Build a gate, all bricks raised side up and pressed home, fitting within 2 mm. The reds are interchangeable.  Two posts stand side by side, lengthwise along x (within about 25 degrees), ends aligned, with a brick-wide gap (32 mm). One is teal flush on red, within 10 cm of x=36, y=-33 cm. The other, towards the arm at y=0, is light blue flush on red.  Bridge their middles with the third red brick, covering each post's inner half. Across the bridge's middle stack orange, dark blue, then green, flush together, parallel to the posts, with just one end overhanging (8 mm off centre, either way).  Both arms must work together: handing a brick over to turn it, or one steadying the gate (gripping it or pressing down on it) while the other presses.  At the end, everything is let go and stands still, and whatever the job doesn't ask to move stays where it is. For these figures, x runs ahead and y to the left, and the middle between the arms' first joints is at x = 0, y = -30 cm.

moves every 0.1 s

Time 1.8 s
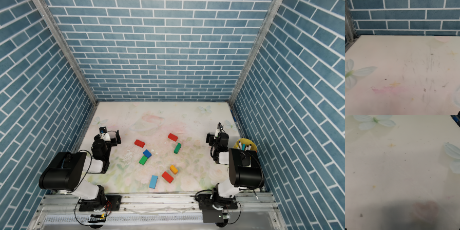C550 R572702383516546587599494485090 L399692378485518597599504514090

R493500495498498499500 L503501500497501500500
R487499491495496498500 L506501499494502501500
R475498483491492497500 L512502499489504502500
R468497476488490496500 L517501500485506502500
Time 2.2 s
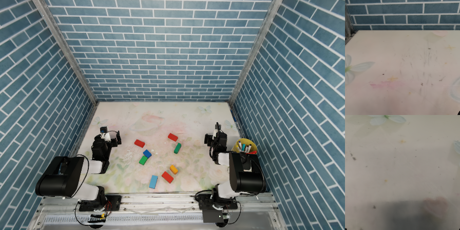C550 R567701381511549586599493492090 L401692377487523596599505512090

R470501474487491495500 L516503502484506503500
R471507470483491495500 L516509500480506504500
R471510468481492494500 L517516497477506504500
R473507471482492494500 L517515495478506504500
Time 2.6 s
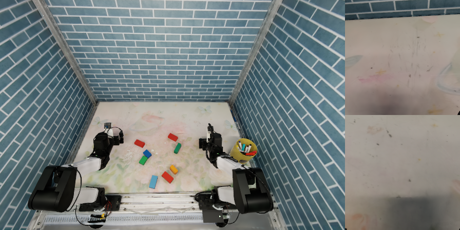C550 R555701373502560580599488506090 L406692378492538592600508505090

R472501473484492493485 L517512495478506504500
R473500473484492493485 L517511494478506504500
R475500473485493493492 L516508495480506504500
R475499472485493493480 L516507493480506504500
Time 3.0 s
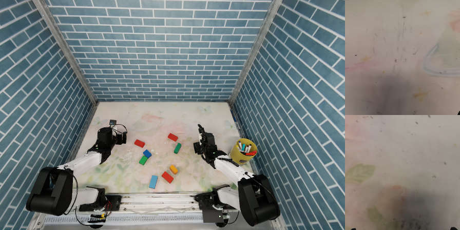C550 R544701365496571571596484521071 L411694377496554584599510498090

R475498471484493493480 L516509492479507504500
R476497473485494494490 L516509493479507504500
R476496473486494494493 L516510493478507504500
R475497471485494494493 L517512491477507504500
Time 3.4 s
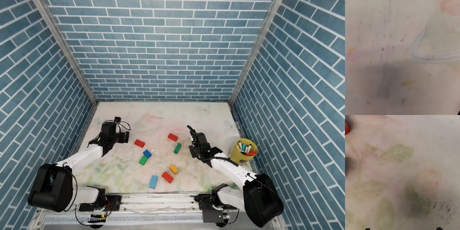C550 R533700358492580560592483535051 L416694377499568574599512490090

R477499472485495494500 L516510491479507504500
R477499472485495493500 L516509490479507504500
R476499471484494493500 L516510489478507504500
R478498473486494493500 L515508490479507504500
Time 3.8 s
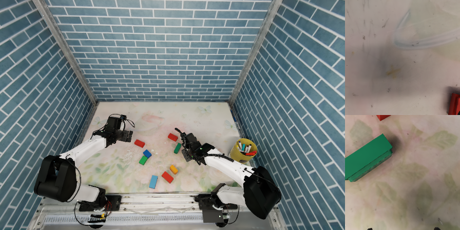C550 R522699350491588547586484548049 L421696376501580560598512482090

R477497472486494493500 L516508489479507504500
R475498470485494493500 L516508488478507504500
R476498472485494494500 L515507488479507504500
R475497471485493494500 L515507488479507504500
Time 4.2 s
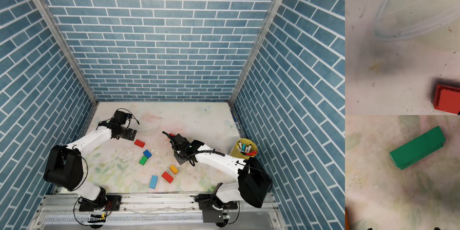C550 R512699342492594534580485558049 L426697376503589545596510474090

R475497470484493494500 L515507486478507504500
R475497470485492494500 L514506486479507504500
R474497470484492493500 L514506485478507504500
R475497468484492493500 L514506484477507504500
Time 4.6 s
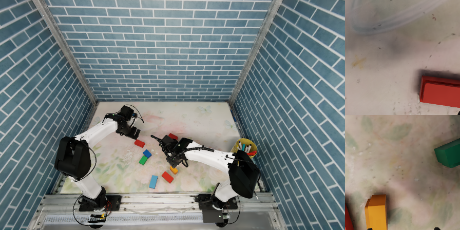C550 R501698335494598521572490568049 L431698375502596529594508468090

R476496470484492493500 L513505485478507504500
R481497472485493494500 L512506483479507503500
R487498475487495493500 L509506481481506503500
R490499477489495494500 L507505483483505503500
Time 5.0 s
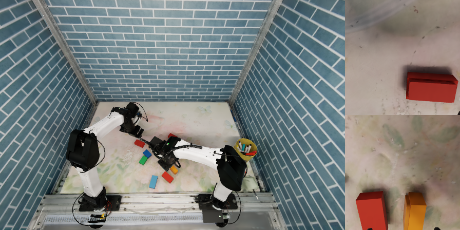C550 R492698328496599509566496575049 L435699375502599515592504462090

R492499480490496494500 L506504484485505503500
R495498484492497495500 L505503486487504503500
R498498488493498495500 L503502487489504502500
R500500489495499496500 L502504488491503502500
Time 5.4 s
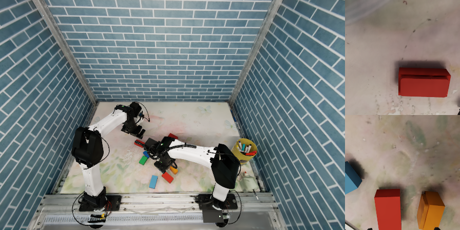C550 R488698325498600504563499578049 L437699373501600507591502459090

R502503491495499496500 L501507489492503502500
R502506491496499496500 L502509490492503502500
R501507492496499496500 L502511491493503501500
R501507493497499497500 L502510492493503501500
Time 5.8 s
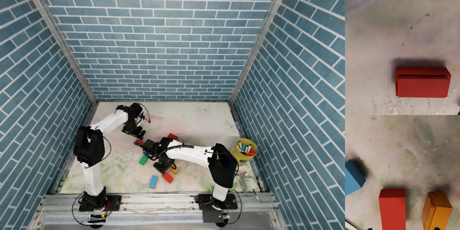C550 R488700324499600501562500578049 L437701372500600504591501458090

R502504494497499497500 L501506493494502501500
R502502496498500498500 L501505493495502501500
R503502496498500497500 L501504493495502501500
R504502496498500497500 L501503493496502501500
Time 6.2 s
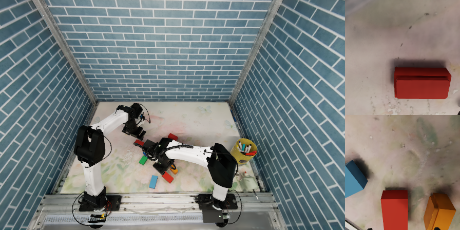C550 R487700323499600501562500579049 L437702372501600503591501458090

R504502496498500497500 L501503493496502501500
R503501496498500497500 L500502494496501501500
R504501496498500498500 L500501495497501501500
R503500497 L500500497
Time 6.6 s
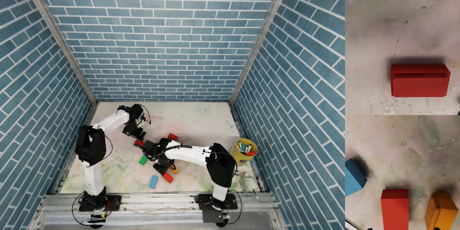C550 R488701323501600499562500579049 L437703371500600500590500457090

R502498498
R502498499
hold
hold
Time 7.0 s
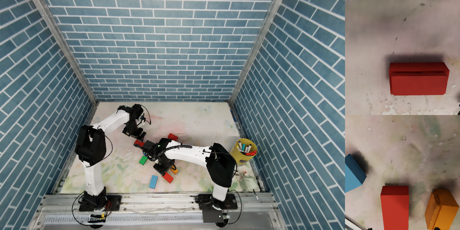C550 R488701322502600498562500579049 L437703370500600499590500457090

R499498501
R499498501
R499498501
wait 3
R500504497 L504504499
R501508493 L508508498
R502517490 L511516497
R504525488 L511524495
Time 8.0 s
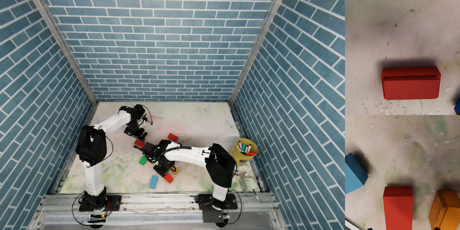C550 R489704320502600498562500579049 L440704370500600501589500454090

R502529492 L506532495498497501500
R499529497 L502534497498496501500
R497527500 L500533499499496500500
R498527500 L499530499500497500500
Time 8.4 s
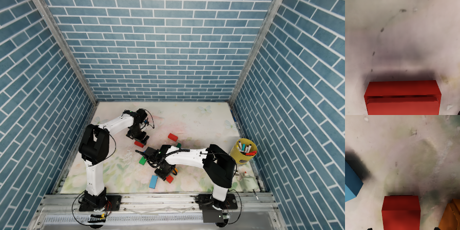C550 R489710319501600499562500578049 L442712369499600499589500455090

R499526500 L499524500
R500525499 L499521501
R501520499 L499516500
R502516498 L498513498
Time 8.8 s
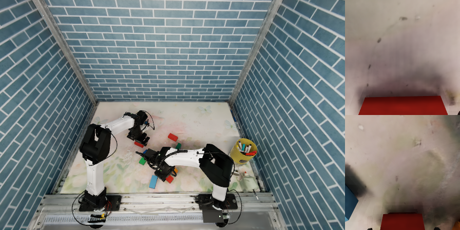C550 R488714319500600499562501578049 L442715370500600501589500455090

R502511498 L497510497499497501500
R504509497 L497509496498497501500
R505509497499500497493 L496509495498497501485
R505509497499500497493 L496509495498498501485
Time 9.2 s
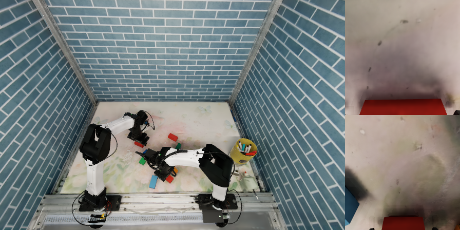C550 R488715320499600500562501578045 L442716370500600501590500456079

R505509497 L497508495498498501492
R505509497 L498505498
R505509497 L499502500
R505508497
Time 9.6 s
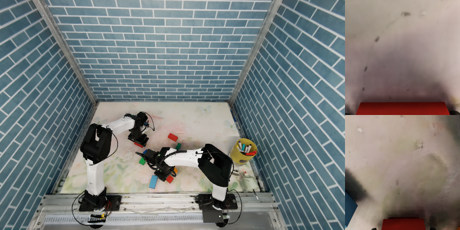C550 R488716319501600499562500578043 L442718369500600499590500457075

R504506498500499498460 L499500500500500500460
R502503499500499499460 L499499499500500500460
R500500500500500500471 L500499500500500500460
R500499499500500500471 L500498500500500500460
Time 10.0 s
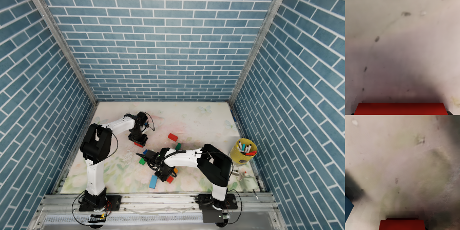C550 R489716319502600499562500578031 L442718369500600499590500457063

R500499499500500500471 L500493500500500500460
L500488500
L501483500500501500490
L501480500
L502478502
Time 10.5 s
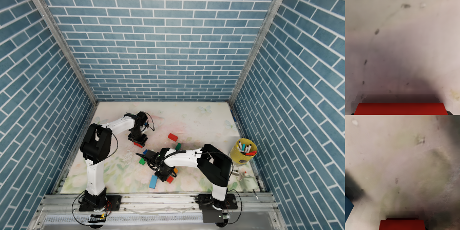C550 R489716319502600499562500578031 L441717368499600498590500457063

L503477503502502499490
L503477503502502499490
L504475503502503499490
L504475503503503499490
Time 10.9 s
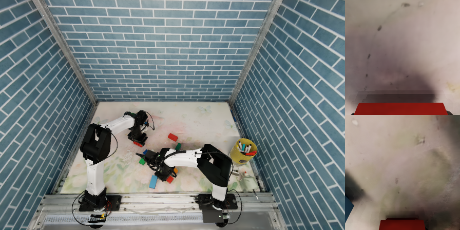C550 R489716319502600499562500578031 L441714368498600497590500457063

L504478503503503499490
L503481502503503499490
L504481503503503498490
L504481504504503498490
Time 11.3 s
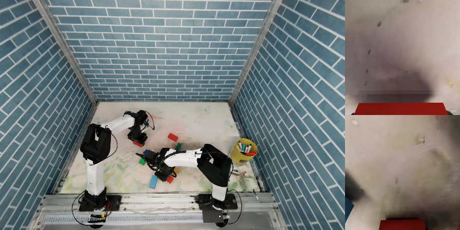C550 R489716319502600499562500578031 L441714368498600496590500457063

L505481504504503498490
L504482505504503498490
L504483504504502498490
L503489503503501499490
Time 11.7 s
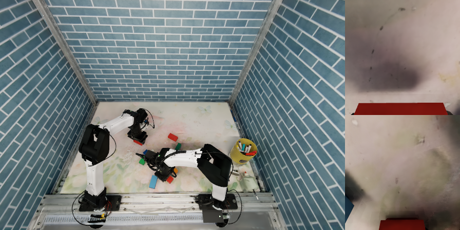C550 R489716319502600499562500578031 L442710369499600499590500456063

L501495500
hold
L499502500
L500502500
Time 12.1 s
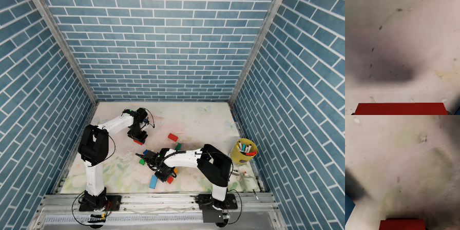C550 R489716318502600499562500579031 L442709369500600499589500455063

L500502500
L500502500
L500502500
L500502500
L500502500
L500502500
hold
R500494501 L508496498500507500490
R500489501 L517490496500514500490
R500477502500500502490 L525488494499521500490
R498465503501500504490 L528490493499525500490
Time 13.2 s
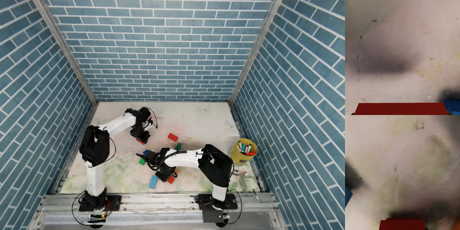C550 R491714318503600498562499578031 L448705369501600502583500444063

R500457509502501512490 L526496490498527501490
R504456513503502517490 L524503488497528502490
R511461515503503521490 L524508488496528503490
R513469514503503523490 L525509490497528503490
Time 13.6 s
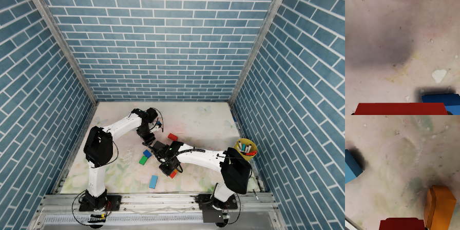C550 R494700322486599502565508575031 L457703367501600502564501423063

R510475513503502524490 L526509491497528502490
R505475515504501526490 L526508492498528502490
R501474517505500528490 L526508492498528502490
R501474518506500529490 L526508492498528502490
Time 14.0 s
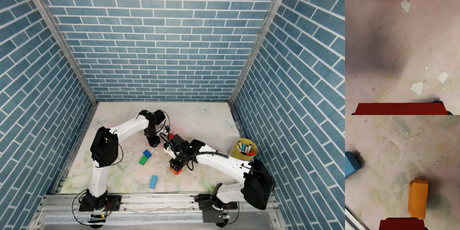C550 R501693326464593506567522571031 L467704365501600502541501409063

R500474518506500530490 L525509491498529502490
R499474518506499530490 L525510491497529503490
R498472518507499530490 L525510491497529503490
R498471518508498531490 L525510491498529503490
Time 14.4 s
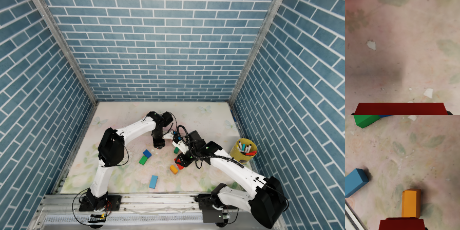C550 R506688331442581512564537567031 L477704364501600502514501401063

R499469518509498531490 L524510490498528503490
R500468518509498531490 L524509490498528503490
R500466518510497531490 L521512492498525503490
R501465518510497532490 L517516492497523503490
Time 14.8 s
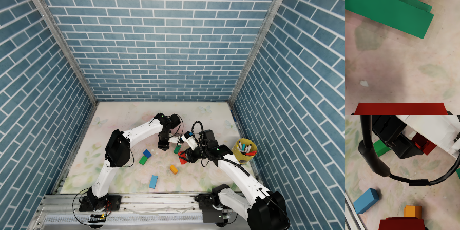C550 R510682337424562519557551564031 L486705362502600502487502401063

R502464517511497532490 L509523493497516504490
R503463516511497531490 L504527494497510503490
R504461516512498531490 L501528496498505502490
R506459516512498531490 L499528498498503502490
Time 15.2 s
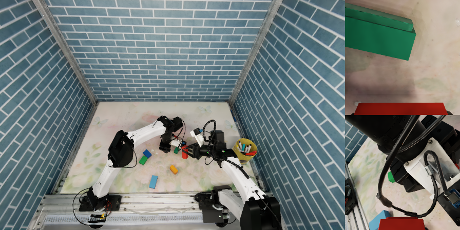C550 R513676343411538526545562564031 L488709360501600501477501403063

R508459516512499531490 L499527499498502502490
R509457516513499530490 L500525500
R510456516513499530490 L499526498
R512453516514499529490 L497526497498501502490
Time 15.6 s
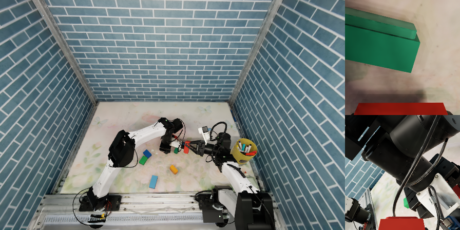C550 R517671348406513531531571563031 L489713361501600501477501403063

R510458511514499522490 L497525497498501502490
R508463505514499517490 L498523498498501502490
R506468500513498512490 L499518499498501502509
R504472496513498508490 L498515498498501502500
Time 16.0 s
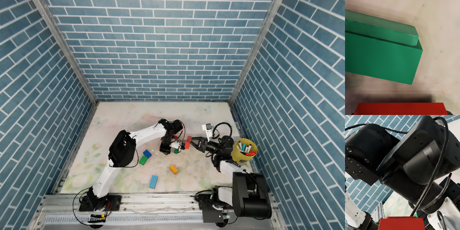C550 R518667352405499532521574564031 L489715361501600501477501403063

R502476494512498504490 L497514497498501503524
R500481494511499502490 L497513497498501502523
R500488496508500501490 L497513497498501502513
R500492498506500501490 L497513497498501502500
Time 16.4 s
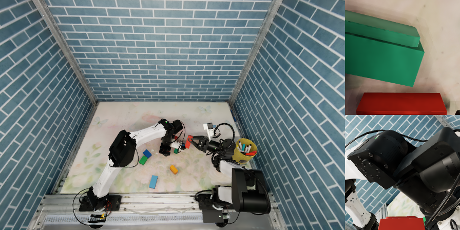C550 R518662350405494530517571569031 L489715361501600501477502403086

R500494499505500500490 L496513497498501503500
R501496500504500500490 L497512497498501503500
R501498500 L498508497
L498502498
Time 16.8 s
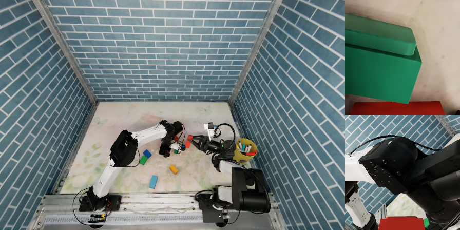C550 R519661350405493530517568571031 L488718360499600500476500403086

L499492499
L499487499
L499486499
L500482500
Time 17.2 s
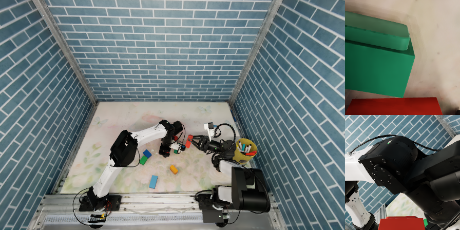C550 R519661350405492530517567572031 L488717360498600499476499403086

L501481501
L501480501
L501480501
L500480500
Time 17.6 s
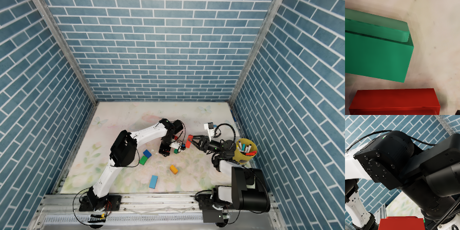C550 R519661350405493530517567572031 L488715360498600499476498403086

L500480500
L501481501
L501483501
L501485501
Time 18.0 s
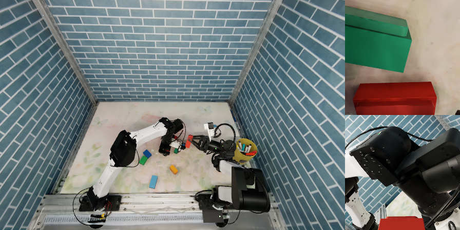C550 R519661350405493530517568572031 L488713360498600499476498403086

L501487501
L501487501
L501487501
L502489501
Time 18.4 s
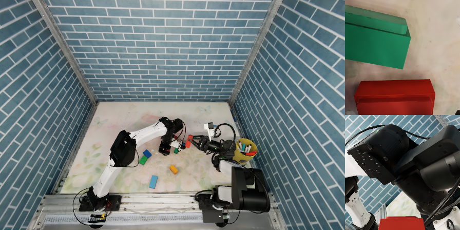C550 R519661350405493530517568571031 L488712360498600498476498403086

L501491501
L501492501
L501493501
L501494501
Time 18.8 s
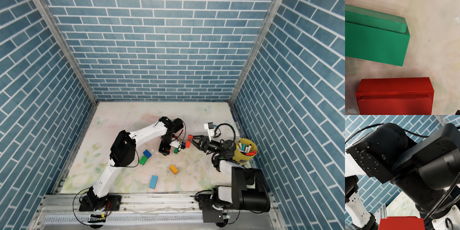C550 R519661350405493530517568571031 L488711360497600498476498403086

L501494501
L501495501
L501496501
hold
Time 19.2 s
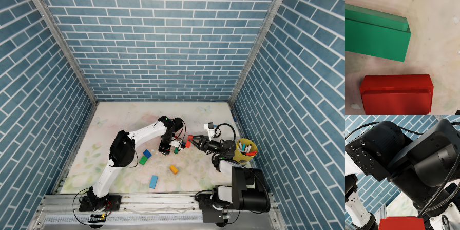C550 R519661350405493530517568571031 L488710360499600499476499403086

hold
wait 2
L499500500500500496500
L499498499501501493500
L498495498501502485500
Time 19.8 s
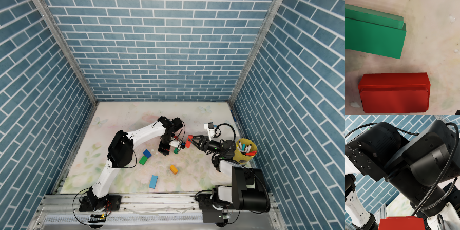C550 R519661350405493530517568571031 L487709359501600500475501403086

L500493499502503478500
L502492502503503473500
L505491506504503469500
L510491507505504468500
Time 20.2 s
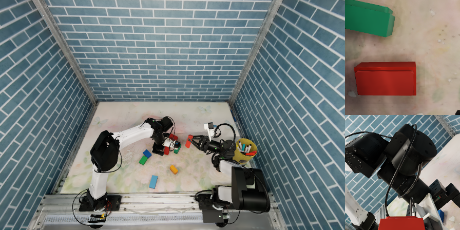C550 R519661350405493530517568571031 L484705357522597502474508404086

L512491506505505467500
L513490505505506467500
L512488505505506466500
R494505502498498500490 L511486504505506466500
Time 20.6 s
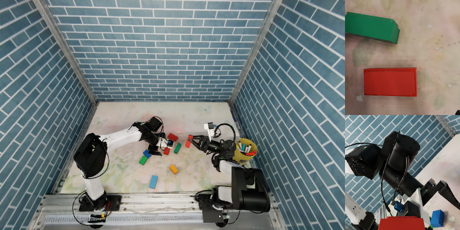C550 R519661350405493530517568571031 L483703357548587505476518405086

R488511505496496500490 L511484504506506466500
R479519509492492499490 L511484503506506468500
R472523512491489499490 L511484503506506470500
R472519515492490499490 L510484503505506473500
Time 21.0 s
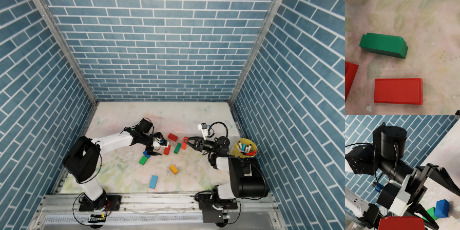C550 R512669352402497521511576565031 L484700357569572506479528406086

R471520516493490499490 L508484502505506474500
R470520515493490499490 L507484501505505474500
R470520515493490499490 L505485500505505475500
R471520515492490500490 L504484500504505476500
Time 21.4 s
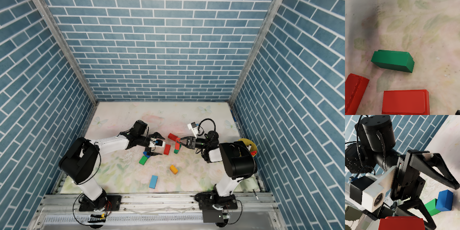C550 R502678355400500509505583556031 L485698357582556506483536408086

R473518514493490500490 L504483501504504477500
R476515512494491500490 L503484500503504479500
R480510508496492500490 L502487499502504482500
R485504505498494501490 L502489499502503486500
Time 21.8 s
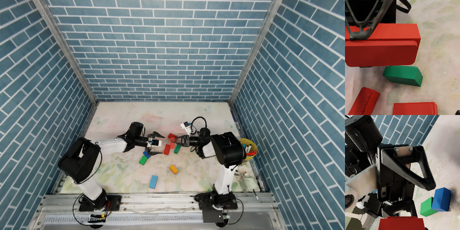C550 R496685359400501501502587550031 L485694357591542506487542410086

R491501502499495501490 L500489498502504482500
R495498500500497501490 L497490497502504477500
R496494499502497501490 L496494497501504480500
R496494500502498501490 L497493498501504480500
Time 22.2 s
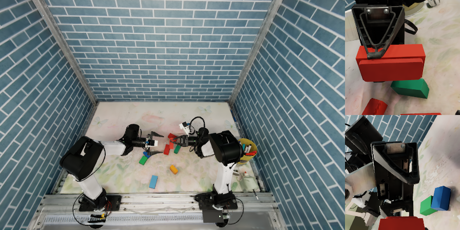C550 R495686359400501500501588547031 L485691357596526506493545411086

R496494500502498501490 L498489497502505479500
R496494500502498501490 L497490496502504480500
R497495500 L499493496502504483500
R499497500 L503491495502503486500
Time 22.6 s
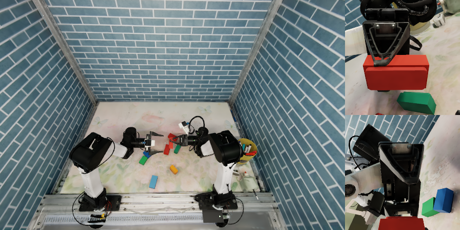C550 R494685360400501498500587549031 L486689357599510504499547412086

L504491496503503488500
L502496495501502492500
L501501494500502495500
L500503494499502497500
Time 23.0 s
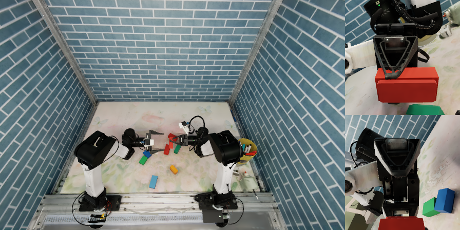C550 R494685359400500498499587549031 L487685358600502503502551414086

L499506495
L499509496
L499511496497501500500
L498510496
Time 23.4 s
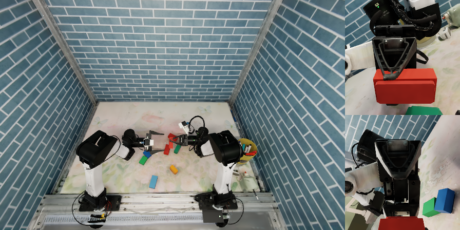C550 R494685359400500498499587549031 L487686357600501502502550413086

L498506497
L499502498
hold
hold
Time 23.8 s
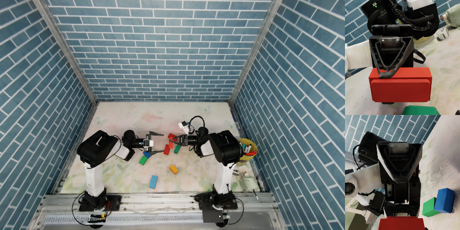C550 R494685359400500498499587549031 L487687357600500502502549413086

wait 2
L504501501
L509499502499501501500
L520498503
L531496505
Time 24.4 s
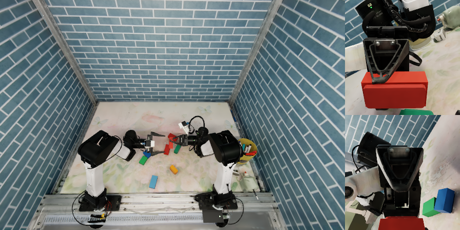C550 R494685359400500498499587549031 L490687355600501499499548413086

L531496507
L526498508
L518500509499497501500
L514499510499497501500
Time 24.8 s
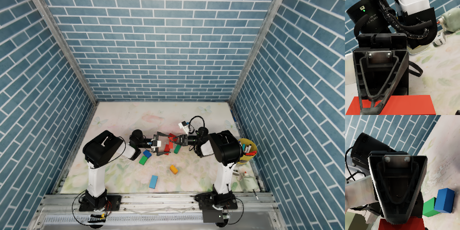C550 R494685359400500498499587549031 L498687355600501498497548412086

L510498509
L507497508
L504497507
L503497507
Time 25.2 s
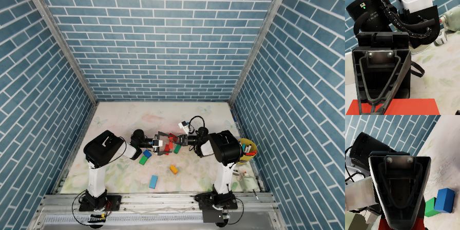C550 R494685359400500498499587549031 L499687356600502498498547412086

L503497506501498500489
L503496506501498499489
L502497505501498499493
L502498503
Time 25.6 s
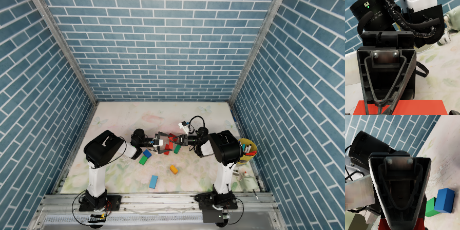C550 R494685359400500498499587549031 L499687357600502500499547412075

L501499501
hold
L500498500501500500460
L499499500501501500460
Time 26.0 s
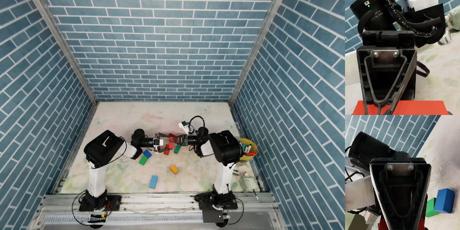C550 R494685360400500498499587549031 L500687357600502500500547412063

L499498500501500500460
L498498500501500500460
R500500499500500500524 L498498500501500500460
R500500499500500500524 L499498500
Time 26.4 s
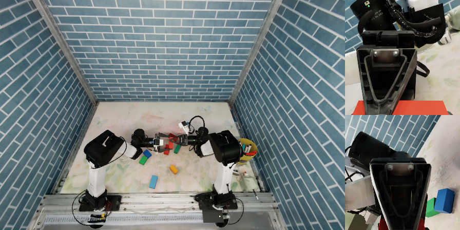C550 R494685360400500498499587549043 L500687357600502500500547412063

R500500499500500500521 L498498500
L498498500
L499498500
hold
R501500499
R503500499
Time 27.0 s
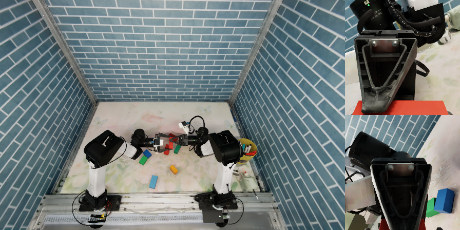C550 R494685360400500498499587549053 L500687357600502500499547412063

R508500499 L494498500
R512500499 L488498500
R519499498498501497500 L483501500500500505490
R524499496496503494500 L478504500499499511490
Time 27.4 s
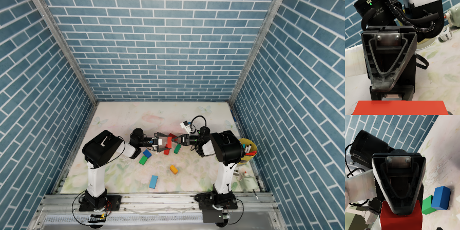C550 R497685360400502499501588548053 L497687359600504502500548412063

R523497493492505490500 L481507499498499518490
R520497491488507486500 L484515498496498524490
R517504490483508483500 L487525499494498528490
R518509492480511481500 L487530502493496531490
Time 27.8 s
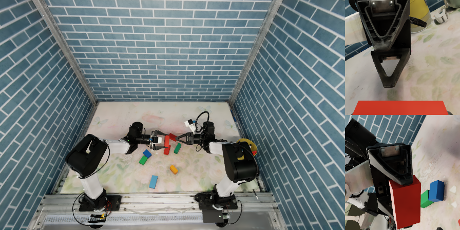C550 R503681360401513506514589543053 L493686360597523505493548413063

R520511491478512480500 L485533502492496532490
R521510489477512479500 L483533500492495533490
R520508489478512479500 L482530498492495533490
R521506488479512479500 L482527497492495533490
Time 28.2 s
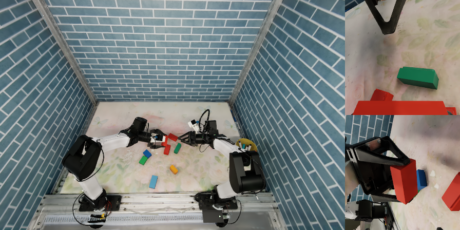C550 R509682359407533513536590524053 L488693363586550508485540409063

R521504488480512480500 L483524495493496532490
R522502489481512480500 L482523495493497532490
R522501489481512480500 L481525496493496532490
R522499489482513480500 L480529497492496533490
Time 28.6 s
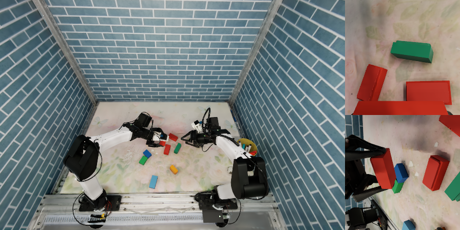C550 R515682357417553516554584505053 L485694364569572511479534408063

R523498488482513480500 L479533496491495534490
R523498488481514480500 L478533495491495534490
R517498490485510486500 L478530495491495534490
R511500491490507491500 L478527496492495533490
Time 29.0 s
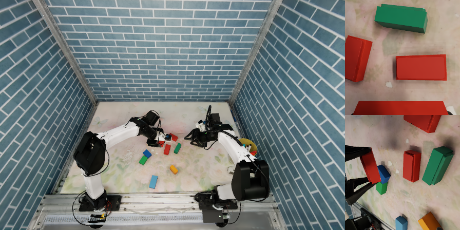C550 R520681356429568516567573488053 L481699366544589510475523406063

R506501491493504496500 L477526496492494533490
R503499493496503498500 L475526495492494533490
R501497495497502499500 L477527494492494531490
R501496496 L478526493492494527490
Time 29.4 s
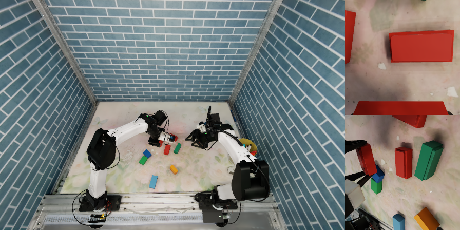C550 R522682355431571515569570483053 L477704368519598509473513405063

R500495497 L481522491493494521490
R500495499 L485519490494495515490
R499495500 L490516491495496509490
R499497501 L494516492496497506490
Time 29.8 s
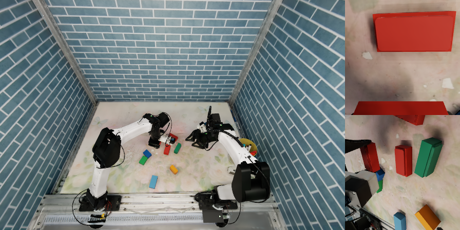C550 R522681354432572515569570482053 L474707367507600507474508404063

L496518492496498505490
L497521492496498505490
L497521491495498504490
L497521491495498504490
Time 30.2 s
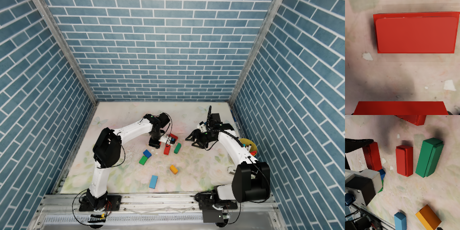C550 R522681354432571515569570482053 L474707367506600507475509404063

L496519491495498504490
L496517492495498504490
L496517491495499504490
L496517491495499504490
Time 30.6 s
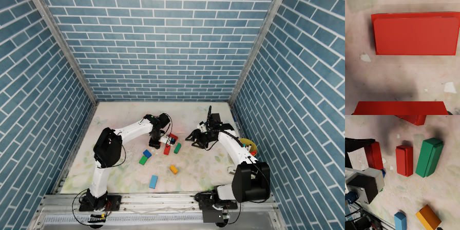C550 R522681354432571515569570482053 L474709367505600506475507403063

L496514491496499504490
L497508494497499502490
L498502497
hold
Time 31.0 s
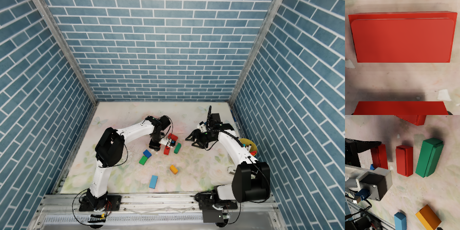C550 R522681354432571515569570482053 L474712365503600504476504403063

hold
L498502501499499501490
L497505502498498501490
L497505502
L499505502
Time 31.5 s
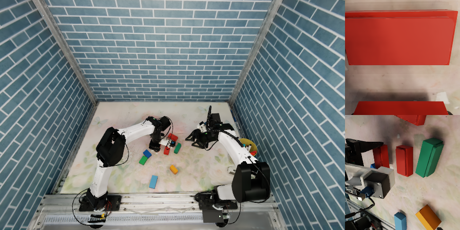C550 R522681354432571515569570482053 L473714364501600502476502403063

L500504502499499501490
L500505502
L499507501498499501490
L500504502
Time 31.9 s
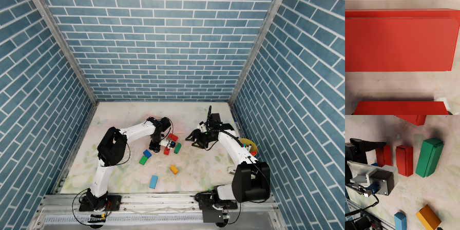C550 R522681354432571515569570482053 L473716364500600500477500403063

L500501503
L501499503
L501498503
L501498503
L501498503
L501498503
L501498503
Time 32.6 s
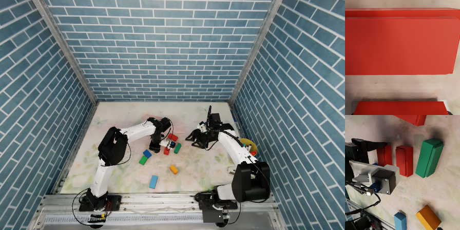C550 R522681354432571515569570482053 L472716364500600500477500403063

L501498503
L501498502
hold
hold
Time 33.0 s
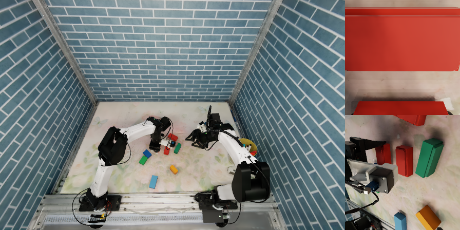C550 R522681354432571515569570482053 L473716364500600500478500403063

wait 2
L502500499
L504500499
L504500499
L503500499
hold
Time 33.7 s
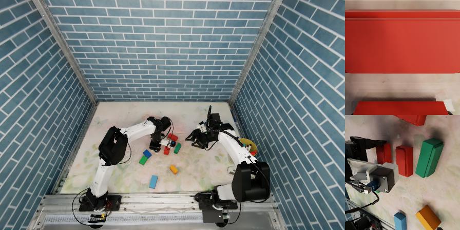C550 R522681354432571515569570483053 L473716365500600500478500402063

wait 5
L502500500
hold
hold
hold
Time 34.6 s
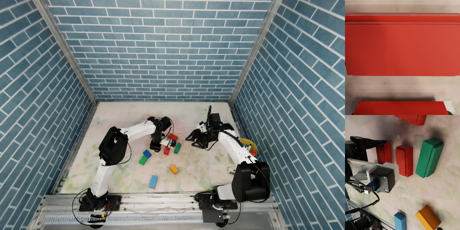C550 R522681354432571515569570483053 L473716365500600500478500402063

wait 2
R501500490 L499502499
R501500480 L499505499
R502500465 L499506499499500501490
R503501453 L499507498
R503503448 L498508498
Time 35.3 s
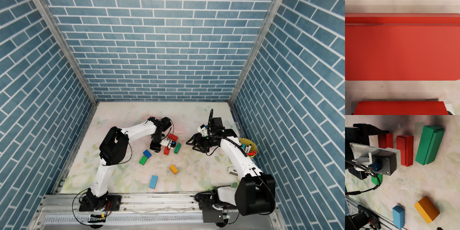C550 R522679346431571517569571486053 L473717364500600499478499402063

R503505459497501500500 L499505499
R502507474495501500500 L499504499
R502509486494501500500 L499504499
R502510491494501500500 L499505499
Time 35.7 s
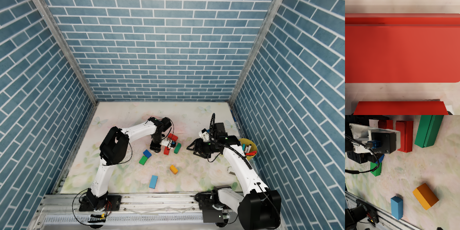C550 R522679340431570518569571487053 L473717364500600499478499402063

R501509491494501500500 L499506500
R501509492495501500500 L499505499500500500514
R501509492495501500500 L499503499
R501507493496501500500 L499503499500500500523
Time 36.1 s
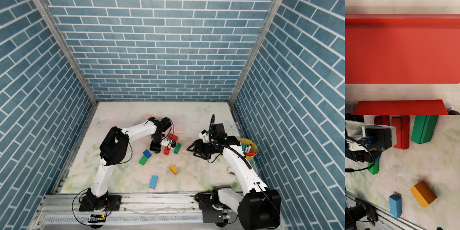C550 R523681338431571516569571485053 L473717365500600499478499402078

R501503496497501500500 L499503499500500500512
L499503499500500501506
L499503499
L499503499
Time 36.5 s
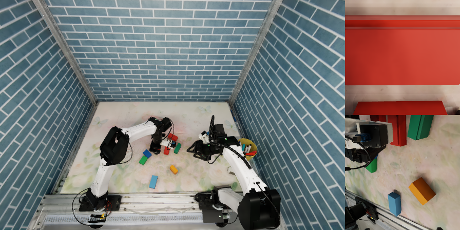C550 R523681337431571515569570483053 L474717364500600499478499402086

L498503499
L498501500
L498499500
L498493500
L498487500
L504477500499502498500
L511467501499503495500
L526467502497507488500
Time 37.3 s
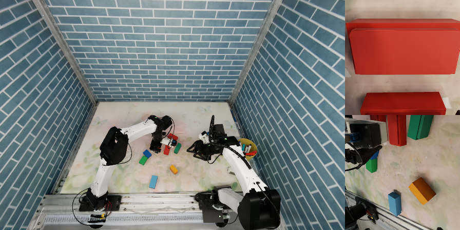C550 R523681337431571514569570483053 L476713365502600499478499403086

L536472499494510484500
L530483495494510487500
L533489493492512486500
L533491492491512485500
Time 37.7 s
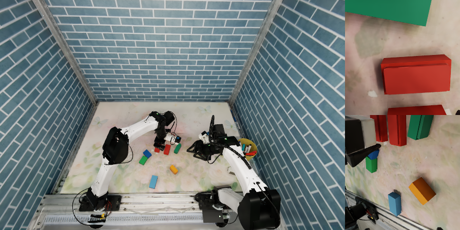C550 R523681337431571515569570483053 L486708366516599494470499405086

L533489495493512485500
L530488495494511485500
L526488494494510487500
L525489495495509488500
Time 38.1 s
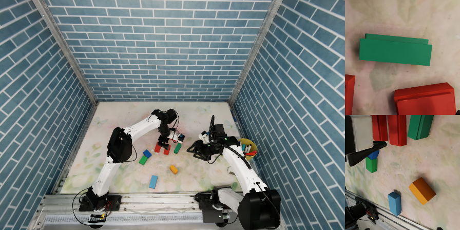C550 R523681337431571515569570483053 L495706366527595487463498407086

L522491496496508490500
L517492495496507491500
L512493495497506493500
L509496496498505494500
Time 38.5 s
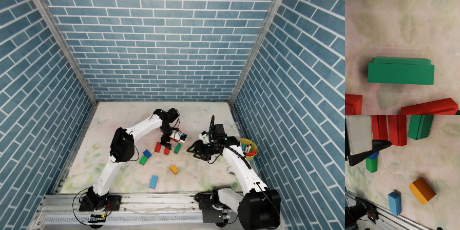C550 R523681337431571515569570483053 L499705366533593483459498409086

L508499497498505495500
L508502498499504495500
L509504499499504495500
L508502500500504495500
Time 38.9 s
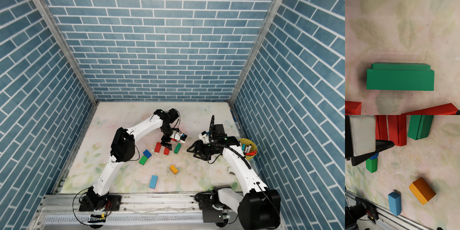C550 R523681337431571515569570483053 L500706365534592481458498409086

L506502499500504496500
L505501499500503497500
L504500499500503497500
L504500498500503497500
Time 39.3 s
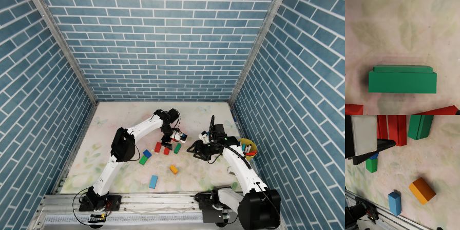C550 R523681337431571515569570483053 L501707365535592481457498410086

L504500498500503497500
L503501498
hold
hold
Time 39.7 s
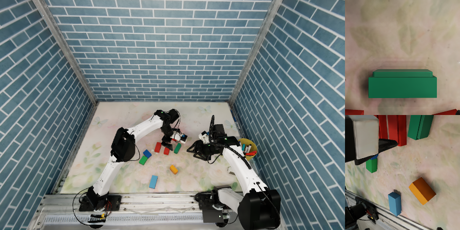C550 R523681337431571515569570483053 L502707365537591480455499411086

hold
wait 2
L502502499
L505505497
L509512495
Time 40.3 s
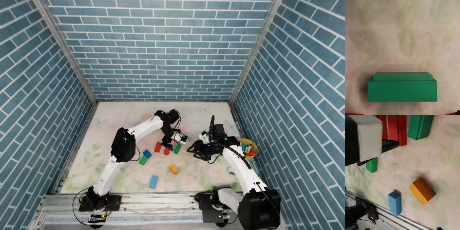C550 R523681337431571515569570483053 L503708364537591480454500411086

L512517493499498501500
L512519495
L510520498500497501500
L507519500500497501500
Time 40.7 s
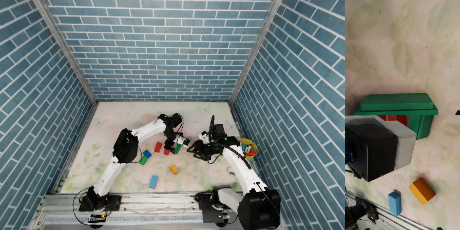C550 R523681337431571515569570483053 L507713361537591479452499412086

L505516502500497501500
L504511503500497500500
L502508503500497501500
L500504502500497501500
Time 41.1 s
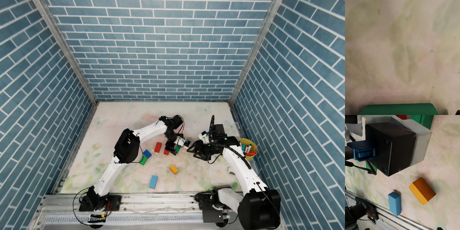C550 R523681337431571515569570483053 L508716361537591479453499412086

L500501502500497501500
L499501502500497501488
L499501502500497501488
L499501502500497501494
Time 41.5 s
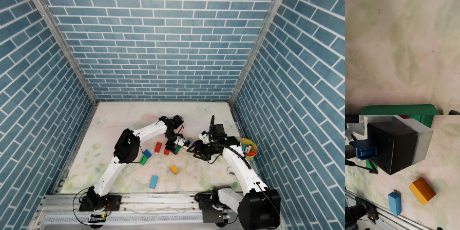C550 R523681337431571515569570483053 L508716361537591480453499412075

L499500502
L499499502
L499499502
L499499502500499501460
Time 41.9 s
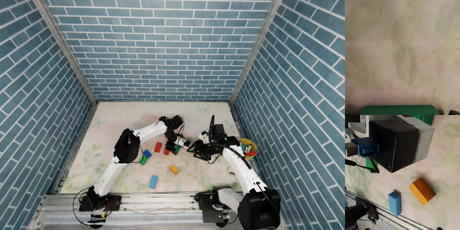C550 R523681337431571515569570483053 L508717361537591480455499411069

L499499502501499501460
L499498502501500501460
L498497502501500501460
L498492502501500501460
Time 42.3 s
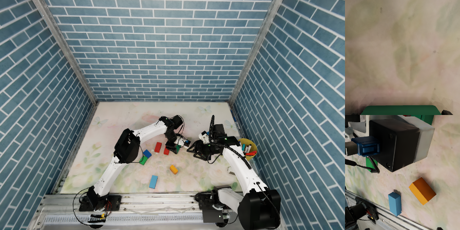C550 R523681337431571515569570483053 L508717361537591480455498411063

L498487502
L499476502500500499490
L500466502500499497490
L499464499498498492490
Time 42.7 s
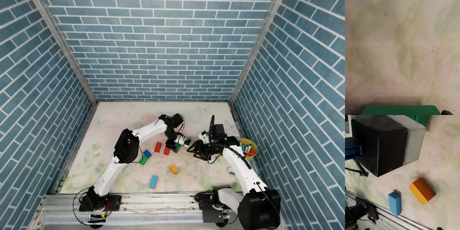C550 R523681337431571515569570483053 L508713362537591480455498411063

L497464496495496486490
L497462494493495479490
L499458498493493474490
L504457501494493470490
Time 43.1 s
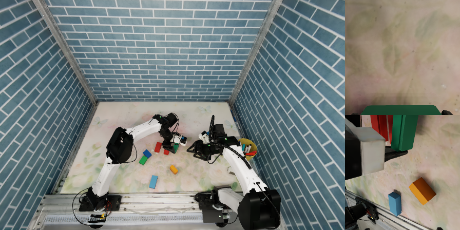C550 R523681337431571515569570483053 L504708358548584475461495408063

L508457501495494468490
R496499507 L510458500495494468490
R492498515 L510457500495494467490
R486498526 L510457502496495470490
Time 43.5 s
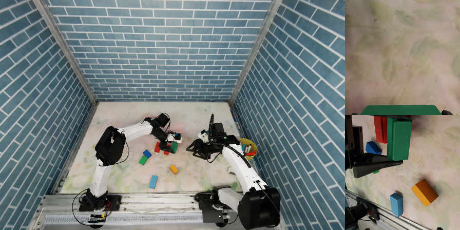C550 R521680339431571514569571484054 L503704356568568473468494405063

R484500530 L509458503498496473490
R485501530 L509461504500497476490
R488501527500503499500 L507465503500498480490
R491502523500503498500 L506467503501499483490
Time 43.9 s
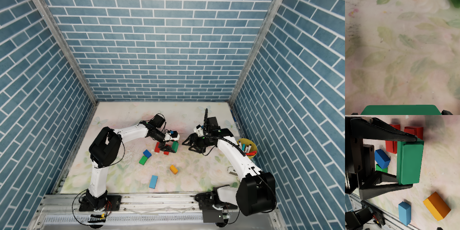C550 R516679347430570513569571485054 L505700355579555474473494404063

R493504519500503498500 L504468504501499484490
R494506515500503498500 L502469502501499484490
R494507513500503498500 L501470502502499485490
R494507512500503498500 L502470502502499485490
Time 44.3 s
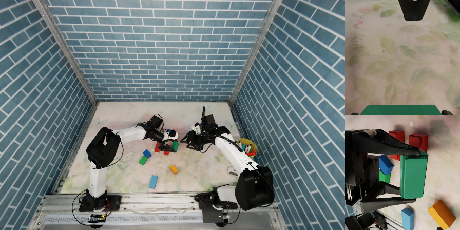C550 R514679350430570514569571484054 L505698355584547475475494403063

R494507513 L502470503503499486490
R495507513 L501470503502499486490
R496506513 L501471503503500487490
R497505510 L501473503504500489490
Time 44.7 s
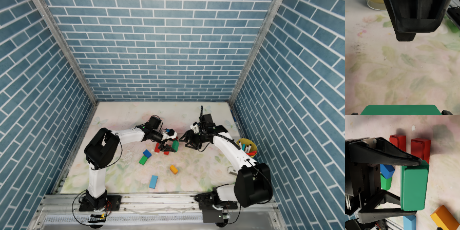C550 R512680352431570514569571484054 L505696355588541476477493403063

R499505508 L501475503504501491490
R500505506 L500476503505501492490
R500505505 L500477502505501493490
R500505505 L499478502505501493490
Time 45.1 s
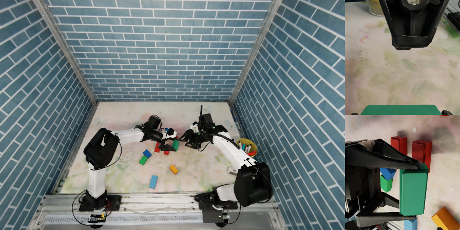C550 R512680353431570515569571484054 L506693355589538476477495403063

R500505505 L499482502504501495490
R500505504 L500489501503501497490
R500503503 L500498500
hold
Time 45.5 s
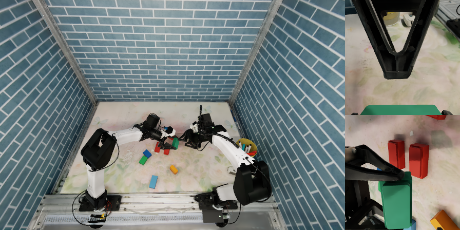C550 R512681354432571516569570483054 L505689356591535477476498403063

hold
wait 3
R496502499500499501500
R492504500
R487508501500499502500
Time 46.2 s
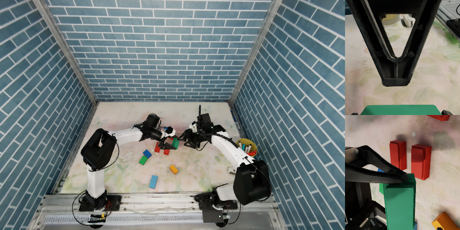C550 R510681354431571516569570484054 L505689356591535477476499403063

R485512501500499503500
R486516501
R487519501
R487518502
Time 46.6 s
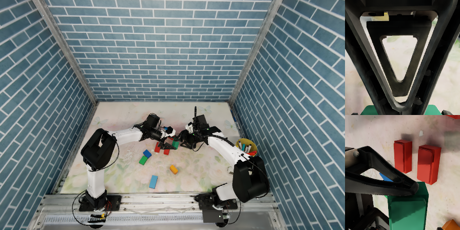C550 R505685355430570515568572485054 L505689356591535477476499403063

R488518503
R490516503
R493515502
R496511501
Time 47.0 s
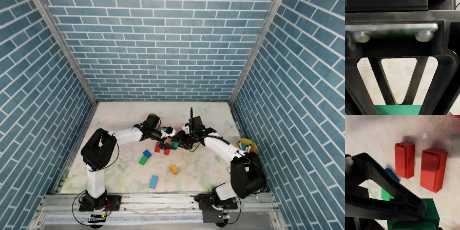C550 R501688356429569515568572485054 L505689355591535477476499403063

R499509499
R502507498
R503507497
R503508496498500499489
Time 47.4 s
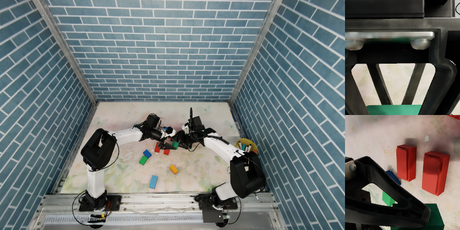C550 R500688357429569516567573486051 L505689355591535477476499403063

R503508496498500499489
R503507496499500499494
R502504498
R501501499
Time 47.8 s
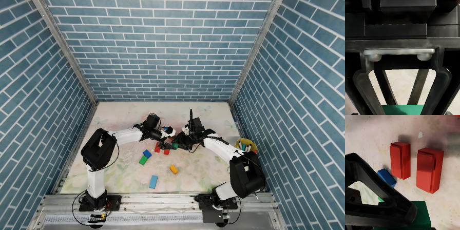C550 R501690356430570515568572484043 L505690356591535477476499403063

hold
R501499501501500500460
R501498501501500500460
R501498500501500500470
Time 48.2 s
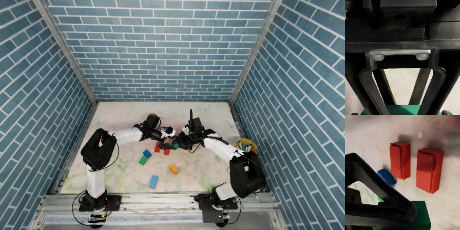C550 R501690356430570515568572484031 L505690356591535477476499403063

R501498500501500500471
R501498500501500500471 L500500500499500500525
R501498500 L500500500499500500525
R500498499 L500500500499500500521
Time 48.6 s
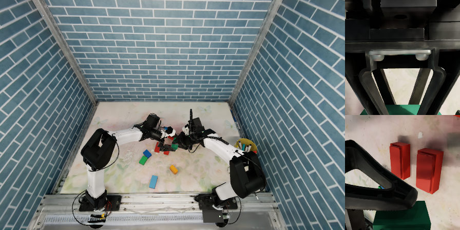C550 R501690356430570515568572485031 L505690356591535477476499403086

R500498499
R500498499
hold
L499500500
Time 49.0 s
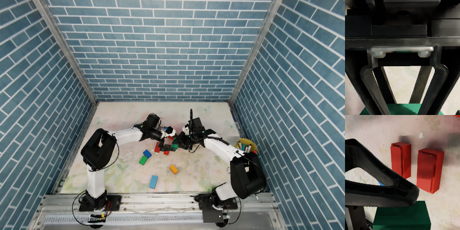C550 R501690356430570515568572485031 L505689356591535477476499403086

L498499500
L493498501
L488496503
L478495498501500504500
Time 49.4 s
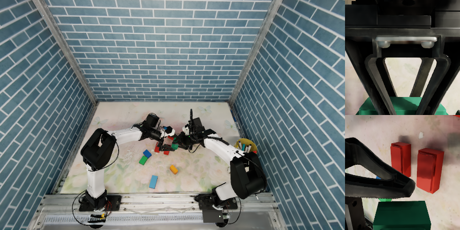C550 R501690355430570515568572485031 L503690356590537477477496403086

L470493491503501507500
L466493478506502514500
L464492469509502519500
L473495473508501516500
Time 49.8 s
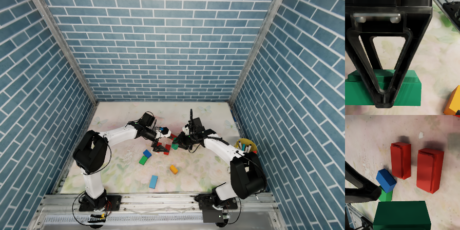C550 R501690355430570515568572485031 L495688353585548479477498403086

L470505470506501519500
L467515465504501523500
L472516469503501520500
L469511467504501521500
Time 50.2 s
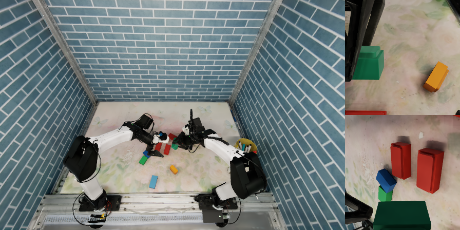C550 R501690355430570515568572485031 L488689346575563481477498403086

L466510467506500522500
L470509471505500519500
L468509469505500520500
L465511469505500523500
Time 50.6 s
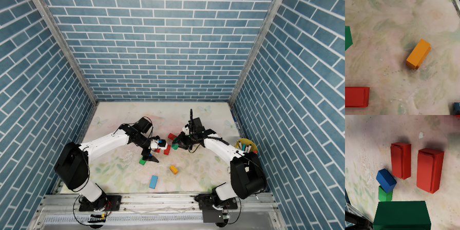C550 R501690355430570515568572485031 L480690338563576485478499402086

L469512473504500519500
R505502499 L466510471504500521500
R509503498 L463511469505499523500
R508503498 L468510473503499520500
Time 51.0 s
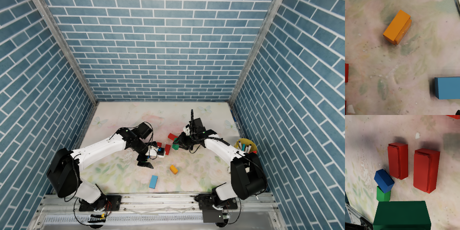C550 R503690355430570516568571485031 L473692330548587488476500403086

R505505499498499495490 L465509471504498521500
R502509498497499490490 L461511471504497524500
R502508500497499491490 L466510476504497520500
R496509504496499486490 L463509472504497522500
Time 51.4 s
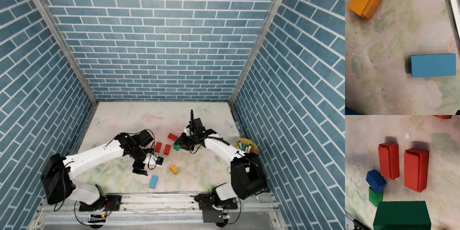C550 R504692355435575515573567484031 L466693323532595492475500403086

R491512507495500480490 L459510472505496524500
R490510506496500483490 L465509477504496520500
R492512506495501480490 L461509474504496522500
R495516505493503477490 L458509473505496524500
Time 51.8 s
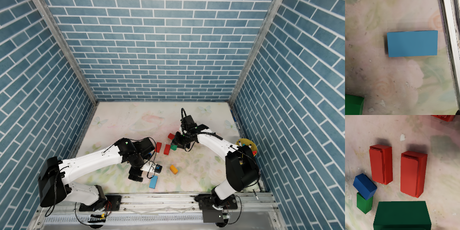C550 R500694357448584512583554485031 L459695316514599496476499403086

R496513506494503481490 L463507477505496520500
R495515504494503479490 L477506486503497514500
R497516503493504476490 L491506496503496508500
R493516507493504473490 L509510499502496506500
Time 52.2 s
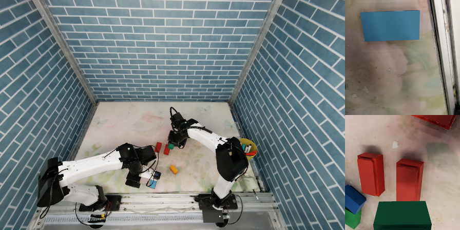C550 R495696359464593509592537484031 L455696311502600498477499403086

R493516504493503474490 L522513499501497505500
R501516501493504476490 L528511501502498502500
R505515499494504479490 L527509503503498500500
R507514498495504482490 L523506503503498499500
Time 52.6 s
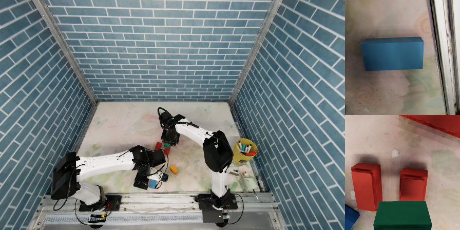C550 R491699361482598506597519483030 L464700310499600498477497403086

R506513497495503485490 L519506503503498500500
R505512497496503487490 L515506503502498500500
R504511498496503488490 L511505502
R503512498497502491490 L507505502
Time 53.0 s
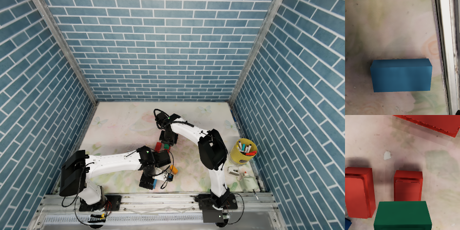C550 R491701361490599504598510482031 L469703311500600498478498402086

R503514497497502492490 L504506501
R504515497497502494490 L502507500
R504516497497502494490 L501508500
R503518497497502494490 L500509500
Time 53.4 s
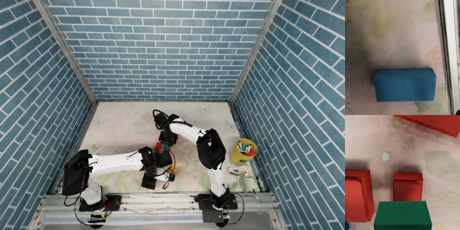C550 R491702361492600504598509481031 L472704311501600499478499402086

R503517497498501495490 L497508499
R503516496498501495490 L495506499
R504514496498501495490 L494505498
R504511497498501495490 L493505498501500503500
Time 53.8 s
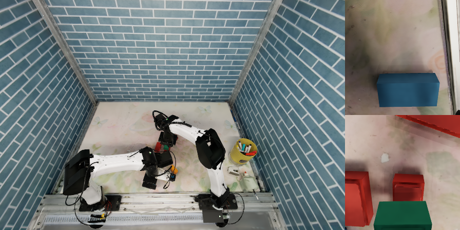C550 R490704361492600504598508481031 L473705312502600499479499402086

R504511497498501495490 L492505498501500503500
R504511497498501495490 L492505498501500503500
R504510497498501495490 L492504498501499503500
R504507497498501497490 L495502499
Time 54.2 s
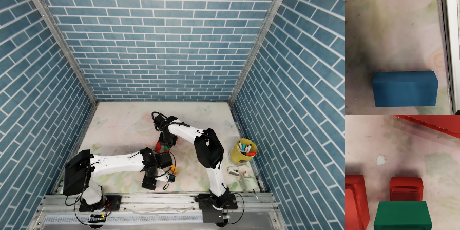C550 R491706361495600503598505480031 L471706311500600499479499402086

R503502498 L497500500
R502500498 L498500500
R502499498 L498500500
hold
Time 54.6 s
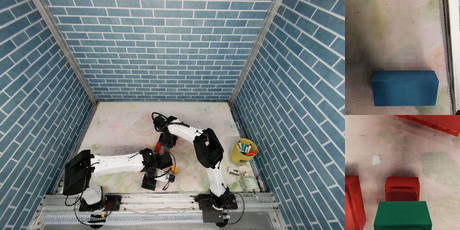C550 R491706360496600503598504480031 L471706311499600500479500402086

hold
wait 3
R498502500499501500490
R496504500
R495504500
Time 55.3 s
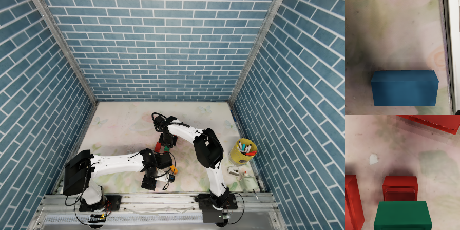C550 R492707360497600502598503479031 L471706311499600500479500402086

R495506500499500499490
R496506500
R496507501499500499490
R497507501
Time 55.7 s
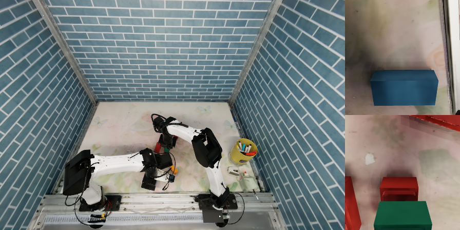C550 R492709359499600500598501479031 L471706311499600500479500402086

R497506502
R497503502
R496501502
R496502502
R497502502
R497501502
R497501502
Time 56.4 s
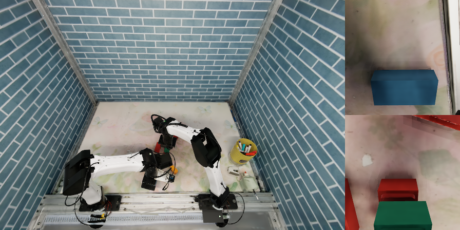C550 R492710359499600500598501479031 L471706311499600500479500402086

R497501502
R497500502
R498499502
R499498502
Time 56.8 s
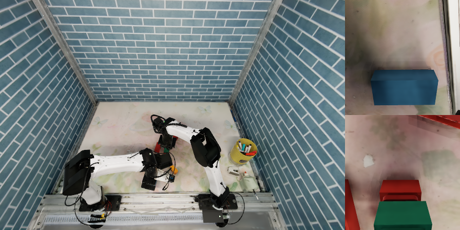C550 R491710359499600500598501479031 L471706311499600500479500402086

R499498502
R499498502
R499498502
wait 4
R501502500499500499490 L501504499
R501505499 L501509498
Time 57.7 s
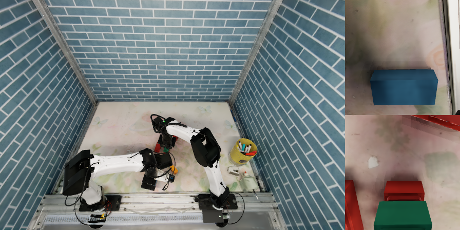C550 R490710360499600500598502479031 L470706311499600500479499402086

R502506498498500498490 L502517498500499500500
R503507497497500498490 L504524498
R503508497497500498490 L506526499
R503508497497500498490 L508526500
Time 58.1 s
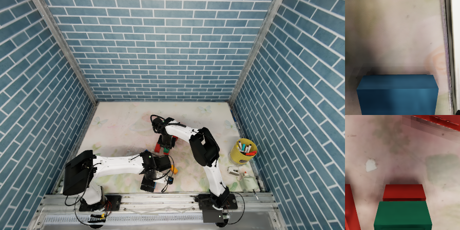C550 R491711360500600499598500479031 L469711310498600499479499402086

R503508497497500498490 L508524501
R503510496497500498490 L508522501
R504511496497500497490 L507516501
R504513496497500497490 L507512501
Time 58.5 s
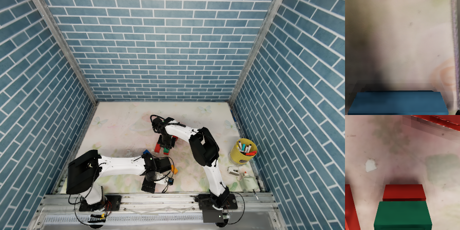C550 R491711360500600499598500479031 L470716310499600500480500402086

R504522496496500497490 L506508501
R503531497496500497490 L505506500
R504538496495500496490 L503506500499499501488
R505545495494500495490 L503506500499499501488
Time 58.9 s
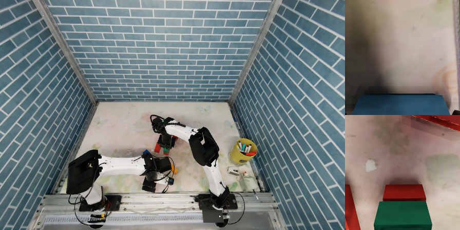C550 R490711360500600499598500479031 L470716311500600500480500402078

R505545495494500495490 L503506500499499501460
R505545494494500495490 L503506500499499501460
R505529495497500497490 L503505500499499501460
R504517496499500499490 L503504500499499501460
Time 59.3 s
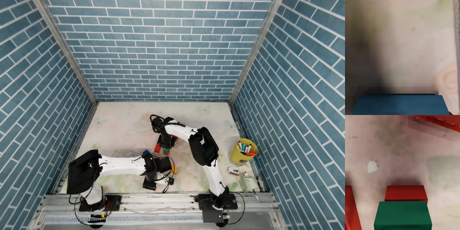C550 R490711360500600499598499479031 L470716311500600500480500402063

R504512496500500500490 L503503500500499501460
R504513496 L502500499
R504513496 L502497499
R504513496 L501489499
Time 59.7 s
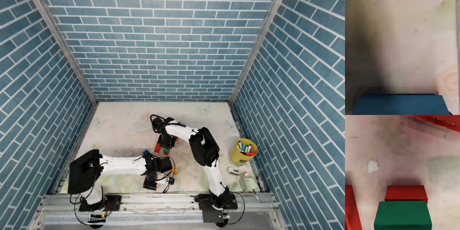C550 R490711360499600500598500479031 L470716311499600500481500402063

R504513496 L501483499
R504513496 L502480499
R504513496 L502479499
R504513496 L501479499
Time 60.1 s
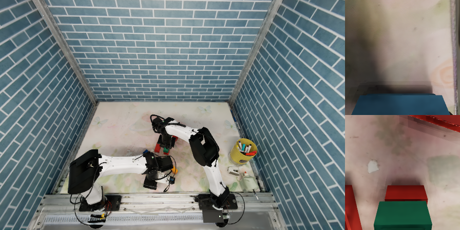C550 R490711360499600500598500479031 L471713311497600499481499402063

R504513496 L500479499
R504513496 L501479499
R504513496 L502478500501500497490
R504513496 L502478500501500497490
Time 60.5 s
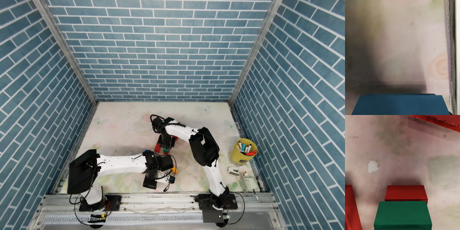C550 R490711360499600500598500479031 L470710311496600499481498402063

R504513496 L502479500501500497490
R504513496 L502482500501500497490
R504513496 L502485500501500497490
R504513496 L502487500501501497490
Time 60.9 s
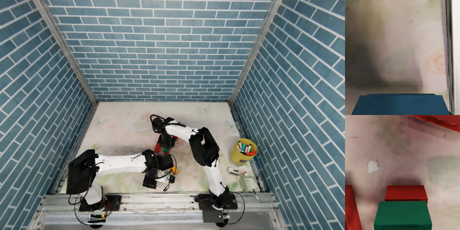C550 R490711360499600500598500479031 L470709310496600499481498402063

R504513496 L503487500501501496490
R504513496 L503487500501501496490
R504513496 L503487500501501496490
R504513496 L503489500501501497490
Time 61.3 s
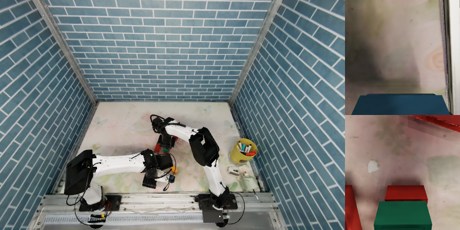C550 R490711360499600500598500479031 L471707311498600500481499402063

R504513496 L503493500
R504513496 L501498499
R504513496
R504513496
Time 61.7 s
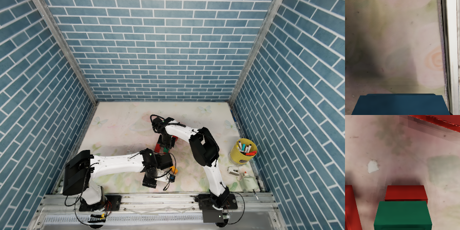C550 R490711360499600500598500479031 L471705311499600500481500402063

R504513496
R504513496
R504513496
R504504496
R503495497499500500490
R503492497500500501490
R501489499501500502490
R501491499
R501493499501500501490
R501493499
R501493499
R501493499
R501493499
R501493499
R501493499
R501494499
R502498498
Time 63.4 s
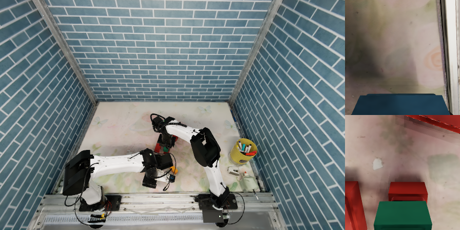C550 R490709360498600501598502479031 L471705311499600500481500402063

R502501498
R502503498
R502502498
R502502498
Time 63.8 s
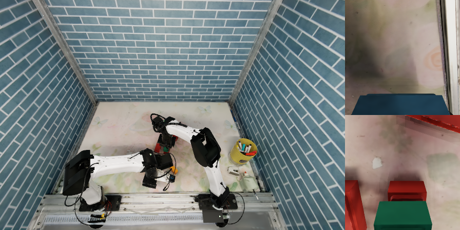C550 R490709360498600501598502479031 L471705310499600500481500402063

R502502499
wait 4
R501501499
hold
hold
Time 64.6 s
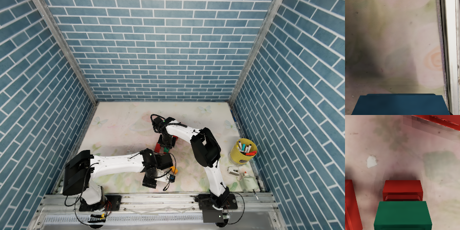C550 R491710359499600500598501479031 L471705310499600500481500402063

hold
hold
hold
hold
R499499501
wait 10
R498499501
R498499501
R499499501
R499499502
hold
R498499501
hold
hold
hold
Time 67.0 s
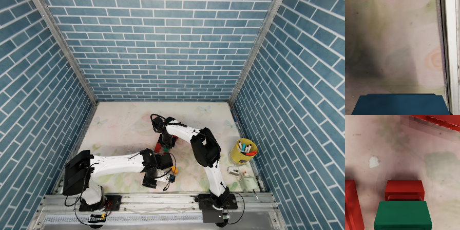C550 R490709360498600501598502479031 L471705310499600500481500402063

hold
hold
R501501500
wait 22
R501504498499500499490 L500498503499499497490
R501506498498500498490 L501496505499499493490
R502508498498500498490 L503491509499498486490
R502510498497500498490 L506483515499498479490
R502512498497500497490 L510475519499497472490
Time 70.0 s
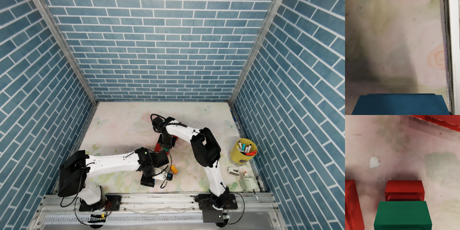C550 R490710360499600500598501479031 L470706312508600497483499401063

R502514497496500497490 L514473520500498470490
R502514497496500497490 L515474518499499469490
R502513497497500497490 L516475517499500469490
R502511497497500497490 L517474518499500468490
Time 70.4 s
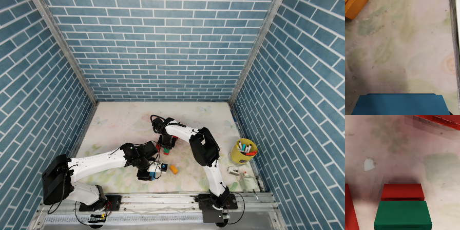C550 R491711359500600499598500479031 L470701318533594496488499401063

R502513497497500497490 L518472518500500468490
R502521498496500497490 L518470518501501467490
R502530498496500497490 L518468518501501467490
R502537498495500496490 L518467518501501466490
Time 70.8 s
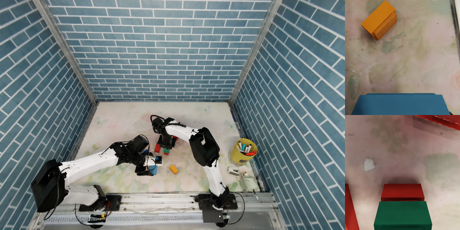C550 R491711359500600499598500479031 L472698323557582495493499400063

R502545496494500495490 L518465519502500466490
R503544496494500495490 L517464519502500466490
R503544496494500495490 L517462519503500465490
R502529497496500497490 L516460519503500466490
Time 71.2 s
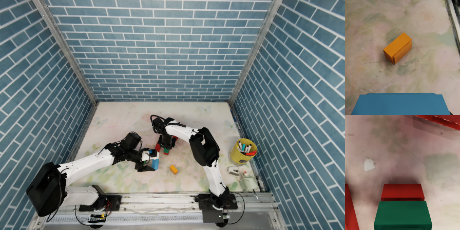C550 R491711359500600499598500479031 L475694328576564496496498400063

R501516498498500499490 L515461518503500467490
R501511498499500500490 L514462515504500472490
R501512498 L512462516504500472490
R500512498 L511461518503500471490
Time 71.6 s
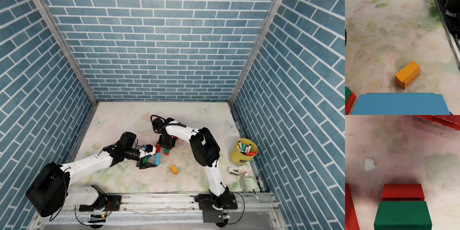C550 R491711359499600500598500479031 L478689331590544498498498400063

R500512498 L508467515503500476490
R500513498 L508468515503500477490
R500513498 L507467513504500477490
R500512498 L506468515504499478490
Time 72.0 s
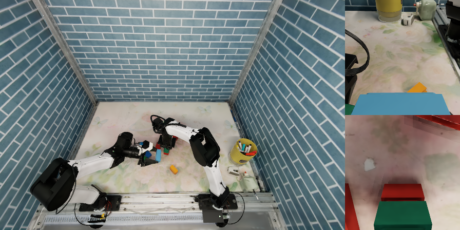C550 R491711359499600500598500479031 L480686335596527499500496400063

R501512498 L504471512504499483490
R501512498 L503470511505499484490
R501513498 L502471510506499484490
R500512497 L501475510504499485490
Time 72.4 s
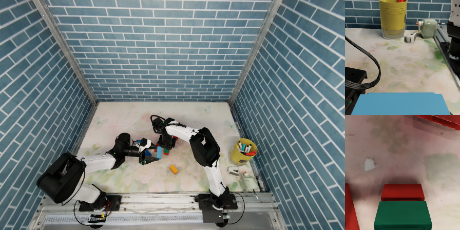C550 R491711359499600500598501479031 L481682337599515500501495400063

R500512497 L501475511504499485490
R500512498 L501472511505499484490
R501512498 L500475508506499487490
R501512498 L498478505506499491490
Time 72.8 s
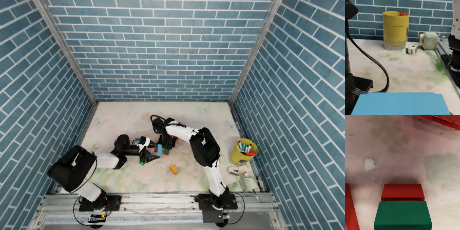C550 R491711359499600500598501479031 L482680339600506500501494400063

R500512498 L498478503506499493490
R500512498 L497482503506499495490
R501512498 L497485503505499496490
R501512498 L497487503505499496490
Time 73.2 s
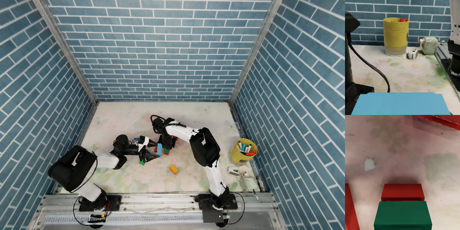C550 R491711359499600500598501479031 L482678340600503501501496400063

R501512498 L498488503504499497490
R500512497 L499491501503499498490
R500512497 L500494501
R500512498 L500496501
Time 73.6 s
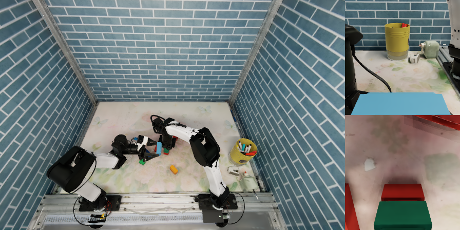C550 R491711359499600500598501479031 L482675340600501501501499400063

R501512498
R501512498
R501512498
R500503498
R500494498499500500490
R499491499500500501490
R498488501501500501490
R499490500
R499492501
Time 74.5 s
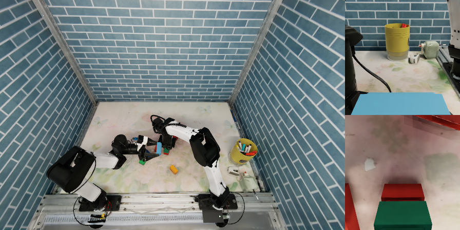C550 R491711359499600500598501479031 L482675340600501501501499400063

R500492501
R499492501
R499492501
R499492500
R499492501
R499492501
R500492501
R499492501
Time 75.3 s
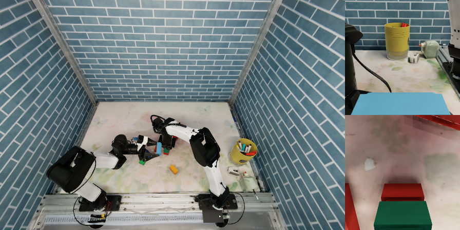C550 R491711359499600500598501479031 L482676340600501501501498400063

R499493501
R499494501
R499496501
R499498501
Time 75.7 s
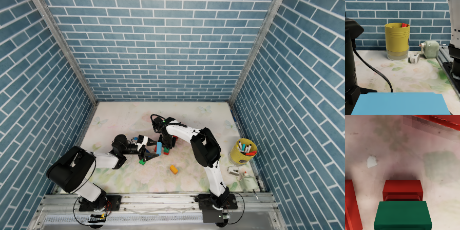C550 R491710359499600500598501479031 L482675340600501501501498400063

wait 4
R500503499499500499490
R501506499
R501508499498500498490
R502511498497500498490
R502513498497500497490
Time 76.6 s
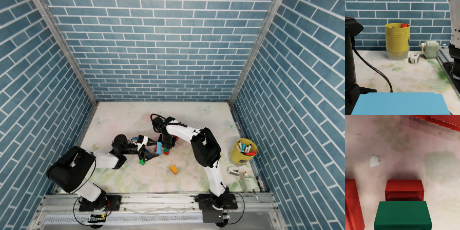C550 R490709360498600501598502479031 L482675340600501501501498400063

R502516497496500497490
R502517497496500496490
R503519497496500496490
R503520496495500496490
R504520496495500496490
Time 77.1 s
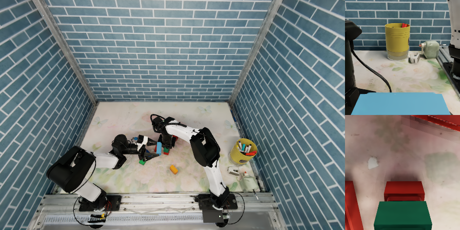C550 R491710360499600500598501479031 L482675340600501501501498400063

R503527497495500496490
R502534497495500496490
R502539497495500496490
R502545497495500495490
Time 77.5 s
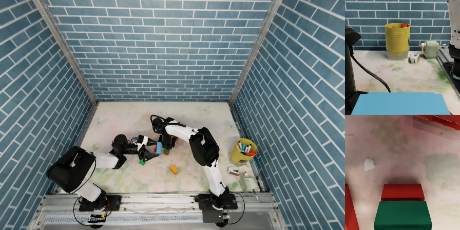C550 R491711359500600499598500479031 L482675340600501501501498400063

R503545496494500495490
R503544496494500495490
R502528497497500498490
R501511498500500500490
R501512498
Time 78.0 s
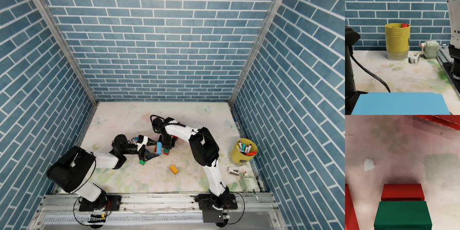C550 R491711359500600499598500479031 L482675340600501501501498400063

R501513498
R501513498
R501513498
R501513498
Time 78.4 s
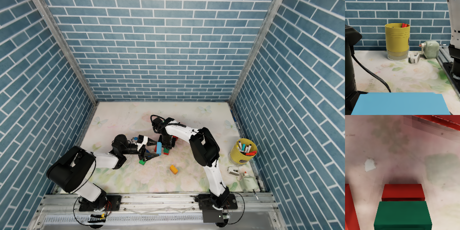C550 R491711359500600499598500479031 L482675340600501501501498400063

R502513498
R502513498
R501512498
R501512498
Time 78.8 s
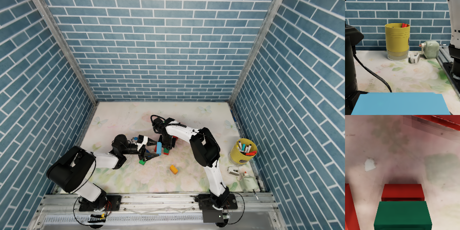C550 R491711359499600500598501479031 L482675340600501501501498400063

R501512498
R502512498
R502512499
R502512499
R501503499
R500494499499500500490
R500491499500500500490
R498488501501500501490
R499490500
R500492499500500500490
R500492499
R500492499
R500492500
R500492500
R500492500
R500493500
R500494501
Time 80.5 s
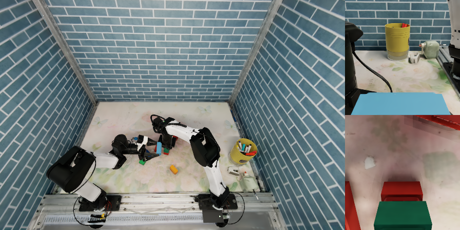C550 R491710359500600499598500479031 L482675340600501501501498400063

R500496501
R499496501
R499497501
R499498501
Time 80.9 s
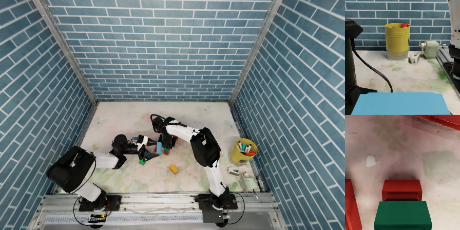C550 R491709359499600500598501479031 L482675340600501501501498400063

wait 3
R500503500
R501506499499500499490
R501508499
R501510499498500498490
R502512498498500498490
R502514498497500498490
R502516497497500497490
R502517497496500497490
R502519497496500497490
R503520497496500496490
R502529497495500496490
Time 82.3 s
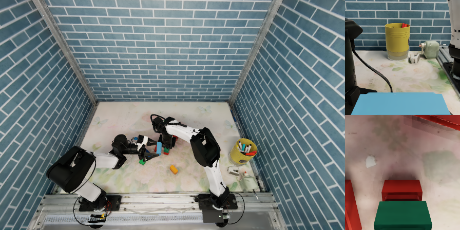C550 R491710359500600499598500479031 L482675340600501501501498400063

R502537497495500496490
R502541498495500496490
R502544497495500496490
R503544496494500495490
R503543496494500495490
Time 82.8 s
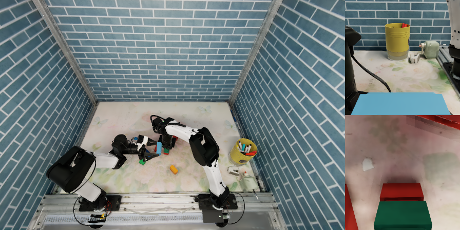C550 R491712359500600498598499479031 L482675340600501501501498400063

R502527497497500497490
R501510498500500500490
R501511498
R501512498
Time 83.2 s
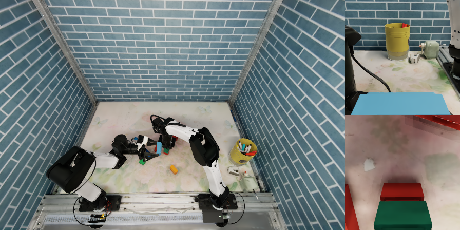C550 R491711359500600499598500479031 L482675340600501501501498400063

R501512498
R502512498
R502512498
R501512498
R501512498
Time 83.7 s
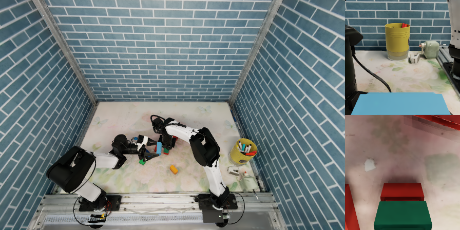C550 R491711359499600500598501479031 L482675340600501501501498400063

R502512498
R502511498
R502512498
R502511497
R502512498
R502511498
R503513498497500498490
R503515498497500497490
R502526498496500496490
R501536498496500496490
R502544498495500495490
R502552498494500494490
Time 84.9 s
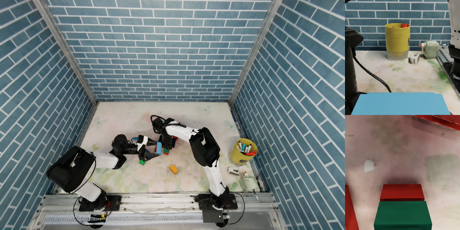C550 R491712359499600499598500479031 L482675340600501501501498400063

R502550498494500494490
R503548497494500495490
R502528499498500498490
R500510500501500501490
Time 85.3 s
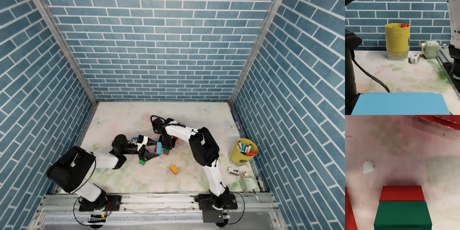C550 R491713359499600499598500479031 L482675340600501501501499400063

R500510500
R500511500
R500512500
R500512500
R500512500
R500511500
R499512500
R500512500
R499511500
R500511500
R500512500
R500512500
R500512500
R500506500500500499509
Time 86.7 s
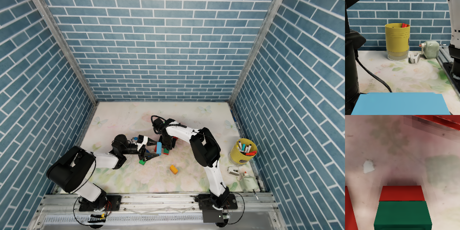C550 R491712359498600501598502479031 L482675340600501501501499400063

R501500500
R501500500500500500524
R501501501500500500523
R501500500500500500513
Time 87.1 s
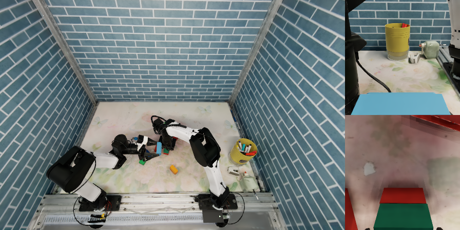C550 R490713360498600501598502479053 L482675340600501501501499400063

hold
R501498500
R501497500
R501495500
R501493499
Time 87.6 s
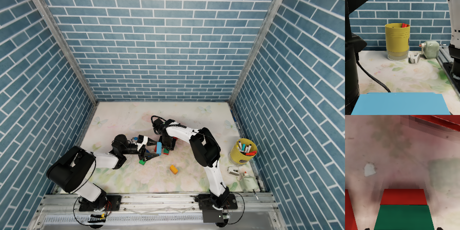C550 R491713360498600501598502479054 L482675340600501501501499400063

R501488500
R500482500
R499472500500499503500
R499464499501499506500
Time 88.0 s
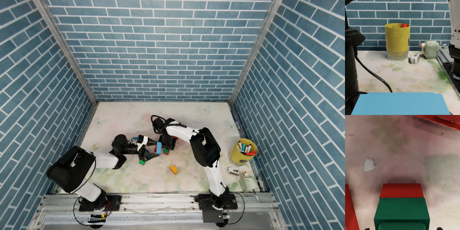C550 R491711359498600500598502478054 L482675340600501501501499400063

R499462495502498514500
R499462493503497521500
R499468489504495525500
R495474490504494528500
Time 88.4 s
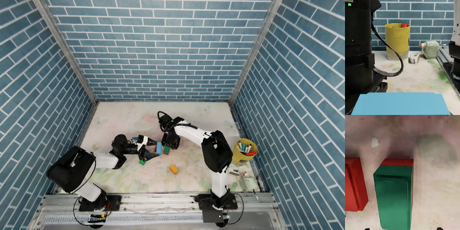C550 R494702356482598501596518478054 L482675340600501501501499400063

R490476492505493530500
R487475494506493532500
R485472495507493533500
R485470495508492533500
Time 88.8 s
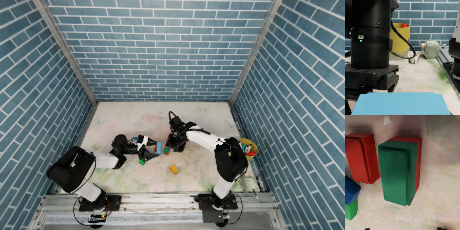C550 R495699352457590501588543480054 L482675340600501501501499400063

R485469495508492533500
R485468494509492534500
R486467494509492534500
R486465493509492534500
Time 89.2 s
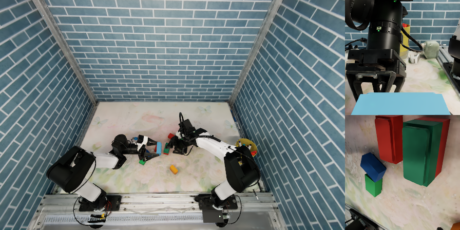C550 R494694348433574502573566483054 L482675340600501501501499400063

R486463494510492534500
R487463493510492535500
R488462492510492535500
R490460493510492535500
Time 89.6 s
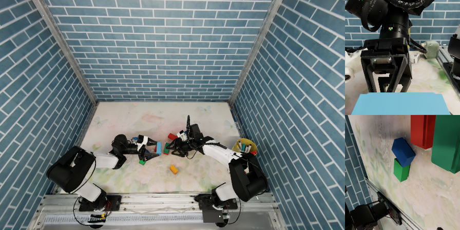C550 R493690345415552502552584486054 L482675340600501501501499400063

R490458493511492535500
R492456492511492535500
R493456491512492535500
R494454491513492535500
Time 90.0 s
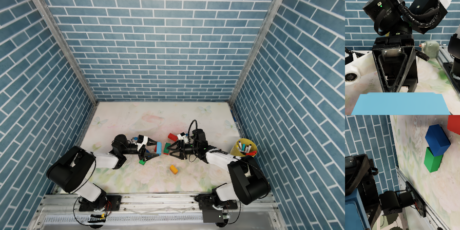C550 R492685342403526501525596488054 L482675340600501501501499400063

R492456494513493528500
R490461496512494522500
R490465496512495517500
R491471496511496513500
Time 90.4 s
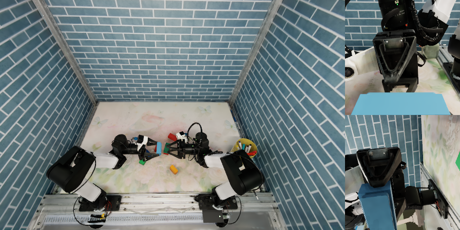C550 R490679342400507500507599492054 L482675340600501501501499400063

R494478495509497509500
R496484495508497506500
R498489496507498504500
R498492496506498503500
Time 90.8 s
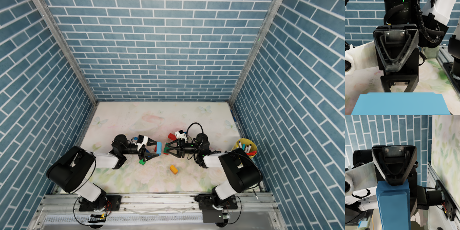C550 R489676341400503500503600495054 L482675340600501501501499400063

R498494496505498502500
R498495496504498502500
R499496497504498502500
R499498498503499501500
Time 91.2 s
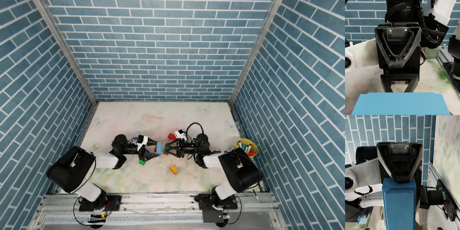C550 R488675341400501498501600498054 L482675340600501501501499400063

hold
hold
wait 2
R496499499500500501500
R492499498500500502500
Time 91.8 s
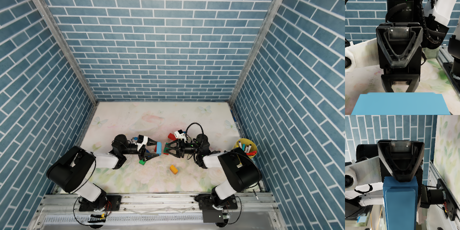C550 R488674340400500497500600500054 L482675340600501501501499400063

R483499498500501503500
R478500499499502503500
R477498503499503503500
R480496507500504502500
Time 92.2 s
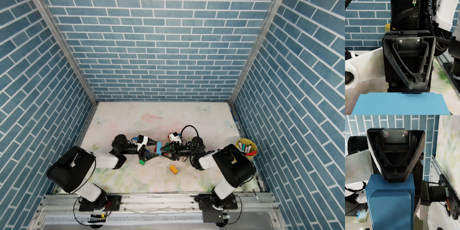C550 R481676336400499493499600498054 L482675340600501501501499400063

R484493511501505502500
R486491512501505502500
R490493512501505502500
R493495511500504501500
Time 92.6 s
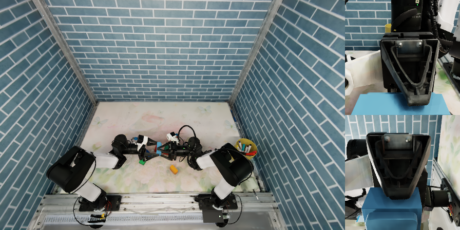C550 R478675337400498495498600499054 L482675340600501501501499400063

R497496510500503501500
R498495509500503501500
R499495508500503501489
R498495508500503501489
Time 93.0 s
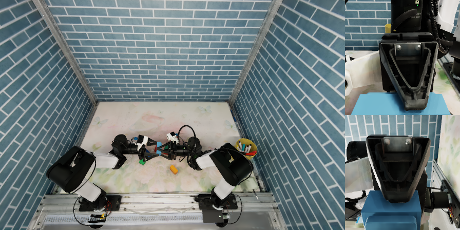C550 R477675337400498496498600499046 L482675340600501501501499400063

R499495508500502501493
R499495508
R499495508
R498496507
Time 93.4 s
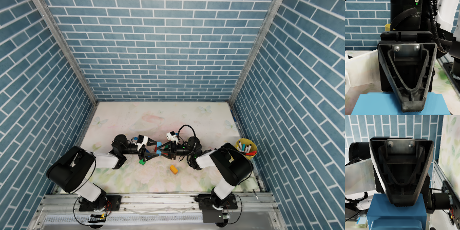C550 R477674338400498496498600500043 L482675340600501501501499400063

R499498505500502500460
R500500503500501500460
R501501502500501500470
R501501501500501500470
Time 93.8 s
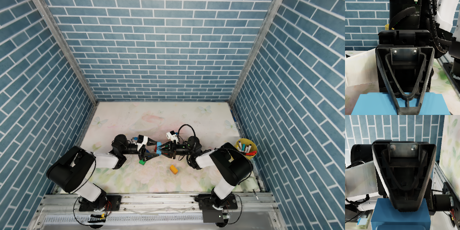C550 R477674338400497497497600500031 L482675340600501501501499400063

R501501501500501500470 L500500500500500500524
L500500500500500500524
L500500500500500500521
hold
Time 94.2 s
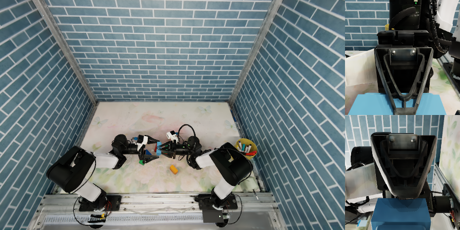C550 R477674339400497498497600500031 L482675340600501501501499400085

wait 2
L498500500
L497500500
L492500500
R501501498 L487500500
L481501499496498501500
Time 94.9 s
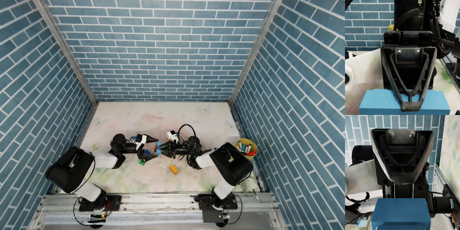C550 R477674339400497498497600500031 L479674342600500503503500400085

R501501498 L477504497493497502500
R500501498 L479507498486494503500
L483510500479491505500
L487514501474489506500
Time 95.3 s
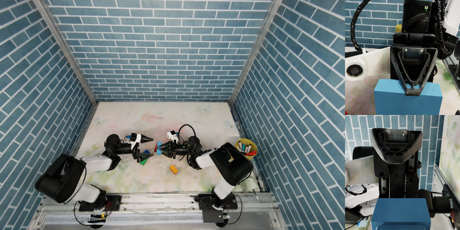C550 R477674339400497498497600500031 L474672342600502510510493401085

L487516504472487506500
R505500500 L486520506470485507500
R510500500 L485523508468484507500
R513503503499500495490 L485523507468484507485
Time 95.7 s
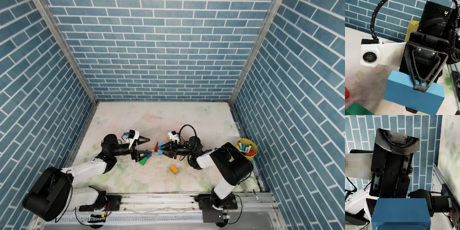C550 R479675340400498499498600499031 L470672343597508522523474406082

R513503505500500491490 L484523507468484507485
R506506507499501484490 L484523508468484507479
R500511511499501478490 L484520508469484507486
R495518514497502474490 L485516509471484507490
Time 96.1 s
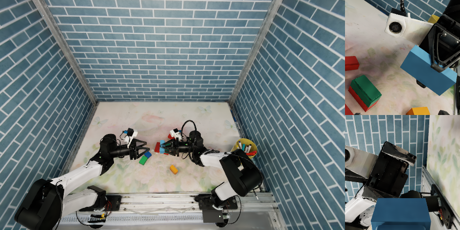C550 R481674343401510500510599501031 L465676344592521533539453421058

R496527514494503470490 L485513509472484507500
R498533512493504468490 L484513508472484507500
R499532509493503468490 L484514507472484506500
R500532508494503468490 L483514505472483506500
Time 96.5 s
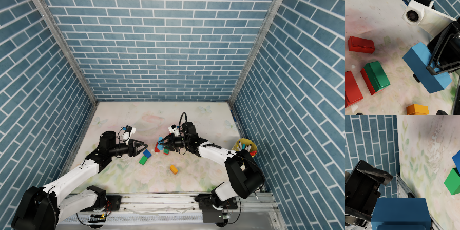C550 R479679349407536504535593497031 L462678346585534540552439440055

R502534509493503467490 L484514504472484506500
R503533508493503467490 L483512505472483506500
R504530509494503467490 L483512505473483506500
R504527508495503467490 L483513504473483506500
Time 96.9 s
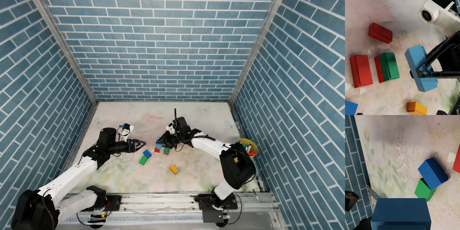C550 R477686354421561505560579492031 L458678348577546543562431464055

R505526508495503468490 L483515503472484507500
R506525507495504468490 L482516503471484507500
R508524507495504468490 L482515503472484506500
R508523507495504467490 L482515501472483506500
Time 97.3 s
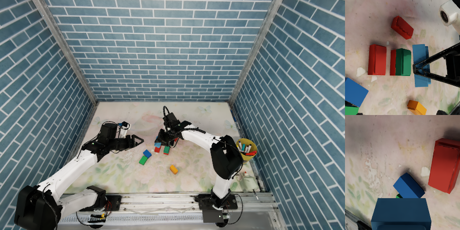C550 R476692358440580505579560488031 L453679350568560542569428490055

R509522507495504467490 L483515499472484506500
R510521507494504467490 L487513498478488505500
R512521505494504467490 L490512496485492504500
R513520505494504466490 L493511494490496502500
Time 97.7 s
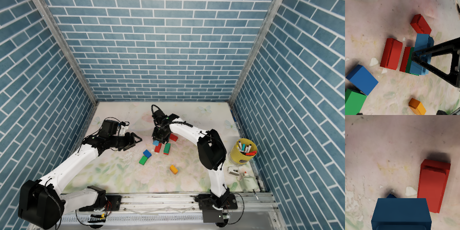C550 R473697364464593505592537485031 L451681350562569538572431509055

R515520503494505466490 L496508495493497502500
R516519500494505469490 L497506497495498501500
R519518495494504473490 L498505498496499501500
R520514492494504478490 L499503499497499501500
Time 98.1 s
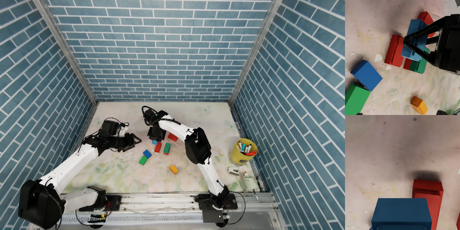C550 R472703368485599504597515482031 L450682349561571536572432513055

R518510491495503483490 L499502500
R514508490496502488490
R512508490497501491490
R509509490498501492490
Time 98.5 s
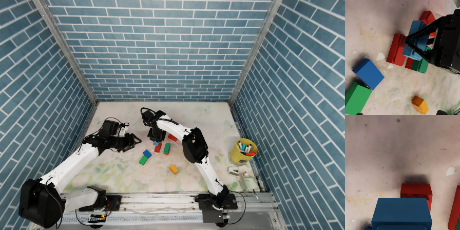C550 R474705368492600502598508480031 L450682349560572536572433514055

R508512490497501493490
R508511491497501493490
R508509492498500494490
R508507493498500494490
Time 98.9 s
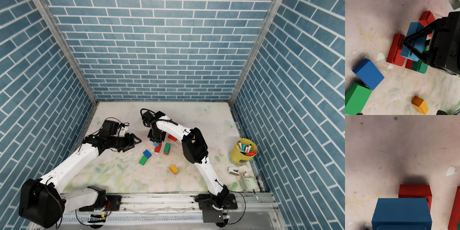C550 R474706367493600502598507480031 L450682349560572536572433514055

R508506492498500494490
R507504493498500494490
R507504493498500494490
R507504493498501495490
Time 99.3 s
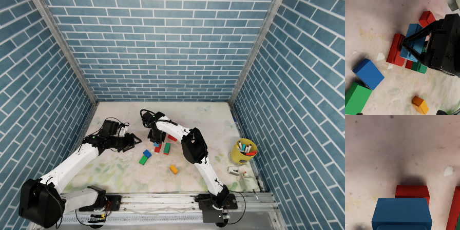C550 R475707366495600502598505481031 L450682349560572536572433514055

R506503494498501496490
R504501497498501497490
R503501498
hold
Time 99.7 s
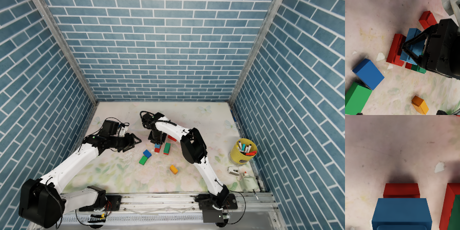C550 R476708365500600499598500480031 L450682349560572536572433514055

R499498501
R498496502
R498496502
R498497502
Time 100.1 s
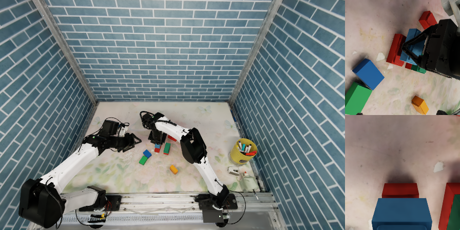C550 R476708365500600499598500480031 L450682349560572536572433514055

R498497502
R499498501
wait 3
R499501496
R498502493
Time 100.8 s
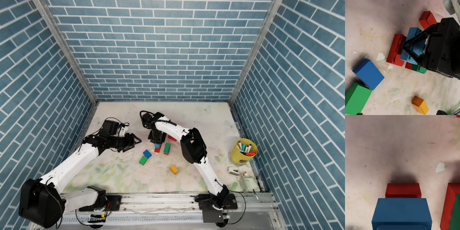C550 R476708365499600500598501480031 L450682349560572536572433514055

R498503491499499499490
R497502490
R498501493
R500503495
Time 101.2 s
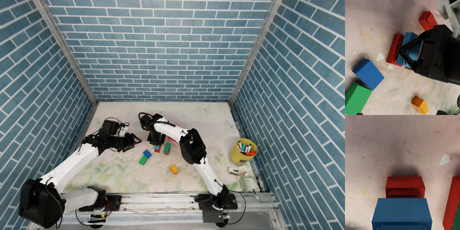C550 R475709363500600499598500481031 L450682350560572536572432514055

R501504497499500499490
R501503498
R500502499
R500502499
R500502499
R500502499
R500502499
R500502499
R500502499
R500502499
R500502499
R500502499
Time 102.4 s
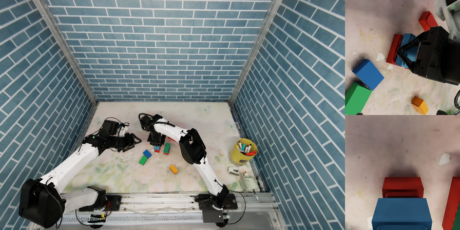C550 R475710362501600498598499481031 L450682350560572536572432514055

hold
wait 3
R501502499
R501504499499500499490
R501506499
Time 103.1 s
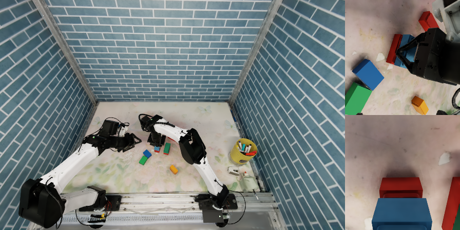C550 R476710362501600498598498481031 L450682350560572536572432514055

R501505500499500499490
R501508499498500498490
R501510499498500498490
R501510499498500498490
R501509499498500498490
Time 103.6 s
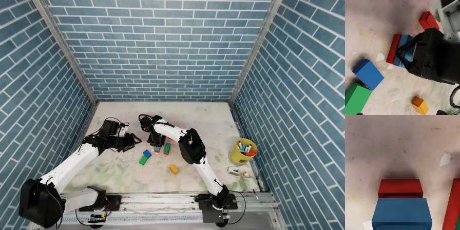C550 R476711362502600498598498481031 L450682350560572536572432514055

R502512499497500497490
R502514498497500497490
R502524498496500496490
R503534498496500496490
R503542498495500495490
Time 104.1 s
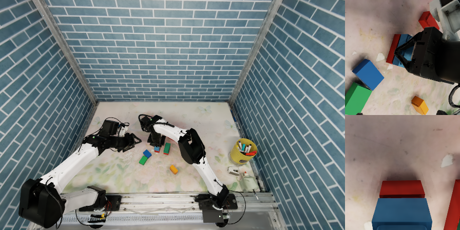C550 R476712362502600498598498480031 L450682350560572536572432514055

R503549497494500494490
R504548496494500494490
R504546496494500494490
R503526497497500497490
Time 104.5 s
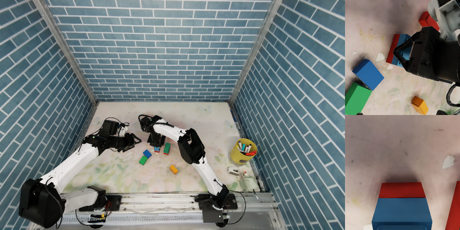C550 R476712362502600497598497480031 L450682350560572536572432514055

R502507499500500500490
R502508499
R502508499
R501509499
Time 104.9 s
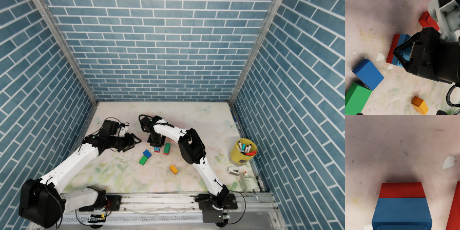C550 R476712362501600498598498480031 L450682350560572536572432514055

R501508499
R501508499
R501508499
R501508499
R501508499
R501508499
R501508499
R501508499
R501508499
R501508499
R501505500
R500501500
R500501500
R499500501499501499490
hold
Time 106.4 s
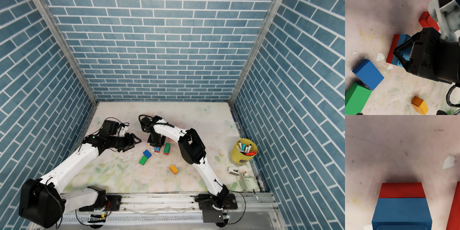C550 R475712362501600498598498480031 L450682350560572536572432514055

hold
hold
hold
hold
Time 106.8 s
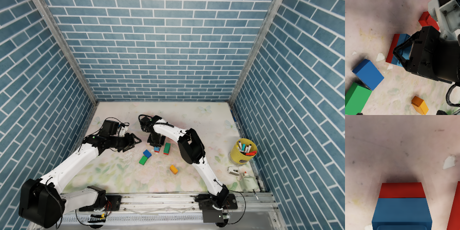C550 R475712362502600497598498479031 L450682350560572536572432514055

hold
hold
hold
R499500500
R498500500500501500490
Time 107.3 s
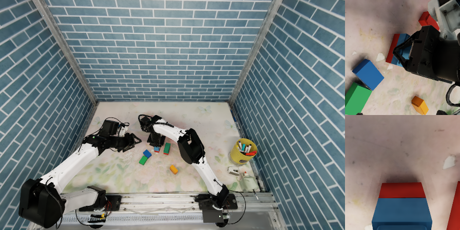C550 R475712362502600497598497479031 L450682350560572536572432514055

hold
hold
hold
hold
R499500500500500501509
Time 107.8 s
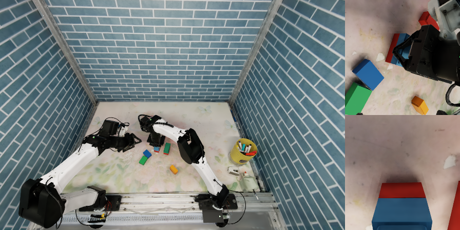C550 R475712362502600497598497478031 L450682350560572536572432514055

hold
hold
hold
hold
hold
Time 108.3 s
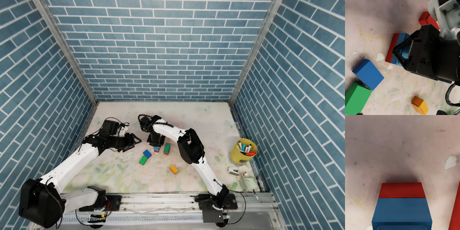C550 R475712363502600497598498478031 L450682350560572536572432514055

R500500499500500500523
R501500499500500500523
R502500499499500500513
hold
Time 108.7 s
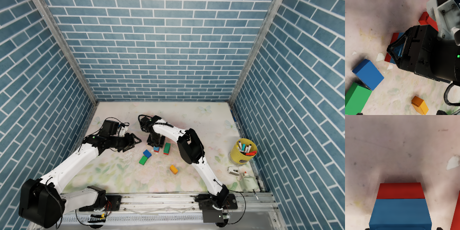C550 R475713362502600497598498478053 L450682350560572536572432514055

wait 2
R501497500
R501495500
R501490500
R501486500
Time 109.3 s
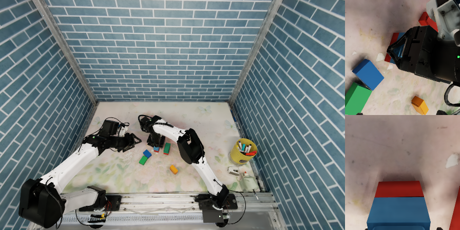C550 R475713362502600496598497478053 L450682350560572536572432514055

R504474504501501500500 L508500499
R506465507501502500500 L516499499
R517466514501505500533 L529499500
R527473519501508500533 L539498501
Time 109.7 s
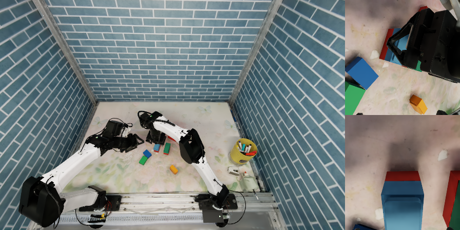C550 R476706364501600497597499476077 L455683348560572534573433512055

R534481520500510499517 L540496503
R536484523501511500500 L540494505500496499500
R536486524502511501500 L540494506501495498500
R535487524503511501500 L541494507501495498500
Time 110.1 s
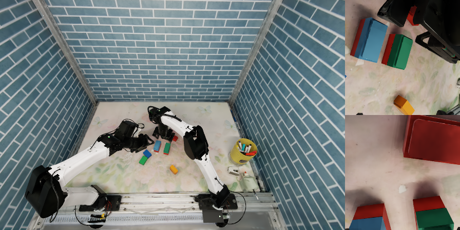C550 R487706372503600494593495465086 L469682348561572532574433511055

R532488524504511502500 L539496506500495499500
R525489523505509502500 L535495506500494499500
R519489519505508502500 L530495506501494499500
R515488517505506502500 L524496505501495499500
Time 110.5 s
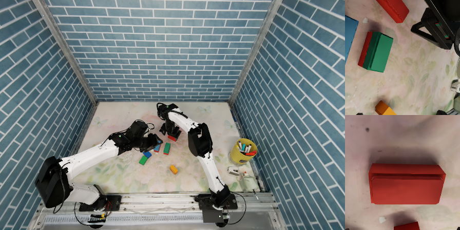C550 R496707378502600494589495455086 L480682348560572533574433511055

R512489513505505502500 L519498505500496499500
R508491510504504502500 L516499505500496499500
R505493507504503502500 L514501503500497499500
R503492508505502502500 L513501502
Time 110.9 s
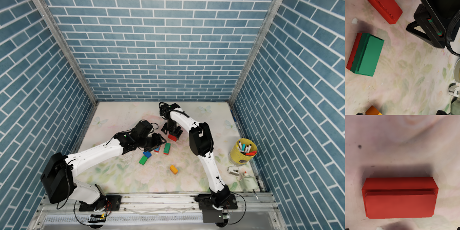C550 R499708379502600494588495453086 L485682349560572534573433513055

R503493507504502502500 L512501503
R502491507505502502500 L512500503
R502491507505502502500 L512501503
R502491506504502502500 L510501502
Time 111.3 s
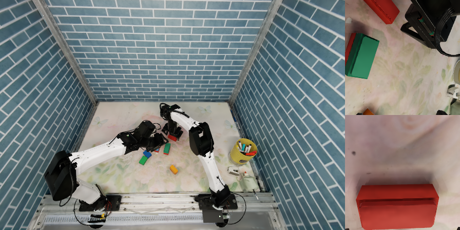C550 R499710380502600494588495453086 L488683350560572534573433513055

R502488507505502502500 L508500502
R501487507505502502500 L505499501
R501487506504502502500 L504498501
R501486505504502502500 L504498500
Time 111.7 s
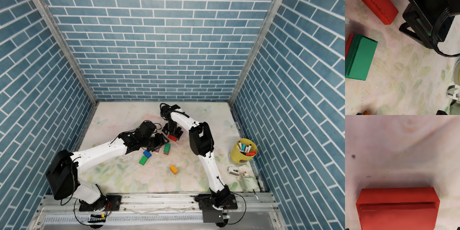C550 R499711380502600495588496452086 L488683350560572535573433513055

R501486505504501502500 L504499500
R501486505504501501500 L503499500
R500490504503501501500
R500496502
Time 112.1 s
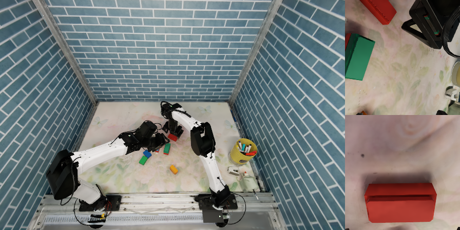C550 R499707381500600497587499451086 L489683350560572535573433514055

hold
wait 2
R501505502 L495500498
R501509504 L490500496
R502514504 L476500491
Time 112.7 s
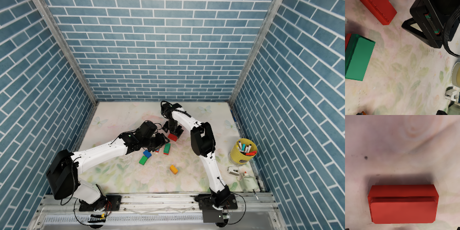C550 R499707382499600499587500451086 L489683350560572536573433514055

R503520504 L463500485
R504520501 L464500485
R502521500 L463500483
R502523499498498498500 L462505480499503501500
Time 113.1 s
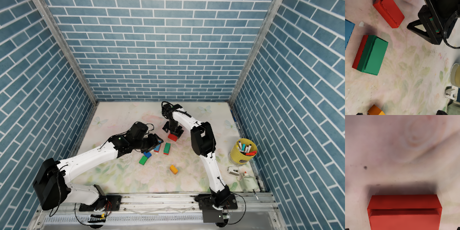C550 R500710383499600500587501450086 L479680348560570539571431514055

R501523498498498498500 L462510479498503502500
R501523498498498498500 L473508483498503502500
R501523498497498498500 L487507487498504502500
R502521497497498498500 L493510490497504503500
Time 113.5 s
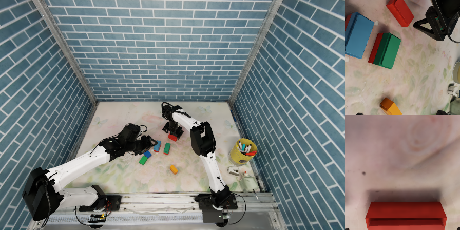C550 R500712384498600501587502450086 L473680346560569539571431514055

R502519497497498498500 L493511491497503503500
R502519496496498498500 L493510491498503502500
R502516496496498498500 L494509492498503502500
R502516496496498498488 L494508493498502502500
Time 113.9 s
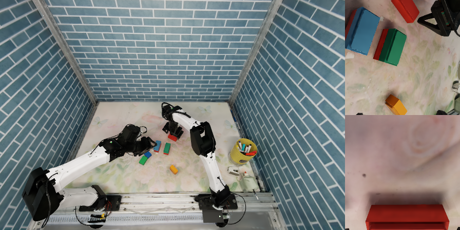C550 R500713384499600501587502450083 L472682344560571537572432514055

R502515496497499498488 L496503496
R502513496497499498494 L498500498
R502513496497499498500
R502511497497499498500
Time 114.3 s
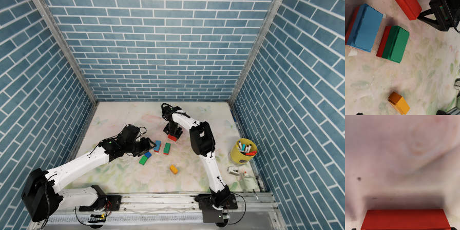C550 R500715383499600500587500451075 L471682343560572536573433513055

R502508497
R501503498499500500460
R501499499500500500460
R500498500500500500460
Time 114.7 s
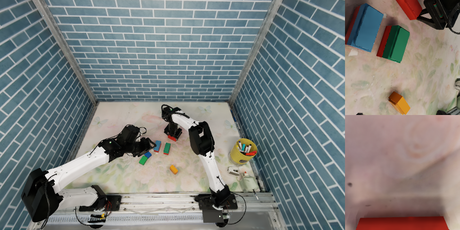C550 R500717383500600498587499451063 L471683343560572536573433514055

R500498500500500500460
R500493500500500500460
R500488500
R499475498
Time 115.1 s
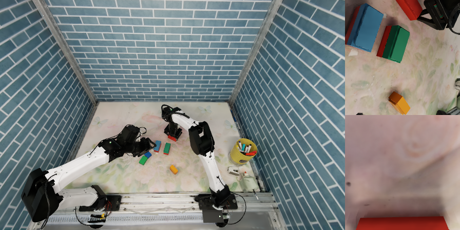C550 R500716382501600497587498451063 L471683343560572536573433514055

R497462497501499500490
R489456490502495501490
R483455481502491501490
R480458476502490502490
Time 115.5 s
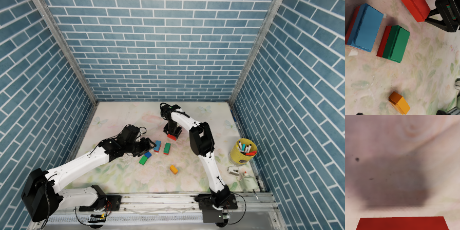C550 R499710380502600496589496455063 L471683343560572536573433514055

R474460472503488503490
R472463471504487504490
R473468471504487504490
R479476475503489503490
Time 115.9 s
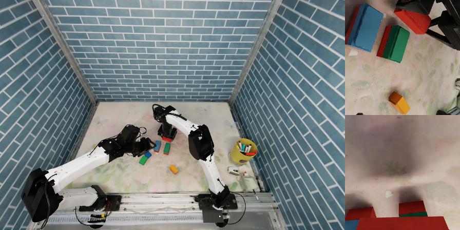C550 R490703371501600498594499467063 L471683343560572536573433514055

R483482479502491502490
R486485482502493502490
R487486484502494503490
R487485485503494503490
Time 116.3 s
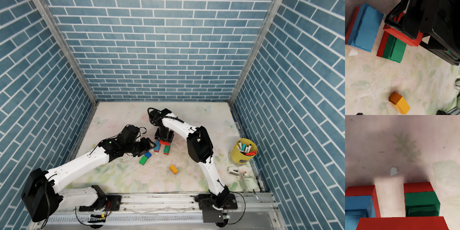C550 R487703365502600497597497475063 L471683343560572536573433514055

R488483490504495504490
R489486495504497504490
R491489497504498504490
R493492499504499504490
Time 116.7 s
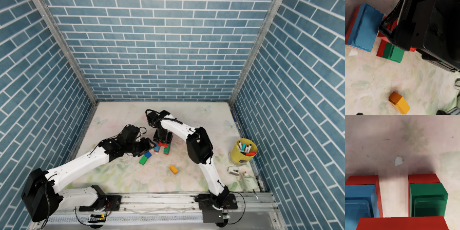C550 R485704363502600497597497477063 L471683343560572536573433514055

R493494498504499504490
R492492499504499505490
R491488501504499505490
R491485502504499505490
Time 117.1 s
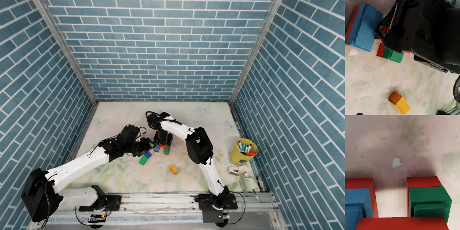C550 R486706362502600497597497478063 L471683343560572536573433514055

R492484501504499505490
R492484501504499504490
R492484501504499504490
R493484500504499504490
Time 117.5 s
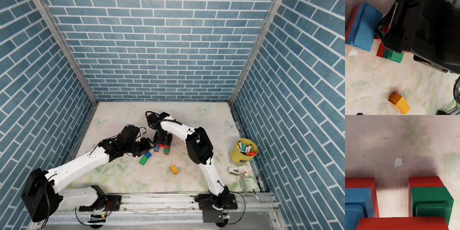C550 R485705362502600498598498478063 L471683343560572536573433514055

R493485501503499504490
R495488501503500503490
R498495501
R498499501
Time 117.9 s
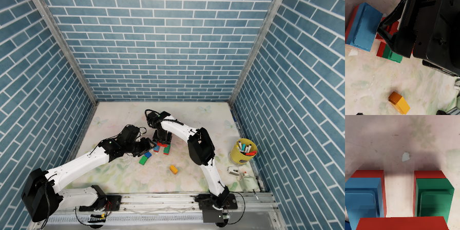C550 R484702362499600501598501479063 L471683343560572536573433514055

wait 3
R498503499
R497505498499500499490
R498507497
R499509498497500498490
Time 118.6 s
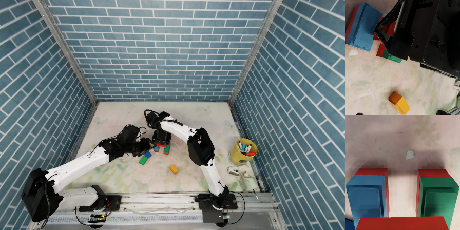C550 R483702362498600501598502480063 L471683343560572536573433514055

R501509499497501498490
R502509499497501498490
R503511498497501498490
R503512497497501497490
R504512497497501497490
R504512497497501497490
R503512497497501497490
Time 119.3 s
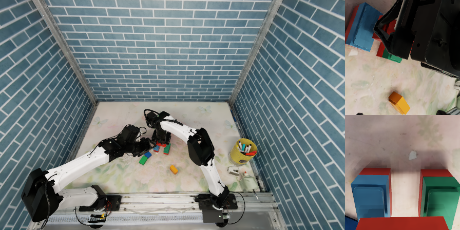C550 R482702362498600502598503479063 L471683343560572536573433514055

R503511497497500498490
R503509498497500498490
R503505498
R502502499
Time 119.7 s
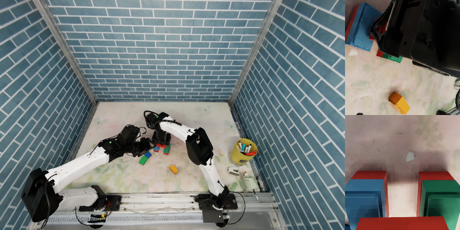C550 R482704362500600500598500479063 L471683343560572536573433514055

R502500499
hold
hold
hold
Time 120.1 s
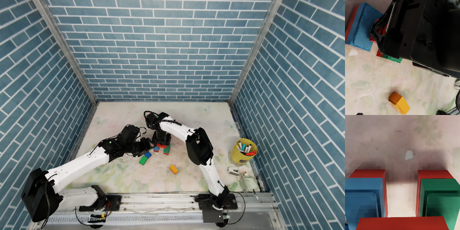C550 R483704362500600499598500479063 L471683343560572536573433514055

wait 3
R501500501
R502500503
R502500503
R502500502
R501500502
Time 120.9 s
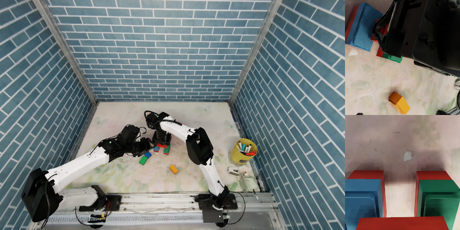C550 R483704362500600499598500480063 L471683343560572536573433514055

hold
hold
R500500500
R499500499
hold
hold
hold
hold
R499500499
hold
hold
hold
hold
hold
hold
hold
R498499500
R498499500
R498499500
R498499500
R498499500
R498499500
R498499500
R498499500
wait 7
R500502501
R500504501500500499490
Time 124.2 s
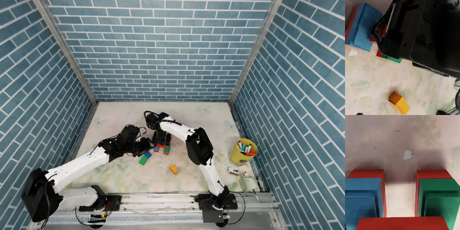C550 R483704362500600499598500479063 L471683343560572536573433514055

R500506500
R501508500499500498490
R502510499
R502511499498500498490
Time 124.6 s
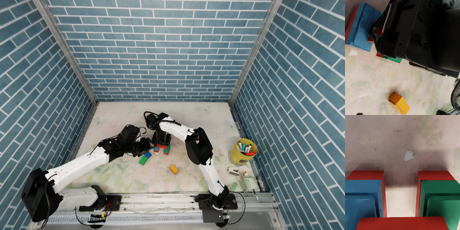C550 R483705362500600498598499479063 L471683343560572536573433514055

R502510499498500498490
R503511499498500497490
R503511499497500497490
R503513498497500497490
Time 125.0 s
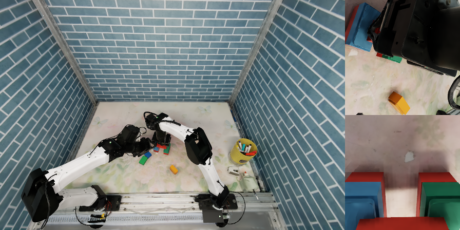C550 R483706362501600498598499479063 L471683343560572536573433514055

R503524498497500496490
R504534498496500496490
R504542497495500495490
R505550496494500494490
R505549496494500494490
R506549496494500494490
R504530497497500497490
R503511498500500500490
R503511498
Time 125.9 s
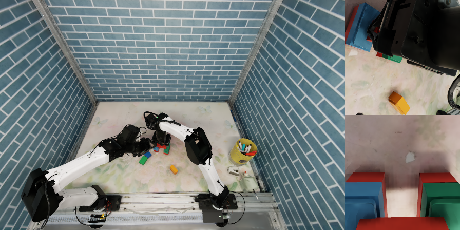C550 R482706362500600498598499479063 L471683343560572536573433514055

R503512498
R503512498
R503512498
R503512498
R503513498
R503512498
R503512498
R503512498
R503512498
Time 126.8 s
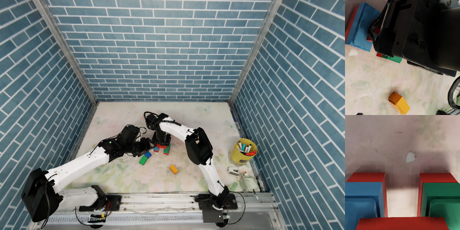C550 R482706362500600499598500479063 L471683343560572536573433514055

R503512498
R503512498
R503512498
R503503498
R503494499499500499490
R502491499500500500490
R501488500
R503490501
R505493502
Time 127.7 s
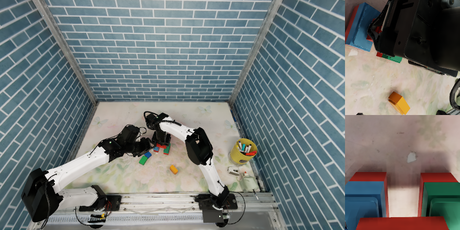C550 R482705362499600499598501479063 L471683343560572536573433514055

R505494501
R505494501
R504494500
R504494500
R504494500
R504494500
R504494500
R504494500
R503494500
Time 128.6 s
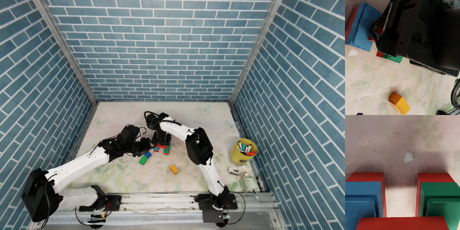C550 R483705362500600499598500479063 L471683343560572536573433514055

R501495500
R500495500
R499495500
R499496500
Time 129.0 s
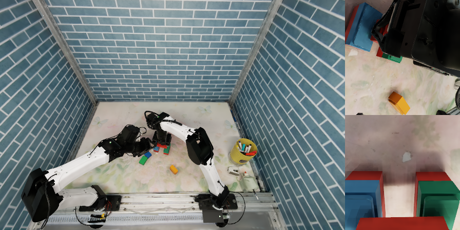C550 R483704362500600499598500480063 L471683343560572536573433514055

R499498500
hold
hold
hold
R499501500
R498501499
R498501499
hold
hold
hold
hold
R499501499
hold
hold
hold
hold
hold
R499501499
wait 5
R500503500499500499490
R500506500
R500508499
R500510499498500498490
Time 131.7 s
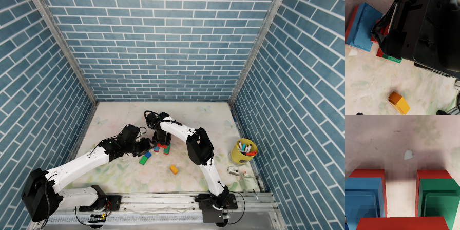C550 R483704362499600499598501479063 L471683343560572536573433514055

R501512499498500497490
R502514498497500497490
R502515498497500497490
R502516498497500496490
R502516498497500496490
R502515499497500497490
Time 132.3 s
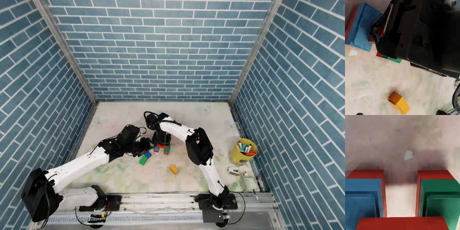C550 R483705361500600498598500479063 L471683343560572536573433514055

R502512499497500497490
R502511499498500497490
R502511499498500497490
R502510499498500497490
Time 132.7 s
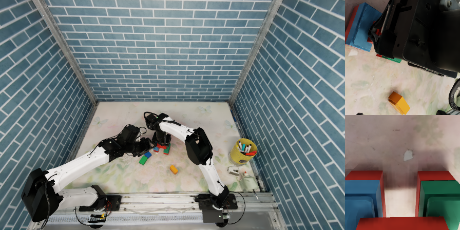C550 R483706361501600498598499479063 L471683343560572536573433514055

R502509500
R502508500
R502508500
R502508500
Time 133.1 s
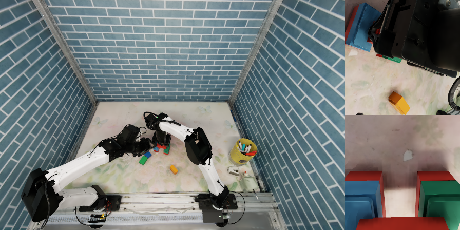C550 R483706361501600497598498479063 L471683343560572536573433514055

R502508500
R502508500
R502508500
R502507500
R502507500
R502508499
R502508499
R502505500
R502502501500500500490
R502503502
R503503502
R503503502
R503503503
R503503502
R503503502
R503505502
R503506501499500499490
R502506501
R502506501
R502506501
R502506501
R502506501
R502506501
R502506501
R502506501
R502506501
R502506501
R502506501
R502506501
R502506501
R502502502500500500490
R501498502501500501490
R501496502
R501495502
R501495502
R501495502
R501497502
R501499502
R501501502
R502503501500500500490
R502505501
R502507501499500499490
R502507501
R502507501
R502507501
R502507501
R502506501
R502506501
R502506501
R502506501
R502506501
R502506501
R502506501
R502506501
R502506501
R502502502500500500490
R502498502501500501490
R502496503
R501495503
R501495503
R501495503
R502497502
R502498502
R502501502
R502503502500500500490
R502505501
R503507501499500499490
R503507501
R503507501
R503506501
R503506501
R502506501
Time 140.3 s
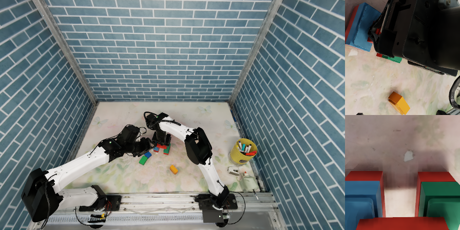C550 R483706361501600497598499480063 L471683343560572536573433514055

R502506501
R503506501
R502506501
R502506501
R502506501
R503506501
R503506501
R502506501
R502511501500501500490
R503515501501501501490
R503518500501501503490
R503520500500501504490
R503528500
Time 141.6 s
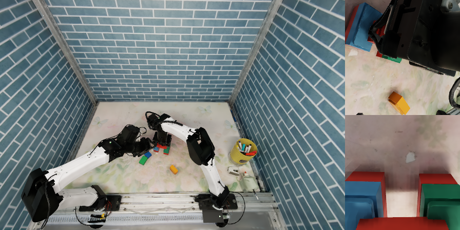C550 R483706362496600499598504480063 L471683343560572536573433514055

R503534500
R503534499
R503534499498500495490
R503534499497500492490
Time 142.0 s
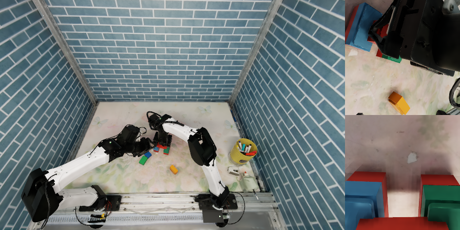C550 R483707362493600499598507480063 L471683343560572536573433514055

R503526499497500491490
R504517499497500490490
R506513497497500491490
R507509498498500492490
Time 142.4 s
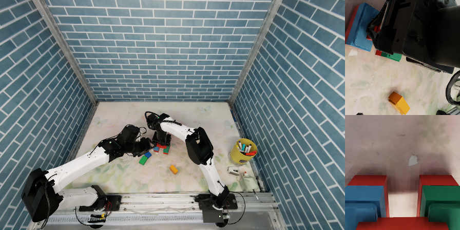C550 R482707362498600498598502480063 L471683343560572536573433514055

R505508496498500494490
R504508497498500495490
R505508497499500496490
R505508497499500496490
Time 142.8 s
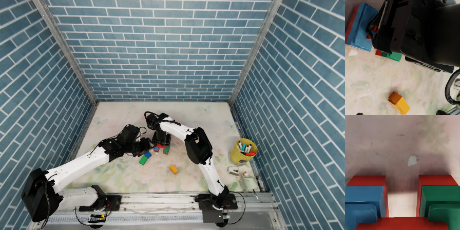C550 R482707362499600498598501480063 L471683343560572536573433514055

R504508497499500496490
R504508497499500496490
R505508497499500496490
R505508498499500496490
R504508497499500496490
R504508497499500496490
R504508497499500496490
R504508497499500496490
R504508497499500496490
R502504499499500498509 L495500498
R500500500500500500500 L490500496
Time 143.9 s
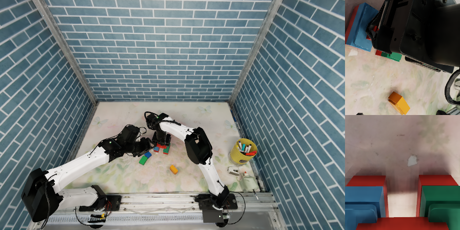C550 R482707362499600498598501480063 L471682343560572536573433514055

R500500500500500500524 L476500491
R500501500500500500524 L464501485
R501502499500500499517 L470504484
R503501497 L484506486498503501500
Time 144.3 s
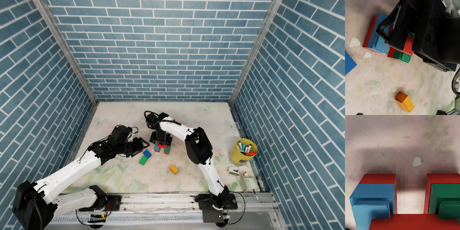C550 R481706363497600499598502480086 L462680343560570540571431514055

R503495497 L496509489497504502500
R503489497 L498511491497503502500
R506478492499503498500 L498510492497503502500
R509466486499506499500 L498510493497502502500
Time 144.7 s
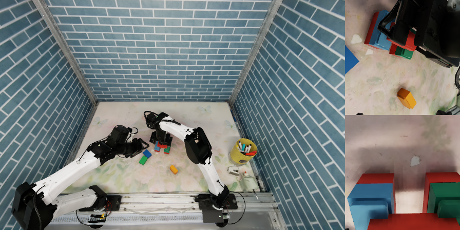C550 R482706362500600497598500479086 L462681341560570538572432514055

R515464474500512499491 L498508494498502501500
R518462465502517501491 L499505496
R518462465503517502495 L499502498
R514466464505519503492
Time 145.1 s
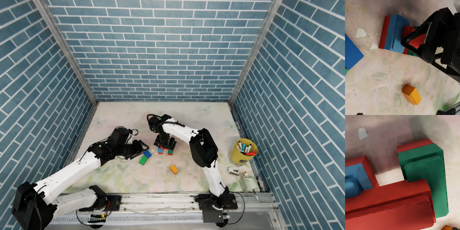C550 R490703353504600493594494466076 L461683340560572535573433514055

R511475465506520504492 L500498500
R512482466505520503500 L500498501
R511483467506521504500 L500498501
R510484469507522505500
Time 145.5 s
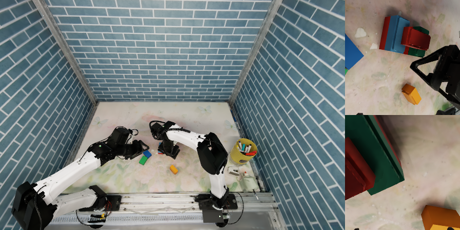C550 R496703341505600493586492449070 L461683340560572535573433513055

R510484470506520505500
R508484474506519505500
R505485479506517506500
R505487481506515505500
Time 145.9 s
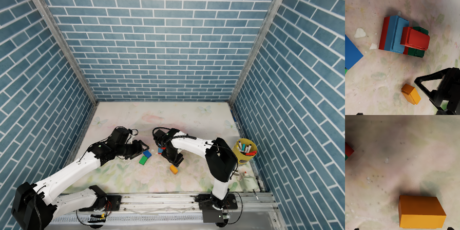C550 R500704332505600494576493436070 L461683340560572535573432513055

R504487483505513505500
R502486487505510505500
R500485491505507505500
R499487494504505504500
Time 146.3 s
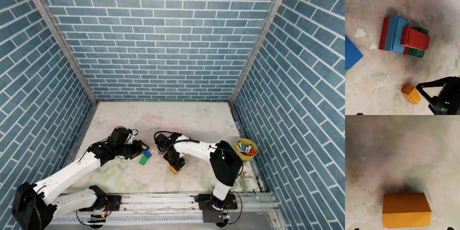C550 R502704328504600495570494429070 L461683340560572535573432513055

R498490495504504504500
R499492495504503504500
R500493494504503504500
R499492495504502504500
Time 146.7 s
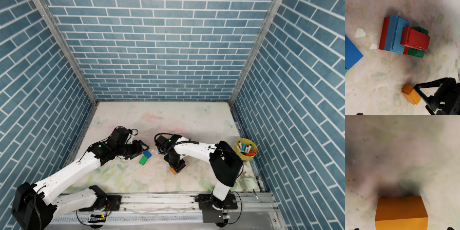C550 R503707327505600495568493427070 L461683340560572535573432513055

R498489497504502505500
R497487498504501505500
R496485498504501505500
R497484498504501504500
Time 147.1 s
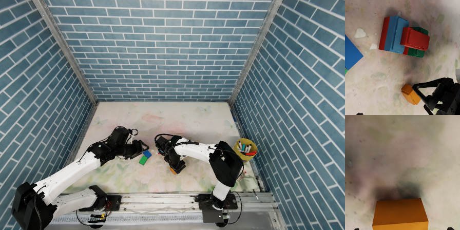C550 R503708327504600496567494426070 L461683340560572535572432513055

R497484498504500504500
R497484498504500504500
R498486498503500503500
R500491498
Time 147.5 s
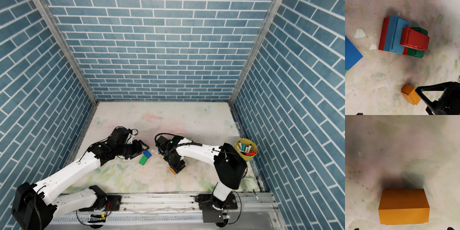C550 R502704327500600499567499426070 L461682340560571536572432513055

R502497499
R502499499
hold
hold
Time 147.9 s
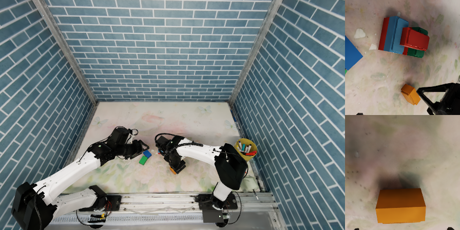C550 R502704326501600499567498426070 L461682340560571536572432513055

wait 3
R498504501
R498508501500498501500
R498517500
R498525500500497501500
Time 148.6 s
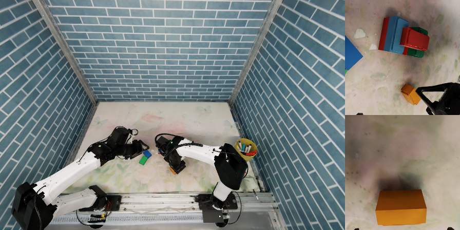C550 R502705326501600499567499426070 L461682340560571536572432513055

R498529499500497500500
R496528501
R496525501
R496523502
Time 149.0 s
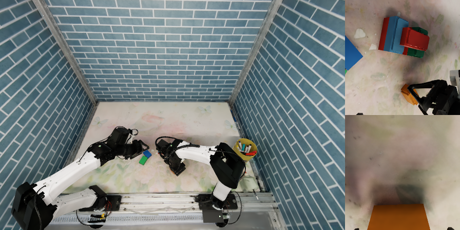C550 R502712326501600499567499426070 L461682340560571536572432513055

R497518501
R498514501
R499510500
R500508499
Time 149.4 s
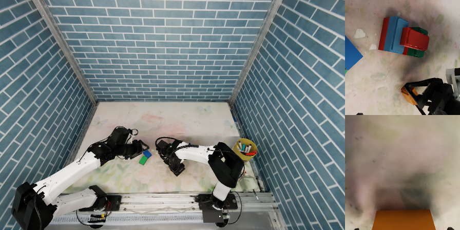C550 R502713326500600500567500426070 L461682340560571536572432513055

R501508499499498499488
R501508499499498499488
R501507499499498499494
R501505499
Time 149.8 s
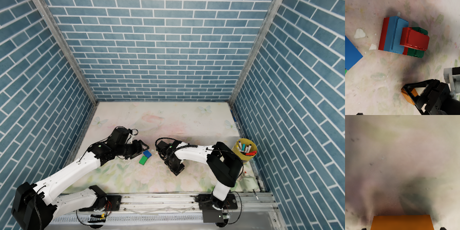C550 R502715326501600499569499427059 L461682340560571536572432513055

hold
hold
R500500500500500500460
R500499499499500500460
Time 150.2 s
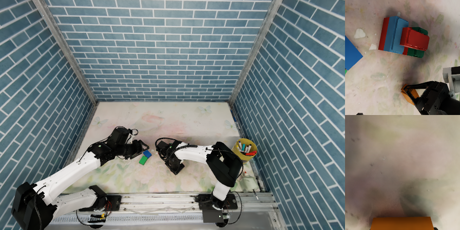C550 R502715326501600499569499428045 L461682340560571536572432513055

R500498499499501500460
R500497499499501500460
R500492499499501500460
R500486499499501500460
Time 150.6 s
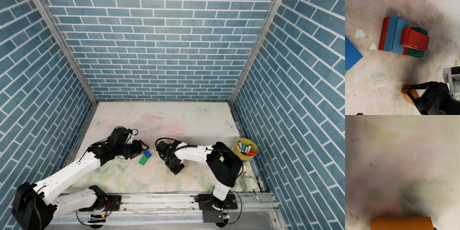C550 R502715326501600499569498428044 L461682340560571536572432513055

R499475502499501502490
R497464505499502504490
R495461513497504511490
R495462519495506517490
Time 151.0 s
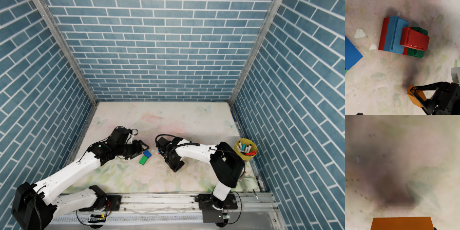C550 R501708328497600497567500426044 L461682340560571536572432513055

R496467523493508521490
R492470524492507524490
R487469524492506527490 L508499502
R484467526493506529490 L515499505
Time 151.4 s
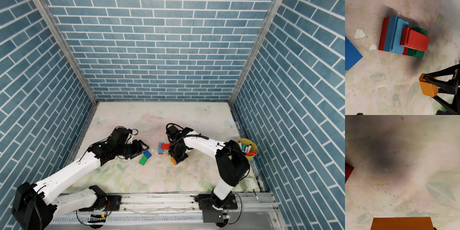C550 R502703337478597490558505419044 L462683340560571535572432513055

R483468525494505528490 L528498510
R482469524495505527490 L538496514
R482473521496504524490 L540494516
R483476520496503522490 L538493518501497499500
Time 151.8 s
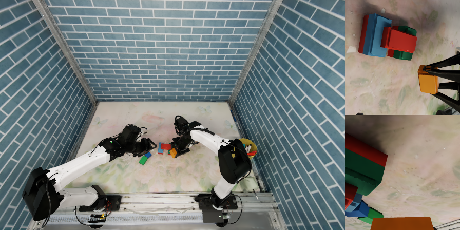C550 R500697344457590487549511414044 L473683343561572533573433512055

R485478518496503520490 L534494517501496499500
R486478518497503519490 L530495515501497499500
R487479516498503517490 L525497511
R488481514499502515490 L519498508
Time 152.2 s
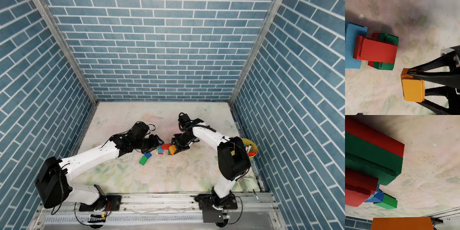C550 R499695348446583485544513411044 L482681347561572534572432513055

R489481514499502514490 L516500507
R490481515500502514490 L514501506
R491481515500502513490 L512503505
R491481515500502513490 L511503504
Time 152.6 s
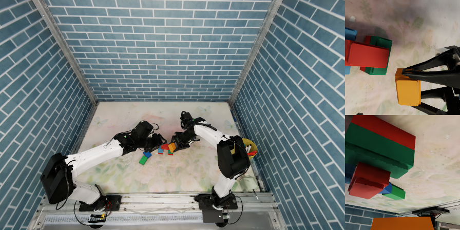C550 R498693350439578484540514410044 L485682349561572535572432513055

R491481514500502513490 L511502504
R491481515500502513490 L512502504
R491482514500502512490 L512502504
R492483512501501510490 L509502503
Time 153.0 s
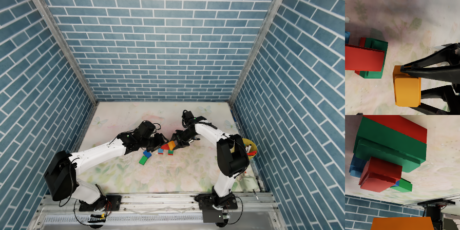C550 R497692353434573484538515408045 L488683350561571535572432513055

R493485509501501508490 L506501502
R494485507501501507490 L504500501
R494486507501501506490 L504500501
R494487507502501506490 L504500500
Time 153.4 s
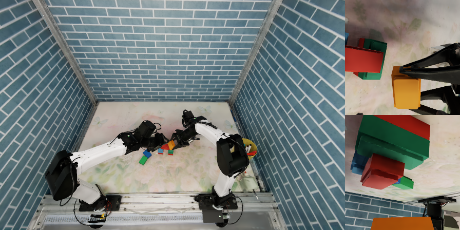C550 R496691353432572484537515408045 L488683350561571535572432514055

R495487508502501506490 L504501500
R496489506501501505490 L503501500
R497492504501501503490
R498496501
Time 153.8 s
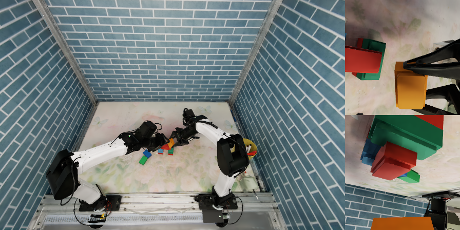C550 R495688355429569486536518408045 L489683350560572535572432514055

R499498500
hold
hold
L504501502
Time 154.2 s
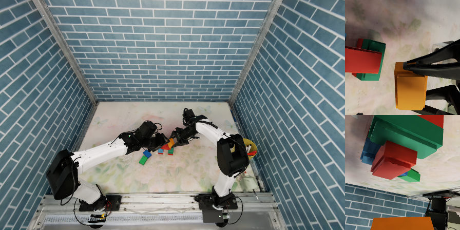C550 R495688355429569486535517408045 L489683351560572536572432514055

L508503505
L514508508500500498500
L518511510
L517513510
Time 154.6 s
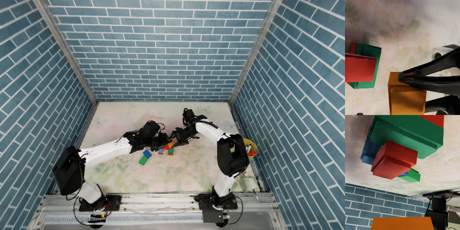C550 R495688355429569486535517408045 L493686353560572535572432514055

L516511509
L512506507
L509504506
L505501504
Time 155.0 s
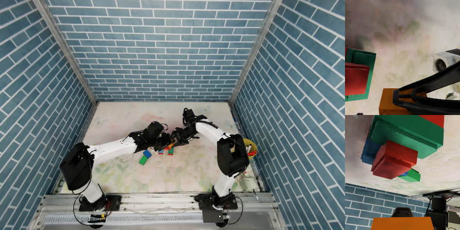C550 R495688355429569486535517408045 L497689355561571535572432514055

L503500503
L501499501
hold
L499500500500500500488
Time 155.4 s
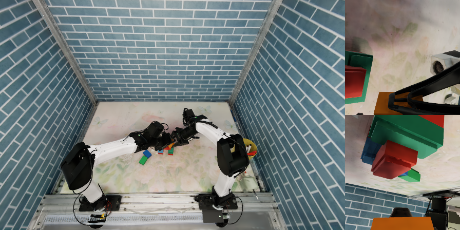C550 R495688355429569486535517408045 L498689355561570536571431514052

L499500500499500500488
L499500500499500500493
hold
hold
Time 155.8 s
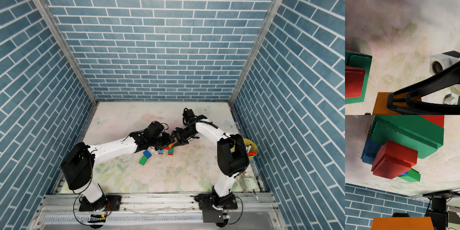C550 R495688355429569486535518408045 L498689355562570536571431514043

hold
L499501499499500500460
L499501499499500500460
L499501499500500500471
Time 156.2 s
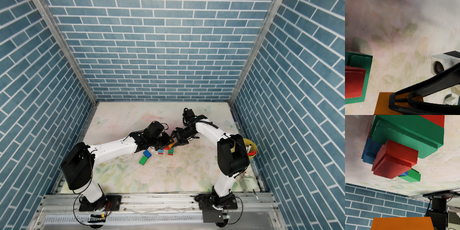C550 R495688355429569486535518408045 L498689355561570536571431514029

L499501499500500500472
R500501500500500500527 L499501499500500500472
R500500500500500500527
R500501500500500500523
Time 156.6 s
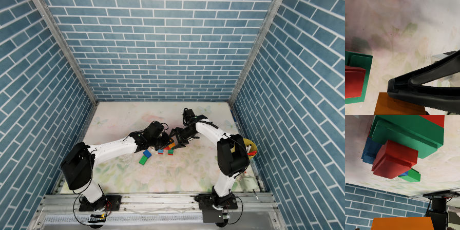C550 R495688355429569486535518408070 L498689355561570536571431514029

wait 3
R501500499
R502498500
R506495500
R508492501
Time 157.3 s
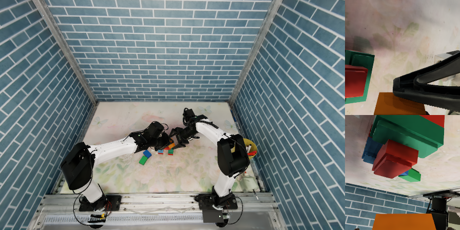C550 R496688355429569486535518408070 L497689355561571535571431514029

R508492501
R508493500501498500500 L501498500
R507494499502496500500 L501498500
R508494500503495499500
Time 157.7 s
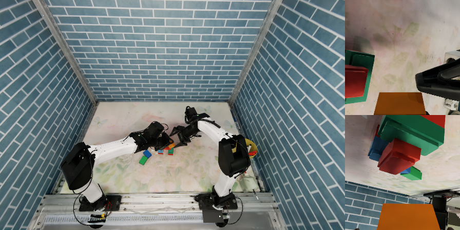C550 R498685356429569487536520409070 L497689355561571535571431514029

R508495501504495499500
R508496500503495499500
R507500498501496499500
R505501498500497499500
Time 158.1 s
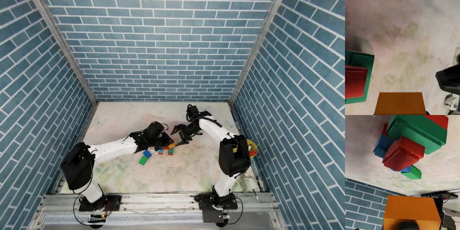C550 R500683357429569488539524411070 L497689355561571536571431514030

R503502497
R502503498
R501503499
R501502499
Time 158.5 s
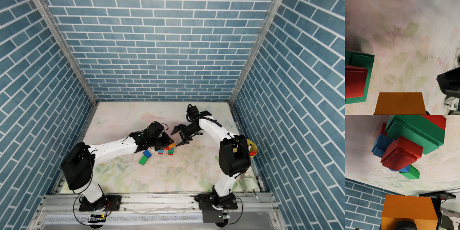C550 R500683357429570487540524411070 L497689355561571536571431514030

R501503499
R501503499
R501503500
R500503500
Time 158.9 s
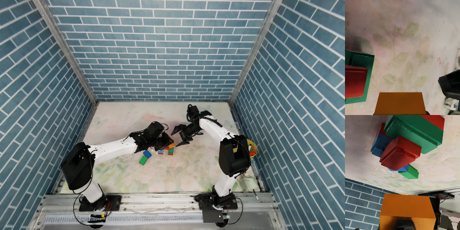C550 R500683357430570487540524412070 L497689355561571536571431514030

R500503500
R500503500
R500502500
hold
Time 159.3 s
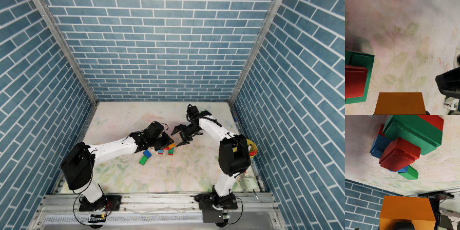C550 R500683357430570486540523411070 L497689355561571536571431514030

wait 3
R502500504507495499500 L496502500
R505500508513490497500 L492506499
R507499512518486496500 L488510498499503505490
R508498513521483496500 L484514499498506510490
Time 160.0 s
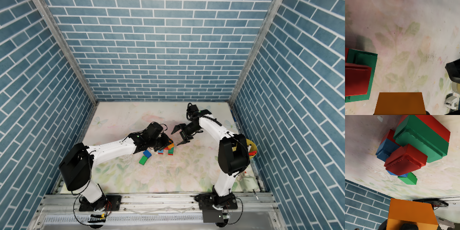C550 R501683359432573488548532418070 L496690355561571535572432514030

R510499512521482495500 L484511501497510516490
R510500511521480495500 L486508502495514521490
R511500511520480494500 L489507502494516524490
R511499511520479494500 L486516498492517527490
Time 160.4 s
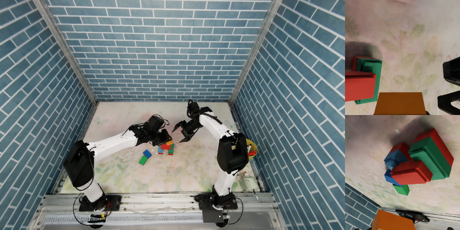C550 R504683364437577492563544436070 L494686358554578530581442506030

R511499511521479494500 L480524492490518530490
R511498511521479494500 L477525491489518532490
R511499511520479493500 L476523492490517532490
R511498512520478493500 L475521493490517532490
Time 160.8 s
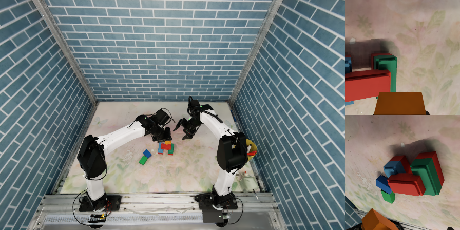C550 R507683368443582496576551460070 L492687359539590518592461495030

R512498512519478493500 L472521492490517533490
R513498511518477492500 L472520492490517533490
R513498511518477492500 L472522491490515531490
R512497511518477492500 L472523490490514529490
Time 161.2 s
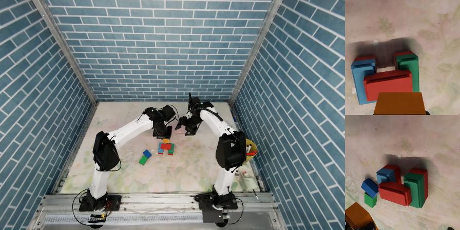C550 R510682372449586499585551486070 L488688361520597511597482484030

R512497510517477491500 L474529489491511523490
R512497511517477491500 L478533490492508518490
R513497511517476491500 L482529490494505513490
R513498511516476491500 L486525492494504511490
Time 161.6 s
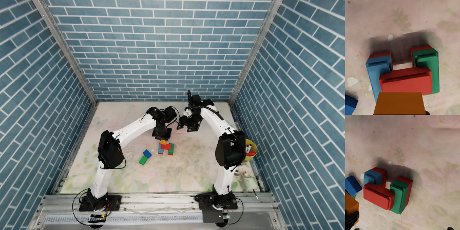C550 R514681375455589503589544513070 L485691360510599507597491479030

R514497511516476491500 L488521493495503509490
R514496511515475490500 L491518494496502508490
R514496510514475490500 L491518494496502508490
R514495510513475490500 L491517494496502508490
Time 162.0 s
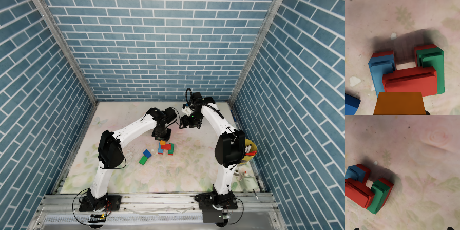C550 R517679379462592506586533540070 L484692360508599507597493478030

R514496509513475490500 L492516494496502507490
R514496509513475489500 L493512494496501505490
R514496509513475489500 L496506495497501503490
R514495510512475489500 L498501497
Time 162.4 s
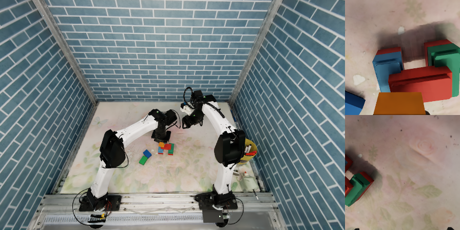C550 R521678382469595510576518562070 L482696359503600503597497477030

R514495510511475489500
R515495509510474488500
R515495508509474488500
R515495507509474488500
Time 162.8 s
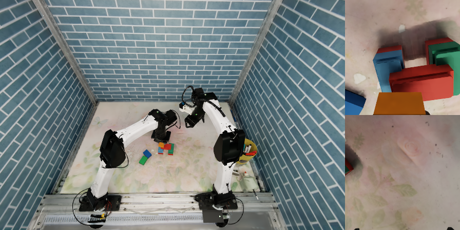C550 R525676385477596513560503580070 L482696359503600502597498477030

R515495507508474488500
R515495507508474487500
R515495508508474487500
R515495507507474487500
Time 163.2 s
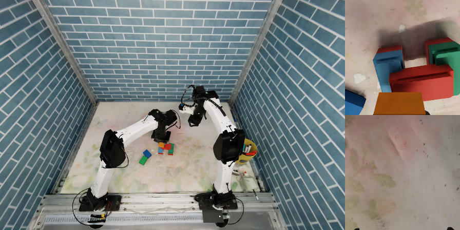C550 R529674388484597517537490592070 L482696359503600502597498477030

R515495506506476488500
R513495506505478489500
R512496504503481490500
R510496504503483491500
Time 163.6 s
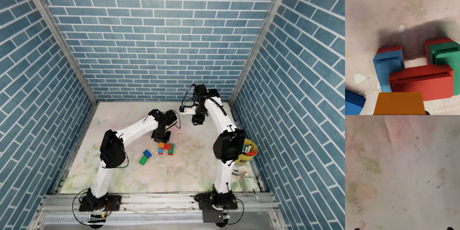C550 R533672390490598519516482597070 L482696359503600502597498477030

R509497503502484491500
R509497503502485491500
R508497503502487493500
R506499501501492495500
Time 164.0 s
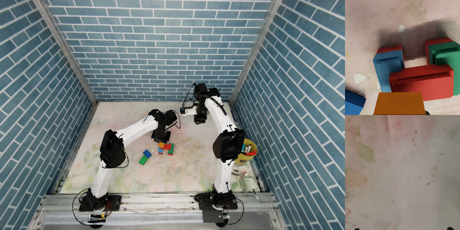C550 R535671391495598521501479598070 L482696359503600502597498477030

R504500500500495497500
hold
hold
hold
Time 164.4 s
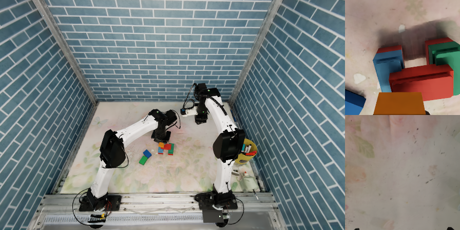C550 R535671391496598521497479598070 L482696359503600502597498477030

hold
L504500499500498500490
L507501498500495500490
L512502496500492499490
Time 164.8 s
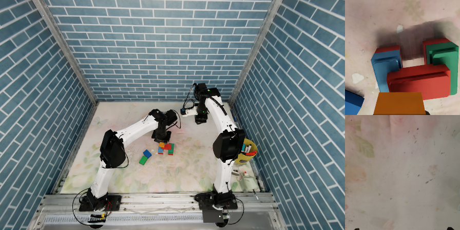C550 R535671391496598521497479598070 L483696358504600503598497478030

L514504494500489500490
L514507493499488500490
L512507495499488500490
L508506497499490500490
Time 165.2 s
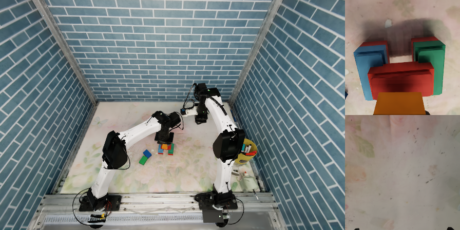C550 R535671391496598521497479598070 L487697356504600503599497486030

L505507500499493501490
L503509501499495501490
L502511501498497502490
L501513500498498503490
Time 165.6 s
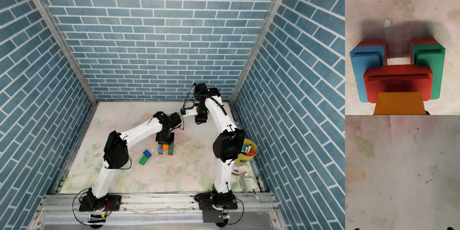C550 R535671391496598521497479598070 L488698356503600502599497490030

L501510500498498502490
L500507499
L500503499
L500503499
L500503500
L500503499
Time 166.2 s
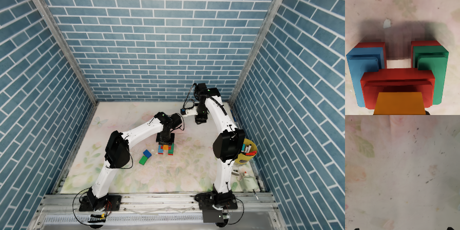C550 R535671391496598521497479598070 L488700356502600501600498491030

L500503500
L500503500
L500502500
hold
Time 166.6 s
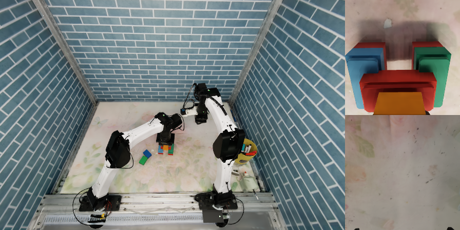C550 R535671391496598521497479598070 L488701356502600501600498492030

hold
hold
hold
hold
L498500500
L498500501
L497500502
L497500502
L497500502
L497500502
L497500502
L498500501
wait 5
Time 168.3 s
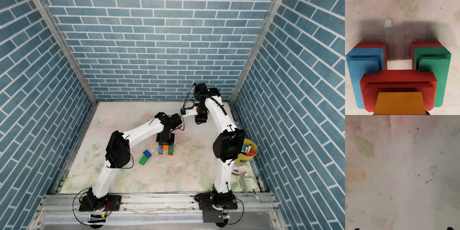C550 R535671391496598521497479598070 L488700356502600500600498492030

hold
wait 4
L500498502
L500498503
L500498503
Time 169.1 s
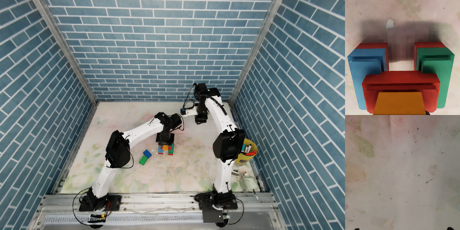C550 R535671391496598521497479598070 L487701356501600500600499491030

L500498502
L501498501
L502498501
L502498501
L502498501
L502498501
L501498501
hold
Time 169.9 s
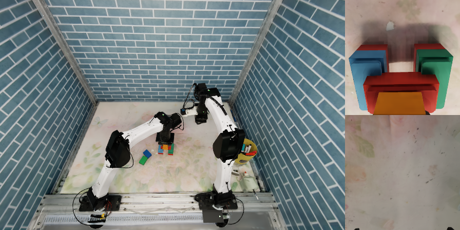C550 R535671391496598521497479598070 L487700357502600501600498492030

hold
hold
L501500499
L501501497
L501501497
L500501498
hold
hold
L500501498
hold
hold
hold
L500501498
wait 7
L499503500
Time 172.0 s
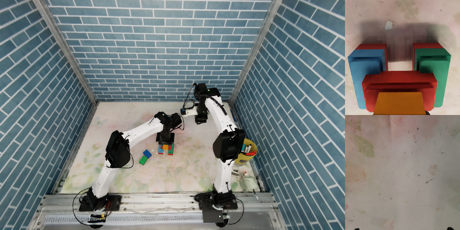C550 R535671391496598521497479598070 L487700356502600501600498492030

L499505500500500501490
L499506500499500501490
L500506501
L500508501499500502490
L500510501
L500511501
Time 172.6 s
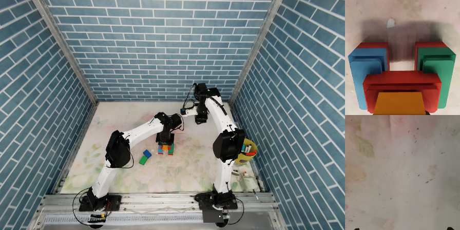C550 R535671391496598521497479598070 L487701356501600500600499492030

L500512501
L500514501498500503490
L500515501498500503490
L500524501498500503490
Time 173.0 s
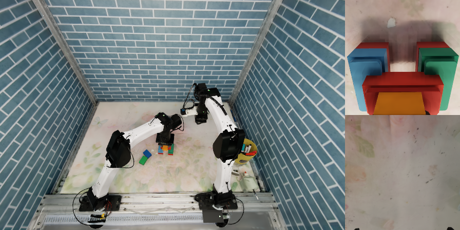C550 R535671391496598521497479598070 L487702356500600499600500492030

L500534501497500504490
L499542500496500505490
L498550499495500506490
L498550499495500506490
L498549499494500506490
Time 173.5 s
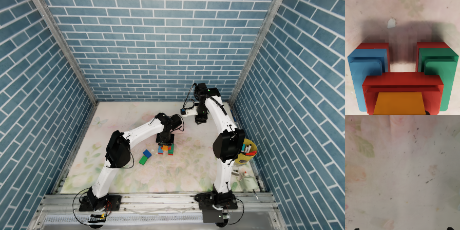C550 R535671391496598521497479598070 L487702356500600500600500492030

L499530500497500503490
L500511501500500500490
L500511501
L500512501
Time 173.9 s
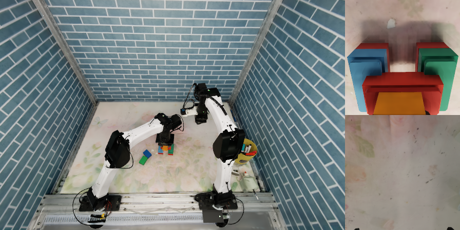C550 R535671391496598521497479598070 L487702356501600501600499492030

L501512502
L501512502
L501512502
L501512502
L501512501
L500512501
L500512501
L500512501
L500512501
L500512501
L500512501
L500503501
L501494501500500500490
L502491502
L502488503501500498490
L502491504
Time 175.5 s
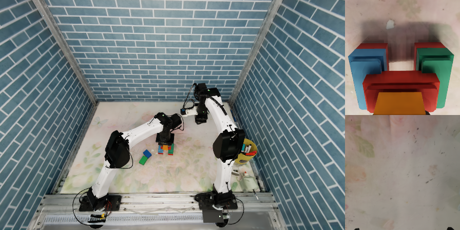C550 R535671391496598521497479598070 L487701356502600501600499492030

L500496504
L500496504
L501496503
L501496503
L501496503
L501496503
L501496503
L501496502
L502497502
L501497502
L501498502
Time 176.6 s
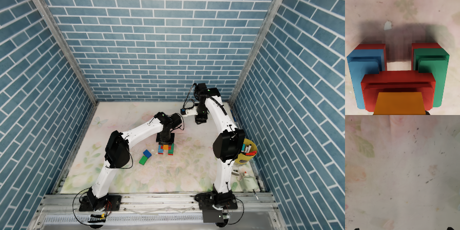C550 R535671391496598521497479598070 L488700356503600502600497492030

hold
hold
L498501500
L498501500
hold
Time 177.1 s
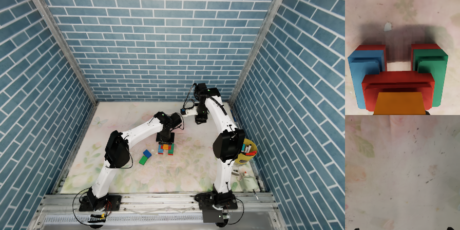C550 R535671391496598521497479598070 L488699357503600502600497492030

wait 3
L500504499499500502490
L499507499
L500509499
L500510499498500502490
L499511499498500503490
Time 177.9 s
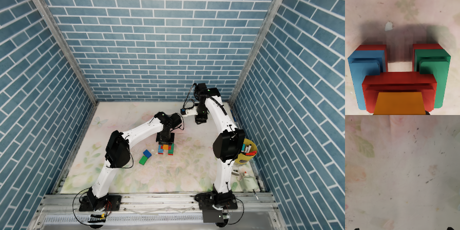C550 R535671391496598521497479598070 L487701357502600501600498492030

L499513499498500503490
L500510499
L500509500
L500509499
L500508499
L500508499
L500509499
L500508499
L500508499
L500508500
L499508500
L499508500
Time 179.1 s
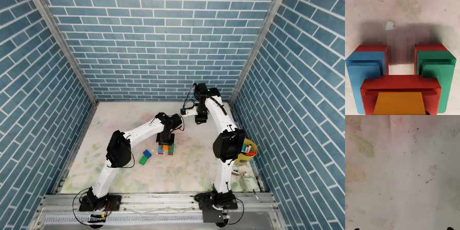C550 R535671391496598521497479598070 L487702356501600500600499492030

L499508500
L499505500
L499504500
L499504500
L499504500
L499504500
L499503500
L499504500
L499503500
L499504500
L499504500
L499504500
L500502500499500501514
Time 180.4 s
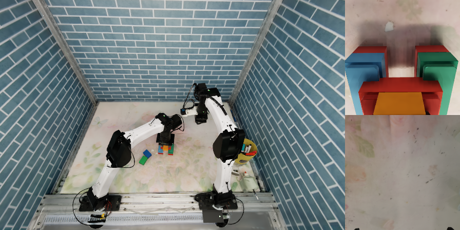C550 R535671391496598521497479598070 L487703356501600500600499492030

L500500500500500500500
L500500500500500500524
L498501498500500501513
L496501498499499501506
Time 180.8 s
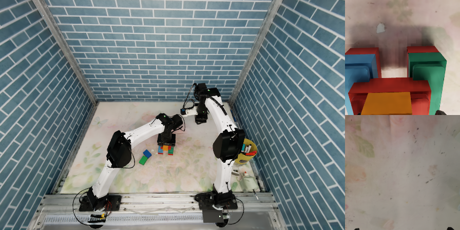C550 R535671391496598521497479598070 L489703356503600501600498491054

L493501499
L493502499
L493501499
L493500498
L493498499
L493492499
L493487499
L493482499
L493477499
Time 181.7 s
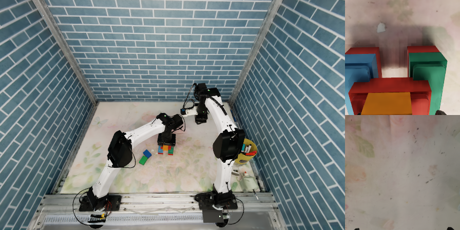C550 R535671391496598521497479598070 L489703356501600500600499491054

R497499496501502504500 L491468498500501501500
R494498492501503507500 L489458497502502499500
R488497482502506514500 L482458495507508497500
R483489476505508520500 L474460493510514495500
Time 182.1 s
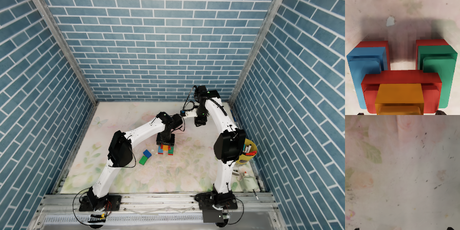C550 R534674387491598518501482598070 L485702354497600497599503487054

R479482472508511525500 L468464492514518492512
R476479474509512528500 L472465498518521487512
R474482477509512530500 L477473503521523485511
R472485478508512530500 L480480505521524485505
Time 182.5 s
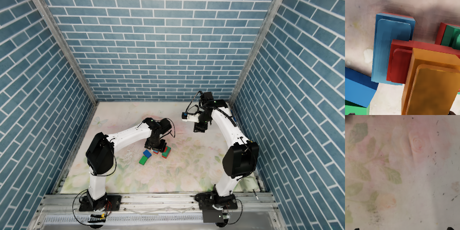C550 R530672376471593524516480597070 L471701348501600504595501470068

R472486479507512531491 L483485507522524485500
R471483479508512531491 L484486508522525485500
R472481480508512531488 L485485508522525484500
R472480480508511531493 L486483509523526484500
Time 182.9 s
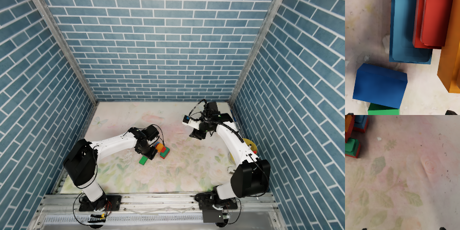C550 R524671366452582532533483593056 L459707345509599514587499450070

R472480480508511531500 L490483509522525484500
R472481480508511532500 L493484508521524484500
R471480479508511532500 L502487510518519486500
R471478479508511532500 L508490512515515488500
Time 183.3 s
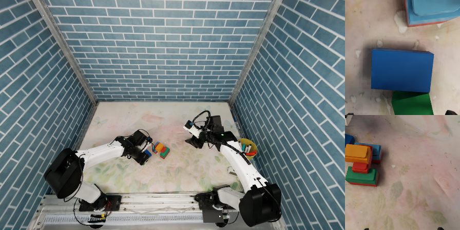C550 R518670357437565542548490587055 L451712343518596521576500435070

R472476480508511532500 L515484514512510489500
R474475481508511532500 L516478514510507490500
R476475481508512532500 L515475513509504491500
R478474482508513532500 L512476510508503492500
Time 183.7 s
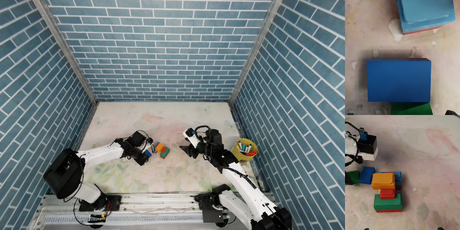C550 R510669346426545549556501583055 L452713345522594524573501431070

R480473483508514531500 L511477509507502492500
R484473487508515530500 L510477508506502493500
R491474496506514525500 L509479507506502493500
R496475500506515523500 L507484506504501495500
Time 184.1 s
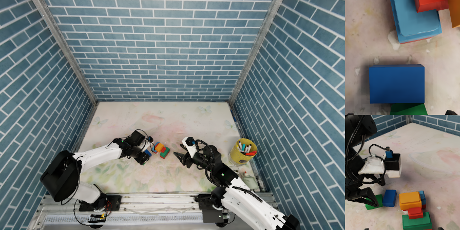C550 R504666338421526555559511580055 L454710346527592527571500430070

R498475501506514521500 L505489505503501497500
R497480497505512519500 L503494504
R499480499505511517500 L502496503
R502480502505511516500 L501497503
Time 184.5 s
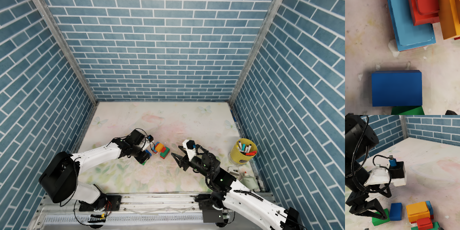C550 R501665335422516561563518576055 L455708347529591529571500429070

R502481504505510514500
R500482504505509514500
R498482505505508513500
R497485505504507512500
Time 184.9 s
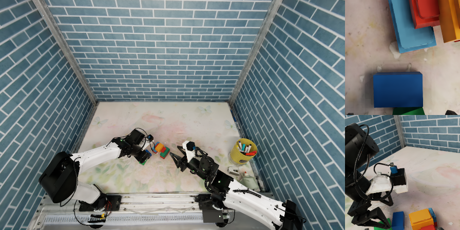C550 R499664335424510565565521573055 L455708347529591529571500429070

R500485505504506511500
R503484504504505510500
R504484502504504509500
R504486501503503507500
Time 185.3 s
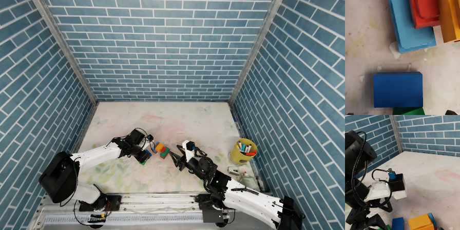C550 R499663336426507567566522571055 L455708347529591529571500429070

R503488501503503507500
R503489501502502506500
R502490500502502505500
R502493500502501504500
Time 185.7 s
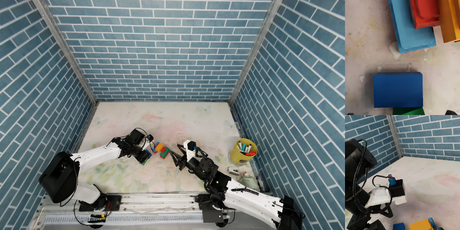C550 R499661336427503568567524571055 L455708347529591529571500429070

R501496500
hold
hold
hold
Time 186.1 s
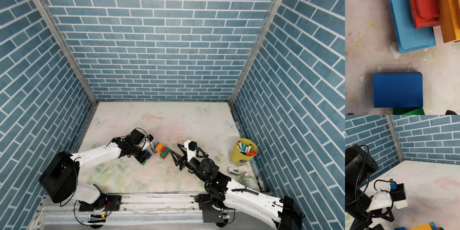C550 R500660336427500568566524571055 L455708347529591529571500429070

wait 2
R501501506497500502500 L501505502500499500500
R501501512494500504500 L503508505
R502501525489499509500 L505515508500498500500
R500498533485498515500 L507520511
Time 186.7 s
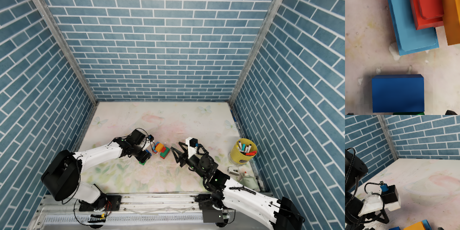C550 R502664342431505572569532565055 L456710348528592528571500429070

R495492532487496516500 L508521511
R487482525491494517500 L508520510
R485475512498493514500 L507517509
R489473503502494511500 L506516507
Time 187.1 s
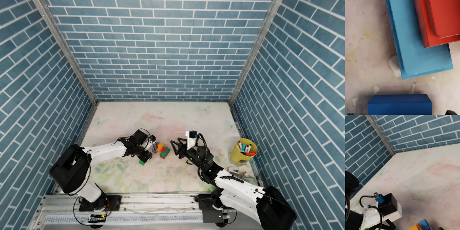C550 R500667351430509571565547559055 L458715351529591529571500429070

R493476499504495508500 L504513504
R496481500503497505500 L502511501
R496484500503498503500 L500507499
R497486501503498502500 L499506497
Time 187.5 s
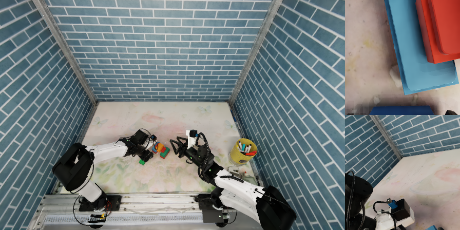C550 R499664351428504569562549561055 L459716352529591530571500429070

R498489501502499502500 L498507496499498500489
R499494500 L498507496499498500489
L498507496499498500493
L498507496
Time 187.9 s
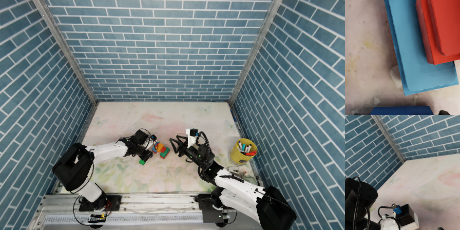C550 R499662351427502569561549562055 L459716353530591530571500430059

L498507496
L498507496
L498505497499499501460
L499502499499499501460
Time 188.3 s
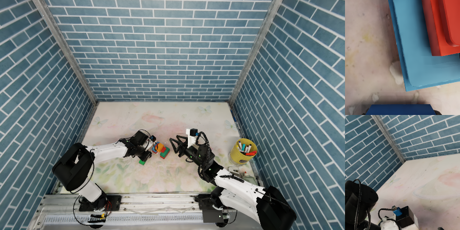C550 R499662351427502569561549562055 L458717352529591530572500431047

L499500500499500500460
L499499499499500500460
L499493499500500501460
L500488498
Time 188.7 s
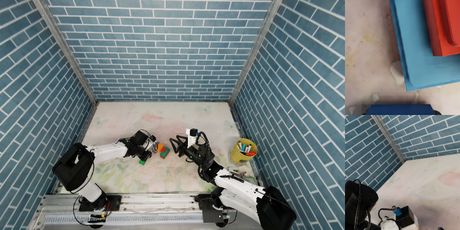C550 R499662351427502569561549562055 L458717352529591530573500431047

L500476497498500500490
L500464497496499498490
L503457494492498494490
L504457489486496490490
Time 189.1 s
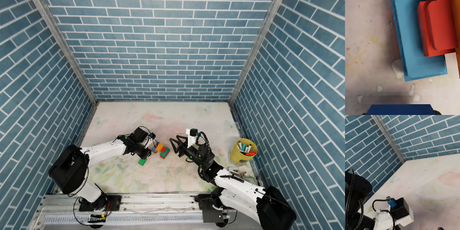C550 R499661351427502569561549562055 L459709352530592527574496433047

L504464483480495487490
L504469479475495486490
L507469477474495485490
L510467477473495484490
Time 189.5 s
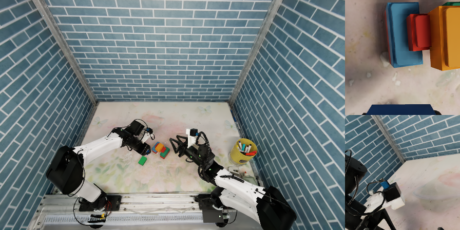C550 R499662351427502569561549562055 L460701349540591512577474441047

L513469479473495484490
L514471481471495484490
L515472483471495484490
L516469485471495483490
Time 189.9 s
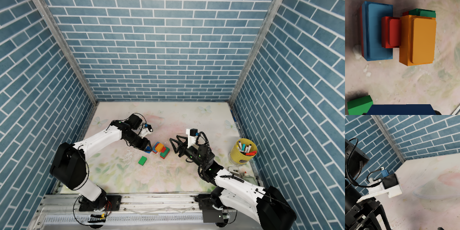C550 R499662351427503569561549562055 L463693346552585495575451456047

L519467487471495483490
L521465489471495482490
L523465491471494482490
L524465493471494482490
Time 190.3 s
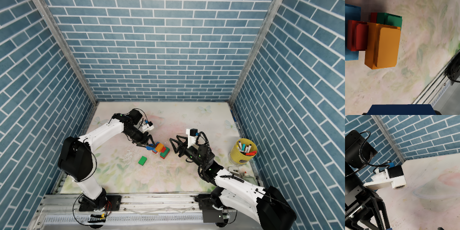C550 R499662351427503569561549562055 L470685346565573481569432474047

L525463495471494482490
L527462498471494482490
L528461501471493482490
L530461503470493482490
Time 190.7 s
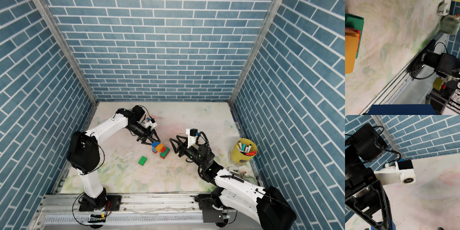C550 R499662351427503569561549562055 L478678348577557470559419496047

L531461504471493482490
L529464504474494483490
L525467504478496485490
L523469504482497487490
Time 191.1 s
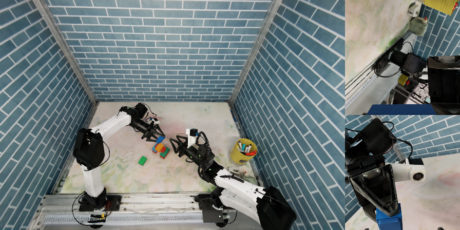C550 R499662351427503569561549562055 L485671351585541466549415519047

L521473504485498488490
L518476503487499490490
L515479502490500491490
L513481502491500491490
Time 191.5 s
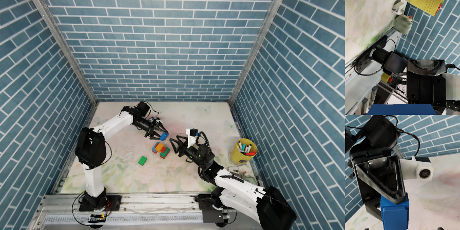C550 R499662351427503569561549562055 L489667353588532466543415530047

L512482501492500492490
L512483501492500492490
L511485499492501492490
L508487497493502493490
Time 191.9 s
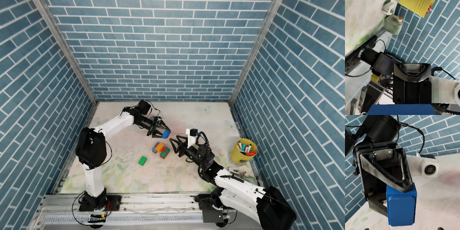C550 R499662351427503569561549562055 L492664355590527467539415535047

L505488496495502494490
L503490495496502495490
L502492494497503496490
L502492493497503496490
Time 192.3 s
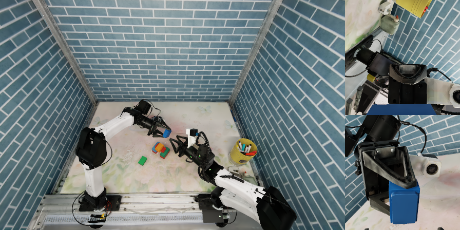C550 R499662351427503569561549562055 L493664355591525467537415537047

L502491493498503496490
L501492494498503497490
L501494496499502498490
L500495498
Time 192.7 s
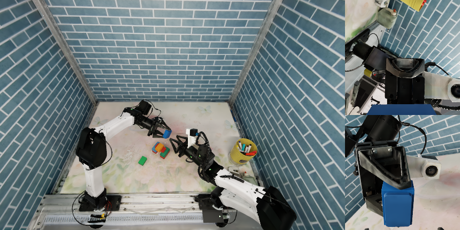C550 R499662351427503569561549562055 L493662354591522464536415539047

L500496500
L500497501
hold
hold
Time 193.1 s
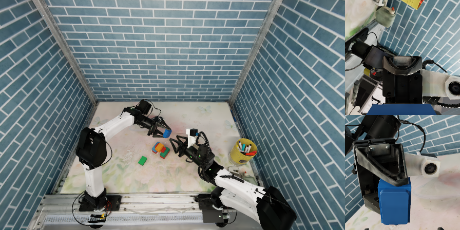C550 R499662351427503569561549562055 L493661353591522464535414537047

hold
hold
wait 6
R496499503
R491497505501499501500
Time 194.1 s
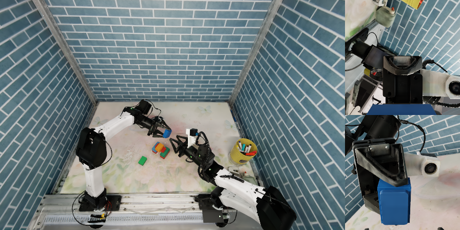C550 R499662351427503569561549562055 L493661353591522464535414537047

R484497511
R478495514
R479493515502500503500
R483490515503501503500
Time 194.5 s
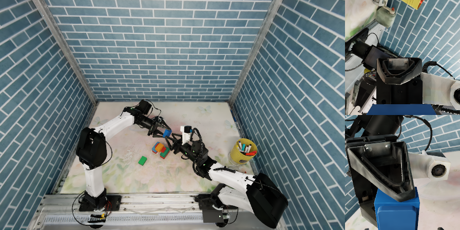C550 R492663355426505567560550563055 L493661354591522464535414537047

R489491513503501503500
R492492510503501503500
R495494506502501502500
R497496504
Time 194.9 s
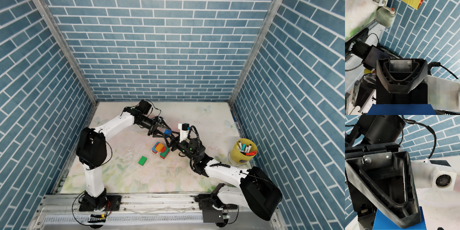C550 R490661358426503567560550563055 L493661354591522464535414537047

R499496502
R500498501
R500500501501501501488
R500500501501501501488
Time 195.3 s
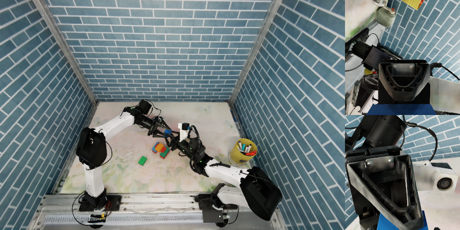C550 R490660358426502567559550564046 L493661354591522464536414537047

R500500501501501501493
hold
R500502500
R500503500
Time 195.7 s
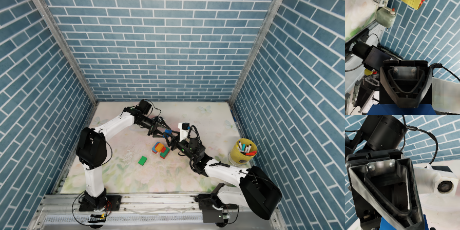C550 R490660358427500568559549564043 L493661354591522464536414537047

R500503499500500500460
R500503499499500499460
R500503498499500499471
R500503497499499499471
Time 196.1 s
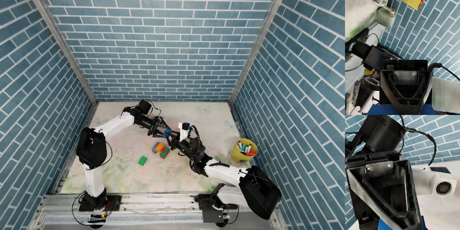C550 R490660359427500569560549563031 L493661354591522464535414537047

R500503497499499499471 L501500500500500500525
R500503497 L500500500500500500525
R500503497 L500500500500500500522
R501502499
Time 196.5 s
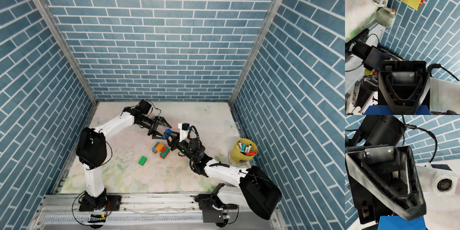C550 R490660358427501568560550563031 L493661354591522464535414537070

hold
hold
L499500500
L498500501
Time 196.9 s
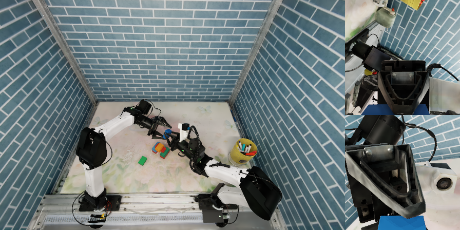C550 R490661358427501568560550563031 L493661354591522464535414537070

L493498503
L489498504
R505501498 L482499504504500499500
R509502496 L476500504507499498500
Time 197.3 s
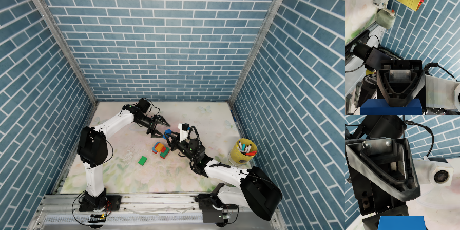C550 R490661357427501568560550563031 L491661356591523465535413535070

R511505495496502499490 L476503500514499497500
R511507496492504497490 L479504497520500496500
R505512499486506495490 L481505492525500496500
R500517503480509492490 L482500492529500495500
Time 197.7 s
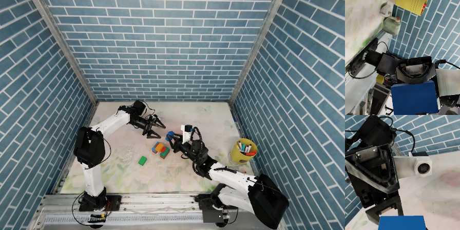C550 R493663355428508569562552558031 L485665356592526469533409523070

R495518506477511491490 L482496494532499494500
R494515508476512490490 L483496497534499493500
R497518508475514490490 L483499498534499494500
R498524508474514488490 L484501499533499494500
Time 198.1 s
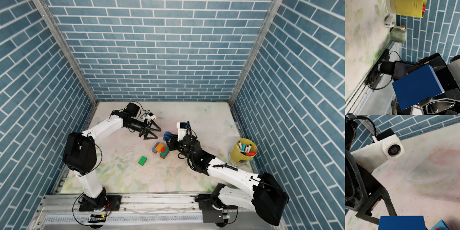C550 R490665356436529571571558541031 L480666355593529478529404498070

R499526506473514488490 L484500500534499494500
R500525505474514488490 L484500500534499494500
R500523503474514488490 L484499500534499494500
R500522502475514488490 L484498500535499494500
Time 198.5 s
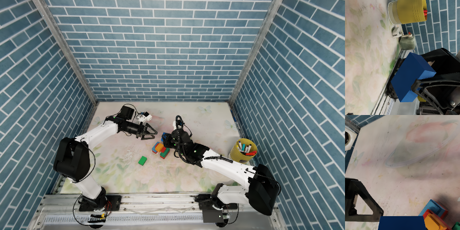C550 R487670357447552567580558518030 L475669354595529487525407473070

R500522501475513488490 L484499500535498494500
R501522501475513488490 L484498500535499494500
R501521499475513488490 L484498500535499494500
R501521498475513488490 L485497501536499494500
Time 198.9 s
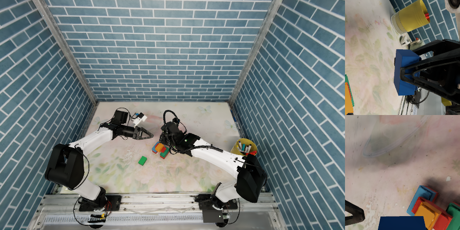C550 R485674359460572557586551496030 L470672355596527496522417449070

R501520497475513488490 L485498500536499494500
R501521496474512487490 L485497500536499494500
R501521494474511487490 L485496500536499494500
R502521493474511487490 L485495499536499494500
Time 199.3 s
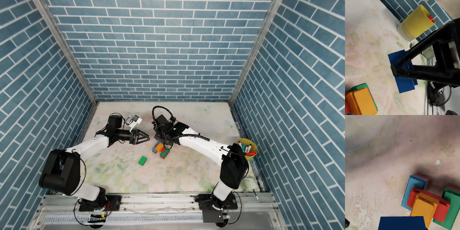C550 R482678359473586543589540476030 L466675355597523506521432429070

R503522492473511487490 L485494498537499494500
R504521492473511487490 L485493498537500494500
R505521492472512487490 L485492497537500493500
R506520490472512487490 L485492496537501493500
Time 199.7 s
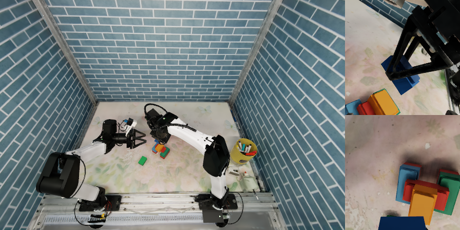C550 R479682360484596524588525459030 L461677356598517514521453414070

R507521488475510488490 L486492495537501494500
R509521486478508488490 L488490495536501495500
R511518486482506490490 L491491495530501496500
R510515489488504492490 L492494495524501497500
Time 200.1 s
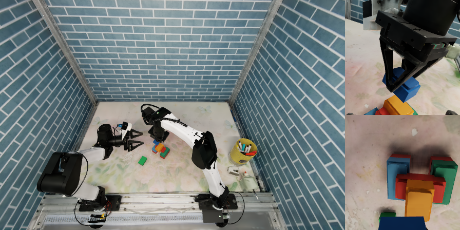C550 R478686359491599508586511450030 L457676356598508518520476405070

R509514491492502493490 L493495495520501497500
R508514493494502494490 L493497494518501498500
R507516494495501495490 L493499494516501498500
R506519494495501495490 L493498493515500498500
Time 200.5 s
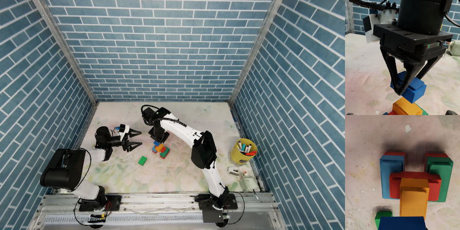C550 R479688357493600505585509449030 L456676357598503519519491402070

R506518495496501495490 L495498494512500498500
R504512497497501496490 L497498494508500499500
R504510498498501496490 L498497494505500499500
R505509498497500496490 L498498494503500500500
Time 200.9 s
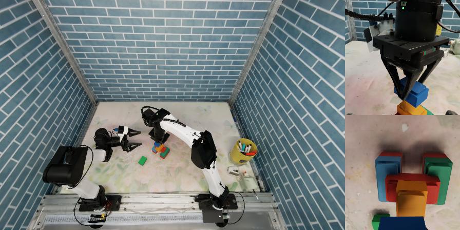C550 R479689357493600504585508448030 L455675357598501519519498402070

R505509498497500496490 L498500494
R506509497497500495490 L498501495
R505509497497500495490 L498500496
R505507497498500496490 L499498497
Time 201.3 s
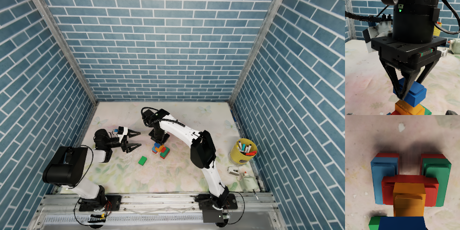C550 R479691357495600502585505448031 L455676356598501519519497402070

R504503499 L499497498
R503498500 L500497499
R502498500
R502498501
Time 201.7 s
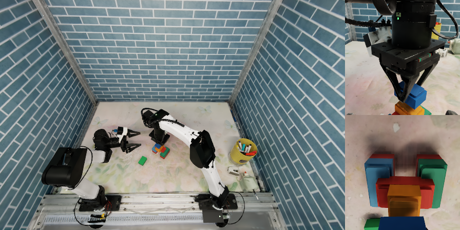C550 R480692356497600501585503448031 L455675355598501519519498402070

R501498501
R500498501
hold
hold
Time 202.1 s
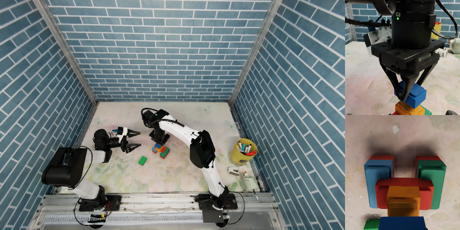C550 R480692356497600502585503448031 L455675355598501519519499402070

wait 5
R499501499499500500490
R499504498
R499506498498501499490
R500509498
R500511499498500498490
R500514498497500497490
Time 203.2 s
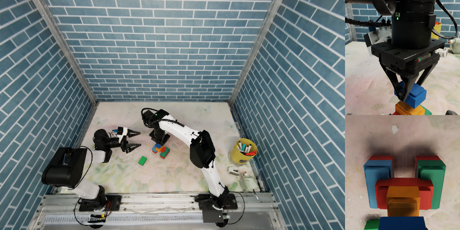C550 R480692356497600502585503447031 L455675355598501519519499402070

R500513498497500497490
R500513499497500497490
R500510499498500498490
R500508499
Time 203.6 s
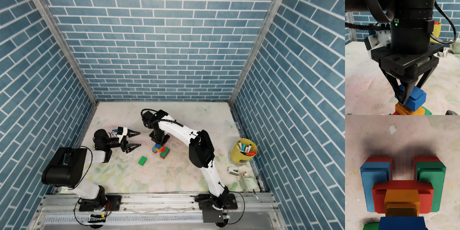C550 R480694356499600500585501447031 L455675355598501519519499402070

R500507499
R500507499
R500507499
R500506499
R500504499
R499502499
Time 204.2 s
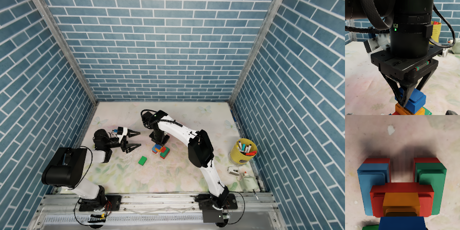C550 R480695356500600500585500447031 L455675355598501519519499402070

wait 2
R499502499
R499502499
R499504499499500499490
R499504499
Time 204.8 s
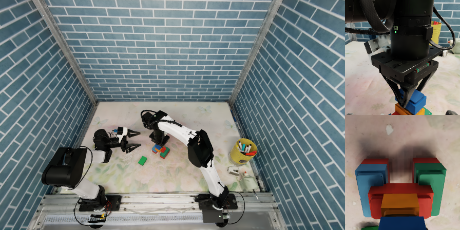C550 R481696356500600499585499447031 L455675355598501519519499402070

R499505500
R499504500499499499490
R499505500
R500507500498500499490
R500510499
R500512499497499498490
R500512499497499498490
R500512499497499498490
R500512499497500498490
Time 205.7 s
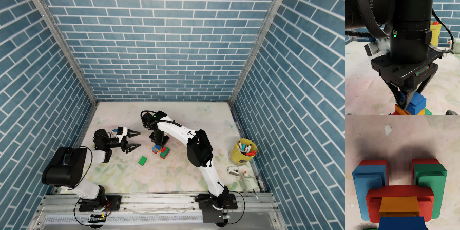C550 R481697356501600498585498447031 L455675355598501519519499402070

R500512499498499498490
R500512499498500498490
R500512499498499498490
R500511499
R500512499
R500512499
R500512499
R500511499
R500511499
R500512499
R499511501498500499490
R497510503499500500490
R496511503
R496512503
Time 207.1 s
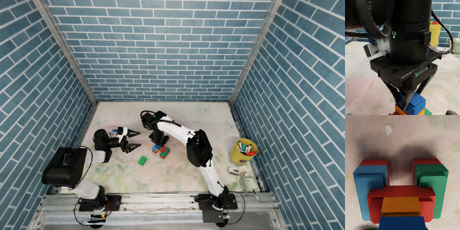C550 R480697356501600498585498447031 L455675355598501519519499402070

R498517502498499498490
R500521501498499498490
R501529500497500497490
R502534499497500497490
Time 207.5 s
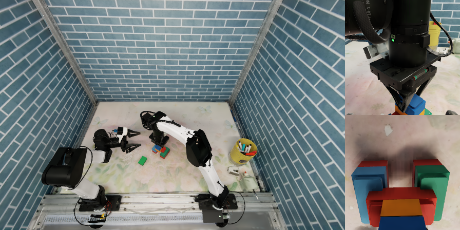C550 R480698356502600498585497447031 L455675355598501519519499402070

R503538498496500496490
R504543497495499495490
R503526498497499497490
R501508500500500500490
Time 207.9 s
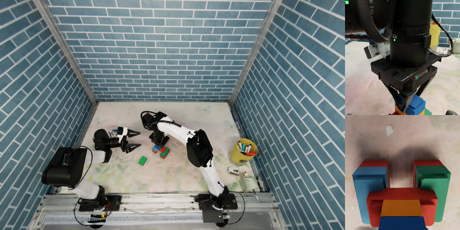C550 R480698356500600499585499447031 L455675355598501519519499402070

R501508500
R501510500
R501510500
R501510500
R501510500
R501511500
R501510500
R501510500
R501510500
R501510500
R501510500
R501510500
R501511500
R501505500
R501500500
R500497501
R501493501
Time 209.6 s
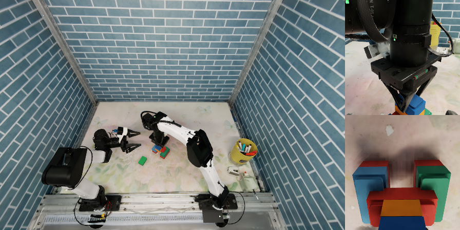C550 R480698356501600499585499447031 L455675355598501519519499402070

R501492501499498499490
R502491501500497500490
R505491501500492500490
R507492501500487501490
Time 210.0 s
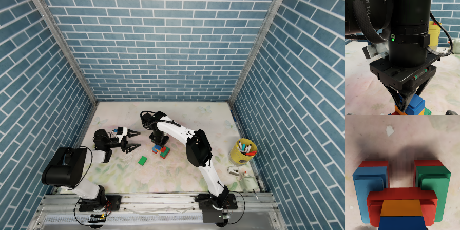C550 R480698356502600498586497450031 L455675355598501519519499402070

R510492502500482501490
R511492501500478501490
R513492501500477501490
R514492500500476501490
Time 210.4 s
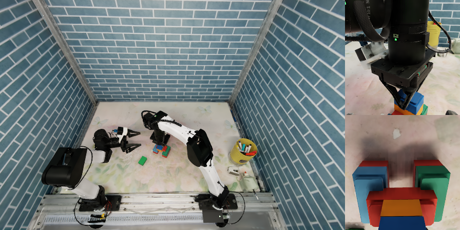C550 R482698357502600498594497466031 L455675355598501519519499402070

R514492500500477501490
R514492500500478501490
R512494500500482501490
R510495499500487501490
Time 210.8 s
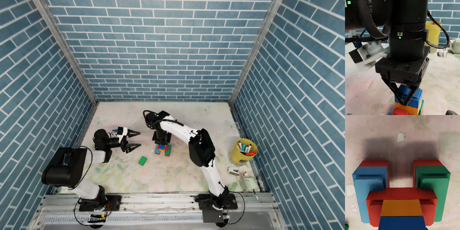C550 R484698358502600498599498485031 L455675355598501519519499402070

R508497499500492501490 L500502499500501503500
R506499499500495501490 L500504498501502506500
R506501499499497500490 L501508496503504513500
R506503499 L502513494503507519500
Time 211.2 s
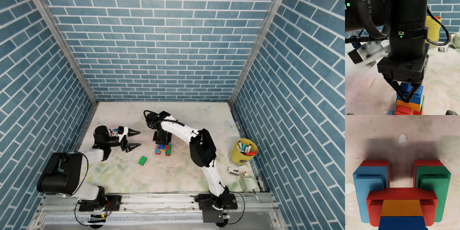C550 R485698358501600499599499489031 L455674356598506518518504402070

R506504498 L502523490501508524500
R506506498 L501533484498509528500
R506504498499499500514 L501537478498511532500
R506503499 L501536474499512534500
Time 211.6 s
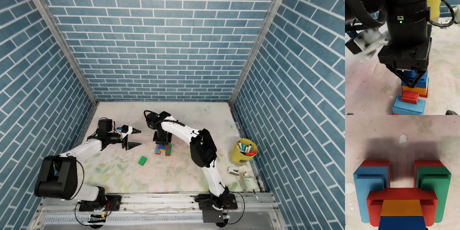C550 R485699358501600499599499489037 L455677358595526515512512401070

R506503499498499499523 L500537473498513535500
R502498501500499501511 L498538472497513534500
R501493502501499501506 L496537475496511532500
R501490502 L495533479497510531500
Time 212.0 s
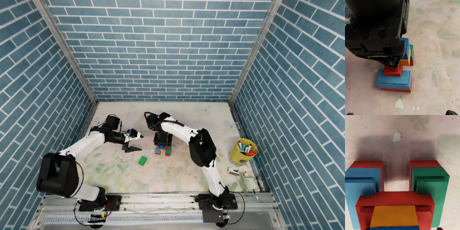C550 R486701357503600497599497489054 L455684352584555505496515401070

R501484502 L495528482499510530500
R501478502 L495526485500509530500
R500472502 L495525487500509530500
R501470502 L494525488500508530500
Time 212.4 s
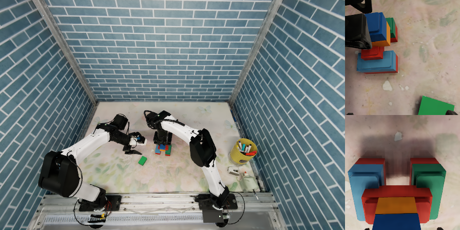C550 R486697358502600498599498489054 L456690349565576501482516403070

R502472501 L493524489500508529500
R504473500 L492523489500507529500
R505470499501499503500 L492522490500507530500
R506467499502499506500 L492521490501507530500
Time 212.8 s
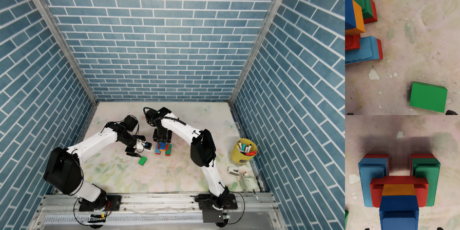C550 R486691358502600498599498490054 L456695346542591499469513406070

R508470498504498514500 L491521491501507530500
R509468498507498522500 L490521490501506530500
R509468498511498529500 L489520491501505529500
R502467503514497533500 L489519491501504529500
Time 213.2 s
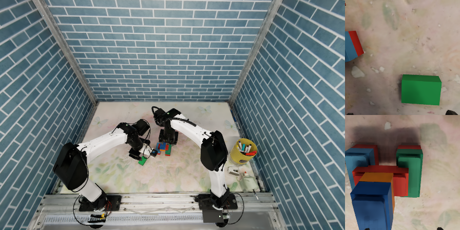C550 R493689355489599498599511489054 L456700344517599500457507410070

R495470506516496535500 L489521494500502522500
R492472508516495536500 L489523496499500516500
R492473509517495536500 L489518497498499511500
R491470509518495536500 L492513496498499507500
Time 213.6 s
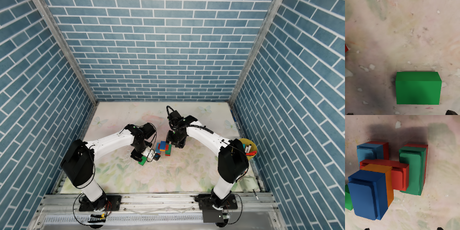C550 R497689353464593506592537489054 L455704344503600502454503411070

R491467509519495537500 L493510494497499505500
R491465509519494537500 L494509493496499504500
R492463508519494537500 L494509492496499504500
R492462508520494536500 L494509492496499504500
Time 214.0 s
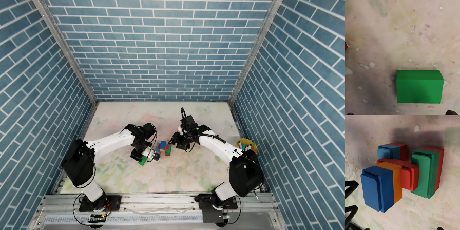C550 R499688353440579513578562492054 L454704345502600503455503411070

R493461506521493536500 L495508492496499504500
R494460505521493536500 L496506494497499503500
R496458505522493536500 L497503495
R497456504522494536500 L498501497
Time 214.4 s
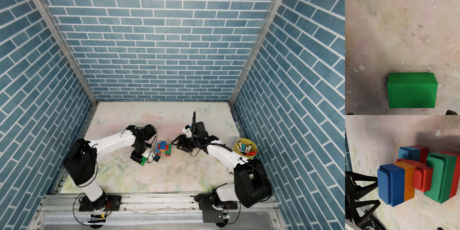C550 R501688353420557520558581498054 L453706343499600500456500410070

R498454503523494536500 L499500498
R499453502523494535500
R497453503521494528500
R497452502522494525500
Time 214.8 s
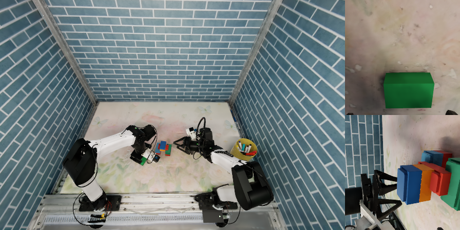C550 R502685353409533524535594504054 L453706343499600499456499410070

R499455501522494525500
R502463499519495523500
R499466499518495519500
R493460500519495517500
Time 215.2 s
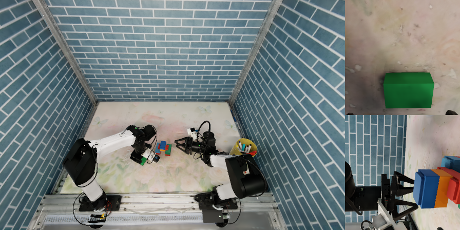C550 R502684354404515525517598509054 L453706343499600499456499410070

R493460499519496513500
R496466498517497510500
R497470495515497507500
R498475495513497504500
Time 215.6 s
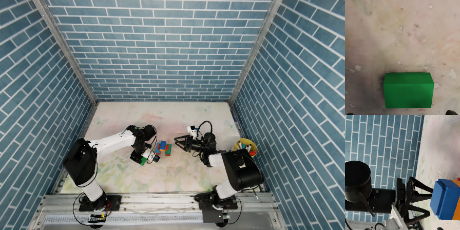C550 R501679355404506526510598516054 L453706343499600499456499410070

R499480494510497503500
R499482494509497502500
R499483495509497502500
R499486496507498502500
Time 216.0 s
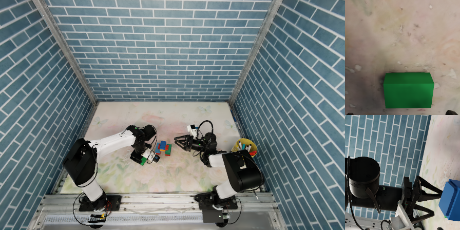C550 R501676354403502524508597521054 L453706343499600499456499410070

R500492498505499501500
R500497500
hold
hold
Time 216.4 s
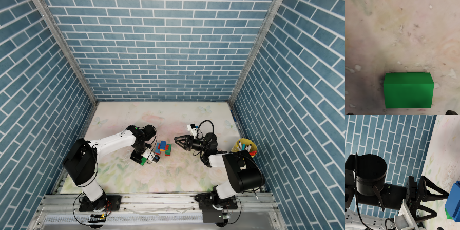C550 R501674354403501523507597524054 L453706343499600499456499410070

hold
L499504499
L498508497
L497517496
L496524494
L498525496
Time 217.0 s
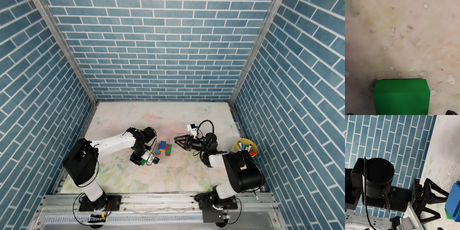C550 R501674354403501523507597525054 L452710341498600498456498410070

L500524499
L502521501
L501518502
L501513501
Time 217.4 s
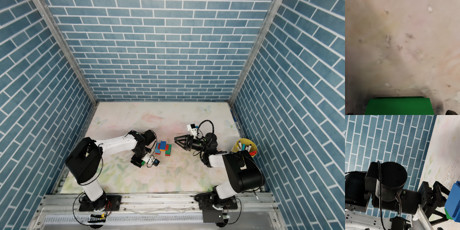C550 R501674354403501523507597525054 L452716341498600499455498411070

L500509501
L499505500
L499503499
L498503498499499500488
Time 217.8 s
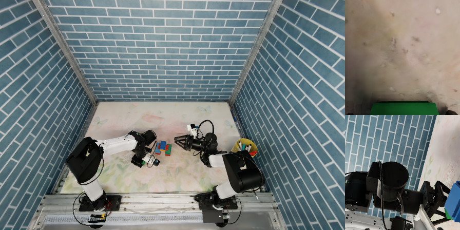C550 R501674354403501523507597525054 L452717341499600500455499411068

L498503498499499500488
L498503498499499500494
L498503498
L498503498
L498503498
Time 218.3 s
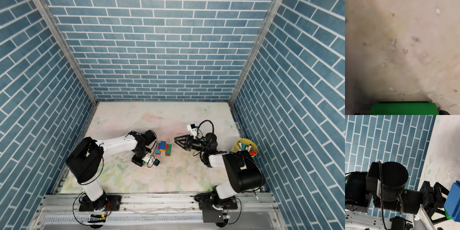C550 R501674354403501523507597524054 L452717341499600500456499410059

L498502498499499500460
L499501498500499500460
L500499499500500499460
L500498499500500499460
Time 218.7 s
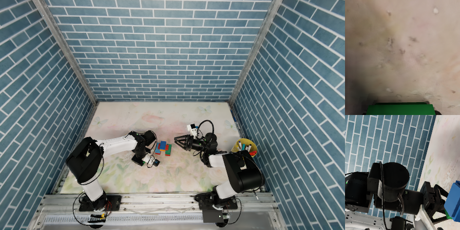C550 R501674354403501523507597524054 L452717341499600499456499410047

L500493500500500499460
L500488499
L501476498500500498490
L501465498499500496490
L504459497499501489490
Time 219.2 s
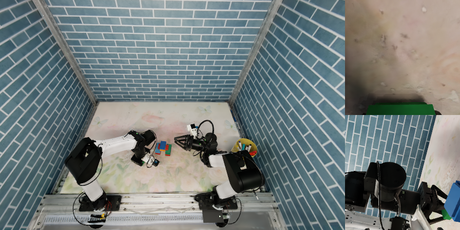C550 R501674354403501523507597524054 L452714340499600498456498410047

L507459496498501482490
L508464494496501477490
L511470492494503474490
L513474490494504472490
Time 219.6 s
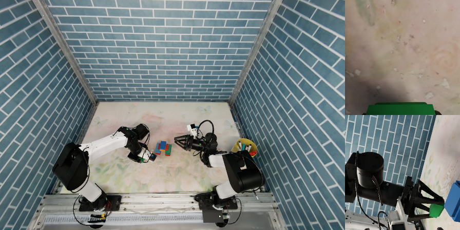C550 R501674354403501523507597524054 L453705340519598495460503409047

L516475490494505471490
L520473495495506470490
L524470499497506468490
L526470501497505468490
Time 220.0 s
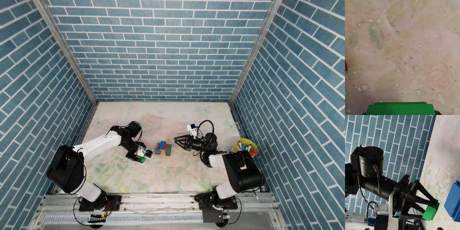C550 R501674354403501523507597524054 L457701339543589487461506408047

L527469502497505467490
L529467504498505467490
L530467506498504467490
L532469509497504467490
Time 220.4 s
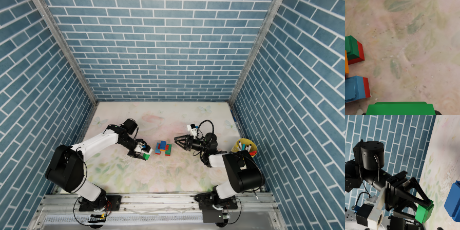C550 R501674354403501523507597524054 L464695340566574484463513408047

L532470511496504467490
L533470514496504467490
L535466516498503466490
L537463520498502466490
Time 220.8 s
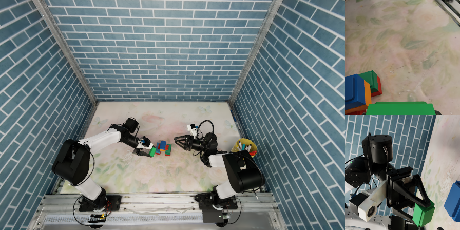C550 R501674354403501523507597525054 L473691344583552479466516407047

L538461522498502466490
L538464521497502467490
L535467519497503470490
L530469515498503474490
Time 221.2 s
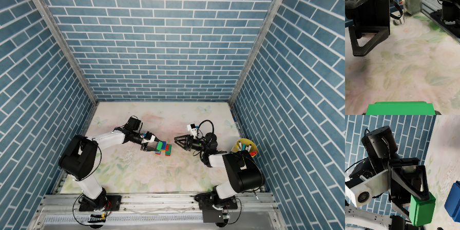C550 R501674354403501523507597525054 L483686350594527479473518405047

L526469514500503478490
L521470512502503481490
L518471510503503484490
L514474508504503487490
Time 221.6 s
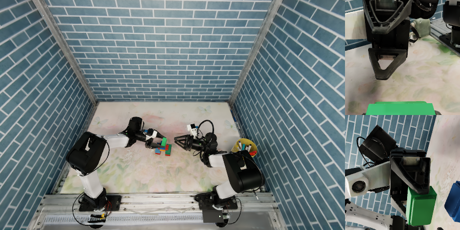C550 R501674354403501523507597525054 L489682354597512478476518405047

L511477505505503489490
L510480504505502490490
L510483503504502491490
L510485503504502491490
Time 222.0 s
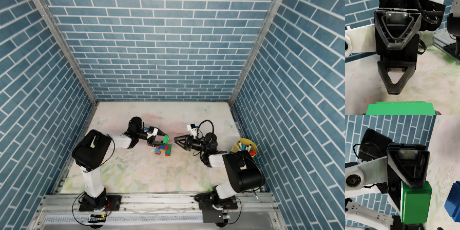C550 R501674354403501523507597525054 L492679356597505477477519405047

L508485502504502492490
L505485501505501494490
L503485500506501495490
L502486499506501496490
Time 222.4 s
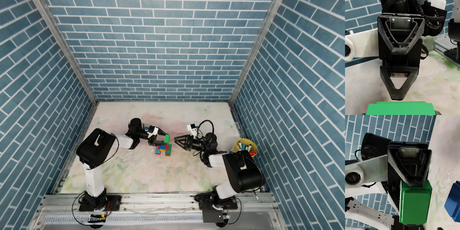C550 R501674354403501523507597525054 L493678356597502477477519405047

L502488499506501497490
L502490499506500497490
L502491500505500497490
L502491500504500498490
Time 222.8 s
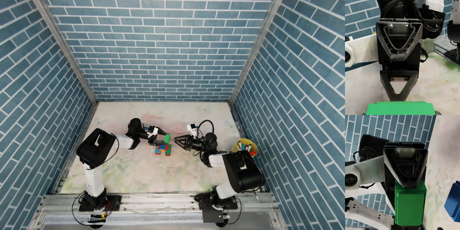C550 R501674354403501523507597525054 L494677356597501476476523405047

L501494501503500499490
L501495502
L501495502
L500496501
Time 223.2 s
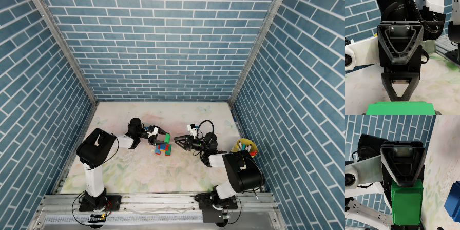C550 R501674354403501523507597525054 L494676356597501476476523406047

L500498500
L500498500
L500497500
L500498500
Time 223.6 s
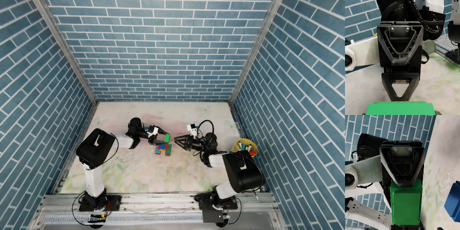C550 R501674354403501523507597525054 L494676356597501476476524406047

hold
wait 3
R496500501
R491501502
R481502504501500499500
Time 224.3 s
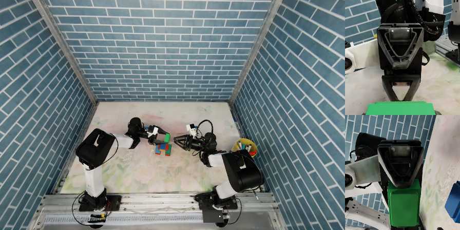C550 R499675354402501522507597524054 L494675356597501476476524406047

R472502507
R473501509502502499500
R478502510501504499500
R486502510501505499500
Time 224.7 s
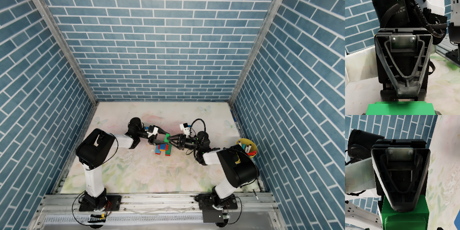C550 R490675355402502521507596525054 L494675356597501476476524406047

R490502508500504499500
R494502507500503499500
R496502505
R499502503
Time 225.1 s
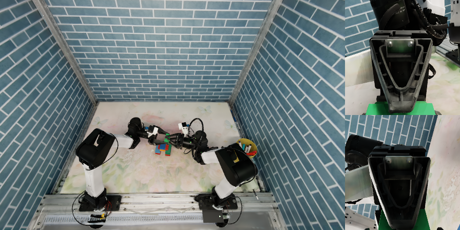C550 R488675357403502523508596525054 L494675356597501476476524406047

R500502501
R500502500500501500488
R500501500500501500488
R500501500500501500494
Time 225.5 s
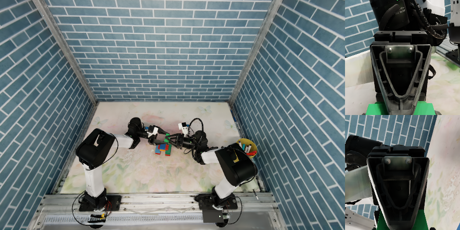C550 R488675357403502523508596525043 L494675356597501476476524406047

hold
hold
hold
R500501499500501500460
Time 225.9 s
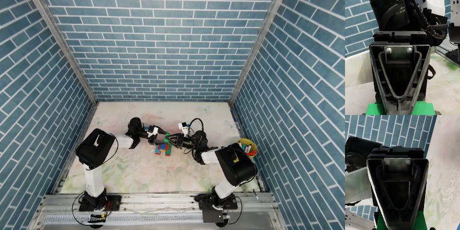C550 R488675357403502524508596525037 L494675356597501476476524406047

R500501499500500500460
R501501498500500500471
R501501498500500500471
R501501498500500500471 L500500500500500500524
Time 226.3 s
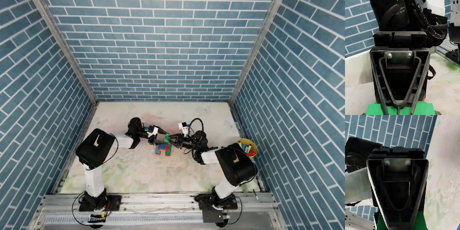C550 R488675357403502524508596525031 L494675356597501476476525406048

R501501499 L500500500500500500525
L500500501500500500522
hold
hold
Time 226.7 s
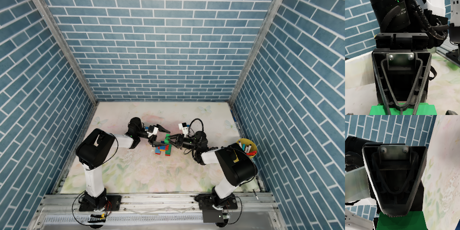C550 R489676357403502524508596525031 L494675356597501476476525406070

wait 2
L498501500
L496501501
L491501502
L486501503
R505500499 L474500509499496500500
R509500497 L464499514499492500500
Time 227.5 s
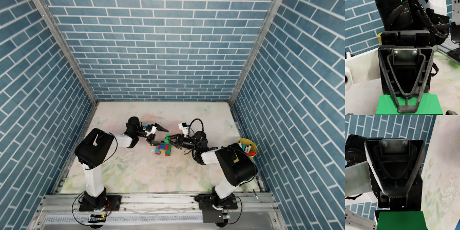C550 R489676357403502524508597525031 L490675359598500478479526406070

R509500496 L465499511499492500500
R509498497500500496490 L464496511499490500500
R508495497500500493490 L465496512499488500500
R508497497498500490490 L462496515498485500500
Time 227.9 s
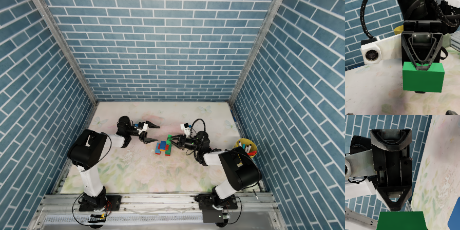C550 R492675356403505525512596525031 L479674364600500490490526404070

R504502499496500487490 L459497519498483500500
R500507502493500484490 L459497521498482500500
R498509503492501482490 L461498521498482500500
R499509502493501485490 L474499513498488500500
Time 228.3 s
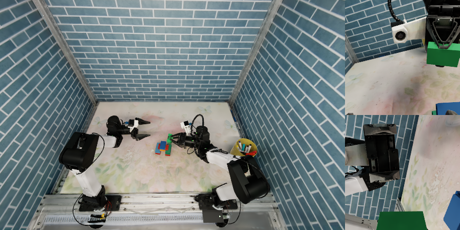C550 R492674357405518525524594523031 L466671372600500508508527404070

R498511499491502482490 L487502505497493500500
R498513499490502478490 L495504500496497500500
R497509500490503474490 L498505498496498500500
R499508500490503472490 L498504498497498500500
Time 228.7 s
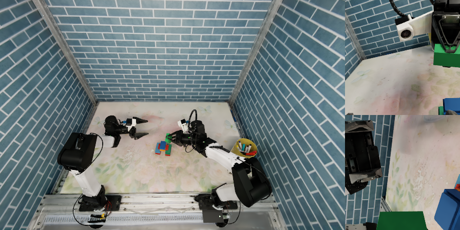C550 R490675358410537525542589516031 L464671373599500511511527404070

R501512497488504470490 L498504498497499501500
R503518496487504469490 L498503498
R505522496486504468490
R507523496485504467490 L499502499
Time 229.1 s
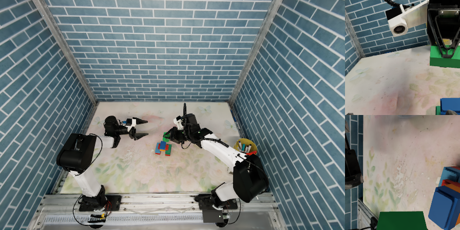C550 R488675359424561523564577509031 L463672372599500512511525404070

R508520495486505467490 L500503499
R508517494487504468490
R509516493487504468490
R511515493487504467490
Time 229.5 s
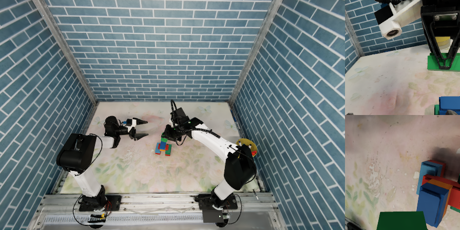C550 R486678360444581518582557501030 L463672372599501512511524404070

R511514493487505467490
R513513491487505467490
R514512490486506467490
R516511490486506467490
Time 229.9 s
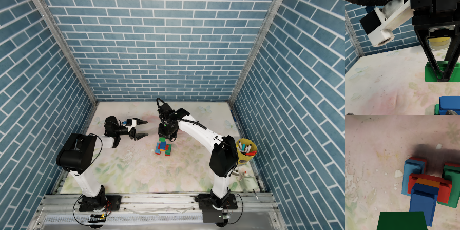C550 R483679361468594512594533497030 L463672372599501512511524404070

R517512489487506469490
R518514487488505471490
R520514485490505477490
R519513486493504484490
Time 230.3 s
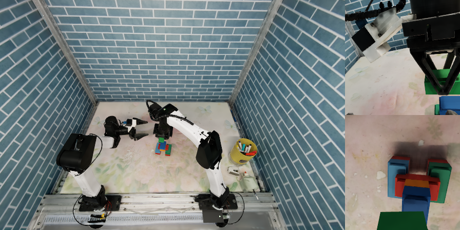C550 R483683361488599506599513493030 L463672372599501512511524404070

R518511487495503488490
R514510490496503491490
R511511490496502492490
R510510490496502493490
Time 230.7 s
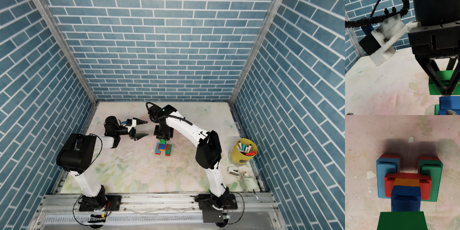C550 R485685360492600504599509491030 L463672372599501512511524404070

R509508491497502494490
R508505493497502495490
R508504494498502495490
R507502494498501495490
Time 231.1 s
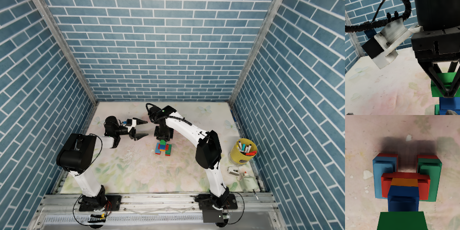C550 R485686359493600504599508491030 L463672372599501512511524404070

R507502494498501495490
R507502494498501496490
R506502495498501496490
R505502496498501497490
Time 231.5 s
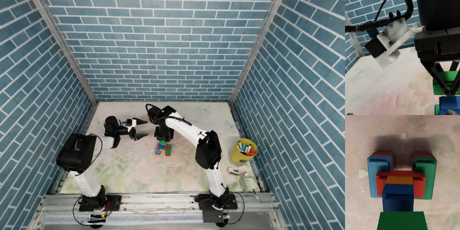C550 R487686358496600503599505490031 L463672372599501512511524404070

R503502497
R501501499
hold
hold
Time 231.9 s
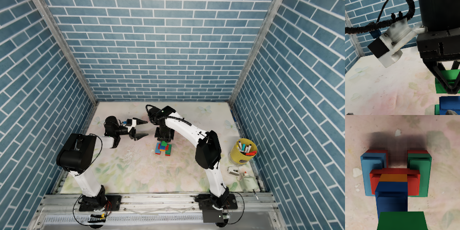C550 R488686357498600501599503489031 L463672372599501512511524404070

hold
R498499501
R498498501
R499498501
R499498502
R499499501
hold
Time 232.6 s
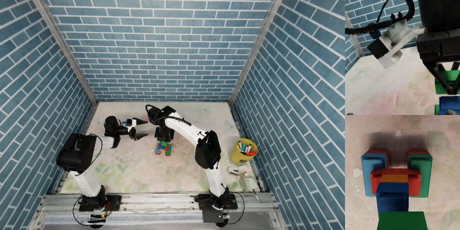C550 R487686357497600502599503489031 L463672372599501512511524404070

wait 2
R495502500
R492503500500501501490
R490505500
R492504500
R495505501499502500490
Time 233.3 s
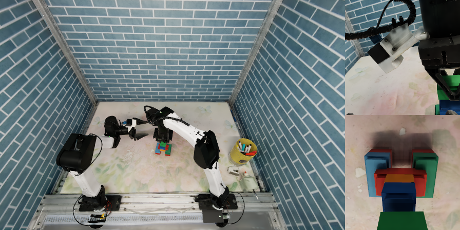C550 R485687357498600501599502489031 L463672372599501512511525404070

R497506501
R497508501499501499490
R498510500498501498490
R499508500
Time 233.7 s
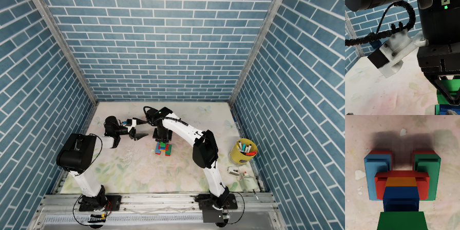C550 R485689357499600500599501488031 L463672372599501512511525404070

R499505500
hold
hold
hold
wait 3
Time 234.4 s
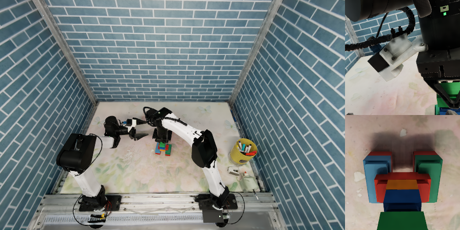C550 R485690357499600500599501488031 L463672372599501512511525404070

hold
R501502499
R501503499
R501505499499500499490
R501507499
R501509499498500498490
R501511499498500498490
R501512499497500498490
R501511499497500498490
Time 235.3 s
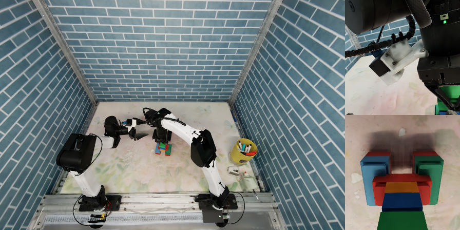C550 R485692357500600499599499488031 L463672372599501512511525404070

R501512499497500498490
R501512499497500498490
R501512499498500498490
R501512499
R501512499498500498490
R501512499498500498490
R501512499498500498490
R501511499
R501511499
R501511499
R501511499
R501511499
R501511499
R501511499
R500513500497500498490
R500515500497500497490
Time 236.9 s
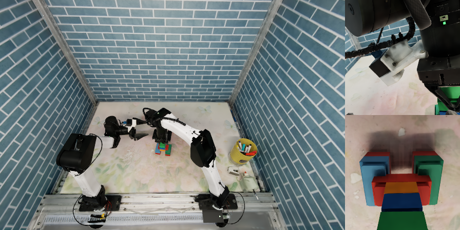C550 R485692357501600498599499488031 L463672372599501512511525404070

R500525499497500496490
R501533499497500497490
R502539498496500496490
R503546497495500495490
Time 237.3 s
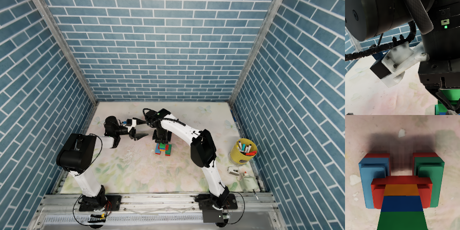C550 R485693357501600499599499488031 L463672372599501512511525404070

R503546497493500494490
R502544498494500494490
R500526499496500497490
R499508500499500500490
R500509500
R500511499
R500511499
R500511499
R500511499
R500511499
R500511499
R500511499
R500511499
R500511499
R500511499
R500511499
R500511499
R500506500499500500514
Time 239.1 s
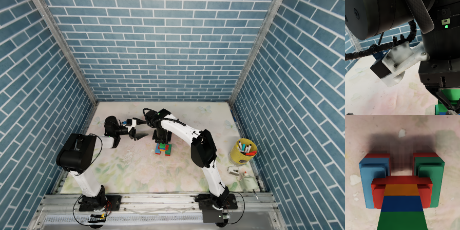C550 R485693357501600499599499488031 L463672372599501512511525404070

R500501500
R499501500500500500534
R500495500501500501522
R500489500502500502512
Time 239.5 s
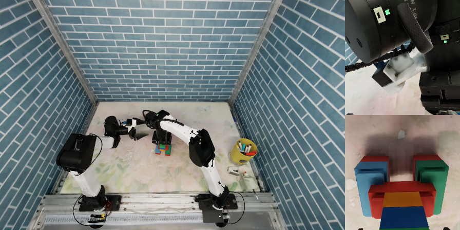C550 R484696357502600498599497488064 L463672372599501512511525404070

R500488500
R500488500502500502500
R499488500502500502500
R500487500
R499485500
R500479500
R500472501
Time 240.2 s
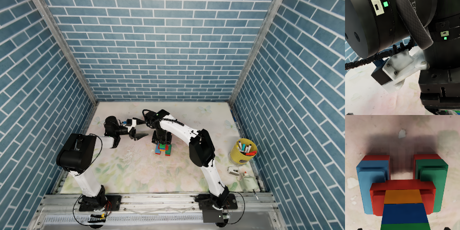C550 R484694358502600498599498488065 L463672372599501512511525404070

R500468499
R501468496
R502472489
R503475484
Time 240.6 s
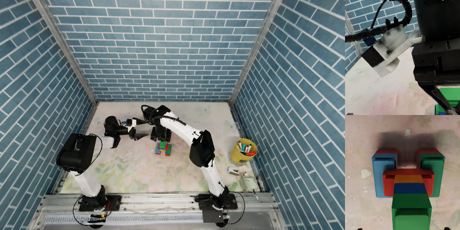C550 R483686357500600500599500488065 L463672372599501512511525404070

R503480480
R502481481
R502480483
R503481487
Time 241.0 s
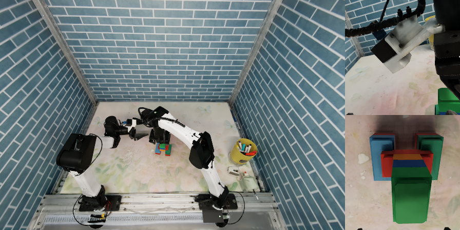C550 R482684352502600498599498489065 L463672372599501512511525404070

R504483489
R504486489
R504489489
R504490488
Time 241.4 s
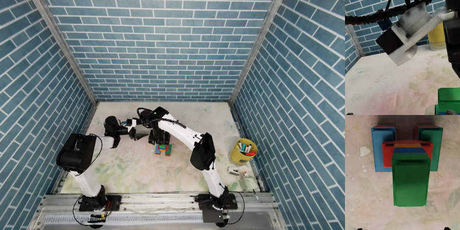C550 R482682349501600499599499488065 L463672372599501512511525404070

R504490488
R504490491
R504490494
R504491496
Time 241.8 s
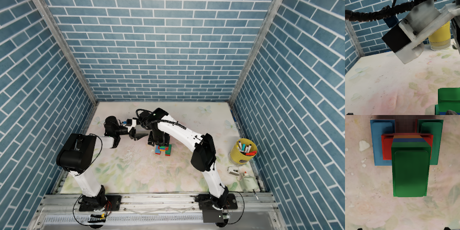C550 R481681347501600499599499488065 L463672372599501512511525404070

R505491497
R505491497
R504492498
R503495498
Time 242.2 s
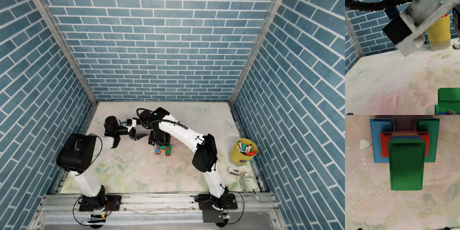C550 R482679347500600499599500488065 L463672372599501512511525404070

R502499499
hold
hold
hold
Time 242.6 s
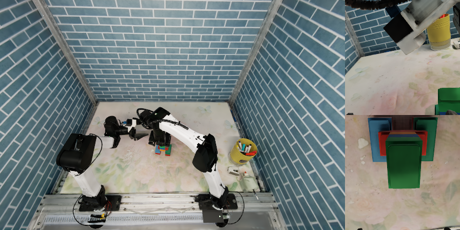C550 R483679346501600499599499488065 L463672372599501512511525404070

hold
hold
hold
hold
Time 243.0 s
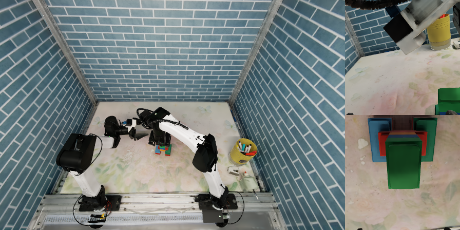C550 R483679346501600499599499488065 L463672372599501512511525404070

hold
hold
hold
hold
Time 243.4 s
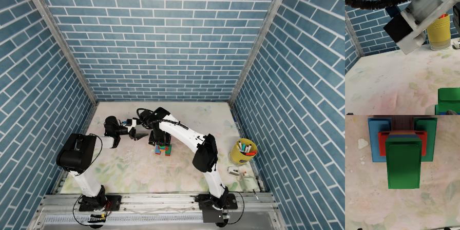C550 R483679346501600499599499488065 L463672372599501512511525404070

hold
hold
hold
hold
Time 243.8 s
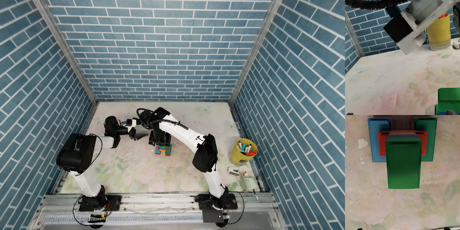C550 R483679346501600499599499488065 L463672372599501512511525404070

done
